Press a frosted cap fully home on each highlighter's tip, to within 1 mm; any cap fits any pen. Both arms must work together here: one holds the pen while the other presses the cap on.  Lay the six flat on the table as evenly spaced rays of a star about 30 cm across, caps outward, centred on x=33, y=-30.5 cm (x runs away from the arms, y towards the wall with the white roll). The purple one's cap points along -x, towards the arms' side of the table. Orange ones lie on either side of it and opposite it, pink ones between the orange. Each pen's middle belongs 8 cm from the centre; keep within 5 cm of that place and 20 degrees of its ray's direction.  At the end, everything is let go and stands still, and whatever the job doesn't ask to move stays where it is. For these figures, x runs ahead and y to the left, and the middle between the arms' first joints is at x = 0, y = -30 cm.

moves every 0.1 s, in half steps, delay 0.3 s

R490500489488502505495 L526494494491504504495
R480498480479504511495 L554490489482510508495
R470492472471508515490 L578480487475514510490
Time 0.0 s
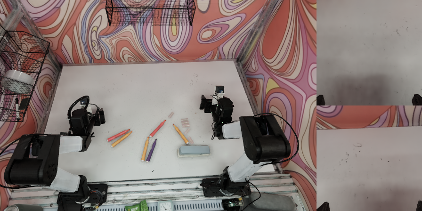C559 R569693382500534594600501500092 L416700364487549586599505512092

R470482474468512519490 L580470485472514511490
R477488476469514517490 L561482480470508513490
R481500470463516517490 L557496469465508514490
R483508463459518516490 L559502463463508515490
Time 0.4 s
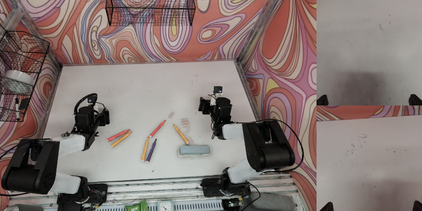C559 R565693379497543590600505501082 L427698363493555583600508503083

R482504464461518515490 L554498466465508514490
R482498464464520513490 L557488471468510512490
R481498462462520513490 L559488470467512514490
R483496463464520511490 L555496469468512512490
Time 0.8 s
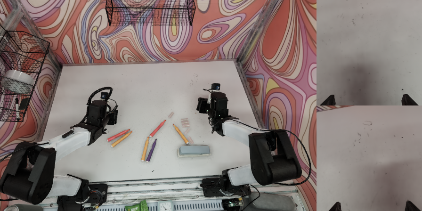C559 R560692375497558582599512495066 L440696361498567575599513492068

R483492461464522511490 L558504465465514514490
R484492459462522511490 L557506463464514513490
R485492461465522510490 L556504465466514512490
R484494459463522509490 L562498466466518510490
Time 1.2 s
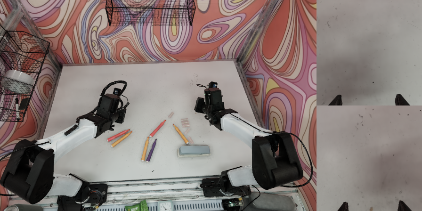C559 R555692371497571570598517487051 L452691359502575566597515480054

R481504454459524508490 L565500463465520510490
R483510454459522506492 L561502464466520510490
R481508452459522506500 L566500461467522508493
R482506450457522506500 L566500459465522508500
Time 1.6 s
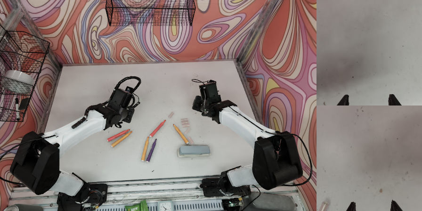C559 R551689367497581559595521476036 L463689357505583555594515469039

R481502454462520505500 L561498462467522506500
R476502450457522506500 L566498461467524506500
R474502442453524505500 L567498457466526506500
R480502449458522504500 L553500462469522507500
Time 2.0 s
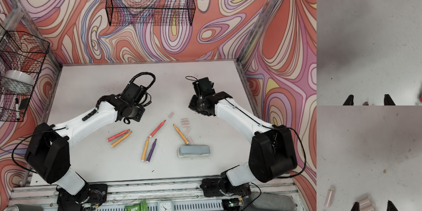C559 R547689363498590544592519465030 L476687355510589544589512456031

R479502443456522501500 L547506462472522505500
R479504437451524500500 L539512462473522508500
R483502446461520500500 L526514470478518507500
R487506447461518498500 L523526475482514506500
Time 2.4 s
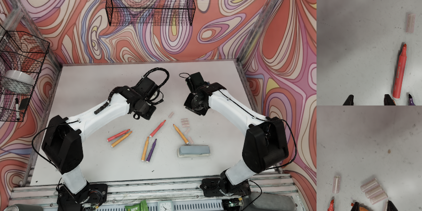C559 R542689359498596529587515454030 L488685353515594532584505446031

R493508447464518497500 L514534479486512507500
R492506459470514496500 L510532484488510505500
R493514461474512495500 L509530488493508504500
R496518466478510496500 L506522491495506503500
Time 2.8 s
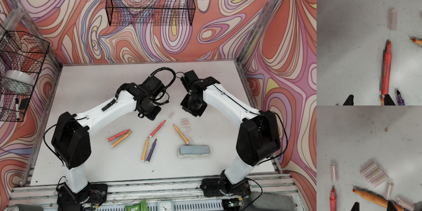C559 R538689354498599513583509445030 L493686351517596523580501440031

R500520469481508495500 L505518495497504503500
R501518473483506496500 L504522493497504503500
R502518476487504495500 L502522492495504505500
R504518476489502495500 L501518490495504505500
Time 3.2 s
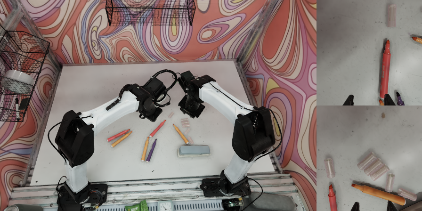C559 R536691352498600505580505440030 L494689350516596521579500439031

R505522479489502495500 L499516489495504505500
R508524477489502495500 L499514489497504505500
R507520479489502493500 L499512489497504505500
R507516479489502493500 L499512489497504505500
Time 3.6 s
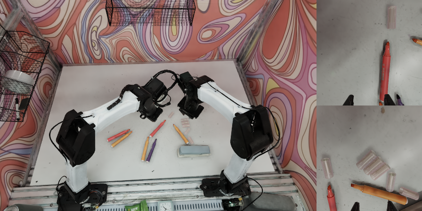C559 R535693351498600503579504439030 L495690351517596521579500439031

R507512479489502493500 L498512491497504503500
R509510480489502493500 L496510493
R509510480491500494500 L495508495
R507510481491500494500 L495506495
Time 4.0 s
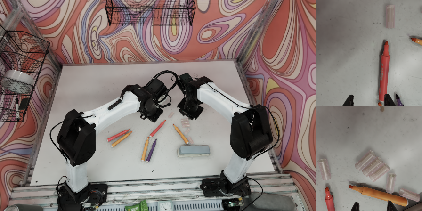C559 R535694351498600503579503439030 L495691350516597520578500438031

R508506484493500496500 L497504497
R507504487495500497500
R506502493
R505500495
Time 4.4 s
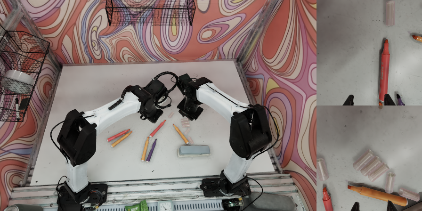C559 R535695350499600501579502439030 L495692350516597519578500437031

hold
hold
hold
hold
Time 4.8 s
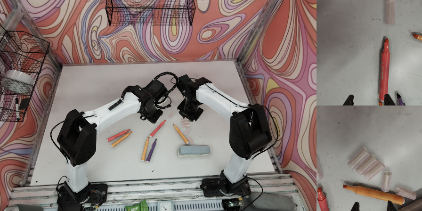C559 R535695348500600499579499439030 L495692350515597519578500437031

hold
R507498481500502500500
R511496466502504500500
R511492457
R502480478509504504500
R495488495511502505500
R494502500509502504500
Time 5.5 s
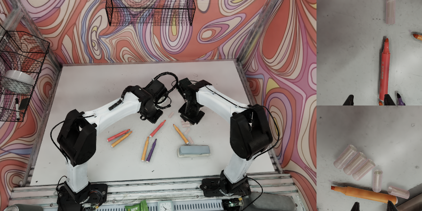C559 R538698344502600495578495438030 L495692350515597519578500437031

R494510499508502502500
R494508500507500504500
R492502506509500504500
R491500510511500505500
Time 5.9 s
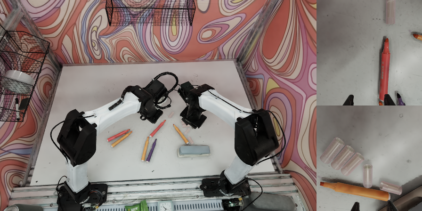C559 R539698340502600495577495437030 L495692350515597519578500437031

R491502512511500505500
R491504512511500505500
R490498514509500504500
R490494514509500504500
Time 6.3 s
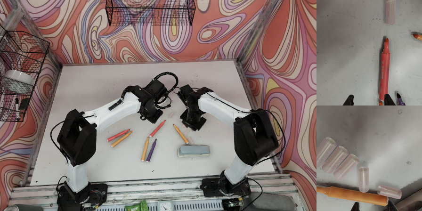C559 R539701339502600494577495437030 L495692350515597519578500437031

R490490514509500504500
R491490512509500504500
R491490510507500504500
R491490510507498504500
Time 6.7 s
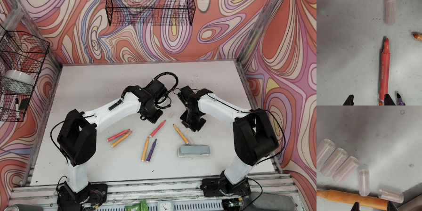C559 R539702339502600495577496436030 L495692350515597519578500437031

R492490508507498504500
R494490507505498503500
R497492505
hold
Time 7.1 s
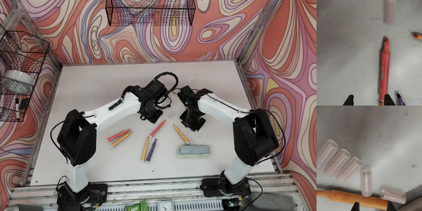C559 R539702339501600497577497436030 L495692350515597519578500437031

hold
hold
R500518500498500500500
R500532498
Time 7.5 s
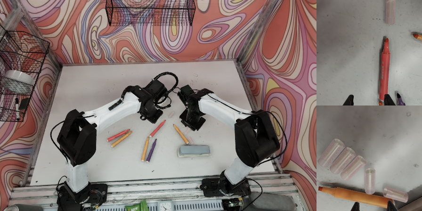C559 R538701340500600499577499436030 L495692350515597519578500437031

R501536496
R504542493
R501542496
R501536496
R501536496495500497500
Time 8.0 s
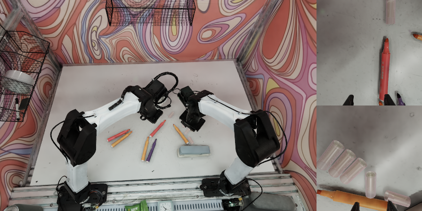C559 R538703340499600500577500436030 L495692350515597519578500437031

R501534496495500497500
R503534495495500497500
R504536491493500496500
R504534491495500497500
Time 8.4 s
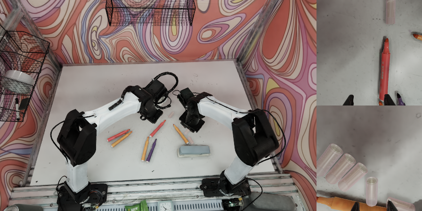C559 R538706341499600501577501436030 L495692350515597519578500437031

R504534493495500497500
R503530495
R500526498497500497500
R501522496
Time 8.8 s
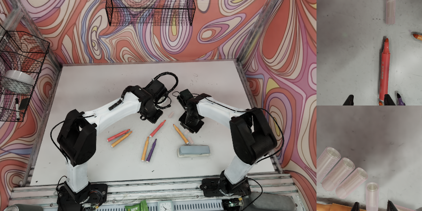C559 R538709340499600500577501436030 L495692350515597519578500437031

R503520495
R504520491495500497500
R504520491495500497500
R505520489495500497500
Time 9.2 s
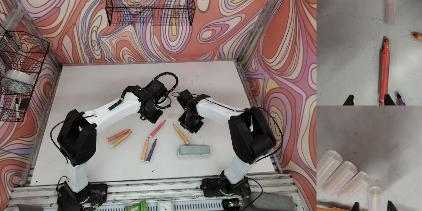C559 R537710341499600501577502436030 L495692350515597519578500437031

R504516491495500497500
R503510495
R502504499
hold
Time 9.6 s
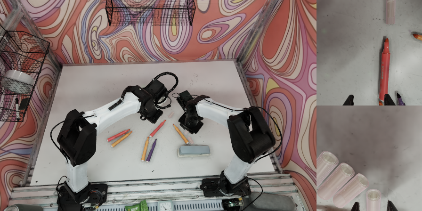C559 R538711340499600500577501436030 L495692350515597519578500437031

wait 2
R500500500500500500495
R500500500500500500495
R500500500500500500490
R500500500500500500490
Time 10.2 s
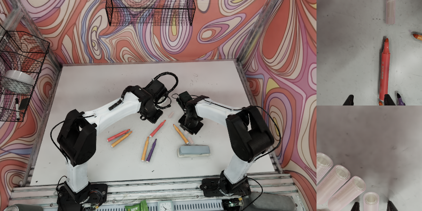C559 R538712340500600499577499437029 L495692350515597519578500437031

R500500500500500500490
R500500500500500500491
R500478500500500500493
R500458500500500500493
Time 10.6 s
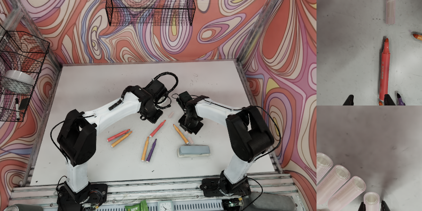C559 R538712340500600499577499437016 L495692350515597519578500437031

R500432502505502505495
R496410509513502514495
R492408516525504525505
R487418517533506533500
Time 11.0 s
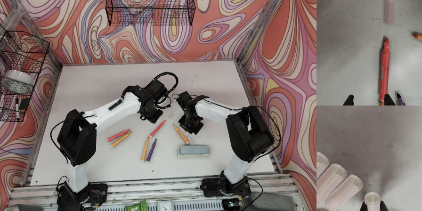C559 R538711339501600498577498437014 L495692350515597519578500437031

R487442517534506538500 L504490484
R485460517535504540500 L507480471500502500500
R482472522526504534500 L507480471
R476468531532502537500 L510474468500502500500
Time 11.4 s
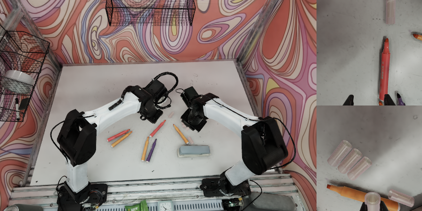C559 R538700340492599509576512436015 L495692349515597519578500437031

R472462536537502540500 L508476467
R476464531532502535500 L503482474
R475456535536502538500 L502492478500500500500
R471454542539502541500 L501500482
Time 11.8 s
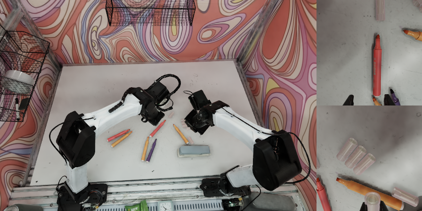C559 R538699340480596520571528436015 L497691346516597518576500435031

R477460533532502535500 L502500486
R474454537536502536500 L508498492
R473448541540500539500 L509494496
R476452537536500536500 L507496498
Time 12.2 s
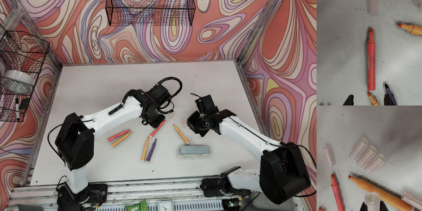C559 R538698341468590531565545438015 L497691342515597517576499435031

R476446537536500536500 L506498500
R473442541538500537500 L505500503
R476444537539500535500 L507500506
R477444535537498532500 L505502505
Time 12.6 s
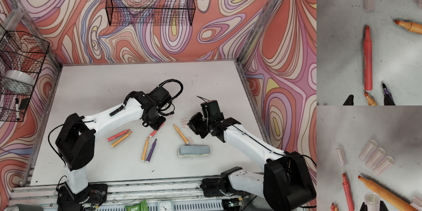C559 R537698343459582541557558442015 L498692341515597516576499435031

R479444534530498526500 L505500503
R481444532526496521500 L503500503
R484446529523496516500
R486452523521496514500
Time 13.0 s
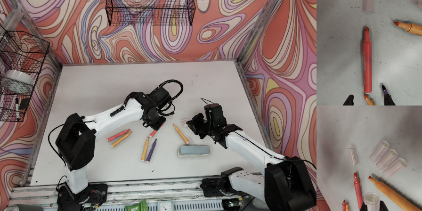C559 R536697344451573548549569446015 L498693341516597517576499435031

R486456521520496511500
R489458520518498511500
R490464516515498508500
R493476511511498507500
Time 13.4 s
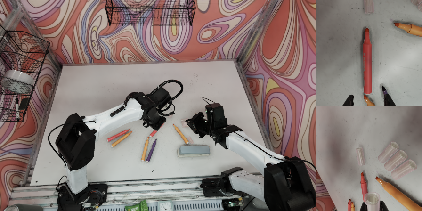C559 R535695346449569551546572449015 L499693341516597517576499435031

R496486507505498503500
R499492506
hold
hold
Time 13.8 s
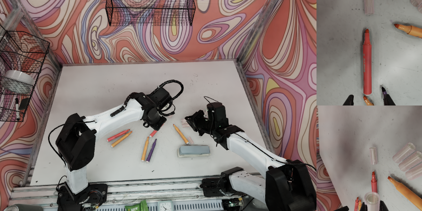C559 R533691347445564554544577454015 L499693342516597518576499435031

hold
L502526509
L501552519500498500500
L501548519
L505560520
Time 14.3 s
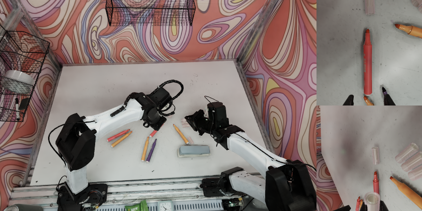C559 R533690348445563555543578454015 L499693342516597518576500435031

L507564520
L505570520
L504562517
R500504498 L502552517
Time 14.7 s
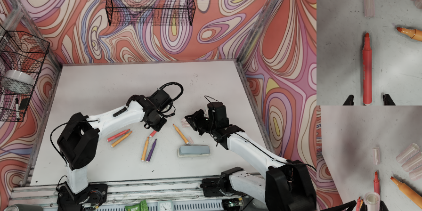C559 R533690348445563555543578455015 L500698343517597520576500435031

R500504498 L502546517
R500504498 L500544515
R500504498 L497546514
R500504498 L494540509495498505500
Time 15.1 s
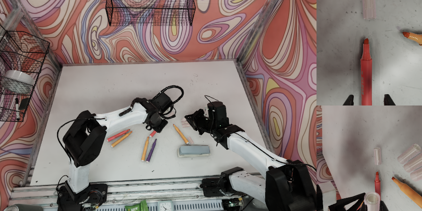C559 R533690348445562555543578455015 L501704344517597520576500435031

R500504498 L496538507495500505500
L499538504
L503538503
L504534501
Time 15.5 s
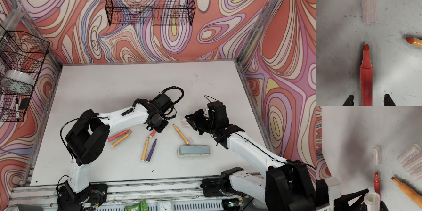C559 R533690348445563555544578455015 L502707345517596520577499436031

L501530502
L498526501
L498524501
L496526501
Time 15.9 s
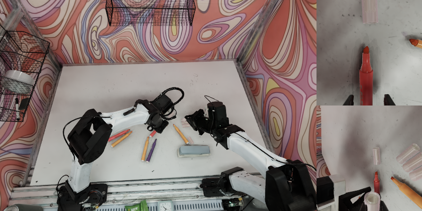C559 R533690348445563555544578455015 L502709345517597519577500436031

L496526501
L496522501
L498512501
hold
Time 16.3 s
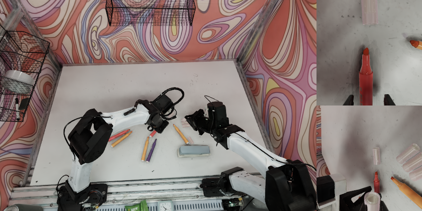C559 R533690348445563555544578455015 L502710345517597519577500436031

L504496501
L504496501
L504496501
L501496502
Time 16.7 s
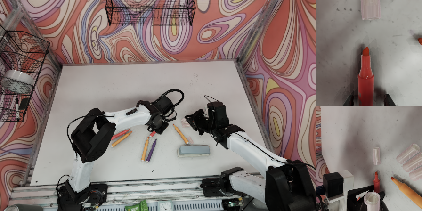C559 R533690348445563555544578455015 L502712345515597518577500436031

L501496502
L504496501
L502498500
L502498500
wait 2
L500500500500502500495
L500500500500502500495
L500500500500502500490
L500500500500502500490
L500500500500500500490
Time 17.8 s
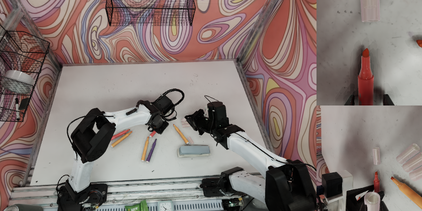C559 R533690348445563555544578455015 L502712345515597518577500436028

L500500500500500500491
L500500500500500500492
L500500500500500500493
L500500500500500500495
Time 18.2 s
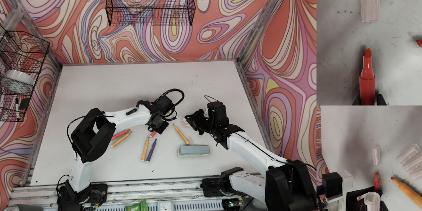C559 R533690348445563555544578455015 L502712345515597518577500436016

L500500500500500500495
L500500500500500500505
hold
hold
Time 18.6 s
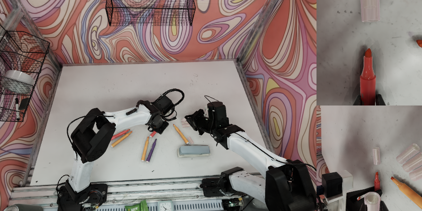C559 R533690348445563555544578455015 L502712345515597518577500436014

hold
R492500506 L500478500
R484500513 L500456500
R474498522 L490430498496502493500
R463486532 L479412493489504487500
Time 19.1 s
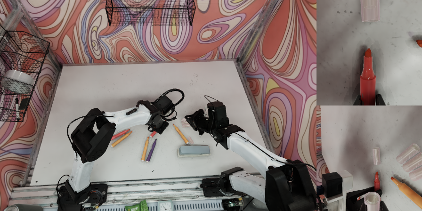C559 R533690348445563555544578455015 L502712345515597518577500436014

R455474546509502504500 L460412486477504478500
R451472554511504505500 L454412486471506468500
R449474555509506504500 L454426480467508461500
R446474556509506504500 L456444470463512458500
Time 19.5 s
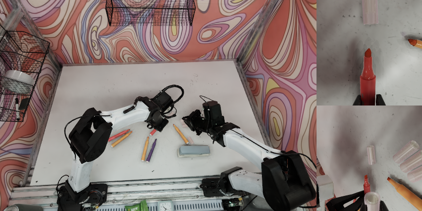C559 R530694349445566551546575452015 L501706346518597514576495435014

R446474556509506506500 L461454459459514457500
R446474556509506506500 L460460453458516454500
R447476555509504506500 L467460452461516457500
R444476550509504504500 L471460453465516458500
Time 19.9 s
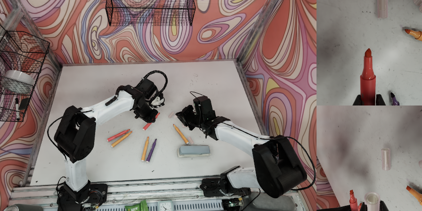C559 R522693355446567551547575452015 L493697348535594501574473438014

R441476538509504504500 L481462454472514466500
R438476525509504506500 L486466457475512469500
R456478518507506506500 L495474462481510479500
R465478510507506506500 L502480469486508484500
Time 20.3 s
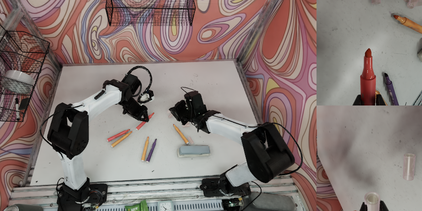C559 R514693361446566551547575453015 L486694346551585485565451442014

R470478505507508506500 L505486474488506489500
R472478505507506506500 L504488478492504492500
R473480501507504506500 L503490482491502494500
R477480502507506506500 L503492482491502494500
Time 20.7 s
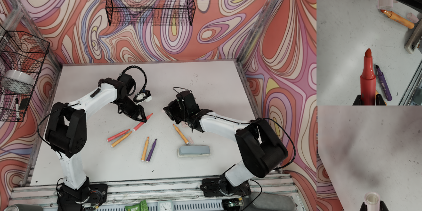C559 R508693361445566552547575453015 L485691344557579479558442443014

R479480503505504503500 L502492486493500496500
R479482501505504503500 L501496490
R481482501505504505500 L500498494
R483482502505504505500 L499498496
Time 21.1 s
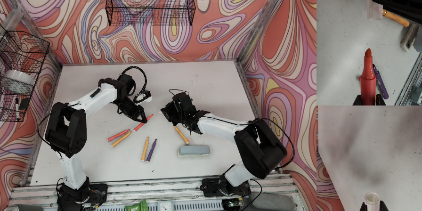C559 R505693359445566552546576454015 L485691343559577476556440444015

R481482501505504505500 L497500497
R481482501505504505500
R485482502505504503500
R488482505505504503500
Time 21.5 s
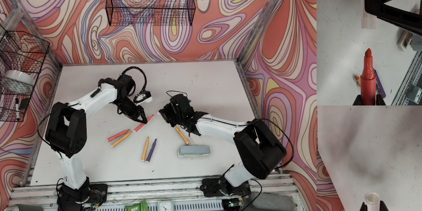C559 R503693357446566552546575454015 L486690342560576475556438445015

R492482508505504505500
R493482511505504505500
R493482511505504505500
R493482511505504505500
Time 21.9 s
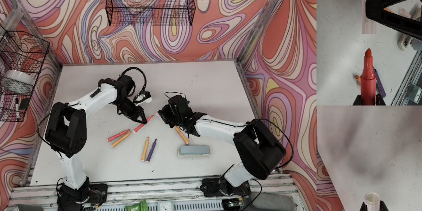C559 R502693356446566552547575453015 L485691342560576474556438445015

R492482508505502505500
R492482508505502503500
R494486507
R497490503
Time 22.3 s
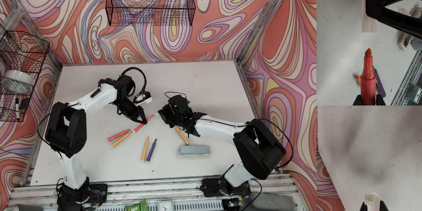C559 R502693357446565553546576453015 L485691342560576474556438445015

hold
hold
hold
hold
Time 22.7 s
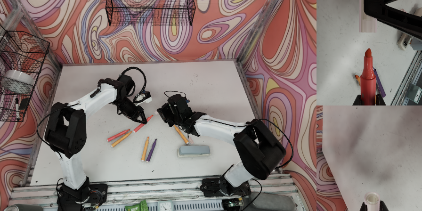C559 R501691358446564555544577454015 L485690342560576475556438445015

R495498495
R489496493
R488496491
R491496494
R495498495
R497500495
R496500493
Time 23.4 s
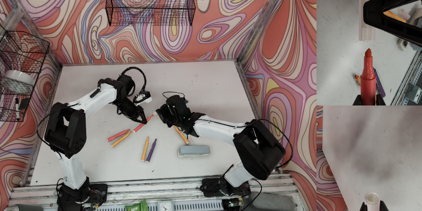C559 R499690357445563555544577455015 L485690342560576475556438445015

R492500492
R492500490
R492500490
R490500489
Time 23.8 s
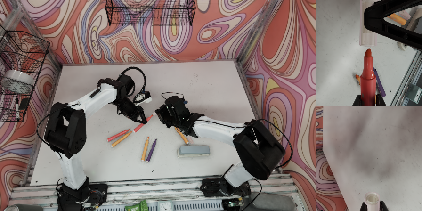C559 R498690356446563555544577455015 L485690342560576475556438445015

R489500487
R484500481 L502500500
R484500481
R482500481 L509500506
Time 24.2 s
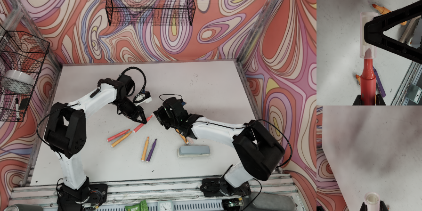C559 R496690354445563554545577455015 L485690342560576475556438445015

R486500484 L514500512
R486500484 L515498514
R484498483 L518498519
R486500484 L518500519
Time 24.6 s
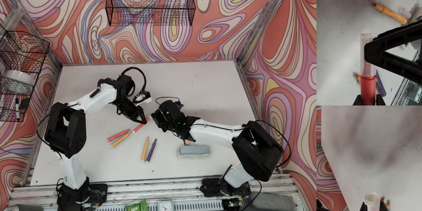C559 R493690351446564555545577455015 L485690341559577475556438445014

R487504484 L520504520
R488504482498494501500 L520506518
R488506482496494501500 L520506518
R487506484496494501500 L520506518
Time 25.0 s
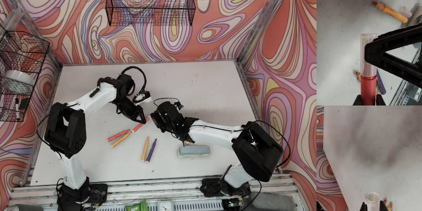C559 R493690351448563558544578455015 L484689341558578474557439445014

R489504487498494501500 L520506520
R489504487498494501500 L520506520
R489502487498492501500 L518504517501498494500
R487502486497492503500 L514502516503498495500
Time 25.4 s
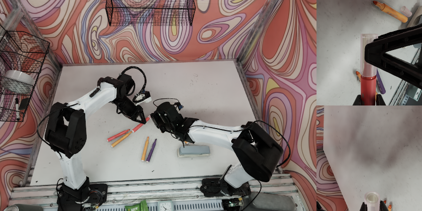C559 R493690351449563558543578454015 L484690341557578474557439445014

R485500488499490504500 L511500515503498495500
R485500488499490504500 L511500515505498495500
R485500488499490504500 L511502515505498495500
R493500496499490504500 L504500509505498495500
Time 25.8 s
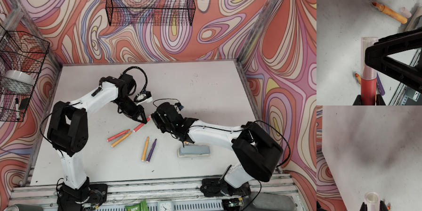C559 R494690351450564558544577453015 L485690342558577473557438446014

R500500502499490504500 L499500504505498495500
R501500502499490504500 L500502502505498495500
R504500507499492504500 L498502501505498495500
R508498510499494504500 L494500499505500497500
R509496513499494504500 L490498498507502498500
R511496515501496504500 L490498498506502500500
R506496510 L489498495508504500500
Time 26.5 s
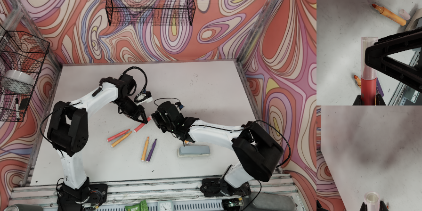C559 R494691351449564557545577454015 L486690342559576473557437448014

R501496504 L489498495508504500500
R501496504 L487500495508504500500
R501496504 L487500495508504500500
R501496504 L489498493508506500500
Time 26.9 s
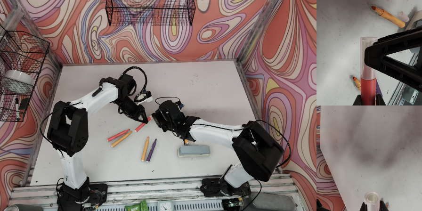C559 R494691352447564555545576454015 L486690342560575473557436448014

R500494506 L489498495508506502500
R502494507 L490498498506506501500
R502494507 L490498498506506501500
R504496507 L493498496504504501500
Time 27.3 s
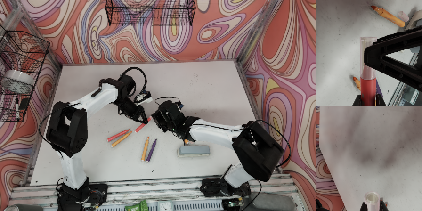C559 R494691351447565555546576454014 L486691342561575474557436448014

R505498505 L495500497
R507500506 L497500497
R507500504 L499502498
R507500504 L499502496
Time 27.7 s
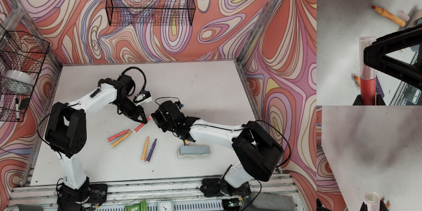C559 R493690351446563555545577456015 L485690342560576475556437446015

R505500503 L499502496
R505500503
R505500503 L499502496
R505500503
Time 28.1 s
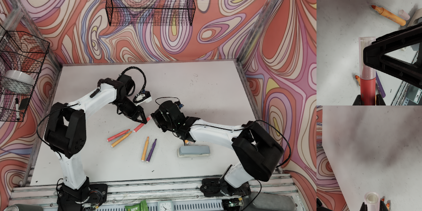C559 R493690351445563555545578456015 L485690342560576475556438445015

R505500503
R505500503 L499500496
R505500503
R506500501
R504500501
R504500501
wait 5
R502500500500502500518
R502502500498502500518
R502502500500500498512
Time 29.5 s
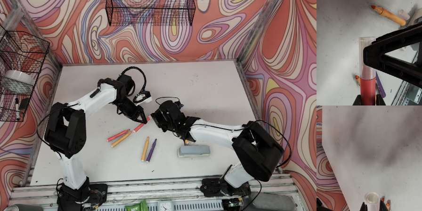C559 R493690351445563555545578456015 L485690342560576475555438444014

R500508498
R512498486
R523486475
R548474465495500495500 L499502504496492507500
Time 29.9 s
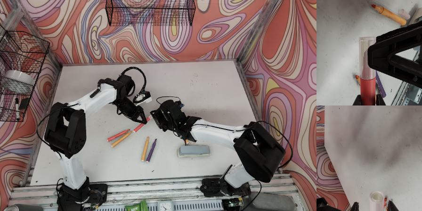C559 R494689352444562555543578455032 L485690342560576475556438445014

R566470459491502494500 L496504509493486513500
R565484463488502491500 L495504511492484515500
R576508470478502488500 L496504516491478518500
R583528476471502484500 L497504520490474522500
R586536479467502483500 L497506520490472524500
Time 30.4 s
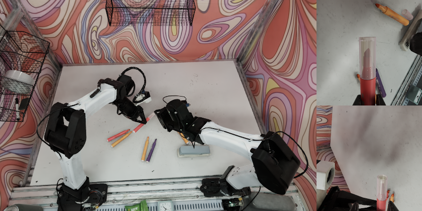C559 R500680349444560557540580456032 L484691342558578475559439447014

R586534477465502483500 L497508520489470526500
R583528476465500485500 L497514520487468528500
R573520480468500488500 L496516517487470526500
R562514483468500488500 L495520521487464528500
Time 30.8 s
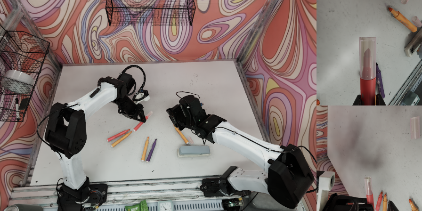C559 R514679348450567555539574446032 L483691344553582479570443457014

R556514481464502489500 L492526523484458531500
R546520481460506486500 L492528525485454535500
R538530481456508485500 L491530527485452535500
R525540475455510482500 L490530524487450536500
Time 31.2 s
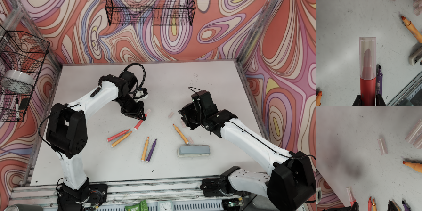C559 R527681348458577548539563433032 L483690346546587483582451470014

R519542476453512482500 L487528526489448536500
R516538477455518482500 L487528526491446535500
R518536480457520481500 L489528528493446535500
R518538478460522479500 L487528528494444533500
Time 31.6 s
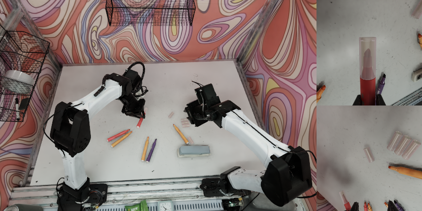C559 R532683349465586538538550422032 L481692349536592487592463491014

R518538478460522479500 L487528528495444534500
R516536477462522478500 L485528525497444534500
R514536477462520478500 L485528525500444533500
R513534474464520478500 L487528526500442533500
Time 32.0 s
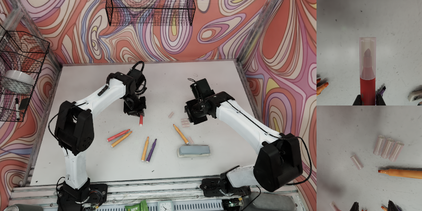C559 R534686349475593527533534412032 L480694353525597492596476514014

R513536474465520477500 L485528527502442532500
R513536472467518477500 L482528529504442532500
R513536472469516478500 L481528526506442533500
R515534473472514480500 L481528524509442531500
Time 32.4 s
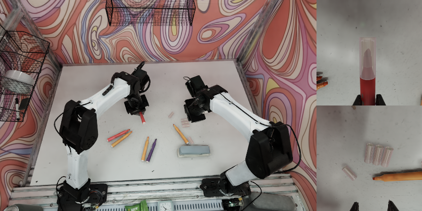C559 R535689349484597517525521405032 L479695356513599497592489538014

R513532472474512481500 L481528524509442531500
R513532472475510483500 L479528524511442530500
R511534474477508484500 L479528526513442530500
R511534474479506486500 L479532524513446528500
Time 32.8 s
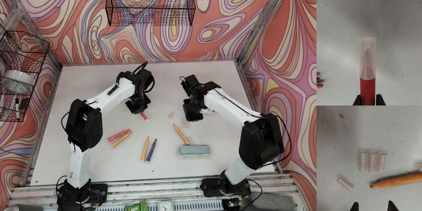C559 R536692349491599510518512402032 L478697359501600503580497560014

R508534475481506487500 L480536522513448528500
R508532475483504487500 L481544518512456524500
R508534475483502487500 L482550514513462522500
R508530475484500490500 L485540511510474517500
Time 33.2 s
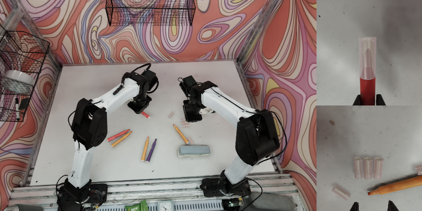C559 R536695349494600506514507401032 L477699362490599508563500578014

R506528475486500490500 L487544509507482514500
R506526475486500490500 L490546506503488513500
R509528473484500490500 L491552504501492513500
R509530471484500490500 L491552502499494512500
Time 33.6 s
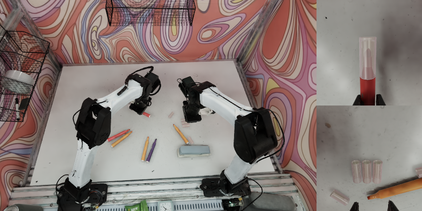C559 R536697349496600505513506401032 L476702364483598511550499587014

R509530471484498490500 L491548502499496510500
R509532471484498490500 L491544502499496510500
R510534469482498489500 L492544500500496508500
R510536468482498489500 L492544500499498510500
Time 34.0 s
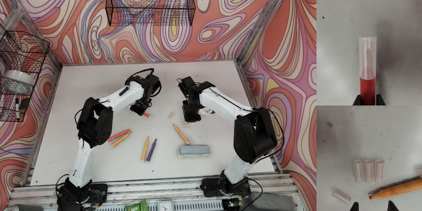C559 R536697350495600506512507401032 L475706364481598511547499588014

R512534468482498489500 L492540500499498510500
R512530468482498489500 L491532502499498510500
R510528468484498490500 L492530500499498510500
R510528468484498490500 L490528498499498510500
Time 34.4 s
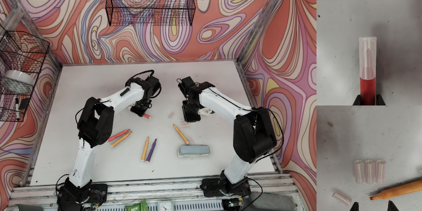C559 R536697350495600506512507401032 L475708364481598511547499588014

R510528468482498489500 L490528498499498510500
R509524471484500492500 L490528498498498510500
R510514478487500493500 L492524498498498508500
R508504485493500496500 L494516499
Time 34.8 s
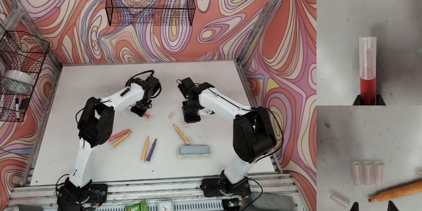C559 R536699349496600505513505401032 L475709365481597512547499588015

R504500491 L498504501
R501500494
hold
hold
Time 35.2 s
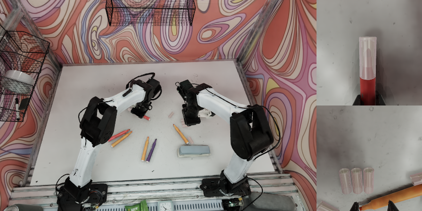C559 R537701346500600499513499401032 L475712364478597510546501589015

hold
hold
R502514500 L500500502500500500518
R502526499502502500500 L500500502500500500518
R500532502 L500500500500500500512
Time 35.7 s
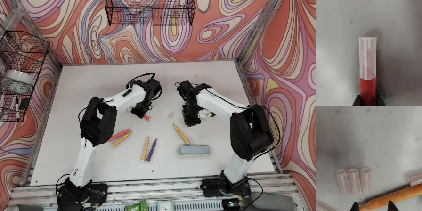C559 R537701346500600498513498401032 L475712364477597511546501589015

R498532510 L502496500
R494526517505502503500 L507478498
R494522517505502503500 L510460494
R494518515505502503500 L519432488500502498500
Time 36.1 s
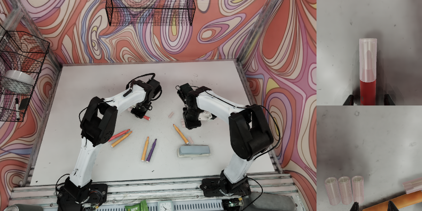C559 R538705343501600496513496401032 L474713365476597511546501589031

R495514513505502503500 L526412480500504498500
R495512511 L523414475
R495510511 L526422453499514496500
R496510509 L529428435502522492500
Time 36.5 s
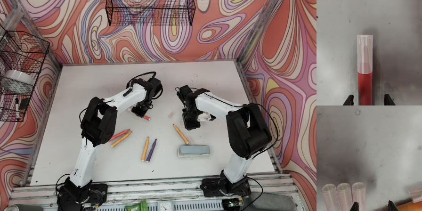C559 R538708344501600497512497401032 L476709365477597511546500589031

R496510509 L526434439502522490500
R496510507 L539436436507528487500
R496510507 L549446438510534484500
R496510507 L542460441508532485500
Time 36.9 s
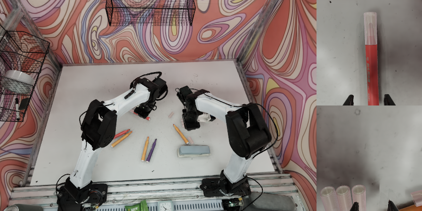C559 R538709344500600497512497401032 L480703358477597512551502586031

R497512505 L550460441510534484500
R497512505 L550458449511534482500
R497514503 L546460450511532482500
R497514503 L544458458511530482500
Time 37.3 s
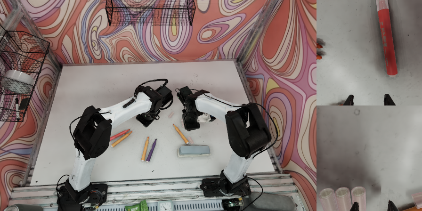C559 R538710344500600498512498401032 L485699347481597517563499578031

R498516501 L538462466510524484500
R498516501 L532464473510520486500
R496516499 L526466478507518487500
R497516497 L520468485507514487500
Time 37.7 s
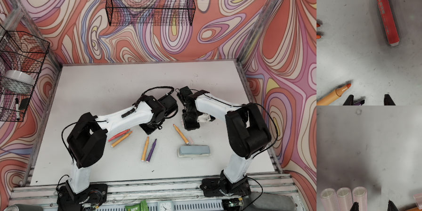C559 R538710345500600499512499401032 L491697339487597522573494568031

R498516493 L518466488507512489500
R498514491 L516466487507512489500
R498514491 L518466486507514489500
R499514489 L517466484507514489500
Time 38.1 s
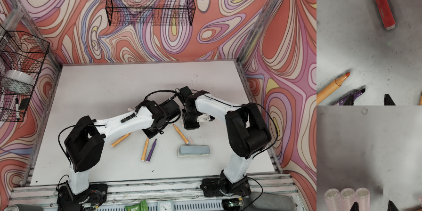C559 R538710346500600501511501401032 L494697335490596525577492563031

R499514489 L516466486507514489500
R499514489 L513466491506510491500
R498512491 L509468496506508491500
R495496505 L508468500506506491500
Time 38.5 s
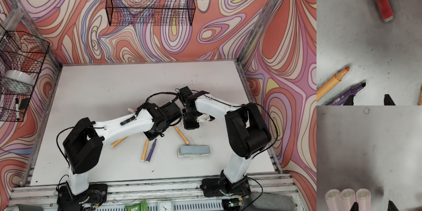C559 R538711346500600501511501401032 L496696333492596526580490560031

R494492509 L506468500506506491500
R494492509 L506468500506506491500
R494492509 L504468499504506493500
R494492509 L506472501504504493500
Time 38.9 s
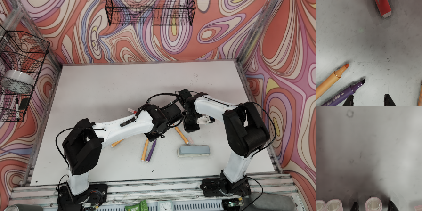C559 R539713343501600498512497401032 L496696332493596526580490558031

R494492509 L504484501503504497500
R496492509 L504494501
R498494510
R499494510
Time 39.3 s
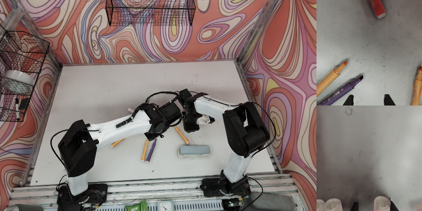C559 R538713343500600497512497401032 L497693332497596528581486557031

R500494508
R500496508
R500496506
R501496504
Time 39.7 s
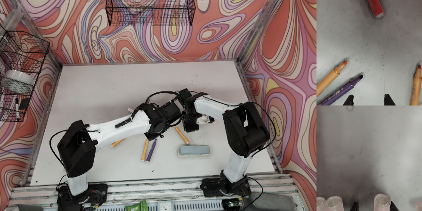C559 R538713343499600497512497401032 L497692332497596529582486556031

R501498502
hold
hold
hold
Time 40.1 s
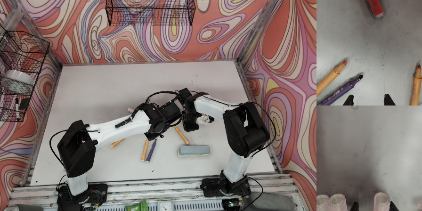C559 R537713344499600498512498401032 L497692332497596529582486556031

hold
hold
hold
hold
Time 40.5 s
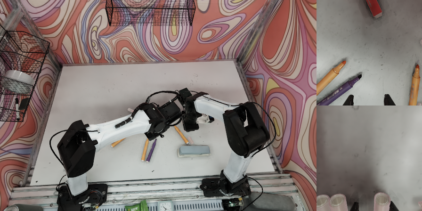C559 R537713344499600498512498401032 L497692332497596529582485556031

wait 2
R500498500500500500495
R500498500500500500495
R500498500500500500490
R500498500500500500490
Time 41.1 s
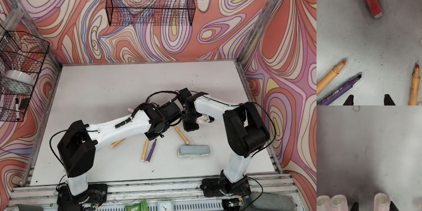C559 R538713344500600499512499401031 L497692332497596529582485556031

R500498500500500500490
R500500500500500500490
R500478500500500500492
R500456500500500500493
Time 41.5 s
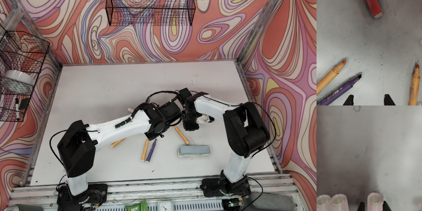C559 R538713344500600499512499401018 L497692332497596529582485556031

R504430509505494503495
R509418515508488508495
R518436525515480514505
R524456535520472520500
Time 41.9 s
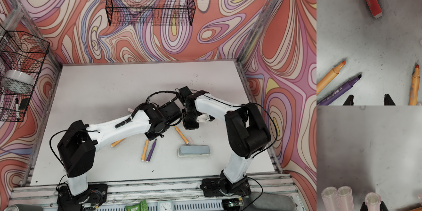C559 R537709346499600501512501401014 L497692332497596529582485556031

R520478542523466522500
R512492549528460526500
R505498553532458527500
R501496560539456526500
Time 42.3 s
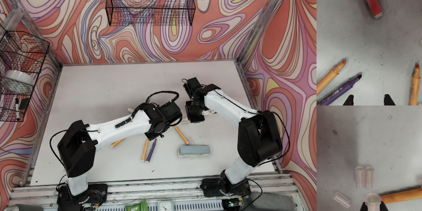C559 R540697351492599511517512402014 L497692332497596529582485556031

R498490565544456528500 L530494497500500498500
R495486569547456526500 L559488496501500496500
R490486553538466520500 L555488495
R487486550537470518500 L555488494501498496500
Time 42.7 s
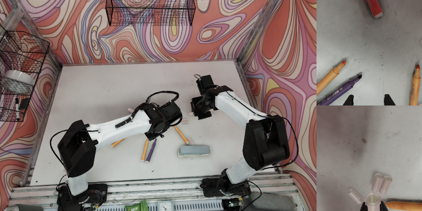C559 R544696358479595522529528409014 L497692332497596529582486556031

R488486547535472517500 L551488493
R492486547537472518500 L569484495500494498500
R494486540529478516500 L551490493
R493486542531476514500 L546494491500496500500
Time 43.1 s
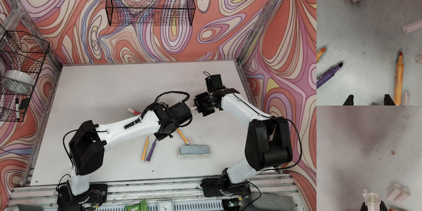C559 R546695365468589534538544419014 L508690332501595530582482554031

R492488541533476515500 L539496493
R494492540533476515500 L546494499
R495496536530480512500 L540498496
R491494535528480511500 L521508497496496507500
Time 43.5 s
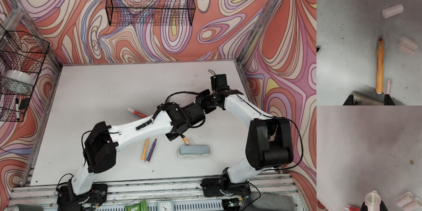C559 R547693370461582541541556428014 L520688332503595531582480554031

R491496535526480511500 L508516502496496509500
R492502531524482510500 L501522504496496509500
R493506527520484509500 L497522503496496509500
R493506521518484509500 L499518506498498508500
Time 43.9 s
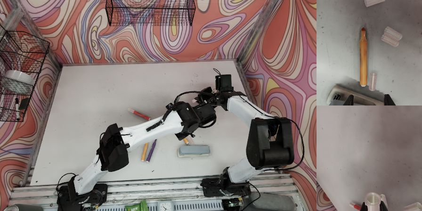C559 R548690375455575548542566438014 L529687332504595532581478554031

R493506521519484507500 L499514506498498508500
R495506521521486507500 L494516507496498507500
R494506523521486507500 L494518507496498507500
R493508519516486508500 L490516506496498507500
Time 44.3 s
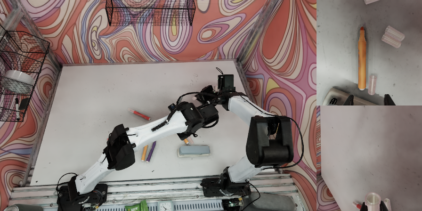C559 R548689378451570552543571444014 L530690333501595530582482555031

R492506516513488505500 L491512504497498505500
R491506510511490505500 L489506503
R492506508509490504500 L489504501
R492508508509492504500 L491504502
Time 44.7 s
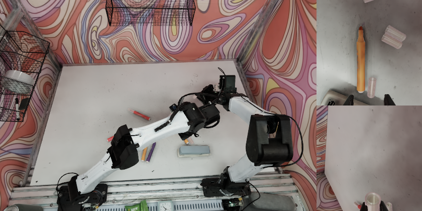C559 R549689380449566554543575449014 L531692333499596529582484555031

R492508506507492504500 L491504502
R493508504505494503500 L491504502
R495504505503496503500 L493502502
R497500503 L493504502
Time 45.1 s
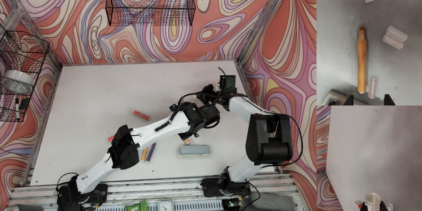C559 R548689380447565555543576452014 L531692333498596529582484555031

L496502501
hold
hold
hold
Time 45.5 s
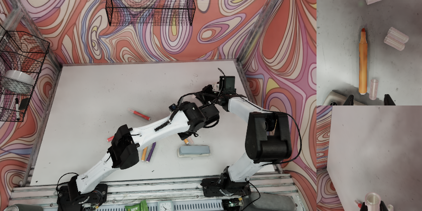C559 R547690381445563555543578454014 L530692333498596529582485556031

hold
L497530505497502505500
L493556511496504509500
L493558511496504509500
L496562516496506507500
L504552516498506501500
L508544517498506500500
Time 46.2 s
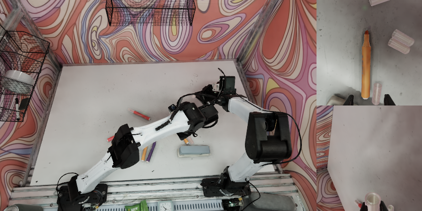C559 R547690381445563555543578455014 L528696334494596527582489556031

L509540515
L510528511
L509524506
L511522507
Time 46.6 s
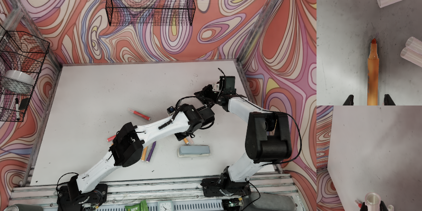C559 R547690381445563555543578455014 L527704336491596526583493556031

L509524506
L509524506
L508522508
L510520509
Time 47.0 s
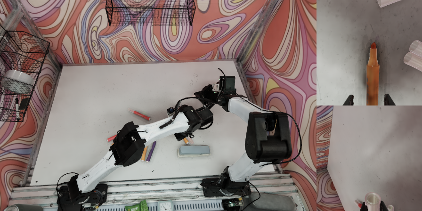C559 R547690381445563555543578455014 L526707337491596525583494555031

L510520509
L509516506
L507514504
L508510502
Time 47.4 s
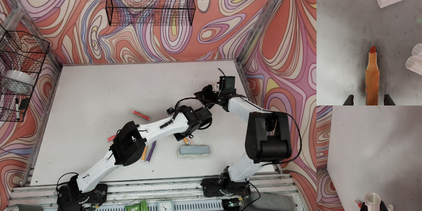C559 R547690381445563555543578454014 L526710338491596526583493555031

L506508501
L506508501
L506508501
L506506501
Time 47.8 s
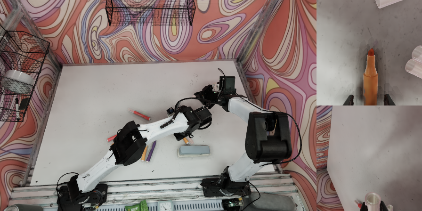C559 R548690381445563555543578454014 L527711338491596526583493555031

L504506499
L502502499
hold
hold
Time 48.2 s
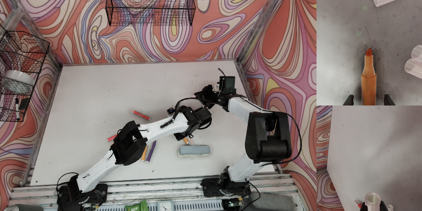C559 R548690381445563555543578454014 L527711338492596525584493554031

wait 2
R492500498 L500498500500498500495
R485500494 L500498500500498500495
R477498492 L500498500500498500490
R467494492 L500498500500498500490
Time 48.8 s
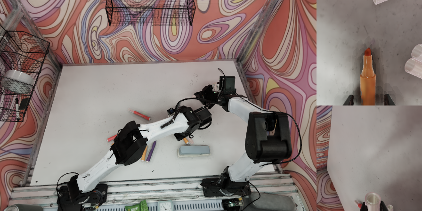C559 R548690381445563555543578454014 L527712338492596525584493554031

R474486497506498500500 L500498500500498500490
R484480504508500500500 L500498500500498500490
R496476509510500501500 L500478500502498499492
R498474510512500501500 L500456500503498495493
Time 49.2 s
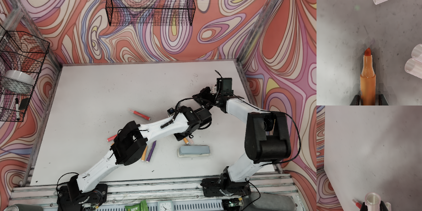C559 R545693379445565552543575451014 L527712338492596525584493554018

R496474509512500501500 L491430502503508488495
R496474509510500501500 L483406504500516484495
R483474504510500501500 L472398505495530478505
R470478496508498500500 L471398515495540472500
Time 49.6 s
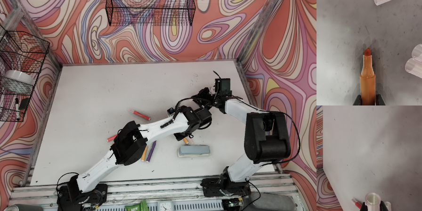C559 R544694378446566552543575450014 L527711338492597525584493554014

R457484489506498500500 L469422515493548471500
R454494486 L473446510491554471500
R456496485 L478458507491558471500
R458496487 L481460503493560469500
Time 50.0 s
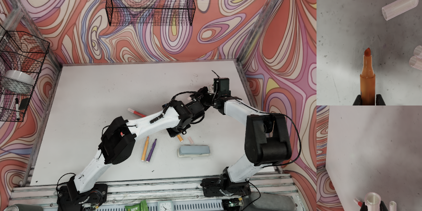C559 R541691378445564554544577454014 L519703338499598520589492546014

R459494490 L482452506497560464500
R459492490 L482448506499562463500
R457492489 L482446508502562461500
R457492489502506500500 L482448508504560460500
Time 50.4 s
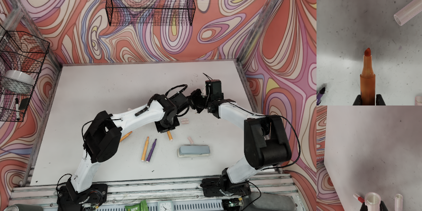C559 R533691375444564553545577454014 L510702339509599508596489526014

R459492490504506501500 L478450505504560460500
R459494490504506501500 L477452502507560458500
R461494490504506501500 L478450505509560457500
R459492492502506500500 L477450502509560457500
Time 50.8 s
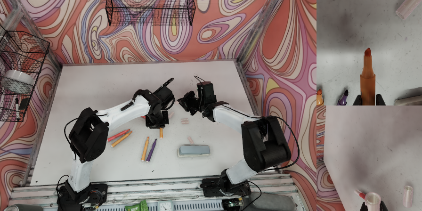C559 R525691372444564553545577454014 L503700340522597499597478504014

R459492492504506501500 L477450502511560455500
R459492492504506501500 L475450500512558453500
R459492492504506501500 L471452493512558453500
R461494490502506500500 L469452490514556452500
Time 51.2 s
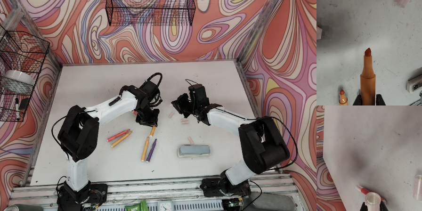C559 R517691368444564553545577454014 L496698341535593489591463483014

R464496487 L474452489516552454500
R464496487502506500500 L478452488515548456500
R468496488502506500500 L486452488514540462500
R472496487504506501500 L493456488513534466500
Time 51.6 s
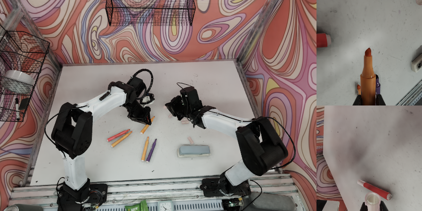C559 R510691365444564553545577455014 L488696343547586481578449464014

R478498488504506499500 L502462490511524472500
R482498489502506499500 L508466492510518478500
R491496496502506499500 L512470495508512484500
R492496498 L512472495508508485500
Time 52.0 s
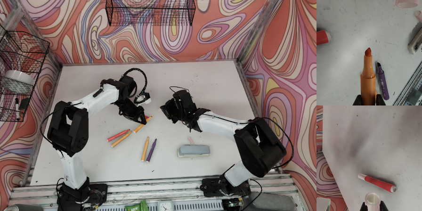C559 R504691361444564553545577455014 L484694343554580475564441451014

R494494499 L511472497507506487500
R495494497 L513472499507504487500
R493494496 L511474499507502489500
R493494496 L508478500506502491500
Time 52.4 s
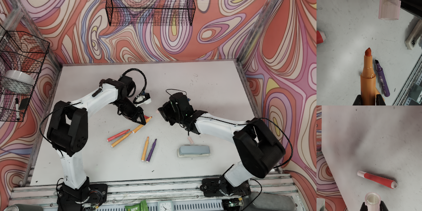C559 R501691359445564553545577454014 L484693342556579474560440447014

R491494494 L506482501506502493500
R493494494 L502494500
R497494497
R500494502 L500504500
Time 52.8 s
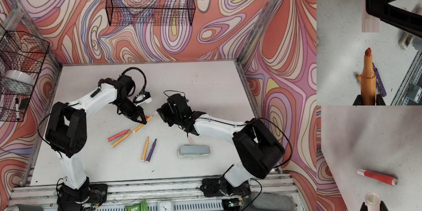C559 R500691358445564553545577454014 L485690342559577474556438445014

R501496502
R501496502
R501496502
R501496502
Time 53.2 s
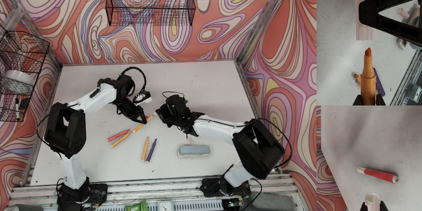C559 R499691357445564554545577454014 L485690341560576474555438445014

R501494502
R501494502
R500496502
hold
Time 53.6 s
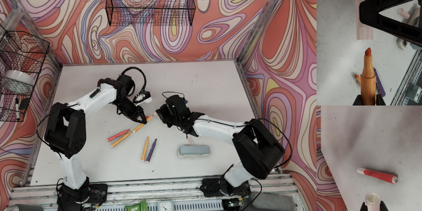C559 R499691357446564554545577454014 L485690341560576475555438444014

hold
hold
R499500498
R498498493
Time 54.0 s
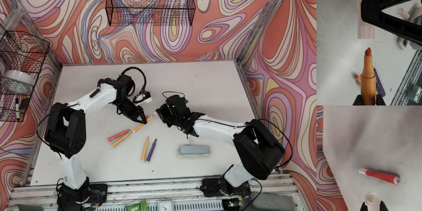C559 R499690357446564555544577454014 L485690341560576475555438444014

R496500491
R496500491
R492500490
R490498491
R488498489
R490498489
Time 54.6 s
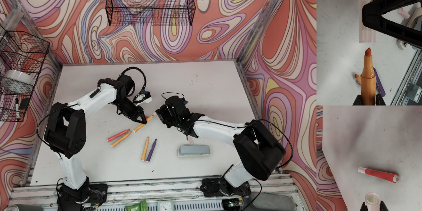C559 R499690356446564555545577454014 L485690341560576475555438444014

R488498489
R487498486
R482498483 L500500502
R482498483 L500500502
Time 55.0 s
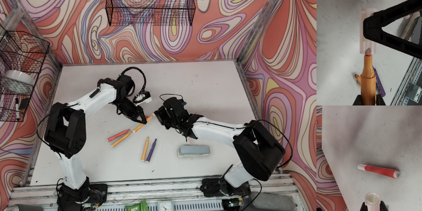C559 R497690354446564555545577455014 L485690341560576475555438445014

R482498483 L506500508
R484500483 L511502513
R482500483 L513500516
R480500482 L516500519
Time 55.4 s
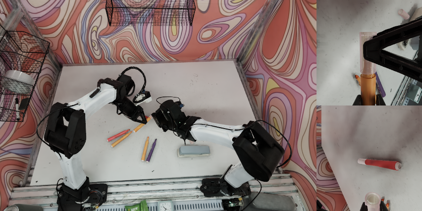C559 R494690351445564555544577454014 L485690342560576475555438444014

R484500483 L517502521
R484502483498494501500 L518504519
R484502483498492501500 L518504519
R482502483498490501500 L518504519
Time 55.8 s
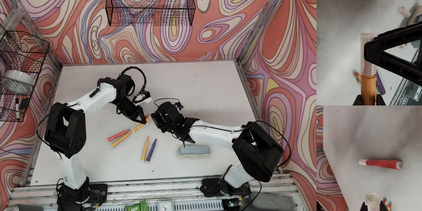C559 R493690351448563558543578454014 L484689341558577474556439445014

R482502483498490501500 L518504519
R482502483498490501500 L516504519
R484502483498490501500 L514504516
R482502481496490501500 L513504514
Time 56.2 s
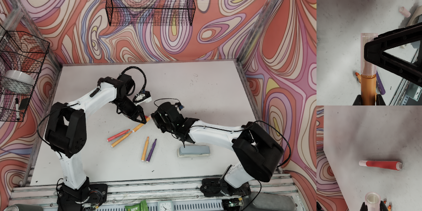C559 R494690351449563558543578454014 L485689342558577474556439445014

R480502482498490501500 L511504513
R480500482497490503500 L509502515
R479498484497490503500 L509500515503496497500
R483498487497490503500 L509500515505498497500
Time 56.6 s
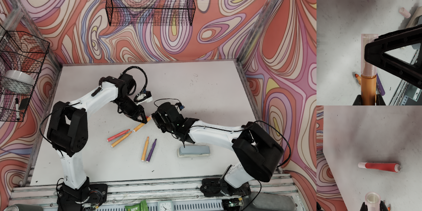C559 R494690351450563559543577453014 L485690342558577473556438445014

R489498495499490504500 L500500508505498497500
R496496501499490504500 L495500505507498498500
R497496503499490504500 L493500502507498498500
R500496506499490504500 L493500502507498498500
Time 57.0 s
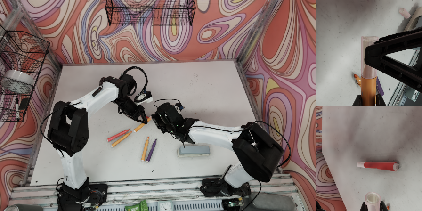C559 R494691351450564559543577453014 L486690342558576472557437446014

R504496509499492504500 L491498502507500498500
R507494514499492504500 L488498499509502498500
R509494515499494504500 L488498499509502498500
R504494509 L488498497508504500500
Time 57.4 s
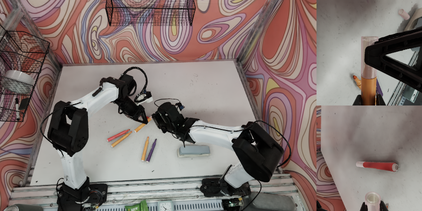C559 R494691351449564557544577453014 L486690342559576472557436448014

R497494503 L484498496508504500500
R497494503 L485498494510506502500
R497494503 L485498494510506502500
R499492506 L484496496510506502500
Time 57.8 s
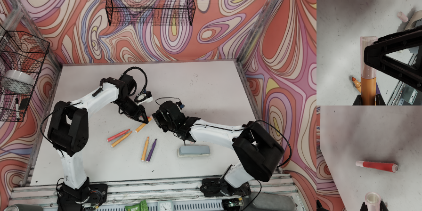C559 R495691352448564556545577454014 L487690342560575473557435449014

R500492508 L486496498508504502500
R502492509 L489496501508504502500
R504494509 L491498502506504501500
R506496510 L494498500506504501500
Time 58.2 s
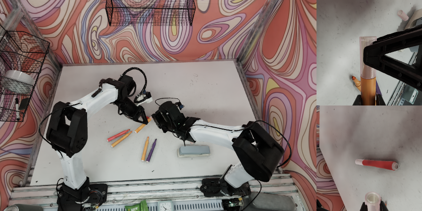C559 R494691351447564555546576455014 L486690341560575473557436448014

R508498510 L496500501
R508498508
R508498508
R508498508
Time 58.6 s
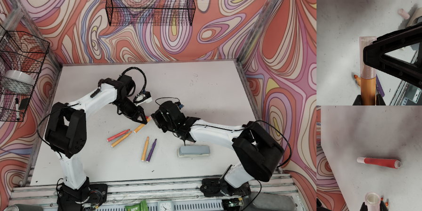C559 R493691351445564554545577455014 L485690341560576474556438445014

R508498508
R507498506
R505500505
R505500503
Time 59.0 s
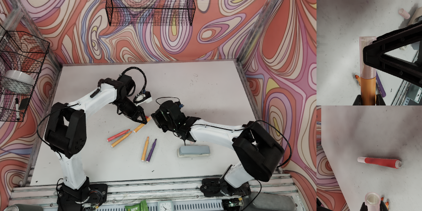C559 R493690351444563554545577455014 L485690342560576475555438444014

R505500503
R505500503
R505500503
R503500503
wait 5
R502500500502502500518
R502500500502502500518
R504500501502502499512 L500500494
R503500503 L505498489
R513488489 L507498489
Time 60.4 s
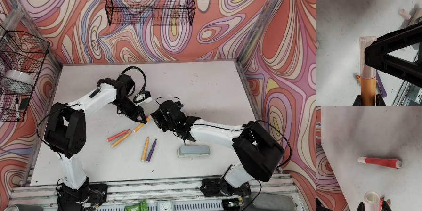C559 R493690351445564554544577454026 L485690342559577476556439444014

R524478477 L507498489
R548466475499498496500 L512502493502508499500
R570474475494498492500 L520504495510516501500
R566496478491496487500 L520504495513518499500
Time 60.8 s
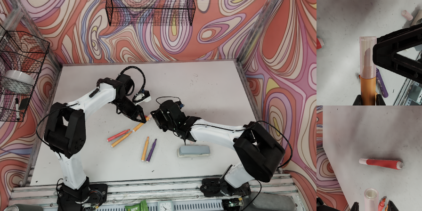C559 R494688351445562556543578455032 L484690343559577477557440444014

R569522497484494481500 L525508500518524501500
R565540511481490477500 L525510506524528502500
R564542523479488478500 L526510511526530503500
R557526535482486481500 L530514512529532501500
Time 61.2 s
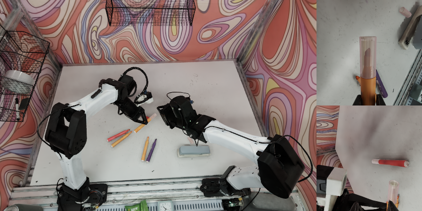C559 R502677351445559559539581456032 L486691341558578475554441441014

R550524538484484483500 L530518514528534503500
R545530532482482483500 L528524513526532505500
R550532531482482483500 L529526516526534505500
R549530535480482482500 L530526514526536505500
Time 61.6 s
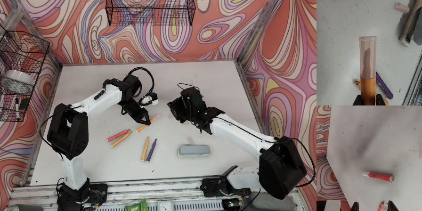C559 R514678358451567556544575450032 L490690340554581476546448428014

R545530532481482485500 L529524516526534505500
R545534532478482482500 L533524515528538505500
R548540529474482479500 L536526513530542506500
R531538514475482483500 L528524513524534504500
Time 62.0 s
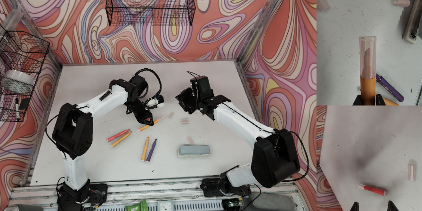C559 R525679368456572553550569447032 L494692341549584478535457417014

R529544507472484480500 L528526513523536506500
R527550501467484477500 L530526514525540506500
R522556502464484472500 L537528516529548507500
R524562496460484469500 L539530508529552509500
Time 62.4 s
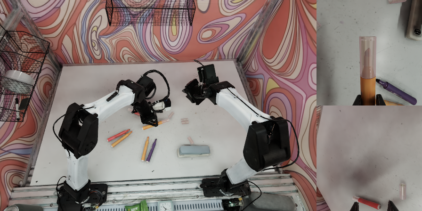C559 R533679376461579547556561444032 L498693341544587479521468408014

R523568481459486467500 L538532506526552511500
R521568476457488466500 L533532506526552513500
R520566472457488466500 L533532508524554512500
R520564472457490466500 L531534506523554514500
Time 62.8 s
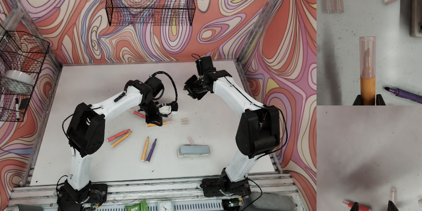C559 R535682380468587537565548442032 L504695342539590483501481402014

R514562469458488469500 L528540505521552514500
R513560466458488469500 L524544502519548515500
R511558464459490473500 L518552503515542514500
R513554464463490476500 L514554503512536511500
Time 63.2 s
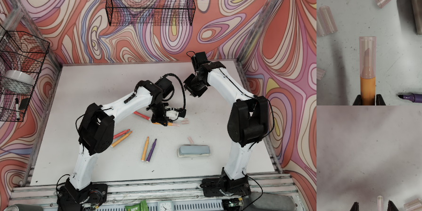C559 R538687382480595525572531438032 L511697343532594486478493403015

R512546462468492481500 L505546503508526510500
R509540463471492484500 L503544505504518507500
R505536464474492487500 L505540505505512505500
R502538468476494488500 L507540506503508503500
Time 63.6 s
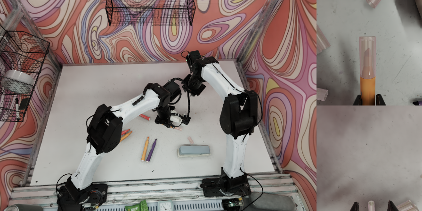C559 R539691383490598514576517437032 L514702343525596487461498408015

R502540468476494490500 L505542503503508503500
R504538470476494490500 L504544501501506504500
R503538472476494490500 L502548499499506506500
R503538472476494490500 L502548499499506504500
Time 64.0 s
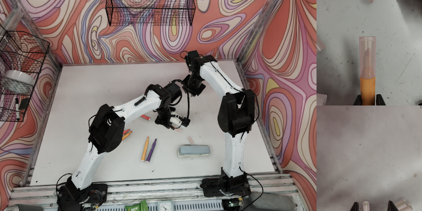C559 R540691382494599510577511437032 L514704344524596488457499410015

R504538470476494490500 L502546499499506504500
R502538468476494490500 L500540498499506504500
R502536468478494490500 L502534499501506504500
R502534468479494493500 L502532499499504504500
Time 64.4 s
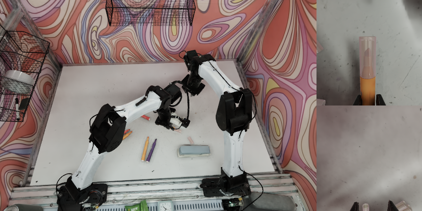C559 R540692383496600509577509437032 L514707344524596488457499410015

R502532469481494493500 L500532498499504504500
R502532469481494495500 L501530496499504504500
R501530473483496496500 L501530496499504506500
R501520482488496497500 L499528496499504506500
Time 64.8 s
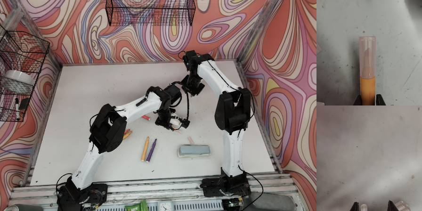C559 R540693383498600507578506438032 L515708344524596488456500410015

R499508489494498499500 L500518498
R500500494
hold
hold
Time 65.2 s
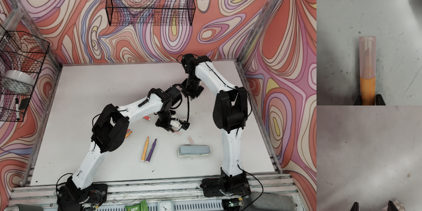C559 R540697379500600499579500439032 L515712343522597487455498411015

hold
hold
hold
hold
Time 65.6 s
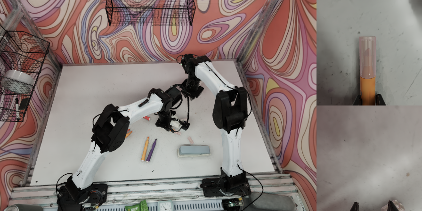C559 R540697379500600499580499439032 L515712343522597487455498411015

hold
L498500500500500500518
L498500500500500500518
R500496502 L500498500500500500512
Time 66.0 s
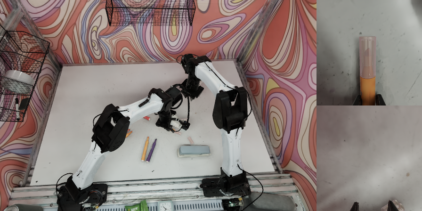C559 R540697379500600499580499439032 L515712343522597487454498411015

R500496502
R500496502 L500496500
R500496502 L502496500
R500496502 L502496500
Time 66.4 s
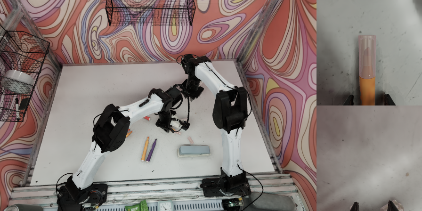C559 R540697379501600498580499439032 L515712344521597487454498411031

R500496502 L502496500
R500496502 L495474503
R500496502 L490454506
R500496502 L478428507500496498500
R500496502 L466410506500492498500
R500496502 L456402503500490498500
R492494498 L438402501502480499500
R484492492 L423412495504470499500
R482490489 L423434486502468500500
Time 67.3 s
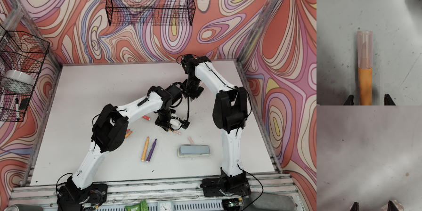C559 R540697379500600498580499439032 L513708344520597486455496411031

R470486480 L417452487504462501500
R463482474 L420462492504456499500
R463484474 L423468493506458500500
R457482468 L424462499509456498500
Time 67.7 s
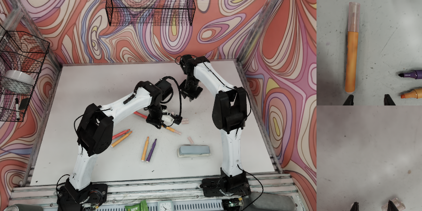C559 R538697378500600498580499440032 L502698342520597488465496406031

R454482461 L424462499511454497500
R459484460 L428466498509458498500
R459484460496506499500 L424466497509456498500
R460486461496506499500 L422468497509454496500
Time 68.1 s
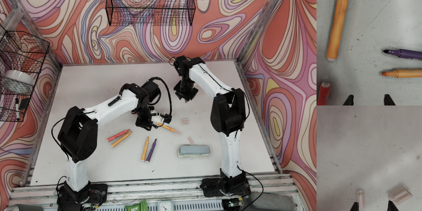C559 R532695374500600500581500441032 L489696339520598491483495402031

R468488465496506499500 L423472493507458498500
R467490467498506500500 L421470494507456496500
R469490467498506500500 L421470494507456496500
R474494471496506499500 L424476491505458497500
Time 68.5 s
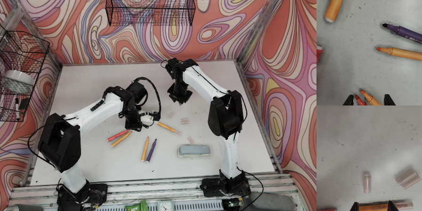C559 R524693369500600500581500441032 L477693336520598497503496400031

R483502477 L420476490505458497500
R492510482 L422476488505458497500
R498514485 L427482486505462497500
R497516489 L436484486505464497500
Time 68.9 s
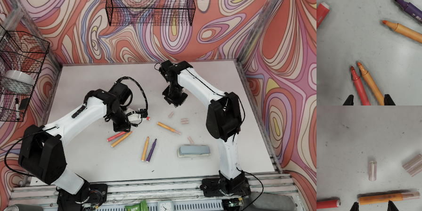C559 R519692366500600500581500441032 L465690335521598502522497403031

R491512494 L444490486503468497500
R491510496 L452494488503474497500
R492508498 L465504493502478499500
R494506499 L479510495502484499500
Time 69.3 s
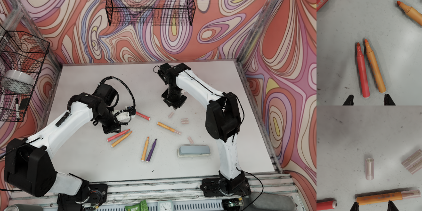C559 R518694363501600498580498440032 L454688333522597508539498408031

R496504499 L486514498503486497500
R497504497 L487514503505488497500
R497506497 L492510506507490498500
R497508495 L498508508507492498500
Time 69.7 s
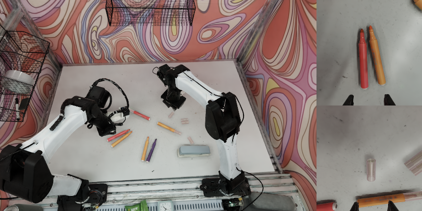C559 R518695363501600499580499440032 L449689332521597508547497412031

R497506497 L500510508507492498500
R497504497 L500508506507494498500
R497502497 L499506504505494497500
R497502497 L499500506505494497500
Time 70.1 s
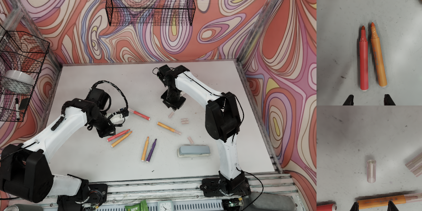C559 R518696363501600499580499440032 L449692332521597509549497413031

R497502497 L499498504504494499500
R497500497 L500498502504494499500
R497500497 L498500501502494499500
L498498501
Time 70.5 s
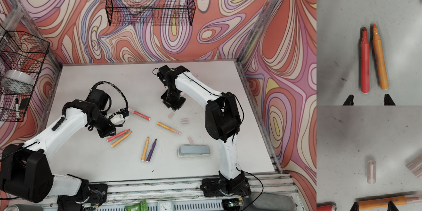C559 R518697363501600499580499440032 L449693332521597510549498413031

L498496501
L500494502
L500496502
hold
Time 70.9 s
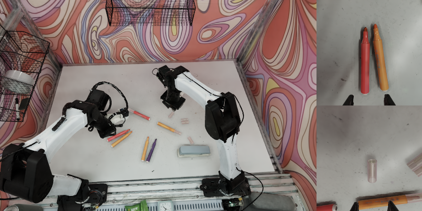C559 R517697363500600499579499439032 L449693332522597510551498414031

hold
hold
R507526504 L506518501500504500500
R513552507499498498500 L513536505500506500500
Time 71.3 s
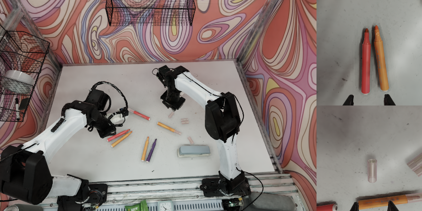C559 R517697363500600499579499439032 L449693332522597511551499414031

R514560510 L518560509500508500500
R510554517 L521570514500508500500
R508548518 L523570516500508500500
R508540517 L516544517
R509544513 L514532516
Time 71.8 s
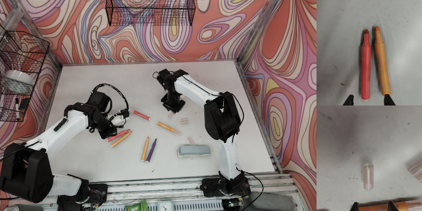C559 R518702362501600498579498439032 L449698333522597511551499414031

R508552510 L513528514
R509554506495496497500 L511534507500504502500
R507552504495498497500 L507536504499502504500
R505546503 L505532503
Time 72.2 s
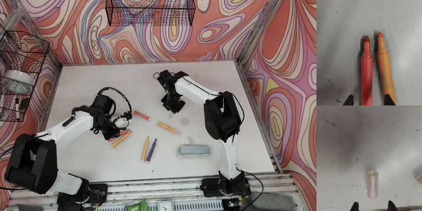C559 R518704364499600500579501439032 L451704335523597512550499413031

R503540503 L505528503
R504536501 L505526505
R504536501497498497500 L505528505
R504536499495498497500 L503528505
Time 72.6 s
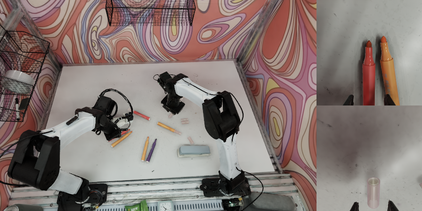C559 R518707364499600500580501440032 L452708335522597513549500413031

R506534500495498497500 L502528507494500499500
R504530501 L501522504
R506530501495498497500 L502516500
R506530500495498497500 L504510501
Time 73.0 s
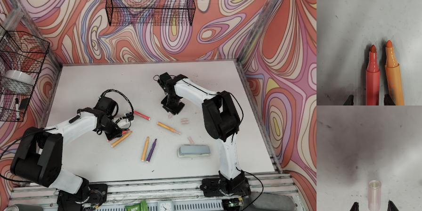C559 R518708364499600501580501440032 L452710337522597513549501413031

R506530500495498497500 L504508501
R507530498495498497500 L504508499
R507528498495498497500 L504508499
R505520497 L504508499
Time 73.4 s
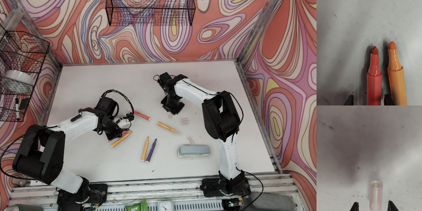C559 R517708364499600501580502440032 L452711337522597513549500413031

R502508500 L504504501
hold
L501498502
L501498502
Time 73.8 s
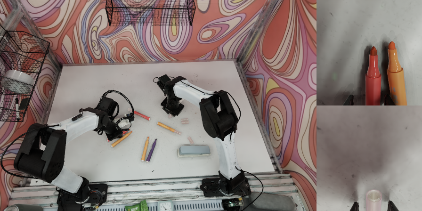C559 R518712364500600499580499440032 L452712337522597511549499413031

L501498502
L501498502
L501498502
hold
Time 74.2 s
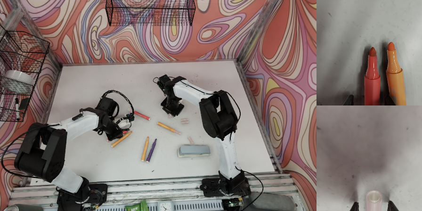C559 R518712364500600499581499441032 L452713337522597511549498413031

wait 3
R500498500500500500495 L500500500500500502495
R500498500500500500495 L500500500500500502495
R500498500500500500490 L500500500500500502490
R500498500500500500490 L499500498500500502490
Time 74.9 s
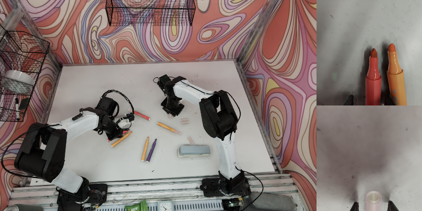C559 R518712364500600499580499441031 L453712337523597511549498413031

R500498500500500500490 L497500497500500502490
R500498500500500500491 L497500497500500502490
R500476500500500500492 L497482497500500502492
R500454500500500500493 L497462497500500502493
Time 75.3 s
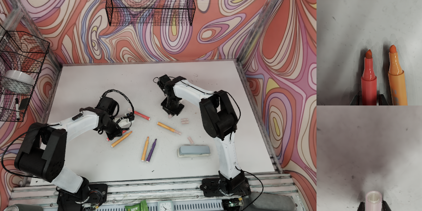C559 R518712364500600499580499441018 L453712337523597511549499413018

R495430503507502506495 L506434500497498497495
R493414502513504514495 L516410502494496492495
R490414499525506525505 L537414499486490484505
R484416500535508534500 L556430492473484477500
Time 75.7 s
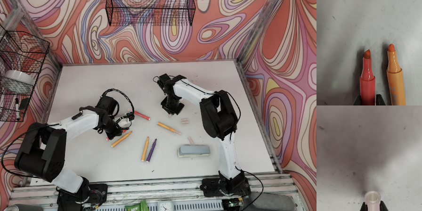C559 R518710364500600499580499441014 L453710337522597510549498413014

R479436503540512539500 L570456483462482470500
R469452515542512544500 L578476479455480468500
R463460525546512547500 L580484477450478469500
R459458531547512549500 L582478480450478469500
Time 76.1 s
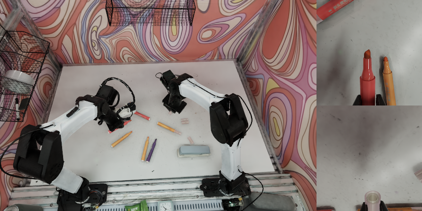C559 R518701362491599507579511440014 L458697342529595509552492415014

R456450536551512552500 L584472484451478467500
R455442540552512555500 L584470486451478467500
R451438537552510557500 L574474484454480472500
R448436534552510557500 L568474482457484475500
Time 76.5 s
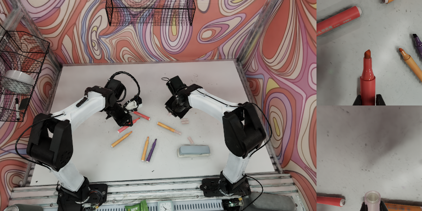C559 R516700360476595522572533439014 L469695343541591494556469423014

R445434529549508552500 L557476479462486478500
R443432522545508549500 L548478481466488481500
R437430513539504541500 L532484481474492487500
R437432504535502534500 L521488483480494491500
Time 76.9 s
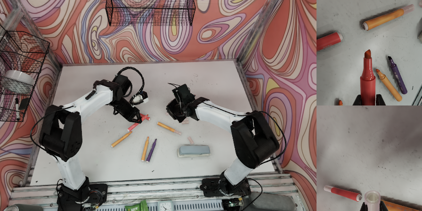C559 R513699360460583538560555442014 L480692344553583483557450435014

R444436502528502526500 L513490483485496492500
R458442504525504523500 L510492484487498495500
R468448504522506518500 L510494486489498495500
R474452504519506515500 L508494485491498496500
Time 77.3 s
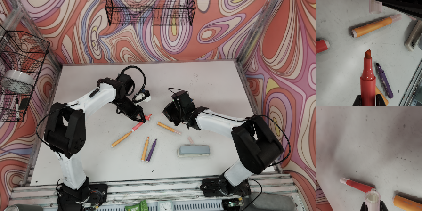C559 R507697359450573547551568448014 L484691344558579478557442441014

R475454502517506513500 L507496487493500496500
R475454502517504513500 L504498491
R477456500517504513500 L502498492
R481458503515504512500
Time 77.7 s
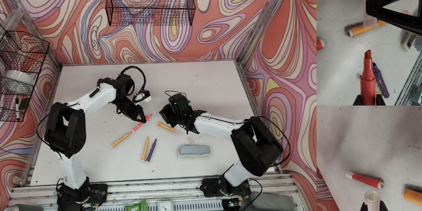C559 R503696357448570549549571450014 L484690343559577477557440444014

R484458506515504512500
R487458509516504510500
R489458512516504510500
R487458509515502512500
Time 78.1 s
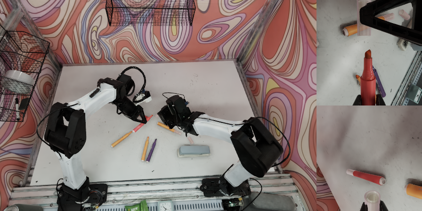C559 R501695356448569550548572450014 L485690342560576475556438445014

R487458509515502512500
R489462510514502510500
R492474508511502507500
R496488507505500503500
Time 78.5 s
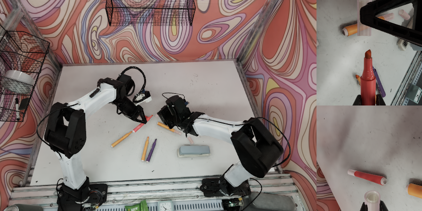C559 R501694356448568551547573451014 L485690342560576475556438445014

R499498504
hold
hold
R500504498
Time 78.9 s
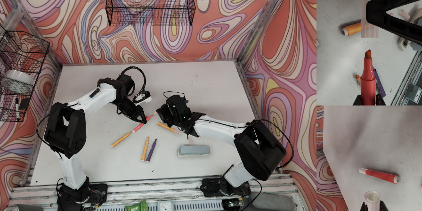C559 R499690357446563555544577455014 L485690342560576475556438445014

R502504499
R502504499
R500504498
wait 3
R497502497
R493502496
R489502493
R486502490
R485502488
R488502491
R488502491
R485500488
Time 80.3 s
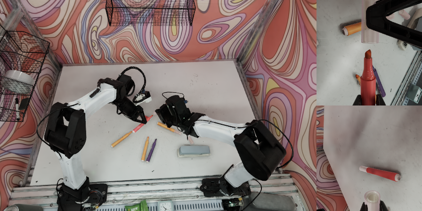C559 R498690356445563555545578455014 L485690342560576475556438445014

R479500484
R474500479
R472498479 L499500504
R474498481 L499500504
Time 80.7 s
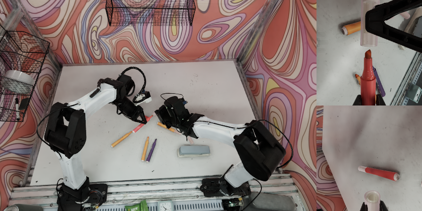C559 R498690355446564555546577456014 L485690341560576474556438445014

R476498481 L504502509
R472498479 L509502515
R474498481 L513500516
R479498486 L514500518
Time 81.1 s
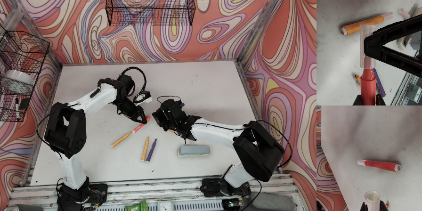C559 R494690352445564554545577455014 L485690342560576475555438444014

R478498488 L514500518
R476498488 L512498518
R476496488 L512498518
R476496488 L512498518
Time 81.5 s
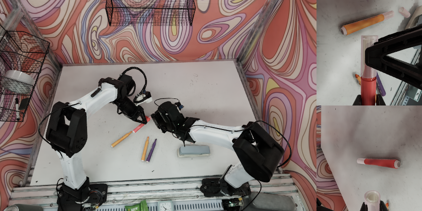C559 R494690351447564556545577454014 L485690342559576473555438444014

R476496488 L512498518
R476496488 L512498518
R478498488499496504500 L511498515
R476496488499494504500 L511498515502494499500
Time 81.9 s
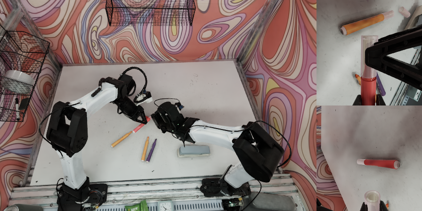C559 R494690351448564557544577454014 L485690342559576473555438444014

R478494488499492504500 L509496515505496497500
R478490490500492506500 L508496517505496495500
R480490491500492506500 L508494517507498496500
R484490492501492504500 L509494515508500494500
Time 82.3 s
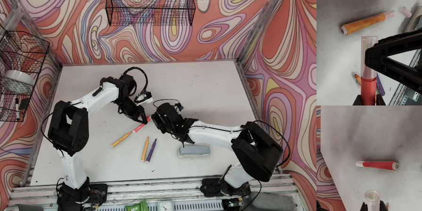C559 R494691350450564558544576453014 L486691342558577472557438446014

R492490500501492504500 L502496509508500494500
R497490505501492504500 L497494503508500494500
R498490508501492504500 L495496503508500494500
R503490511500492506500 L496496501508500494500
R507490514500492506500 L494494499507502496500
R510488517500494506500 L493492496507502496500
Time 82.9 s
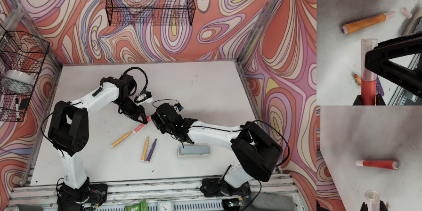C559 R493691350450565558544576453014 L486691342558577472558437447014

R510488519500496506500 L491492496509504496500
R505488512 L489494493509504496500
R500488506 L489494493509506498500
R500488506 L487494493509506498500
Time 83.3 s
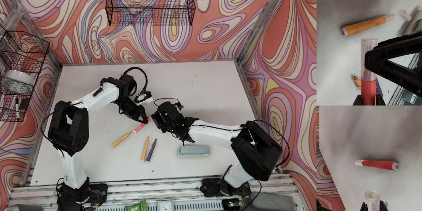C559 R494692351448565556546576454014 L486691342559576473558437449014

R500488506 L487494493509506498500
R500488506 L487494493509506498500
R502488509 L489494493509506498500
R503488511 L492492498509506498500
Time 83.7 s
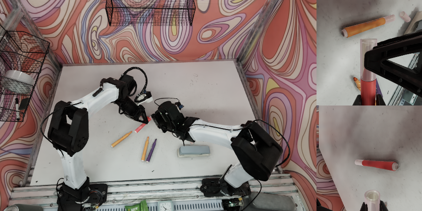C559 R494692351447565555546576454014 L487691342560576473558436449014

R507488512 L494494499506506500500
R507490512 L496494499506506500500
R510492511 L499496498504504499500
R510492511 L499496498
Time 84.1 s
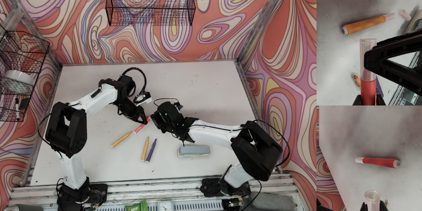C559 R493691350446564555546577455014 L486691341560576474558437448015

R510494509 L499498496
R508494508 L499498496
R507496506 L499498496
R507496506 L501498496
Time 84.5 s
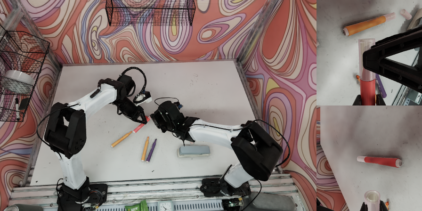C559 R492691351445564554545577455014 L485691342559577475556439444015

R507496506 L501498496
R507498506 L501500496
R507498506 L501500496
R507498506 L501500496
R505498503 L499502496
R505498503 L499502496
R503500503 L499502496
R503500503 L499502496
R503500505 L499502496
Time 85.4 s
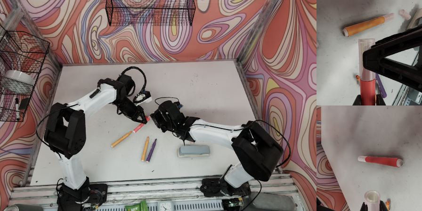C559 R493690351444563554545577455014 L485690342560577476556439444015

R503500505 L499502496
R503500503 L499502496
R503500503 L499502496
R503500503 L499502496
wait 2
R501500502500502498519
R501500502500502498519
R500500500502500499512
R495506495
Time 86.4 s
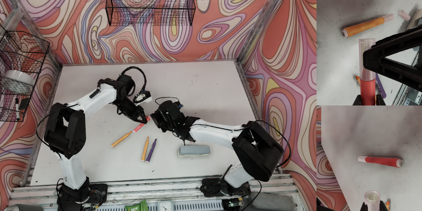C559 R493690351445563554544577455017 L485690342560576476556439444015

R507496479499494496500
R521484468499494496500
R547474460495496495500 L510502511505502503500
R567474455491498494500 L520506518511504507500
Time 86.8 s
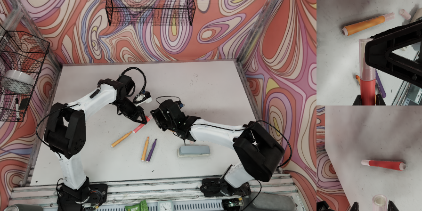C559 R494689352446562556542578454032 L485690342560576475556438445015

R576496451485498488500 L526510527514504510500
R588528463475498483500 L536516536519506513500
R592550472468498479500 L537526542522506518500
R598562480464498478500 L537536549524506521500
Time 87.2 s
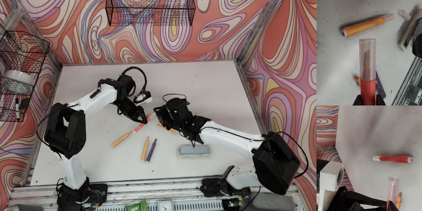C559 R499677350444557560538582456032 L486690342559577476556440444014

R571560473468494481500 L528534542520504518500
R567550472469492484500 L527532546522504518500
R567542474469492486500 L531532549524504519500
R581534482468494488500 L539532556526506521500
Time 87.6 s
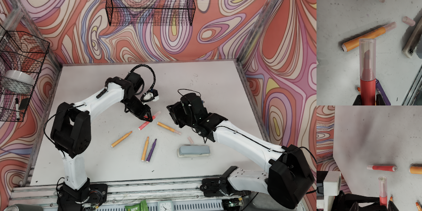C559 R514676351450564559537577447032 L492690345553582481557448436014

R560524482473492491500 L534530546522504518500
R555522479469494490500 L535534550526504521500
R557526478462496488500 L538536555529506524500
R551526478463498491500 L538532555526504521500
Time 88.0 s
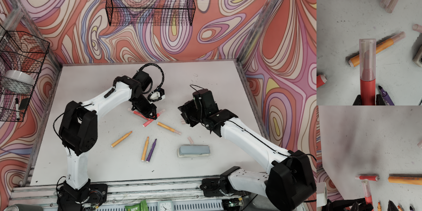C559 R527680352456573553538568438032 L497693350547587487557459429014

R543540476456504487500 L541536556527506523500
R527552466446506484500 L541538556528506528500
R519554468441512481500 L542540560530508528500
R517554467439520480500 L540544554529508530500
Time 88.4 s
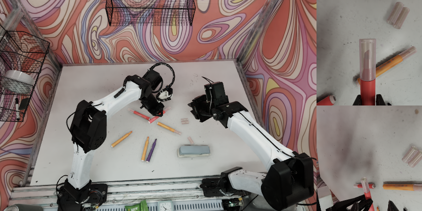C559 R538678355462578549536561430032 L504695355539592495557471423014

R520554462440526476500 L524552543524506527500
R521554458440528474500 L515558539521506524500
R515548456452520479500 L505550530514504518500
R516546454452520479500 L503546528513504516500
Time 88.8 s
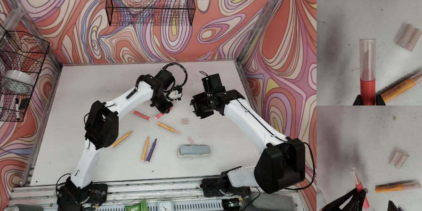C559 R540681356471589536534544417032 L512698362531595505556486418014

R518544455454520478500 L504542524512504511500
R514542460456520478500 L505540520510504509500
R513540458458518479500 L508540518511504507500
R514538454460516479500 L508542518509504504500
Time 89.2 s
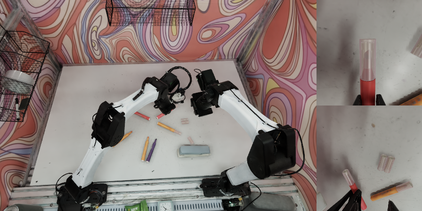C559 R542684355481595524526528408032 L513704364524597508556494417014

R513536456462514480500 L506546518509504506500
R513534456465510483500 L504546516507504506500
R513534456465510483500 L505546514507504506500
R513532458465512483500 L503546513507504506500
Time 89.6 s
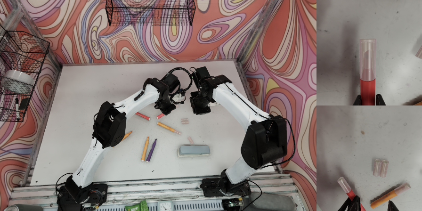C559 R542685356490598515518517403032 L514705365523597510556495417014

R511530457469508484500 L503542511507504506500
R509530457472504487500 L503538513507502506500
R509528455474500489500 L503534513507502506500
R509526457475500492500 L503532511507502506500
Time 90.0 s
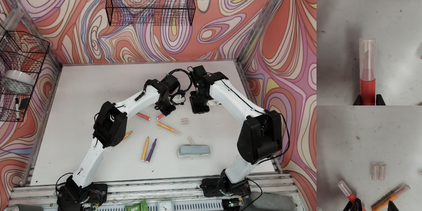C559 R543686356495599511513511401032 L514708365523597510555496417014

R508526459475500492500 L503534511507502506500
R508526459475498492500 L503532511505502505500
R507524463477498492500 L502528509505502505500
R506514470483498494500 L500518506
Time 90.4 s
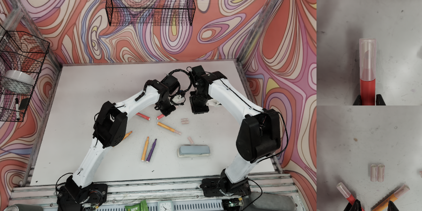C559 R543687356496600509511509401032 L514708365523597511555496417014

R503506480490500498500 L502502507
R503502488
R501500494
hold
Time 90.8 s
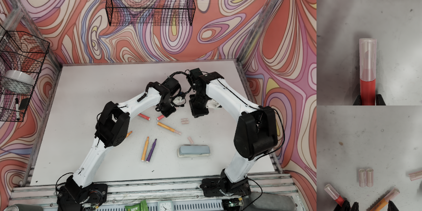C559 R544690352499600500512500401032 L514712366521597512555499416015

hold
hold
hold
L500502500498500500518
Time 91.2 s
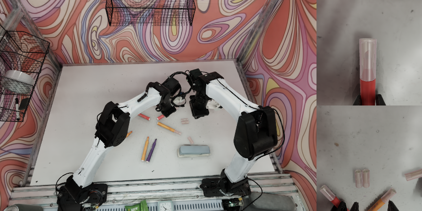C559 R544690351500600499512499401032 L514712366521597513555500416015

L500502500498500500518
L500498500500500500512
L500496502
L498496501
L498496501
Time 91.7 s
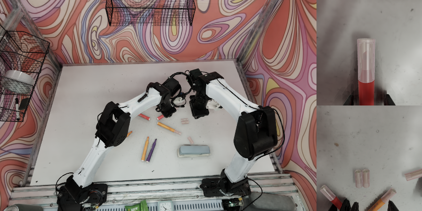C559 R544690351500600499512499401032 L514713366520597512554499416031

L500496502
L500496502
L494476499
L491456496
L480430489
L470406482
L470390482
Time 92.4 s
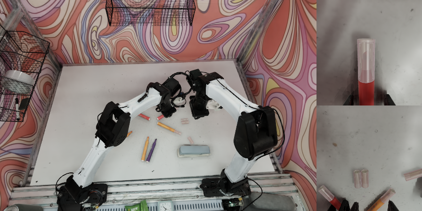C559 R544690350500600498512498401032 L514713366520597512554499416031

L454388472505498495500
L433406462505496495500
L415430453503494497500
L417442460505494495500
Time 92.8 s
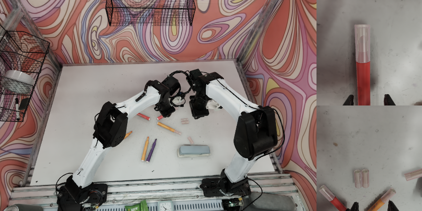C559 R544690351500600499512499401032 L512706363519598511554499416031

L426446467508494492500
L430448468510494492500
L454452480510496492500
R490508499 L454454480510496492500
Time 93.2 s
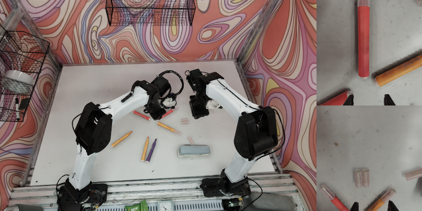C559 R544690351499600499512499401032 L499700355517598509556498417031

R480514499 L447458474508496492500
R471520499 L428462459506494493500
R475518500 L447460472508496494500
R477522500 L451458475508496492500
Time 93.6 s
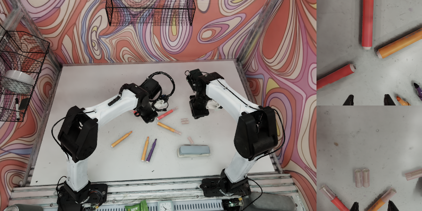C559 R544690351499600499511499401032 L490696350517598510558499418031

R479528501 L446462470508498492500
R478534498 L427468456505496495500
R482532499495498497500 L444468467505496495500
R486536498495498497500 L451466467506498493500
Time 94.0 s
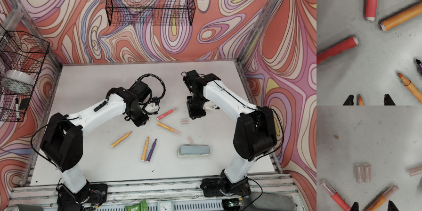C559 R541691351499600501512501401032 L480694344517598512560499420031

R490536499495500497500 L444474459501498494500
R490538499495500497500 L425478446499496496500
R492534500495500497500 L444476459
R492532500 L451478458
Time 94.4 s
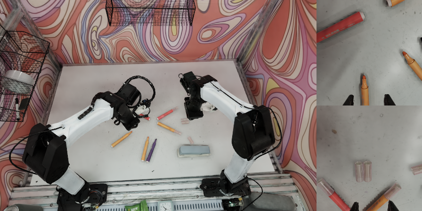C559 R538693350498600501512501401032 L471691339518597514561500421031

R494532499 L455484458499500496500
R494532499495498497500 L448490452
R494530499495498497500 L454488455
R494526499495498497500 L471488468
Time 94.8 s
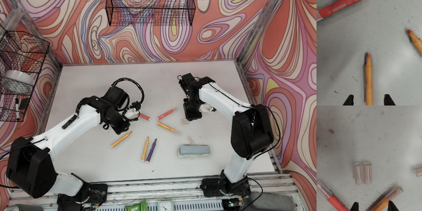C559 R538695351498600501511501401032 L462688335518597516563501423031

R494526499495498497500 L482502473499500496500
R497526497495498497500 L489514479
R497528495495498497500 L491518479
R497528495495498497500 L494512490501500494500
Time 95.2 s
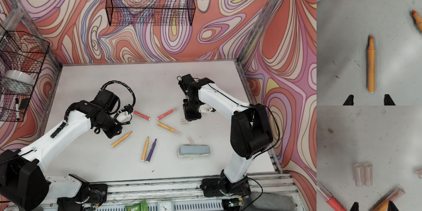C559 R537697351498600501511502401032 L455687331517597516564501423031

R497524497495498497500 L499502496504500493500
R496524499495498497500 L502502499504500493500
R497524497495498497500 L504504499504500493500
R497526497495498497500 L505508497504500493500
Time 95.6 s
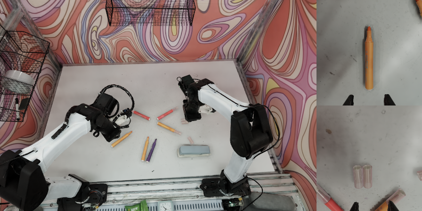C559 R537698351498600501511501401032 L453691328516598513564500423031

R497526497495498497500 L505506497504500493500
R497524497493498496500 L505502497501500494500
R497522497493498496500 L505496497501500494500
R497522497493498496500 L505496497501500494500
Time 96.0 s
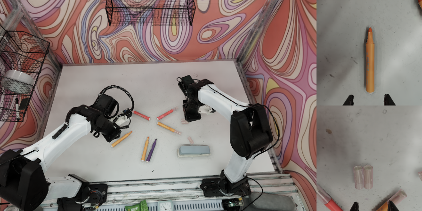C559 R537698351498600502511502401032 L453693328517598514564500423031

R497518497495498497500 L505496497501500494500
R497518497495498497500 L503496497501500494500
R497514497 L503496497
R498508500 L501496496
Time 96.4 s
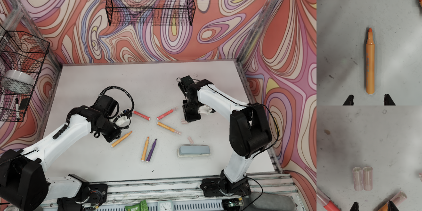C559 R537699351499600501511501401032 L453693328517597514564500423031

L500496498
hold
hold
hold
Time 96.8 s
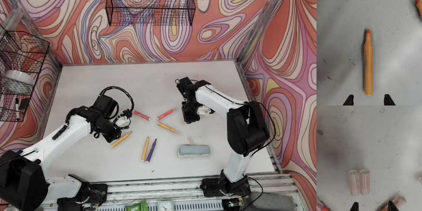C559 R537701350500600498512498401032 L454693328519597515564499423031

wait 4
R500512502 L505524503
R498528500 L513548507501502502500
R500538500 L518568509
R501540494 L519570515
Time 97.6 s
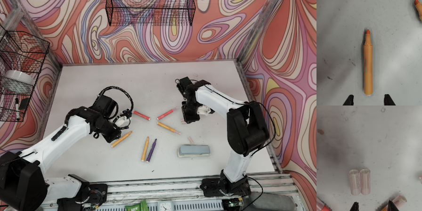C559 R537701350500600499512499401032 L454693328519597515564499423031

R504532493 L518554517
R503526495 L515542520
R503524495 L513536520
R504524493 L511532515
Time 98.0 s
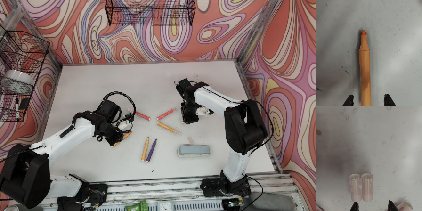C559 R536705351500600499512499401032 L455702328519597513563498422031

R505524489 L508532510
R505522487 L506528508
R507520487 L505526505
R506522485 L503524505499496504500
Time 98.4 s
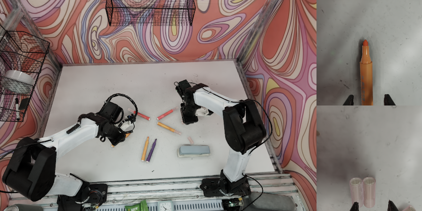C559 R536707351499600500512500401032 L457707330520597515563499422031

R506524485 L503522505497494503500
R506526483 L501522504497494503500
R506526485 L500524502497496503500
R505522489 L498520500
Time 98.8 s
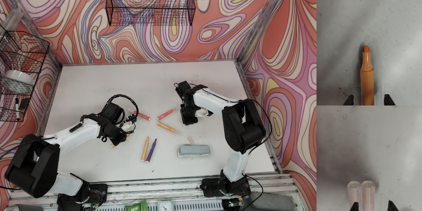C559 R536709351499600500512500401032 L457709331521597516563500422031

R505520489 L498516500
R505520489 L498512500
R505520489 L500512498
R507520489 L499512498497496503500
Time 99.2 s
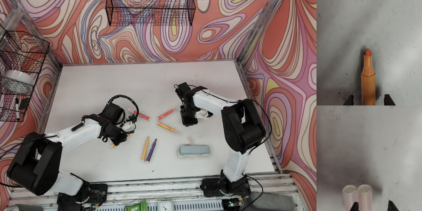C559 R536710350499600500512500401032 L458710331521596516563500423031

R507520487 L499512498495496503500
R507518487 L499510498
R507518489 L498508500
R506510493
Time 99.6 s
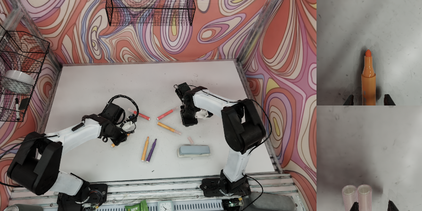C559 R536710350500600500512500401032 L458711331521596516564499423031

R503502497
hold
hold
R502496499
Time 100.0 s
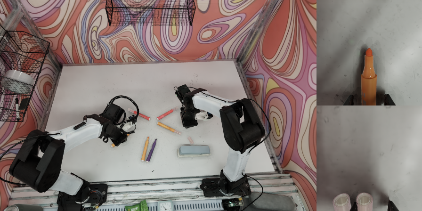C559 R536713349500600499512499401032 L457712331519597515565499424031

hold
hold
L501496502
L502496500
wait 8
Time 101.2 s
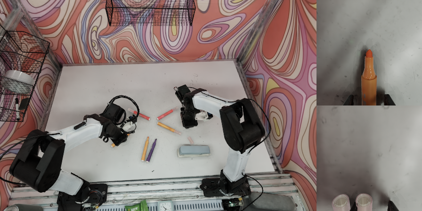C559 R537713349500600498512498401032 L457712331519597515565499424031

R500498502502500500495 L500500500500500500495
R500496502502500500495 L500498500502500500495
R500498502502500500490 L500498500502500500490
R500498502502500500490 L500498500502500500490
R500500500500500500490 L500498502500500500490
R500500500500500500490 L500498502500500500490
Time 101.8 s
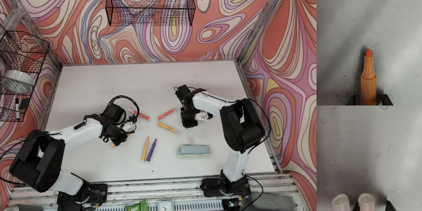C559 R537713349500600498512498401026 L457712331519597515565499424026

R500480502500500500492 L500476502500500500492
R500460502500500500493 L500454502500500500493
R492434506505496505495 L511428505496498493495
R481416516512490509495 L523412508489498487495
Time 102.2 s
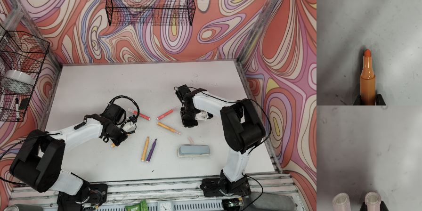C559 R537712349500600499512499401014 L457712331519597515565499424015

R470424521520482518505 L541428508475496477505
R459440525523474522500 L557450502462496470500
R448462526527468525500 L565480498451494467500
R439476530532464529500 L569496495443494465500
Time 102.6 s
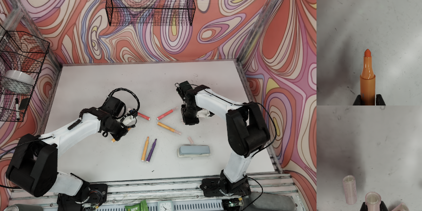C559 R536704350498600502513503401014 L460700335523596516565498424014

R436484531536462528500 L573492498444494461500
R430482538540460529500 L576482501447494457500
R426476545544460530500 L570480499450494460500
R425472551548462531500 L565482498452494463500
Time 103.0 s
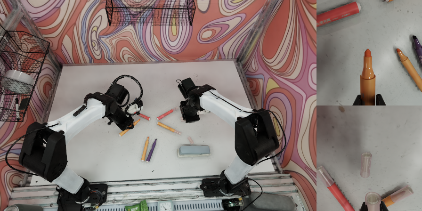C559 R532698351488598513523515404014 L470694339536593501564475428014

R425470551550462529500 L553488493458496471500
R423466552553462528500 L543490492461496474500
R420460554555462528500 L526494488471498482500
R420456556559464527500 L516498486479498486500
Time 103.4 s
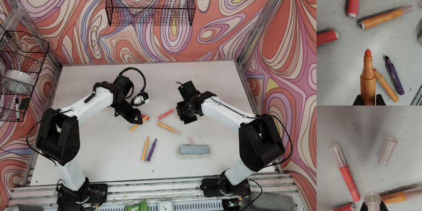C559 R526698354476594526534533412014 L481691343551585486560453436015

R421452552559466527500 L506502485484498492500
R419450550560468526500 L505504489485498492500
R417446541556470525500 L502506490487500493500
R419444535552474522500 L502506490487500493500
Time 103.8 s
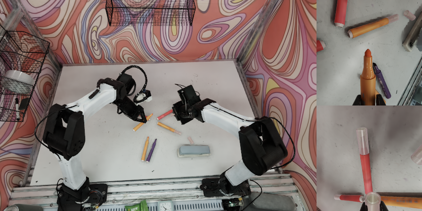C559 R519697358463585538542552425014 L485690343557580479557444441015

R423448519545478520500 L502506492489500495500
R429452511535484515500 L501506496493500496500
R441458505530490514500
R450460508526492513500
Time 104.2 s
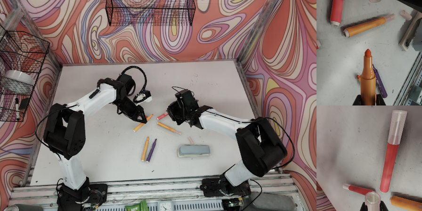C559 R511696360453574548545567441014 L485690342559577477557440443015

R464464513522496512500
R467464514518498511500
R466462512518498511500
R463464507516498510500
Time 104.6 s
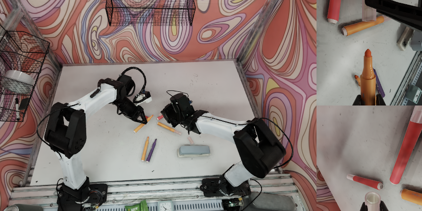C559 R505695357449570550547571448014 L485690342560576475556438446015

R464464505515498512500
R466464506515498512500
R471464509515498512500
R474466512515498512500
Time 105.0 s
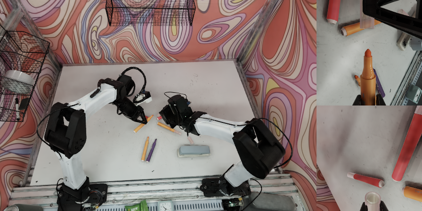C559 R503695356449570551547572449014 L485690342560576475556438445015

R478466515514498512500
R477466517514498512500
R477466517514496512500
R477466517514496512500
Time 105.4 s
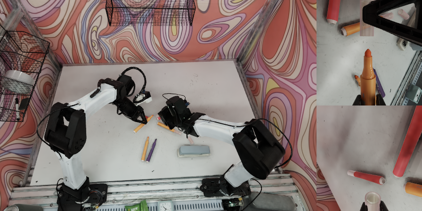C559 R502695355449569552547572449014 L485690342560576475555438445015

R478468515514496510500
R481472512512496509500
R485478509509496506500
R492486506505498503500
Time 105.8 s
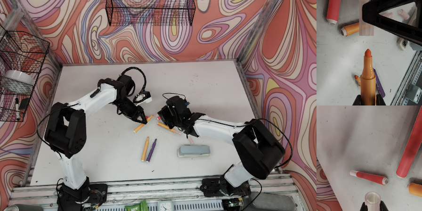C559 R501693356448567553546574451014 L485690342560576475555438445015

R495492503
R496494501
R498496501
R498496500
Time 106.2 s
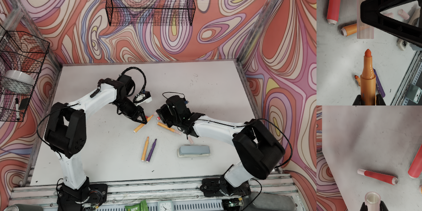C559 R499691357446564555544577454014 L485690342560576475555438445015

R498496501
R498496501
hold
hold
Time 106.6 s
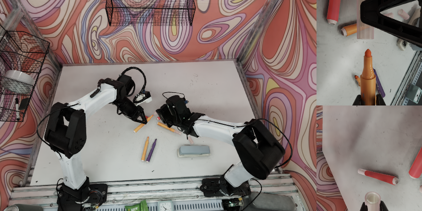C559 R499691357446563555544577454014 L485690342560576475555438445015

R500504498
R500504498
R500504498
R500504498
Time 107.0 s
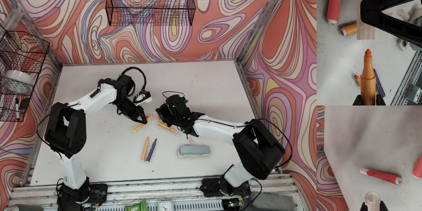C559 R499690357445563555544578455014 L485690342560576475555438445015

R501502494
R500502492
R499502489
R497502489
R496500491
R496498493
R498498493
R498500493
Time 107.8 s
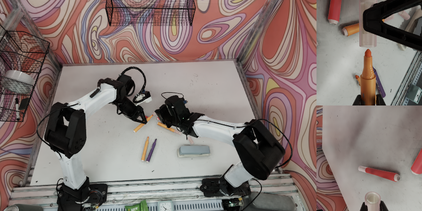C559 R498690356445564554545577455014 L485690342560576475556438445015

R496500491
R492500490
R489500485
R486500482500506502500 L502500499
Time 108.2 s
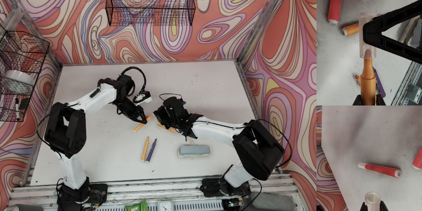C559 R496690354445564554546577456014 L485690342560576475556438445015

R484500481 L507500504
R484498481 L512500511
R486498484 L513500514
R482498481 L514498516
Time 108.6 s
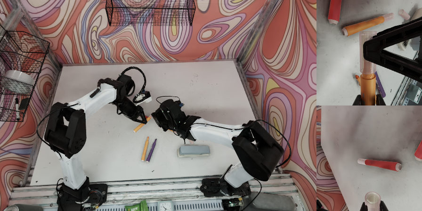C559 R494690352445564554546577455014 L485690342560576475556438445015

R482498483 L515498514
R482496483 L515498514
R482496483499496504500 L515498514
R482496483499494504500 L513498514505496497500
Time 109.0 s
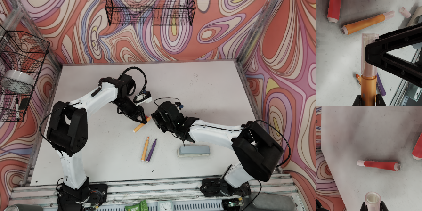C559 R494691351448564557545577454014 L485690342559576473556438445015

R481496485499494506500 L513498514505496497500
R481496485499494506500 L513496516505496497500
R481496485499494506500 L513496516505496497500
R481496485499494506500 L513496516505496497500
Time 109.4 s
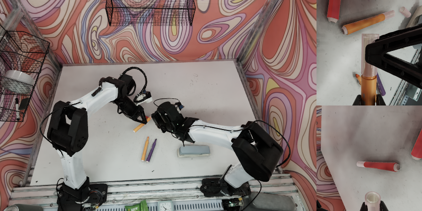C559 R494691351449564558545577454014 L485691342558576472556438445015

R483496487499492506500 L513496516505496497500
R485496488499492506500 L513496516505496497500
R486494490499494506500 L511496515505498495500
R486494490499494506500 L510496517507498496500
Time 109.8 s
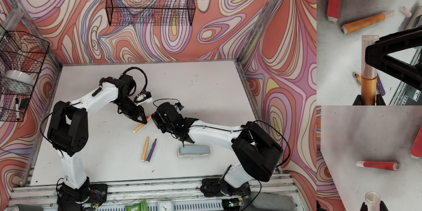C559 R494691351450564558545576454014 L485691342558577472556438446015

R494494499499494506500 L503496511507500496500
R500494506499492506500 L499496506507500496500
R500496506499492506500 L497496503507500496500
R506494510499494506500 L497498503507500496500
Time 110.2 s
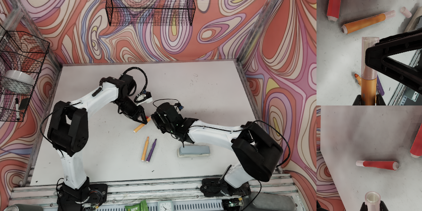C559 R494691351450564558545576453014 L485691341558577472557438447015

R509494513501494504500 L495496503507500496500
R513494516501496504500 L494498500507502496500
R514494518 L492496500509502496500
R509494513 L490496498509504496500
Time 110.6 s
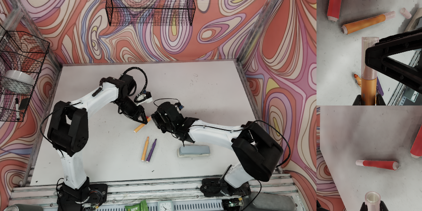C559 R494691351448565556545576454014 L486691342558576472558437448015

R504494507 L490496498509504498500
R502494507 L488496497509504498500
R502494507 L489496495509504498500
R502494507 L488496497509504498500
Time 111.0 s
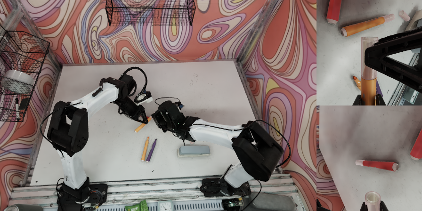C559 R494691351448565555546576454014 L486691342560576473557436449015

R504494509 L491496496508504500500
R505492512 L492496500506504500500
R507492512 L494496500506504500500
R507494512 L496498501
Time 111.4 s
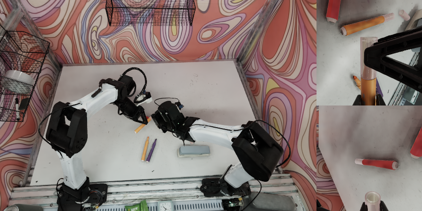C559 R494691351447565555546576455014 L486691341560576474557437448014

R508496510
R508498508 L497498497
R509498506 L497500495
R507498506 L497500495
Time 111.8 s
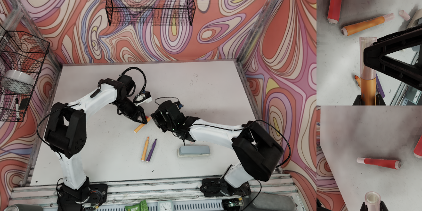C559 R493691351446564554546577455014 L486690342560576475556438446014

R505500503 L499500496
R507500504 L499500496
R507500504 L499500496
R505502503 L499500496
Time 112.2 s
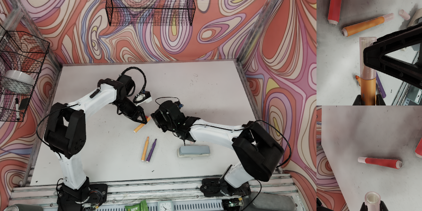C559 R493690351445563554545577456014 L485690342560576476556438444014

R505502503 L499500496
R505502503 L499502496
R505502503 L499502496
R503502503 L499502496
R503502503 L499502496
R503502503
R503502503
R503500503
R503500503
R503502503
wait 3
L500500498498500501518
L499500498498500501518
L499500498498500501512
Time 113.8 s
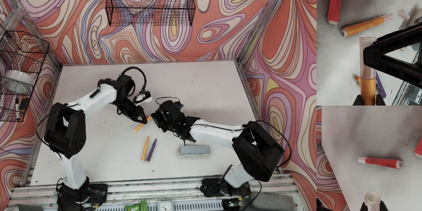C559 R493690351445563554545577455014 L485690342560576476555439444014

R498508491500496494500
R496512491500496494500 L488484505
R500512492500496494500 L477470511
R496512491502490486500 L456452511
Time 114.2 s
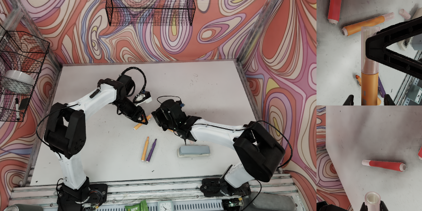C559 R494689353445562556541579454014 L485690342560576475556439444031

R491514487505484479500 L439440511506498500500
R491514487506482477500 L440444501
R488512491508480475500 L435452479510500502500
R489514493509478473500 L433464462514500503500
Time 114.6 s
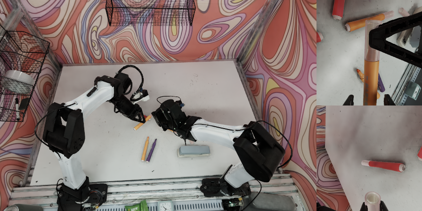C559 R494689352445562556544578456014 L481687343559576475557438446031

R487518493508476469500 L427476448515500506500
R489520493505480474500 L446486461511500505500
R490522491505480474500 L448490468513500505500
R492524490505478472500 L445496465513500505500
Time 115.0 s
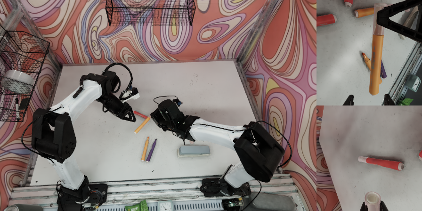C559 R493689351446564555554576464014 L471682339559578479560441446031

R490524491506476469500 L429500453515498508500
R491522494505480474500 L448494470513500505500
R492522492505480474500 L448492470515500506500
R492524490505478472500 L445498465513500505500
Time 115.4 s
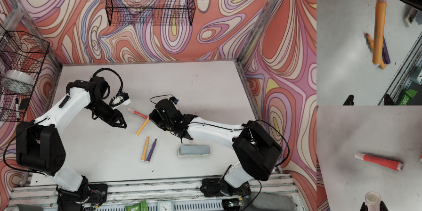C559 R491689350448567552565571473014 L461681332556581483563444445031

R488524489506476470500 L428502451513498507500
R492522492504480476500 L447496466511500505500
R494522490505480474500 L449496464511502507500
R494524490503478472500 L444500459511500507500
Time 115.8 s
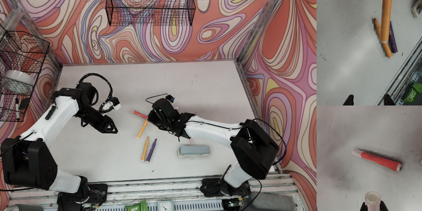C559 R490690350450570551573566483014 L452681326555583489566450444031

R488522489506474470500 L429504445510498509500
R492522492502480476500 L448500460509500506500
R493526488503474472500 L456510464510496517500
R491528487505468466500 L456522464510490525500
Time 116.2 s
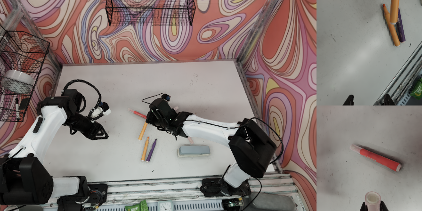C559 R488690349451573549581559493014 L443680320552585496570455444031

R485528486508460461500 L457534468512480534500
R486528484508456459500 L457534483515472539500
R488528481509456457500 L463538499515468539500
R490530481507454456500 L467540506515464539500
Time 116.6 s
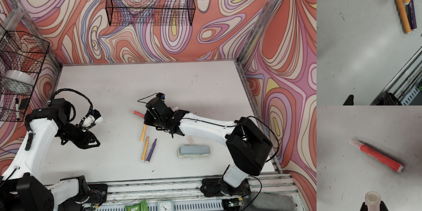C559 R487691348454576546586550505014 L436682313545589502575463445031

R491532479507454456500 L470534513515464537500
R490532481507452458500 L471528517518464534500
R493534480505452458500 L474520520518466527500
R493532480505452458500 L476516521517470523500
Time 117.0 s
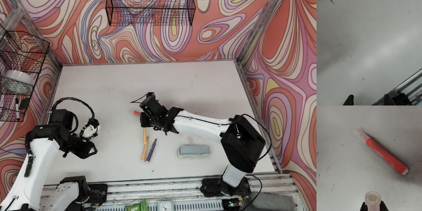C559 R483691347457580542590534527014 L432688307527596511586481452031

R493532478502450459500 L482506522513476514500
R494534476502450459500 L486500523510484509500
R494534476502448459500 L490496524509488504500
R494534474500448461500 L495496521508492502500
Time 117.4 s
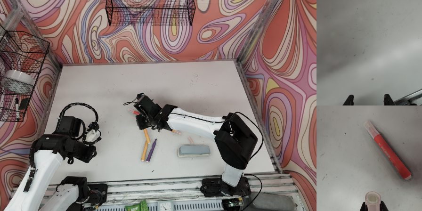C559 R480692346461584538586518548014 L429692306513597518592495462031

R494534474500448461500 L497496520508494502500
R496534474500448461500 L497498518508496502500
R497534472497446462500 L498498516506496501500
R497536470497446462500 L499498510
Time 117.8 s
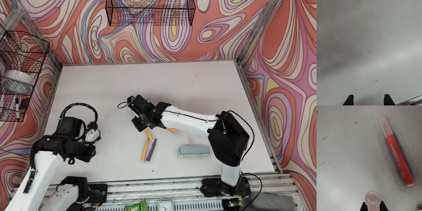C559 R477693345465588534574503568014 L428692307510597520594498466031

R497536470495446464500 L500500506
R497536470493446463500
R498536468492444465500
R498536467490444465500
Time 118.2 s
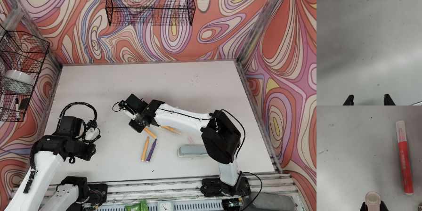C559 R475694344470591529555491583014 L428692309509597523595499468031

R501536463490444465500
R499536463488442466500
R502538461488442466500
R503538464486442467500
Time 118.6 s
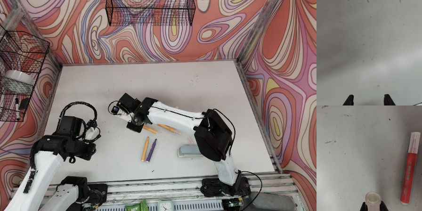C559 R472695343475593525531483594014 L428692310509597524595499468031

R504538462486442467500
R504538460484442467500
R505538458484442467500
R507538458481442468500
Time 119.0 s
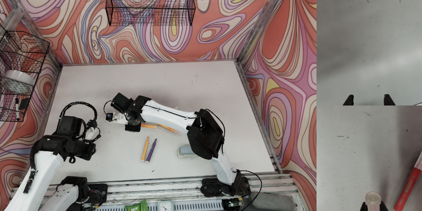C559 R469696342479596521504480598014 L428692310509597524595499468031

R509544457481442468500
R511548457479444468500
R515560456477450467500
R517566457477456467500
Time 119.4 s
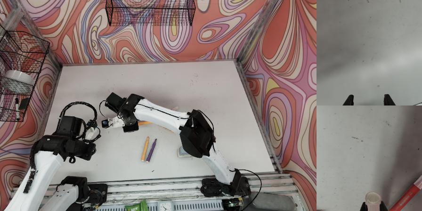C559 R465697341483597516476480595014 L428692310509597524595499468031

R525558459478468472500
R526556461478480474500
R525548465481488479500
R522548469480492480500
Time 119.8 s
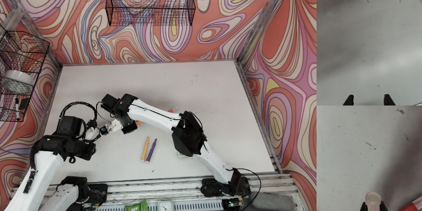C559 R463701340489599511454485588014 L428692310509597524595499468031

R525550467480494480500
R525548467482496483500
R524546469482498483500
R524546469482498483500
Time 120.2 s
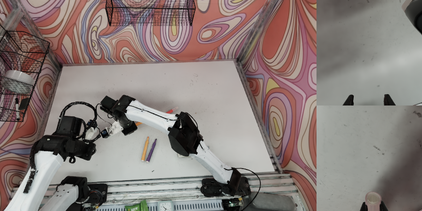C559 R463705339492599508448489585014 L428692310509597524595499468031

R524550469482498483500
R524544469482498483500
R522536471483498485500
R522530471485498486500
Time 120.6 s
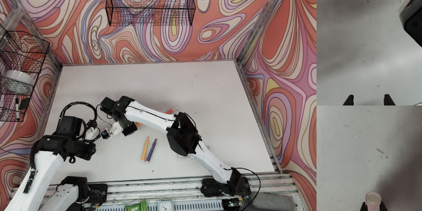C559 R463707339494600507448491585014 L428692310509597524595499468031

R522528471485498486500
R522528471485498486500
R522528471485498486500
R521526472487498486500
R518518480488500489500
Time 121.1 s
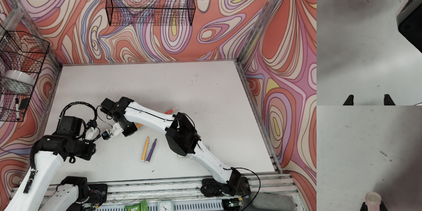C559 R463709338495600506447492585014 L428692310509597524595499468031

R512506486493500494500
R505500495
R504500499
hold
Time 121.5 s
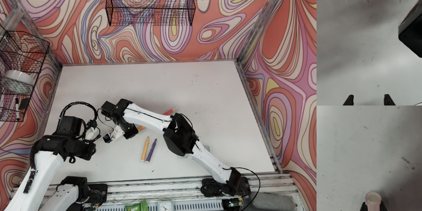C559 R465712335500600501446499584014 L428692310509597524595499468031

hold
hold
hold
R502500500500500500518
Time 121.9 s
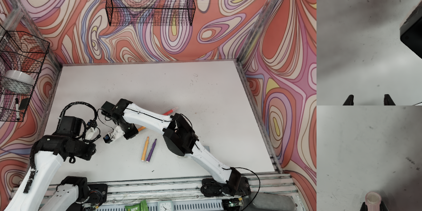C559 R465712335501600500446501584014 L428692310509597524595499468031

R502500500500500500518
R502500500500500500512
hold
R500476502501500502500
R499454504505500505500
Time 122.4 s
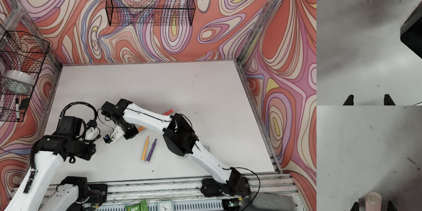C559 R466712335501600500446501584031 L428692310509597524595499468031

R507426506506502510500
R512400509507504512500
R515386512509504515500
R539402518507508512500
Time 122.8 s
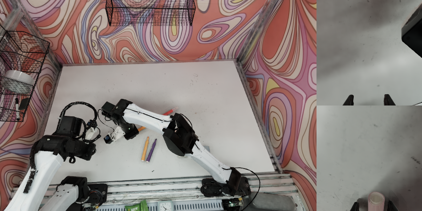C559 R466712334502600499446502584031 L428692310509597524595499468031

R566432525504512507500
R585456530501516502500
R554466530504512507500
R545466532506512510500 L519498499
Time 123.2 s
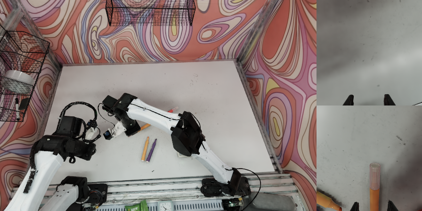C559 R470700335498600501448498585031 L428692310509597524595499468031

R549468533506512510500 L537494499
R564468531504512507500 L553492501
R548466529506510508500 L536492505500492500500
R549466533508512508500 L544492507500488500500
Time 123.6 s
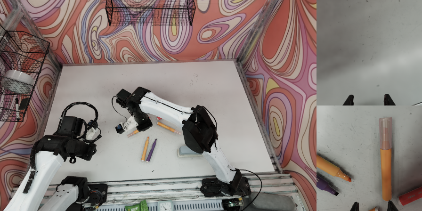C559 R483698339500600499455501589031 L430692309509597524594500466031

R554468532506512508500 L556492508502486500500
R571472530505512505500 L576488509504490499500
R552470530507510506500 L556488514507486498500
R556470531507510506500 L555488518507482498500
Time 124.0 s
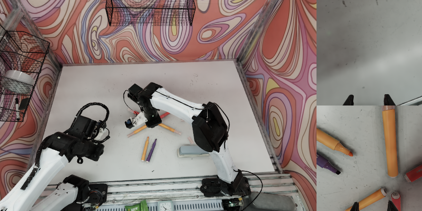C559 R493697342500600499462501592031 L438691308509597521593499462031

R558472531507510506500 L562486518507482498500
R573474529505512503500 L581486515507486498500
R555474527507510504500 L560488515507486496500
R557472529507510504500 L560490515507484496500
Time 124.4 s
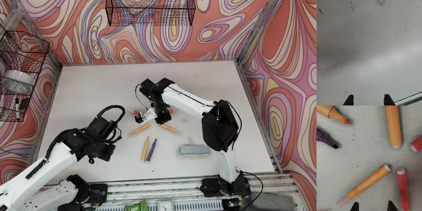C559 R504695346501600498468502595031 L449690308508598520592500462031

R561474528507510504500 L564488514505484497500
R575476530506512501500 L583488513504488499500
R561476528506510501500 L562490514505490497500
R557478527506508501500 L561490513507488498500
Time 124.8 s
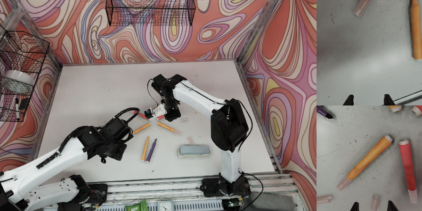C559 R515694349501600498475502597031 L460689308508598521593500463031

R561482522506508501500 L563490512505490497500
R573484523504510499500 L582490511504492499500
R557482521506508500500 L558494509504492499500
R535494517506504500500 L553496510504490499500
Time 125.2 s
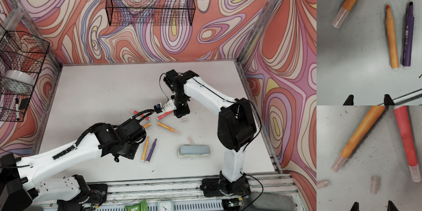C559 R525693353500600497482503598031 L472688309508597521593500464031

R518506509 L549498510504490501500
R515512508 L555500510504494501500
R514508512508500500500 L546502508501494502500
R511506515508502502500 L527512509501494502500
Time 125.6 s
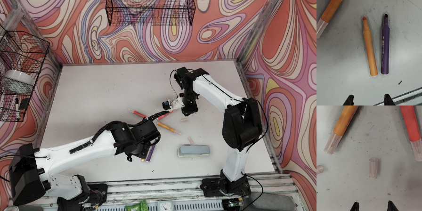C559 R534693355501600497487503599031 L483686310509597522594500465031

R507502514508502500500 L518518511504494501500
R505500514508500500500 L510522511503494503500
R503502511508500500500 L510522511
R504502509506500500500 L506520510
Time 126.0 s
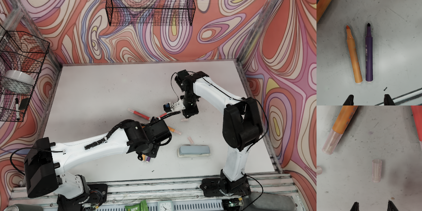C559 R535696355501600496487504599031 L491687310509597522594499465031

R503498511506500500500 L504520509
R503492511506500500500 L502520509
R502492509506500500500 L499526510
R504492509506500500500 L496526507
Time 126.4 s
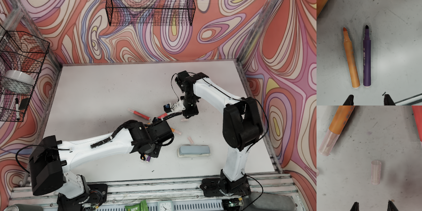C559 R535698355501600497487504599031 L492689311508597522594500466031

R504492509506500500500 L492524506
R504492507 L492518506
R503492505 L490514506
R503494505 L489514503
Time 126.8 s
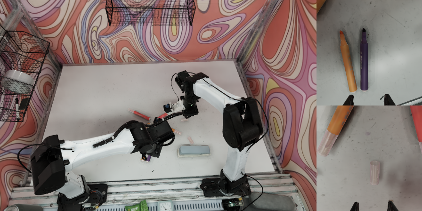C559 R535698356500600497487503599031 L494691312509597523594499466031

R501494502 L489514503
L491512504
L495508503
L498504501
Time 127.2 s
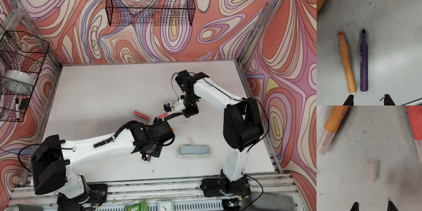C559 R535697356501600499487501599031 L494691312509597523594499466031

hold
hold
hold
hold
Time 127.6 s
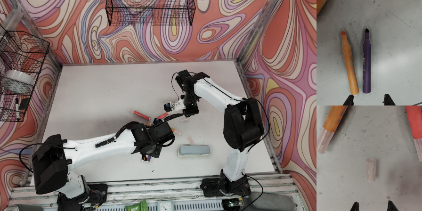C559 R536697357501600500487500599031 L493693312507597523594501467031

R500530498498502500500 L503522505499502498500
R501560496498504500500 L504546509
R501566496 L506550510
R500562502 L511554515
R495554511 L516546519499506496500
R496554509 L516544519500506494500
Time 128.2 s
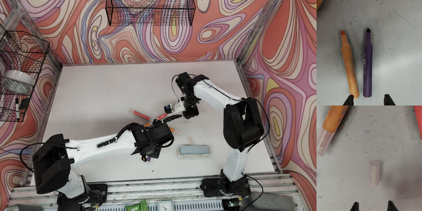C559 R536701355501600499487502599031 L492697312506597523595502468031

R496550507 L513536514499506496500
R497544505 L514528510497506495500
R497536503 L515524506497506495500
R500532502 L513522505497506495500
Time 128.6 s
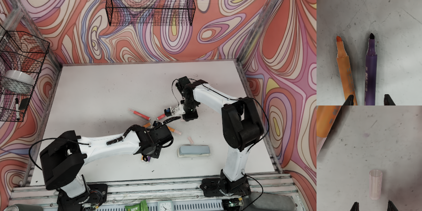C559 R536706355500600501487500599031 L492705315505597523595502469031

R500532498496502499500 L510522502497506497500
R500532498 L508516502497506497500
R501530496494502499500 L507516504497506497500
R500524498 L505516503
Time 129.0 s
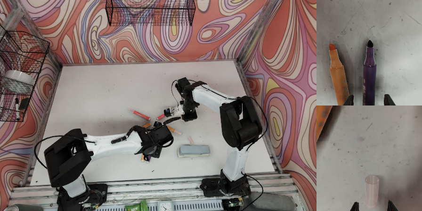C559 R536708356500600502487498599031 L493709316506597524595502468031

R500524498494502499500 L505518503499504498500
R501524496494502499500 L504514501
R501524496494502499500 L504508499
R501520496494502499500 L504504501
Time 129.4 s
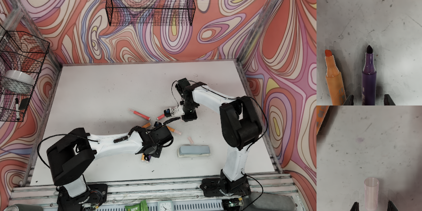C559 R536709357500600502487498599031 L493711317507597524595501468031

R499512496 L504502499
R499504498 L504502499
hold
hold
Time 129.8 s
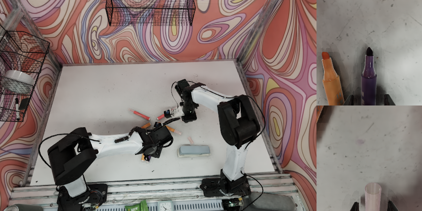C559 R536712356501600500487500599031 L494712317507597525595501468031

hold
hold
hold
hold
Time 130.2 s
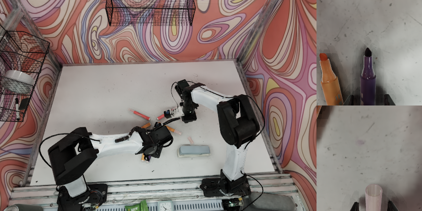C559 R536712356501600500488500599031 L494713317508597524594501467031

hold
R500500500500498500495 L500498502500500500495
R500500500500498500495 L500498502500500500495
R500500500500500500490 L500498502500500500490
R500500500500498500490 L502498500500500500490
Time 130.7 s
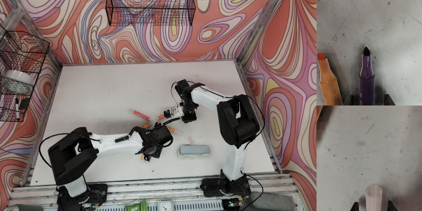C559 R536712356500600500488500599030 L494713317508597523594500466031

R500500500500498500490 L502498500500500500490
R500500500500500500491 L502498500500500500490
R500476500500498500492 L502476500500500500492
R500456500502498500493 L502456500500500500493
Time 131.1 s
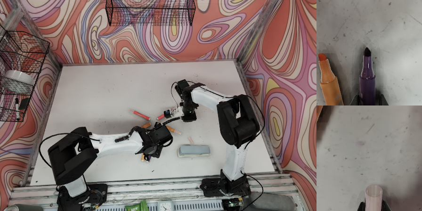C559 R536712356500600500488500599017 L494713317508597523594500466018

R500438494510490509495 L498430508495504495495
R498424491520482518495 L492410516490510489495
R495424486531474524505 L482412529485518480505
R493438488536470528500 L478422536478526472500
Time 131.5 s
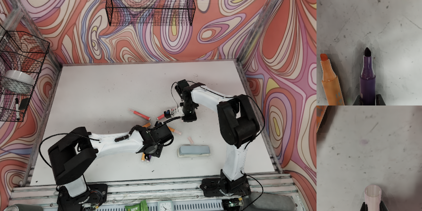C559 R536711355501600499488502599014 L494711318508597522594500466015

R479456503540466529500 L478444536473532468500
R466462518544464530500 L484458531472538464500
R447460538548464529500 L493460529474542458500
R436454550552464530500 L497464526474544456500
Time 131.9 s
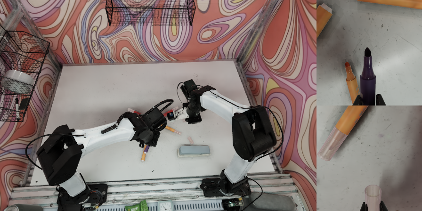C559 R537703351490599509478489597014 L491700325517597514592489463015

R425450559555466528500 L499468527475544454500
R419448558557466529500 L500472525475544454500
R415444559559466527500 L500472516476540455500
R414440561561468528500 L501470511480536456500
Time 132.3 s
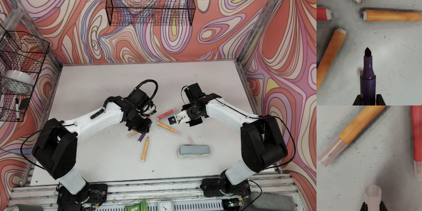C559 R532701352477595522466471589014 L487695335536593500583468455015

R414434561563470527500 L504470501483532461500
R414430561565472527500 L507472496486526465500
R417430551560476526500 L509476488488520474500
R419432541556480523500 L511480482492514483500
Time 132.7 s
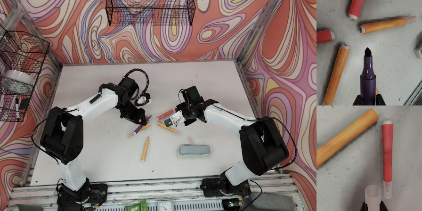C559 R522699357463586535457450575014 L484693342551585485569449448015

R426438524546486520500 L511484482493508488500
R435448512535490515500 L510486484494504490500
R448454509528496511500 L509486488494504492500
R458456510526500511500 L509488488496502493500
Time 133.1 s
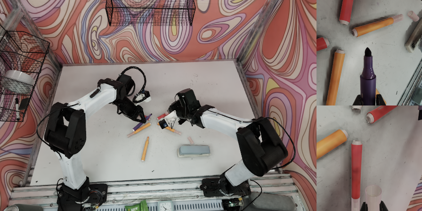C559 R512696360451574547453433558014 L484692343557579478559442444015

R470462513520504509500 L509490490495502495500
R477464511516506508500 L506494493
R478462513516506510500 L503496495
R477462511516506510500
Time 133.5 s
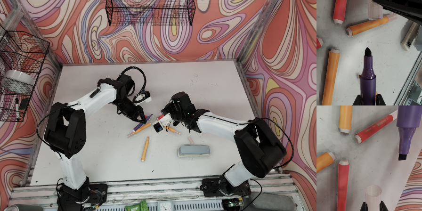C559 R505694358447569549452428549014 L485691342559577476557440444015

R475464508514506510500
R476464506514506510500
R480464507514506512500
R484464513514506512500
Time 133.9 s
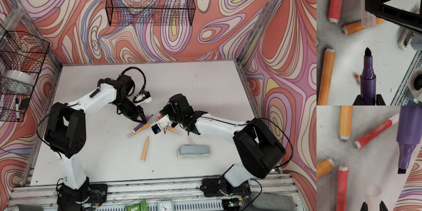C559 R503694357447568550451427548014 L485690342560576475556438445015

R488464515512506511500
R487460517514506512500
R487460517514504512500
R487460517514504512500
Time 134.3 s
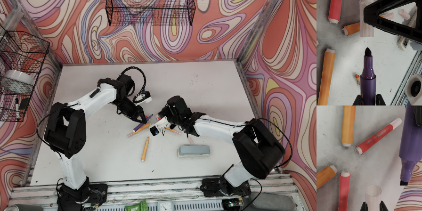C559 R502695355448569551451427548014 L485690342560576475556438445015

R488462515512504511500
R491468512510502509500
R494474509507502506500
R497484505
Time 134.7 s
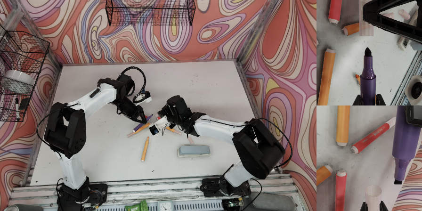C559 R501693356447567553453425547014 L485690342560576475556438445015

R498494501
hold
hold
hold
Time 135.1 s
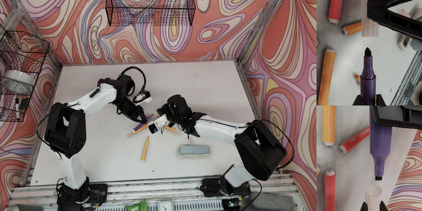C559 R500690357445563555456423545014 L485690342560576475556438445015

hold
R494498500
R490498498
R487498495
R487498495
R487498493
R488500491
R488502489
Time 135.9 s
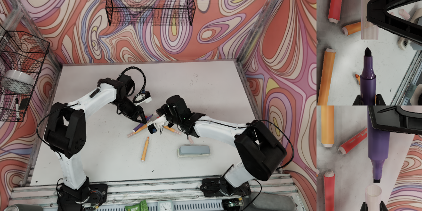C559 R499690357446563556456422545014 L485690342560576475556438445015

R486502488
R483502485
R481502485
R480502482
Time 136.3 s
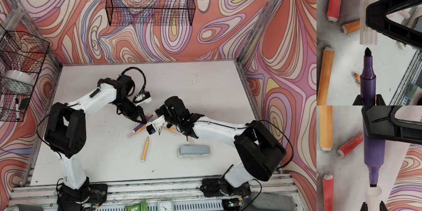C559 R498689356446563556456422545014 L485690341559576474556438446015

R478502480 L500502502
R480502482 L504502507
R481502485 L510502511
R481502485 L513500514
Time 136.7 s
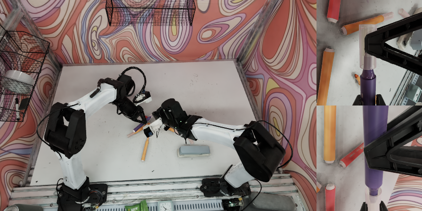C559 R494689352444563555456422545014 L485690341560576474556438445015

R480504482 L514500516
R478504482498494500500 L515502514
R478504482498492501500 L513502514
R476504479496490501500 L513502514
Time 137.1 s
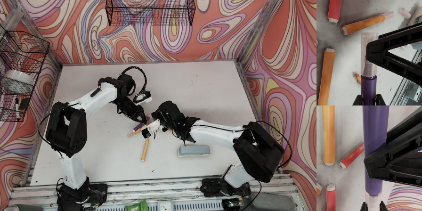C559 R494689352448562558457422545014 L485690342558577474556438445015

R476504479496490501500 L511502513
R476504479496490501500 L511502513
R478504482496490501500 L513502514
R479502484498488501500 L513502516505498495500
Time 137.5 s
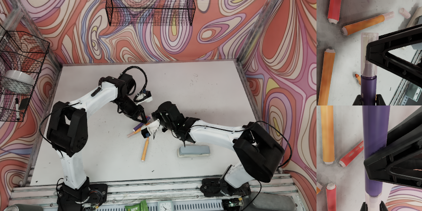C559 R494689352449562559457422546014 L485690342558577473556438445015

R479502484498488501500 L513502516505496495500
R479498486499488504500 L513500516505498495500
R479498486499488504500 L513498516505498495500
R483498487499490504500 L511498515507500496500
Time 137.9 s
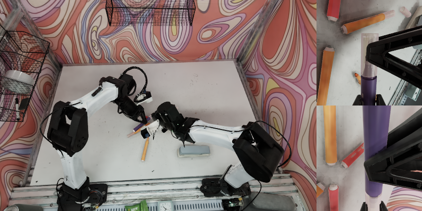C559 R494690352450563559457423547014 L485690342558577472557438446015

R482496489499490504500 L510498517508500494500
R491496496499490504500 L504496509508500494500
R497496503499490504500 L499496504508500494500
R497496503499490504500 L497496503508500494500
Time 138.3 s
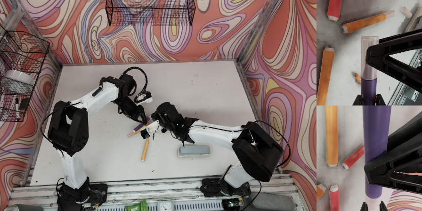C559 R494690351450564558457423547014 L485690342558577472558438447015

R502496507499490504500 L497496503508500494500
R505494512499492504500 L496494501507500496500
R511492515501494504500 L496494499509502496500
R513492516501496504500 L494494499509502496500
R506492510 L492494498509504496500
R501492504 L488494497509504498500
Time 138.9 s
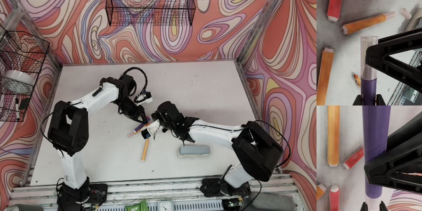C559 R494691352448564557455423546014 L486691342559576472558437449015

R501492504 L489492495509504498500
R501492504 L489492495509504498500
R500492506 L490492498509504498500
R504492509 L492492500508504500500
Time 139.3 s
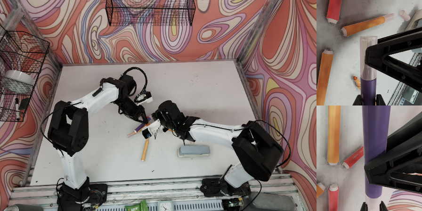C559 R494691352448564556454423545014 L486691342560576473557436449015

R506492510 L496494501506504500500
R508494510 L496494501506504500500
R508496508 L498496500504504499500
R509498506
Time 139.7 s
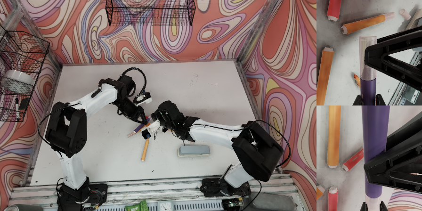C559 R493690351446564555454423544014 L485691341559576474558437448014

R509500506
R509500504
R509500504
R509500504 L501498496
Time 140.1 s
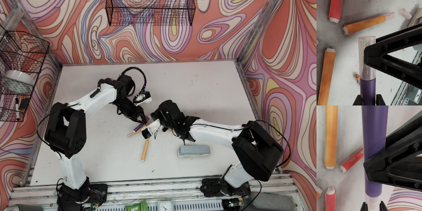C559 R493690352445563555455422544014 L485690342559577475557439445014

R509500504 L501498496
R509500504 L501498496
R507500504 L501498496
R506500501
R506502501
R506502501 L501500496
R506502501 L501500496
R506502501
R506502501
R505502503
R504504501
R504504501
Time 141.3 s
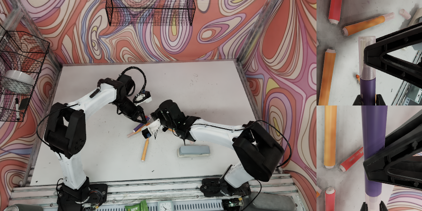C559 R493689352445563555455422544014 L485690342559577475556439444014

R502502500
R504502501
R501502502 L499502498498500501518
R502502500 L499502498498500501518
R502502500 L499502498498500500512
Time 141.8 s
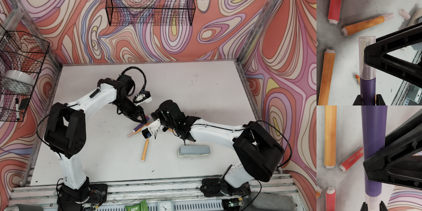C559 R493689352445563555456422545014 L485690342560576475556439444014

R500504500
R500506500 L486486505
R500506500 L475470510
R501506496494502500500 L454454503500498502500
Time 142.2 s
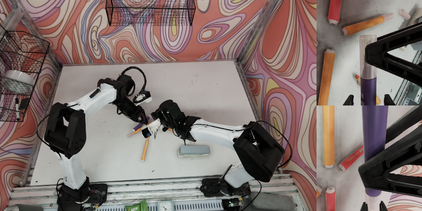C559 R493689352445562556457422546014 L485690342560576475556439444031

R501508490485508502500 L437446490499496506500
R501510488481512503500 L438452476498498508500
R502510484476516506500 L438462453501498511500
R500506484473520508500 L438480435504496516500
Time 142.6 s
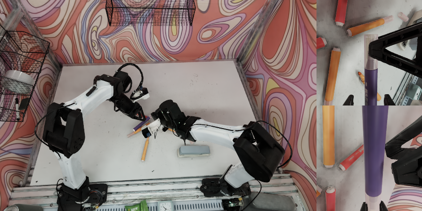C559 R494689352445563556458422546014 L482686344560576477557439445031

R496502483471522509500 L434496417503494521500
R493496486477516509500 L447506439501494519500
R495496486477518509500 L450510446501492521500
R496500483475520508500 L444516444501488521500
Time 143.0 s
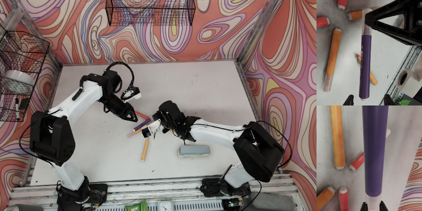C559 R495692350448567553463427557014 L473679338559578480559441445031

R495500480473524508500 L435518430500486525500
R493496486478518507500 L449510450501488519500
R496500483473524508500 L450516454506482526500
R499504479467530508500 L444530446506474533500
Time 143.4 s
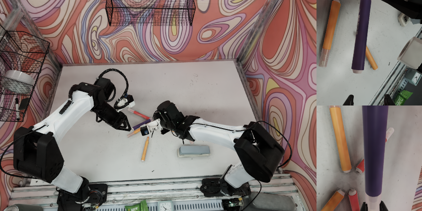C559 R495692348450571550471432567014 L467679327554582482565446446031

R501508473461536509500 L445542449508468541500
R500510469459540508500 L455540466514464543500
R502514468457544508500 L469544490518462544500
R505520466455544505500 L470552503520456544500
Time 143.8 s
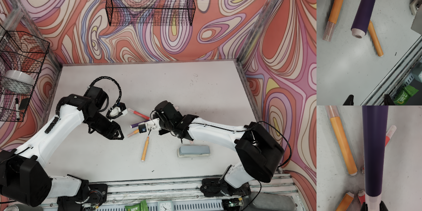C559 R495692346453574548483439578014 L460680318547588490573454450031

R506524467456546503500 L470552511522452543500
R508528467456548503500 L471548517527450540500
R507530465454548501500 L474540520528454536500
R509530465455548499500 L476534523529456532500
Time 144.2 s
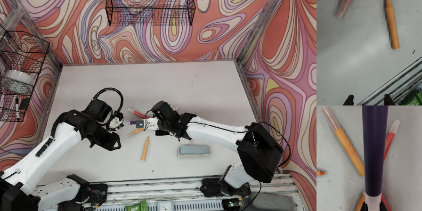C559 R494691342457579543502453588014 L457685311531595501586472457031

R507528465457550497500 L478526523527460525500
R507528463457550497500 L476522523523464522500
R510528461460550496500 L478516521519472515500
R511528464460552496500 L480510520515480512500
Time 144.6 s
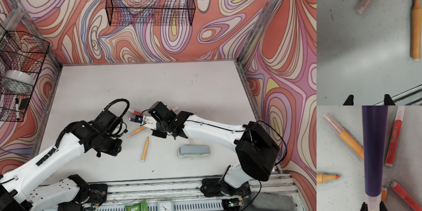C559 R494693339463585537524470592014 L456690310515598513594489469031

R511528464460552494500 L483508518512486509500
R510528461461552492500 L486506515510490509500
R510526459463552493500 L488506514508494508500
R511526457463552491500 L487506511506494508500
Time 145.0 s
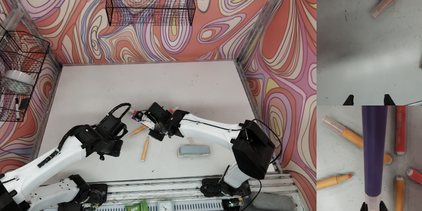C559 R495694335469590531546486588014 L454692311509598520597496478031

R513526458463554491500 L490506508507496506500
R513526458464554489500 L492506506503496505500
R513526456464554487500 L495504503
R513526456464554487500
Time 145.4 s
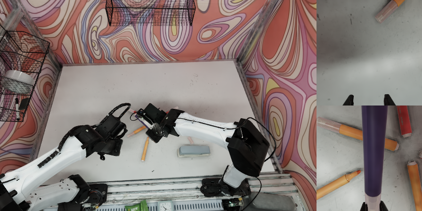C559 R495696332476594525567497575014 L454692312506597523598498480031

R513524456467554485500
R516524454467556483500
R516526453468556481500
R518526453468556481500
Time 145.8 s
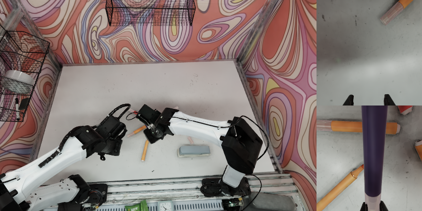C559 R495697328483597518583505555014 L453693313504597524598500482031

R520530454470552480500
R520534455472550479500
R519540459476542479500
R518546463478536480500
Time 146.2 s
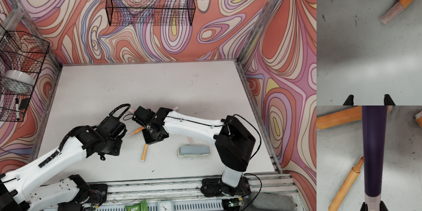C559 R495699324489599511595507530014 L453693313504597524598500482031

R518536470482524483500
R517536475485514486500
R516536477489508487500
R518540478489504487500
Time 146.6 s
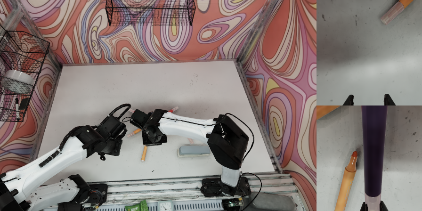C559 R495703321495600505599505510014 L453693313504597524598501482031

R521544476489504487500
R521544474487502484500
R521542476489500487500
R518542478489500487500
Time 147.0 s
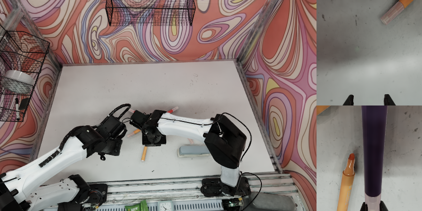C559 R495705321495600504600505505014 L453693313504597524598501482031

R521540476489498487500
R520536478489498487500
R522530477489498485500
R522528477489498485500
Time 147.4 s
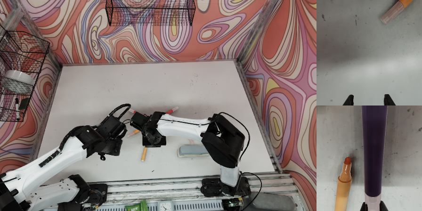C559 R495708321495600504600505504014 L453693313504597524598500482031

R522526477489498485500
R522526477489498485500
R522522479491498487500
R519512484492500490500
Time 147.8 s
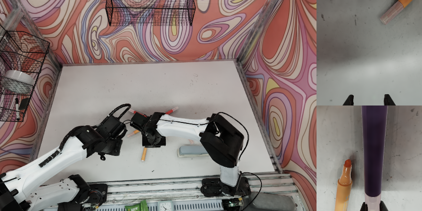C559 R495709321495600503600505504014 L453693313504597524598500482031

R513504489495500495500
R513502491495500495500
R513504491495500495500
R510502494
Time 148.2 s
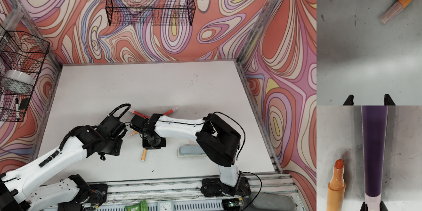C559 R495712320498600501600502505014 L453693313504597524598500482031

R504502499
hold
hold
R502502500500500498519
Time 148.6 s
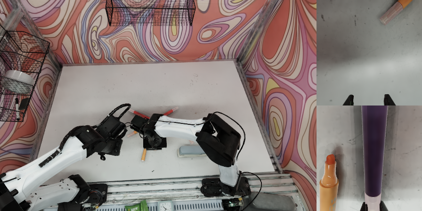C559 R497712318500600499600500505014 L453693313504597524598500482031

R502502500500500498519
R500500502500500500512
R495496505
R492474506
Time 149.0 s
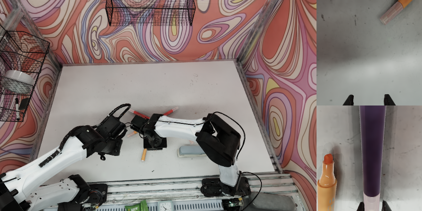C559 R497712318501600499600499505026 L453693313504597524598500482031

R493454504
R498426508
R501400513504496507500
R504392516504494509500
R532406521502486507500
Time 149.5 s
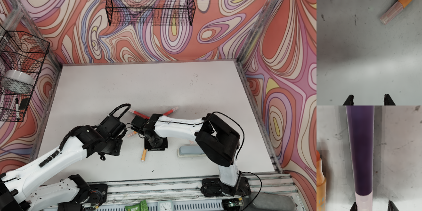C559 R499712317504600497600496505032 L453693313504597524598500482031

R558428525499480504500
R577446528496474501500
R586456526496470501500 L521496499
R589464523494464500500 L541490500
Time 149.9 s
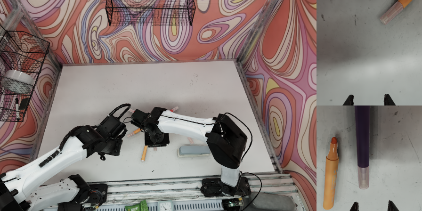C559 R501701319503600497600497508032 L453693313504597524598500482031

R588466520495462503500 L556486500
R560470515497468503500 L539490502
R556472514497468505500 L543488501504494501500
R560472517497468505500 L555486502503494503500
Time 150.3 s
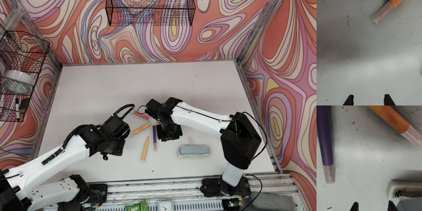C559 R515696323505600494598496518032 L457692313505597523598500479031

R574472519497466505500 L576482503503494503500
R560472517499474504500 L554486506504492501500
R548476512499474504500 L548490504503490503500
R541482508499474504500 L545492501503490503500
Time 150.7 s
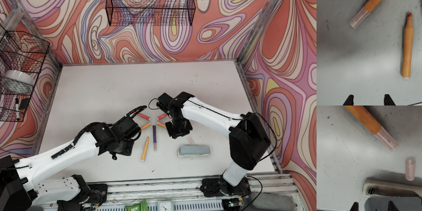C559 R525694326506599490595497530032 L467690312506597522597499478031

R543484509499478504500 L553492503503494503500
R543484511501482502500 L547494504503494503500
R527484507503486503500 L522496504503492505500
R519494505503486503500 L511508505503494505500
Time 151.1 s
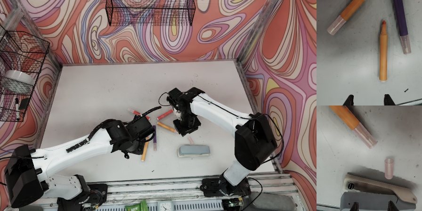C559 R533693329506599488592499539032 L478688312506597523598499479031

R518502503503488503500 L505518505503494505500
R517504504503492503500 L506522508503496505500
R514504510507494504500 L510522509
R509500515509494504500 L510518509
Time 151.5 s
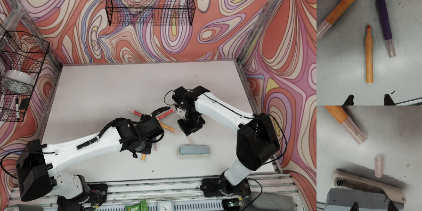C559 R537693329507599486590500544032 L484687313506597523598499480031

R505502514509496504500 L508516510506498501500
R502502515511496505500 L504518509
R501504513511496505500 L501522511
R500500515509498504500 L498520508
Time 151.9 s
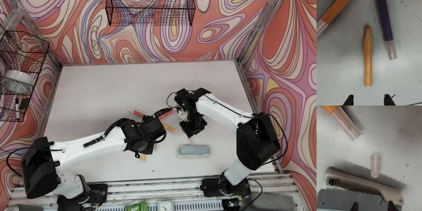C559 R539696328508598484589501546032 L485690313504597522598500480031

R500494516509498504500 L495520505
R500490516509498504500 L491516504
R500490515509498504500 L491514504
R500490515509498504500 L489514503
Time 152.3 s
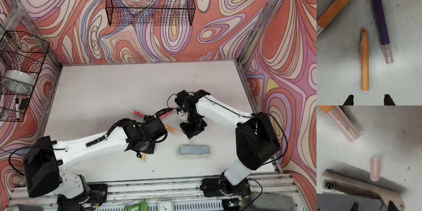C559 R539698328508598484588501547032 L486691314506597523598499480031

R501490513509498504500 L489514503
R501490511508500502500 L491512502
R500492506506500501500 L495508503
R499496504
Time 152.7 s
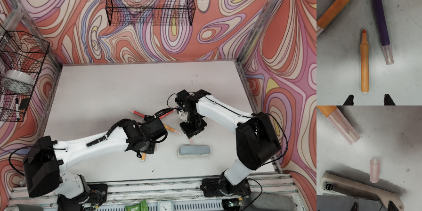C559 R539698328507599485588501547032 L486692314505597523598499481031

hold
hold
hold
hold
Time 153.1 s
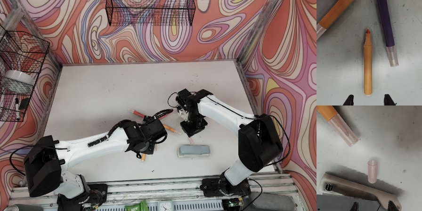C559 R539697329506599488588500548032 L485693315503597524598501481031

R503528497 L501524502498500500500
R504556493498500500500 L504546507
R506562493 L504548509497502497500
R502556499 L509550513
R497550505 L514542518500502494500
R498548501 L518542517500504494500
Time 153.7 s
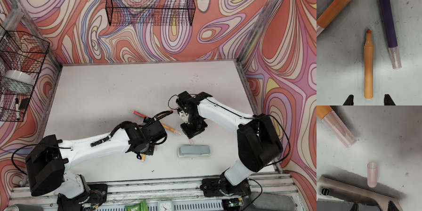C559 R540701328506599488588500548032 L485697314502597524598502481031

R498542500 L515534514500506494500
R500534500 L514526512500506494500
R500528500 L512520509500504494500
R500524498 L513520507497504495500
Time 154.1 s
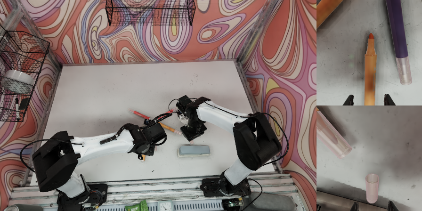C559 R541707328506599489588500547032 L485705316502597524598503482031

R501524496498500500500 L509520506497504495500
R501522494 L507514506497504497500
R503518495 L507512506499506498500
R501514496 L507514506499506498500
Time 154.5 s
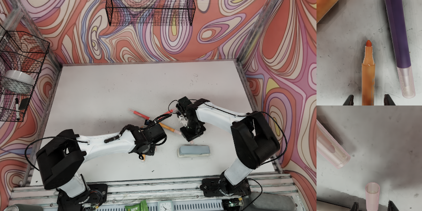C559 R540709329505599490588500548032 L486709318503597525598502482031

R501512496 L505514505
R501512494 L503512503
R502512492495500497500 L503506503
R504512493495500497500 L504502501
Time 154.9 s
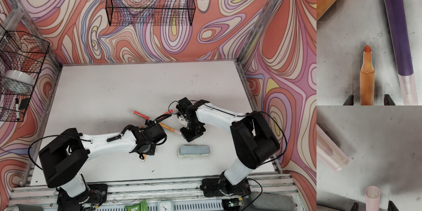C559 R540710329505599491588500548032 L486711319503597525598502482031

R501508494
R501504496
hold
hold
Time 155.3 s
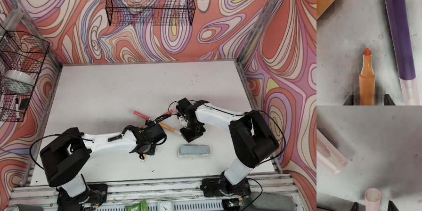C559 R540712328506599489588500548032 L486712319503597525598501482031

hold
hold
hold
hold
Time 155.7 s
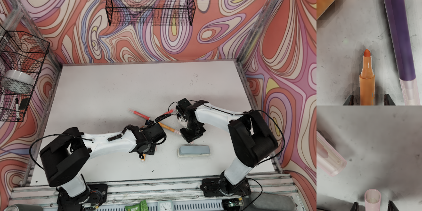C559 R541712328506599489588500548032 L486712319504597525598501481031

hold
hold
R500500500500500500495 L500500502500498500495
R500498500500500500495 L500500502500498500495
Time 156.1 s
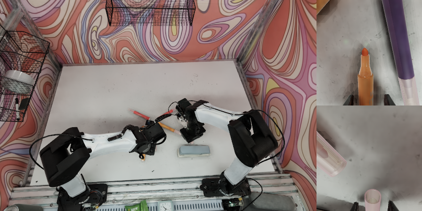C559 R541712328506599489588500548032 L486712319505597524598500480031

R500498500500500500490 L500500500500498500490
R500500500500500500490 L500498500500498500490
R500500500500500500490 L500498500500500500490
R500500500500500500490 L500498500500500500490
R500498500500500500492 L500498500500500500492
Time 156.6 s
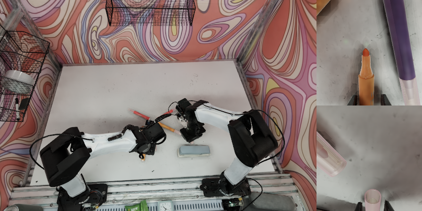C559 R541712328506599489588500548022 L486712319504597524598501480022

R500498500500500500493 L500498500500500500493
R500498500500500500495 L500498500500500500495
R500500500500500500495 L500498500500500500495
R500498500500500500505 L500498500500500500505
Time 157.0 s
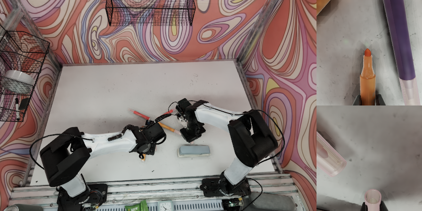C559 R541712328506599489588500548014 L486712319504597524598501480015

hold
hold
hold
R500478502 L500478500
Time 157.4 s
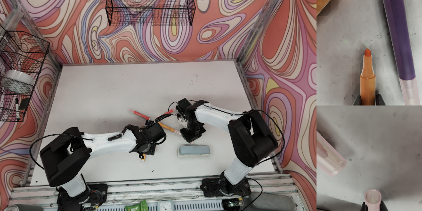C559 R541712328506599489588500548014 L486712319504597524598501480014

R500456502 L500458500
R493432511505492505500 L502432509497504495500
R487416517510484509500 L504410516495510488500
R480426522515470514500 L503412528488518481500
R477442525519460515500 L500426531482528475500
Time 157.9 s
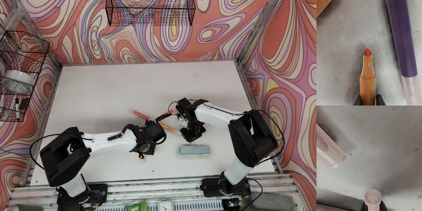C559 R541710328507599487588500548014 L486711319503597522598502480014

R475464527521452516500 L498450531476538471500
R469472531525448517500 L502462525475544469500
R461476540528446520500 L511464523478548463500
R456478544532446521500 L516468525479548460500
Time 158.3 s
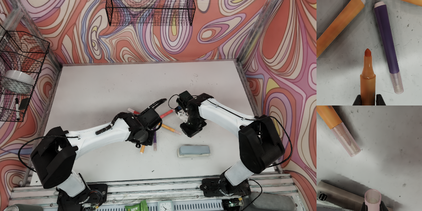C559 R539700331502600494582501557014 L485700325512598517597492477014

R455480546534444519500 L518474525479548460500
R455480546535444517500 L518478525480548458500
R456482544537444516500 L519474523483548454500
R455480546537446516500 L519472523485546453500
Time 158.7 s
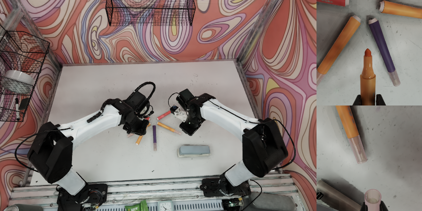C559 R535698335497600503566500575014 L483695332529596503590474464014

R455480546540446514500 L518472517487542455500
R453478548542446513500 L517472513488538458500
R453476548545446511500 L517474504491532463500
R450474549545446511500 L516474502492526465500
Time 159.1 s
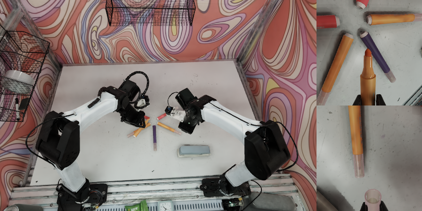C559 R531698340490599514546492588014 L483694339545588488576455454014

R452470552547448510500 L516478496494520474500
R451468554549448509500 L515482491497514481500
R450468551549450509500 L515486491497510487500
R449464553552450507500 L512488493499506489500
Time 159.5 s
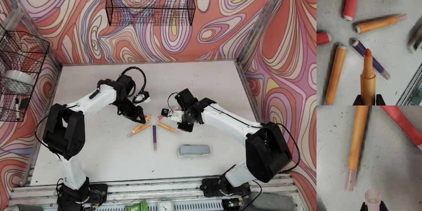C559 R527697344483595524524480595014 L483692343555581479563443447014

R449462555552452505500 L512488495499506489500
R449460555555452504500 L512490495499504489500
R449460555557454504500 L511492497498504491500
R451460556557454502500 L507494498
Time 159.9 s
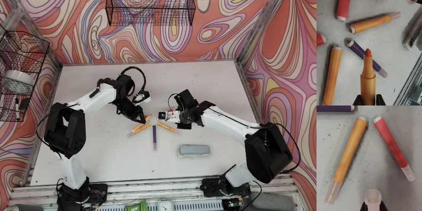C559 R523697349476591534502465594014 L484691342557579477559441445014

R451458556558456500500 L504496499
R448456557558456500500
R445460552558458498500
R444466548557460496500
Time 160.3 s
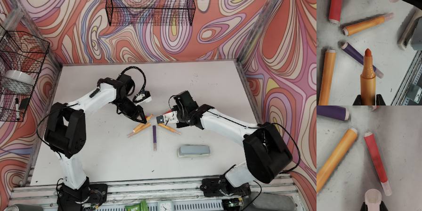C559 R518696354468584545481448584014 L485690342560576475556438444014

R443468537552466497500
R441464528548472498500
R442462516541480502500
R445464506534486505500
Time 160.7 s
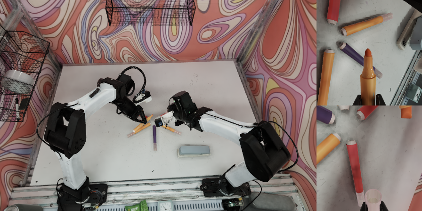C559 R513694359461575554464434566014 L485689342560576475555438445014

R454470503527492507500
R462474503521494505500
R470476505517498506500
R472476503515500508500
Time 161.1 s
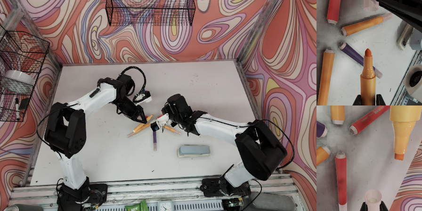C559 R506692359457569558455428552014 L485690342560576475555438445014

R472476503514500510500
R471474501514500512500
R471476501512502511500
R475478502512502511500
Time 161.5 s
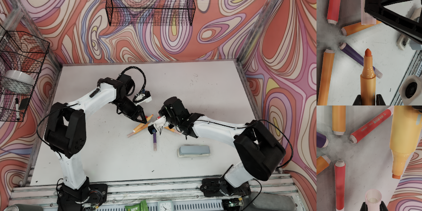C559 R503692357457568559452427549014 L485689342560576475555438445014

R480478507512502511500
R485478511509504513500
R486478513509504513500
R485478511509502513500
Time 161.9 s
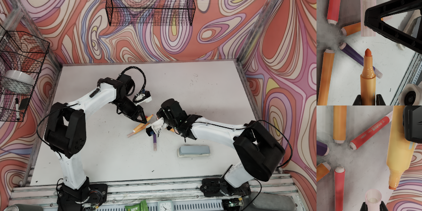C559 R501692355457567560451427547014 L485689342560576475555438445014

R485478511509502513500
R485480511510502511500
R488482507508502508500
R492486506507500506500
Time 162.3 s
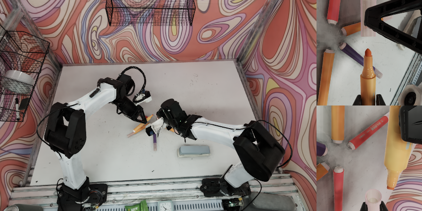C559 R501692355457567561452426547014 L485689342560576475555438445014

R497492505
R500496502
hold
hold
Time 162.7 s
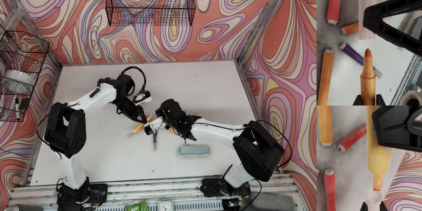C559 R499690356455563563455423545014 L485689342560576475555438445014

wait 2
R499502496
R498502491
R496502491
R494500490
R490496489
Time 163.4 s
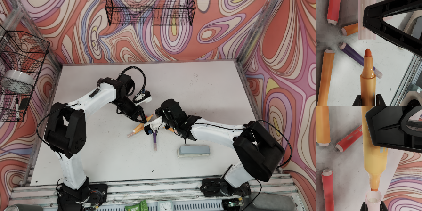C559 R499690357454562564456422545014 L485689342560576475555438445015

R489498487
R487498486
R487498484 L501500504
R486500482 L501500504
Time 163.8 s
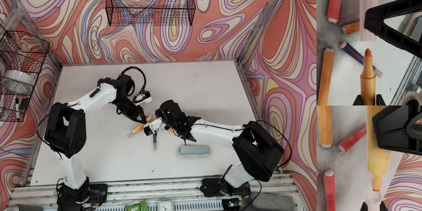C559 R498690356455562564455422544014 L485690342560576474556438445015

R486500482
R483500479 L501500502
R479500478 L501500502
R479502478 L506500508
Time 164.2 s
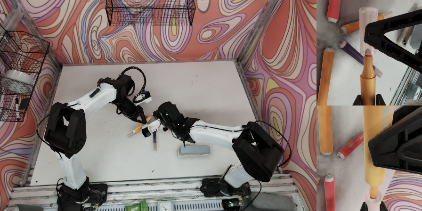C559 R496689354454562564456422543014 L485690341560576474556438445015

R479502478 L512502511
R482502483 L513502514
R478502480 L513500516
R478500480496496499500 L509498515
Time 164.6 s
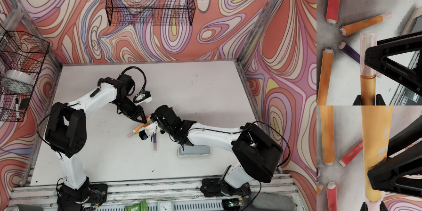C559 R494689351454561565457421544014 L485690342560576474555437445015

R476498479496492499500 L509498515
R474498479496490501500 L507498514504496499500
R474498479496490499500 L509498515504496499500
R476498481496490499500 L507498514504496499500
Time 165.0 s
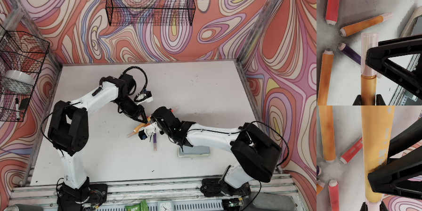C559 R494690351458561567458421545014 L486690342559576472555437445015

R476498481496490501500 L507498514504496499500
R476498481496490501500 L506498516506496500500
R476498481496490501500 L506498516506496500500
R477496484498490501500 L508498517507496498500
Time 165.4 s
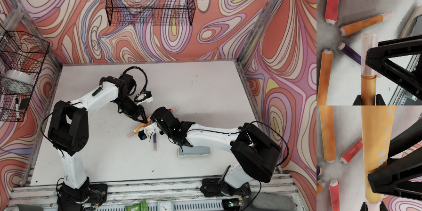C559 R494690351458561567458422545014 L486690342559576472555437446015

R479496484497490503500 L508496517507498498500
R483496487497490503500 L508496517509498496500
R483496487499490504500 L506496516509500496500
R491496496499490504500 L499496510509500496500
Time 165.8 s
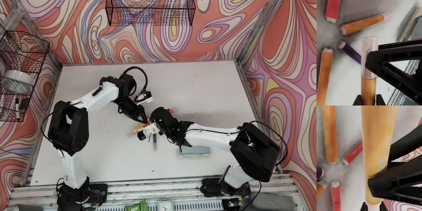C559 R494690350459562567457423546014 L486690342558576472557437447015

R498496501499490504500 L495496505509500496500
R498494501499490504500 L495496503509500496500
R502496507499490504500 L496496501509502496500
R506494510499492504500 L494496500509502496500
R509494513499492504500 L492496498509502496500
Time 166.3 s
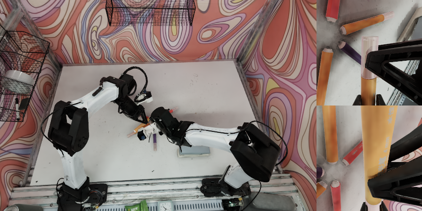C559 R494690350459563566456423546014 L486690342558576472557437448015

R511492513501494504500 L490494498509504498500
R506492508501496504500 L488494497511504499500
R501492502 L487494495511506499500
R501492502 L487494495511506499500
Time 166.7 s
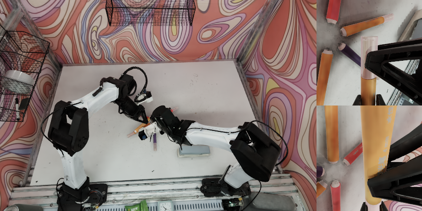C559 R494691351457564564455423546014 L486691342559575472557436449014

R501492504 L486494497511506499500
R503492505 L488494497508506500500
R504492507 L492494500508506500500
R506492508 L494494500506506500500
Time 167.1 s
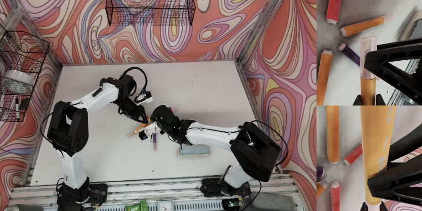C559 R494691351457564564454424545014 L486691342560575473557436449014

R509494506 L494496499504504499500
R509496506 L496496499
R509498504 L499498498
R511498505
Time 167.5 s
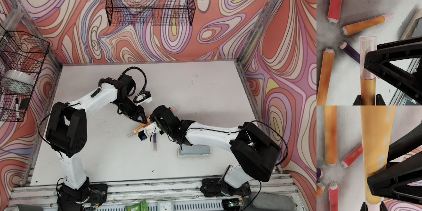C559 R493690351455563564454423544014 L485690342559576474557438446014

R511498505 L501498496
R511498505 L501498496
R512500503 L501498496
R512502503 L501500496
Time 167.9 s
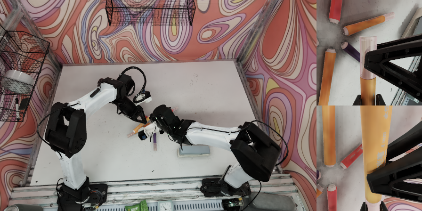C559 R492690351454562563455422544014 L485690342559577475556438445014

R510502502 L501500496
R509504504 L499502496
R507504504
R507504504
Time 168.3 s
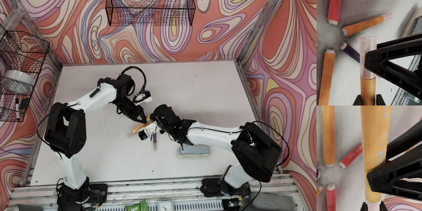C559 R493689351453562563455422544014 L485690342560576475555438444014

R506504501
R506504501
R506504501
R506504501
R504504501
R504504501
R504504501
R504504501
R504504501
R504504501
R504504501
R504502501
R504502501500502498519
R504502501500502498519
R500500500500500500512
R491490504 L503498497
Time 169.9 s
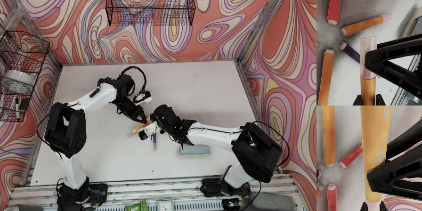C559 R493689351453562563456422544017 L485690342560576475556438444014

R501478490 L505498497
R510464476 L505498497
R534452465499500504500 L507502506501498502500
R553448464496502507500 L507504512502494509500
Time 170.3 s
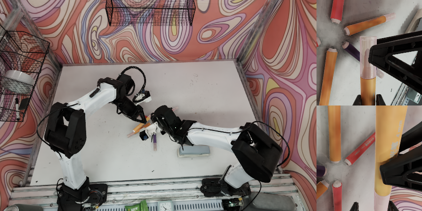C559 R495691350456564563455423546032 L485690342559577475557439445014

R554458466494504507500 L508506517501492511500
R564482483488508507500 L510506525502488515500
R572500502483510508500 L514508533504486517500
R579510512481512510500 L517512537505484520500
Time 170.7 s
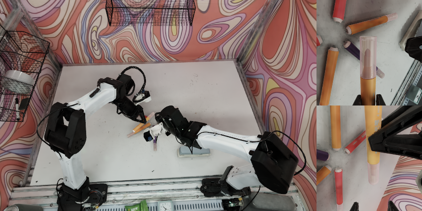C559 R501683346455562565458422546032 L484690342558578476559439447014

R552508507485506511500 L513518528502488517500
R544502505484504513500 L511524530501486519500
R547500508484504514500 L510524532501484519500
R565500512483508516500 L513522536503482521500
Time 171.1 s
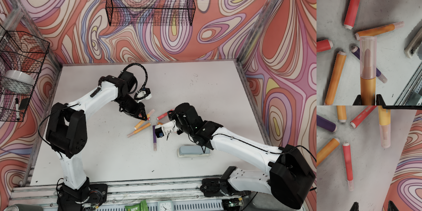C559 R515681348460564566466423554032 L485689346554582481567445450014

R548500506486504515500 L513520530504486517500
R543500503486502515500 L512520532504484517500
R544502505484502514500 L512522534503482519500
R561500512483506516500 L513522538505480520500
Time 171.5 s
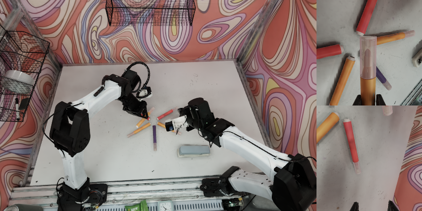C559 R527681351463566565476425562032 L486691349548587486575452454014

R543498509488500514500 L512520532504486517500
R537494507490498516500 L511522530504484517500
R540488512492498516500 L510520532506484518500
R557484519489504518500 L512522534505482520500
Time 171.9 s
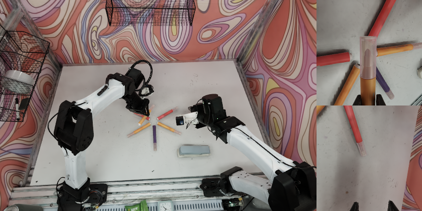C559 R539682354466570563487430570032 L487692353542591491582458460014

R537480518494500515500 L511520528504486516500
R524480519491502518500 L512522534506480518500
R521486516484510523500 L510526535507476522500
R521488516479520526500 L513526545510472525500
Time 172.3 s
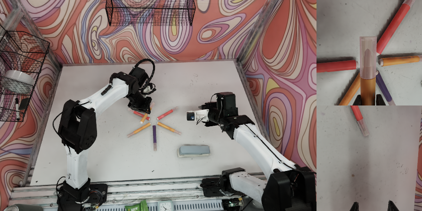C559 R551683356468572562498434575032 L488693357536593496587465465014

R515488514478528529500 L515528547511470528500
R500488508478530531500 L511528546511468528500
R496492507476534531500 L507528545511468528500
R496490509476538531500 L505528545514468526500
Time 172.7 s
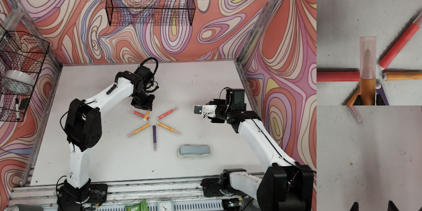C559 R557682358469574560511440580032 L490695362528596503593474473014

R499490510476540529500 L504528542514468526500
R502492509476544529500 L503530538512470524500
R502494509477544527500 L503530536513472522500
R501494511477546527500 L500534531512476519500
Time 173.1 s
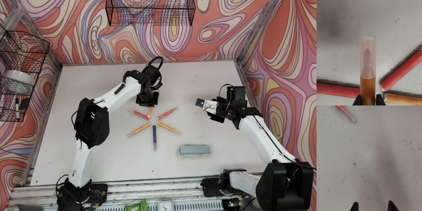C559 R558682358471577557533453582032 L492697369517598512598485485014

R501494511477546525500 L499536527510480517500
R499492510479546526500 L500540523511482515500
R499492510479546526500 L502540523511484513500
R499494510481546524500 L507542522510488511500
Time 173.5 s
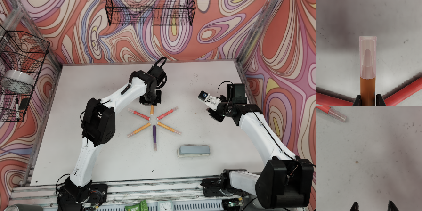C559 R560682358475581554556467576032 L493700373507598519600493496014

R497494512481546524500 L507542520508492508500
R494494509487532517500 L506534516508494508500
R495492511490530516500 L507530514507496506500
R495492511490528516500 L505530512507498506500
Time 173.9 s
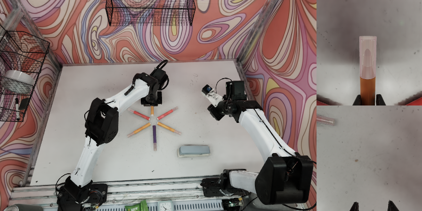C559 R562682358480584551576480562032 L493705375502598521600498503014

R495492513490528516500 L506534508505498505500
R495492513490528516500 L503538505504498507500
R493492513490530516500 L503540505502500507500
R493492513492526515500 L503540505502500507500
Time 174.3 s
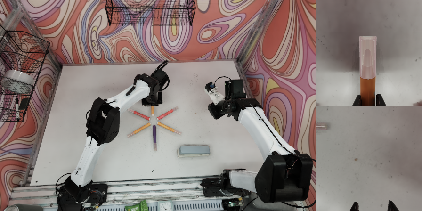C559 R563682358484586549587489548032 L493706376501597523600498504014

R493492513493524513500 L503540503502500507500
R493492513496514509500 L501536502502500507500
R491492512498506508500 L501532502502500507500
R489492512 L503526503502500507500
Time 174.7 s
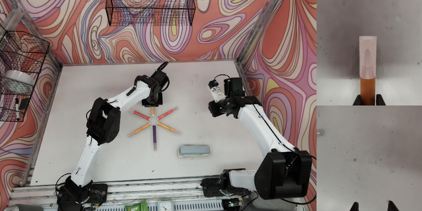C559 R564682358486587547594496534032 L493708376501597523600498505014

R488492514 L503524503502500507500
R488492514 L501526502502500507500
R488492514 L501526502502500507500
R489492512 L502522500500500506500
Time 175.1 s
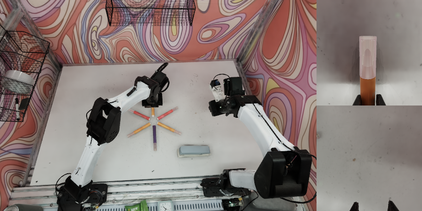C559 R564682358487588546596499528032 L493709376501597523600498505015

R488494507 L500516500
R491496504 L500506502
R493498502
hold
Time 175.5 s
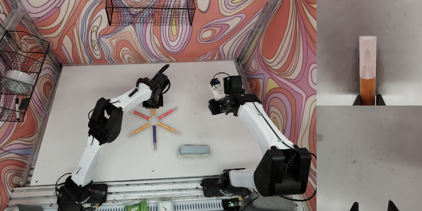C559 R564682359487588546596500529032 L494712376499597524600500504015

hold
hold
hold
hold
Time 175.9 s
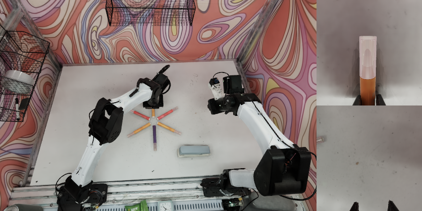C559 R563681360485588546596501530032 L494712376499597524600500504015

hold
L498500500500500500518
L498500500500500500518
L498500500500500500512
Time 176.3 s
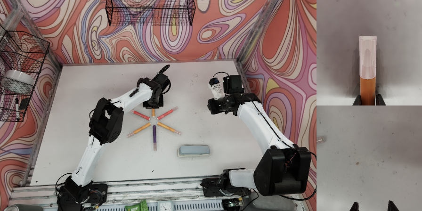C559 R563681360485588546595501530032 L494712377498597524600500504015

L500496500
L500496500
L500496500
L500496500
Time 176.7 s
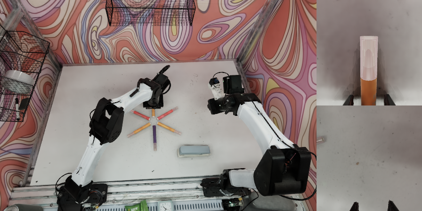C559 R563681360485588546595501530032 L493713377498597524600501505031

L500496500
L500474494
L501454488
L490418473502502499500
L482380458503506497500
L461376449507512496500
L447386447512518493500
L435418448512524493500
L456446470510522492500
L455456480513522491500
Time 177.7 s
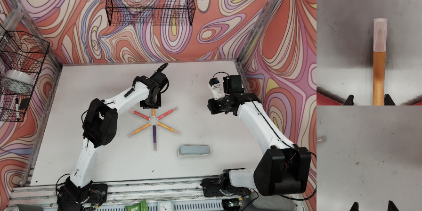C559 R563681360485588546595501530032 L489703370498597523600502503031

L455456480516524487500
L443454465516528487500
L460446479518524488500
L465444485520524487500
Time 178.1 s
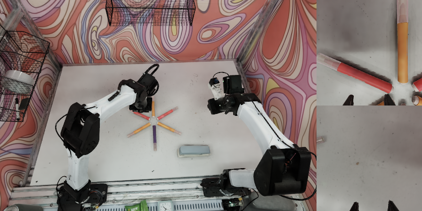C559 R563681360485588546595501530032 L479698362499597525600502495031

L462450480519528488500
L445458465517530490500
L458458477515524489500
L462454480517526490500
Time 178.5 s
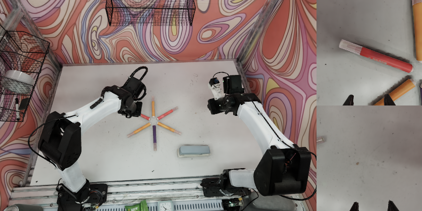C559 R563681360485588546595501530032 L469694356504596529599500487031

L460458477519528490500
L443462463517530490500
L457462473517526492500
L463458476518528492500
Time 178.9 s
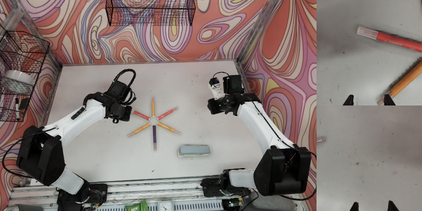C559 R563681360485587546595501530032 L459690350509594533598499478031

L467464475518530492500
L463470468516528494500
L465468475516526494500
L486474484512524495500
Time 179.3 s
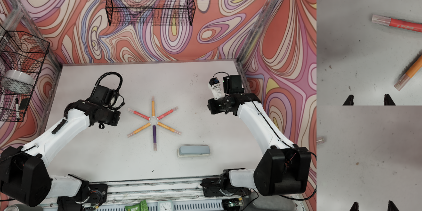C559 R563681360485587546595501530032 L449687345513592537596499470031

L490480483507522496500
L492486482507520496500
L490484481507516496500
L492482482508516494500
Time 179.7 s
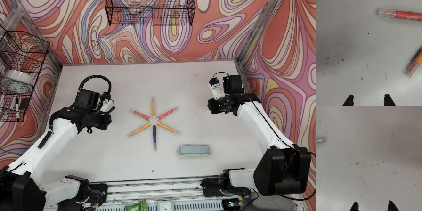C559 R563681360485587546595501530032 L442684341516590541593500464031

L495480486508516494500
L497484487507514496500
L498484485507514496500
L499484487507514496500
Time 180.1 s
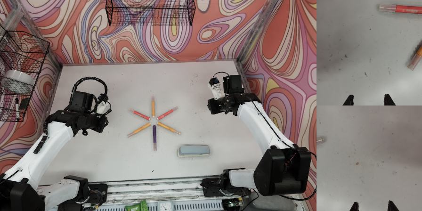C559 R563681360485587546595501530032 L439683339518589541592500460031

L501486490507512496500
L506488493505510495500
L510488494505510495500
L509488496505508495500
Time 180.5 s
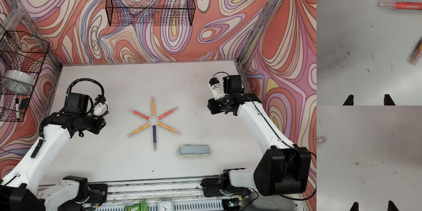C559 R563681360485587546595501530032 L437683338519589542591500458031

L509488498506508493500
L509486498506508493500
L509488498505506495500
L508492500503504497500
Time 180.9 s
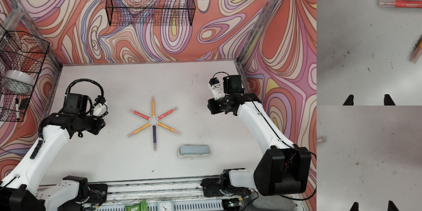C559 R563681360485587546595501530032 L437683337520589542590500457031

L504496501
hold
hold
hold
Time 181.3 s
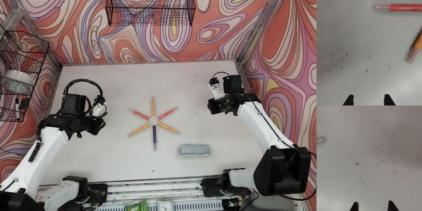C559 R563681360485587546595501530032 L438681337523587543589499455031

hold
hold
hold
hold
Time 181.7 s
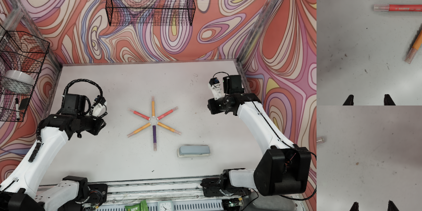C559 R563681360485587546595501530032 L438681337523587543589499454031

hold
hold
hold
hold
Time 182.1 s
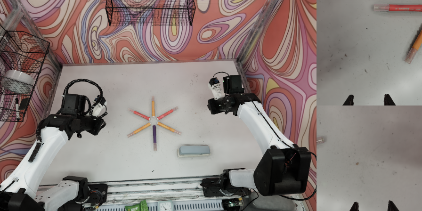C559 R563681360485587546595501530032 L438681337523587543589499454031

hold
hold
hold
hold
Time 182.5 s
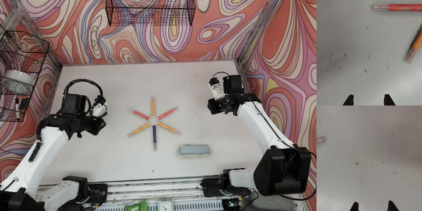C559 R563681360485587546595501530032 L438681337523587543589499454031

done
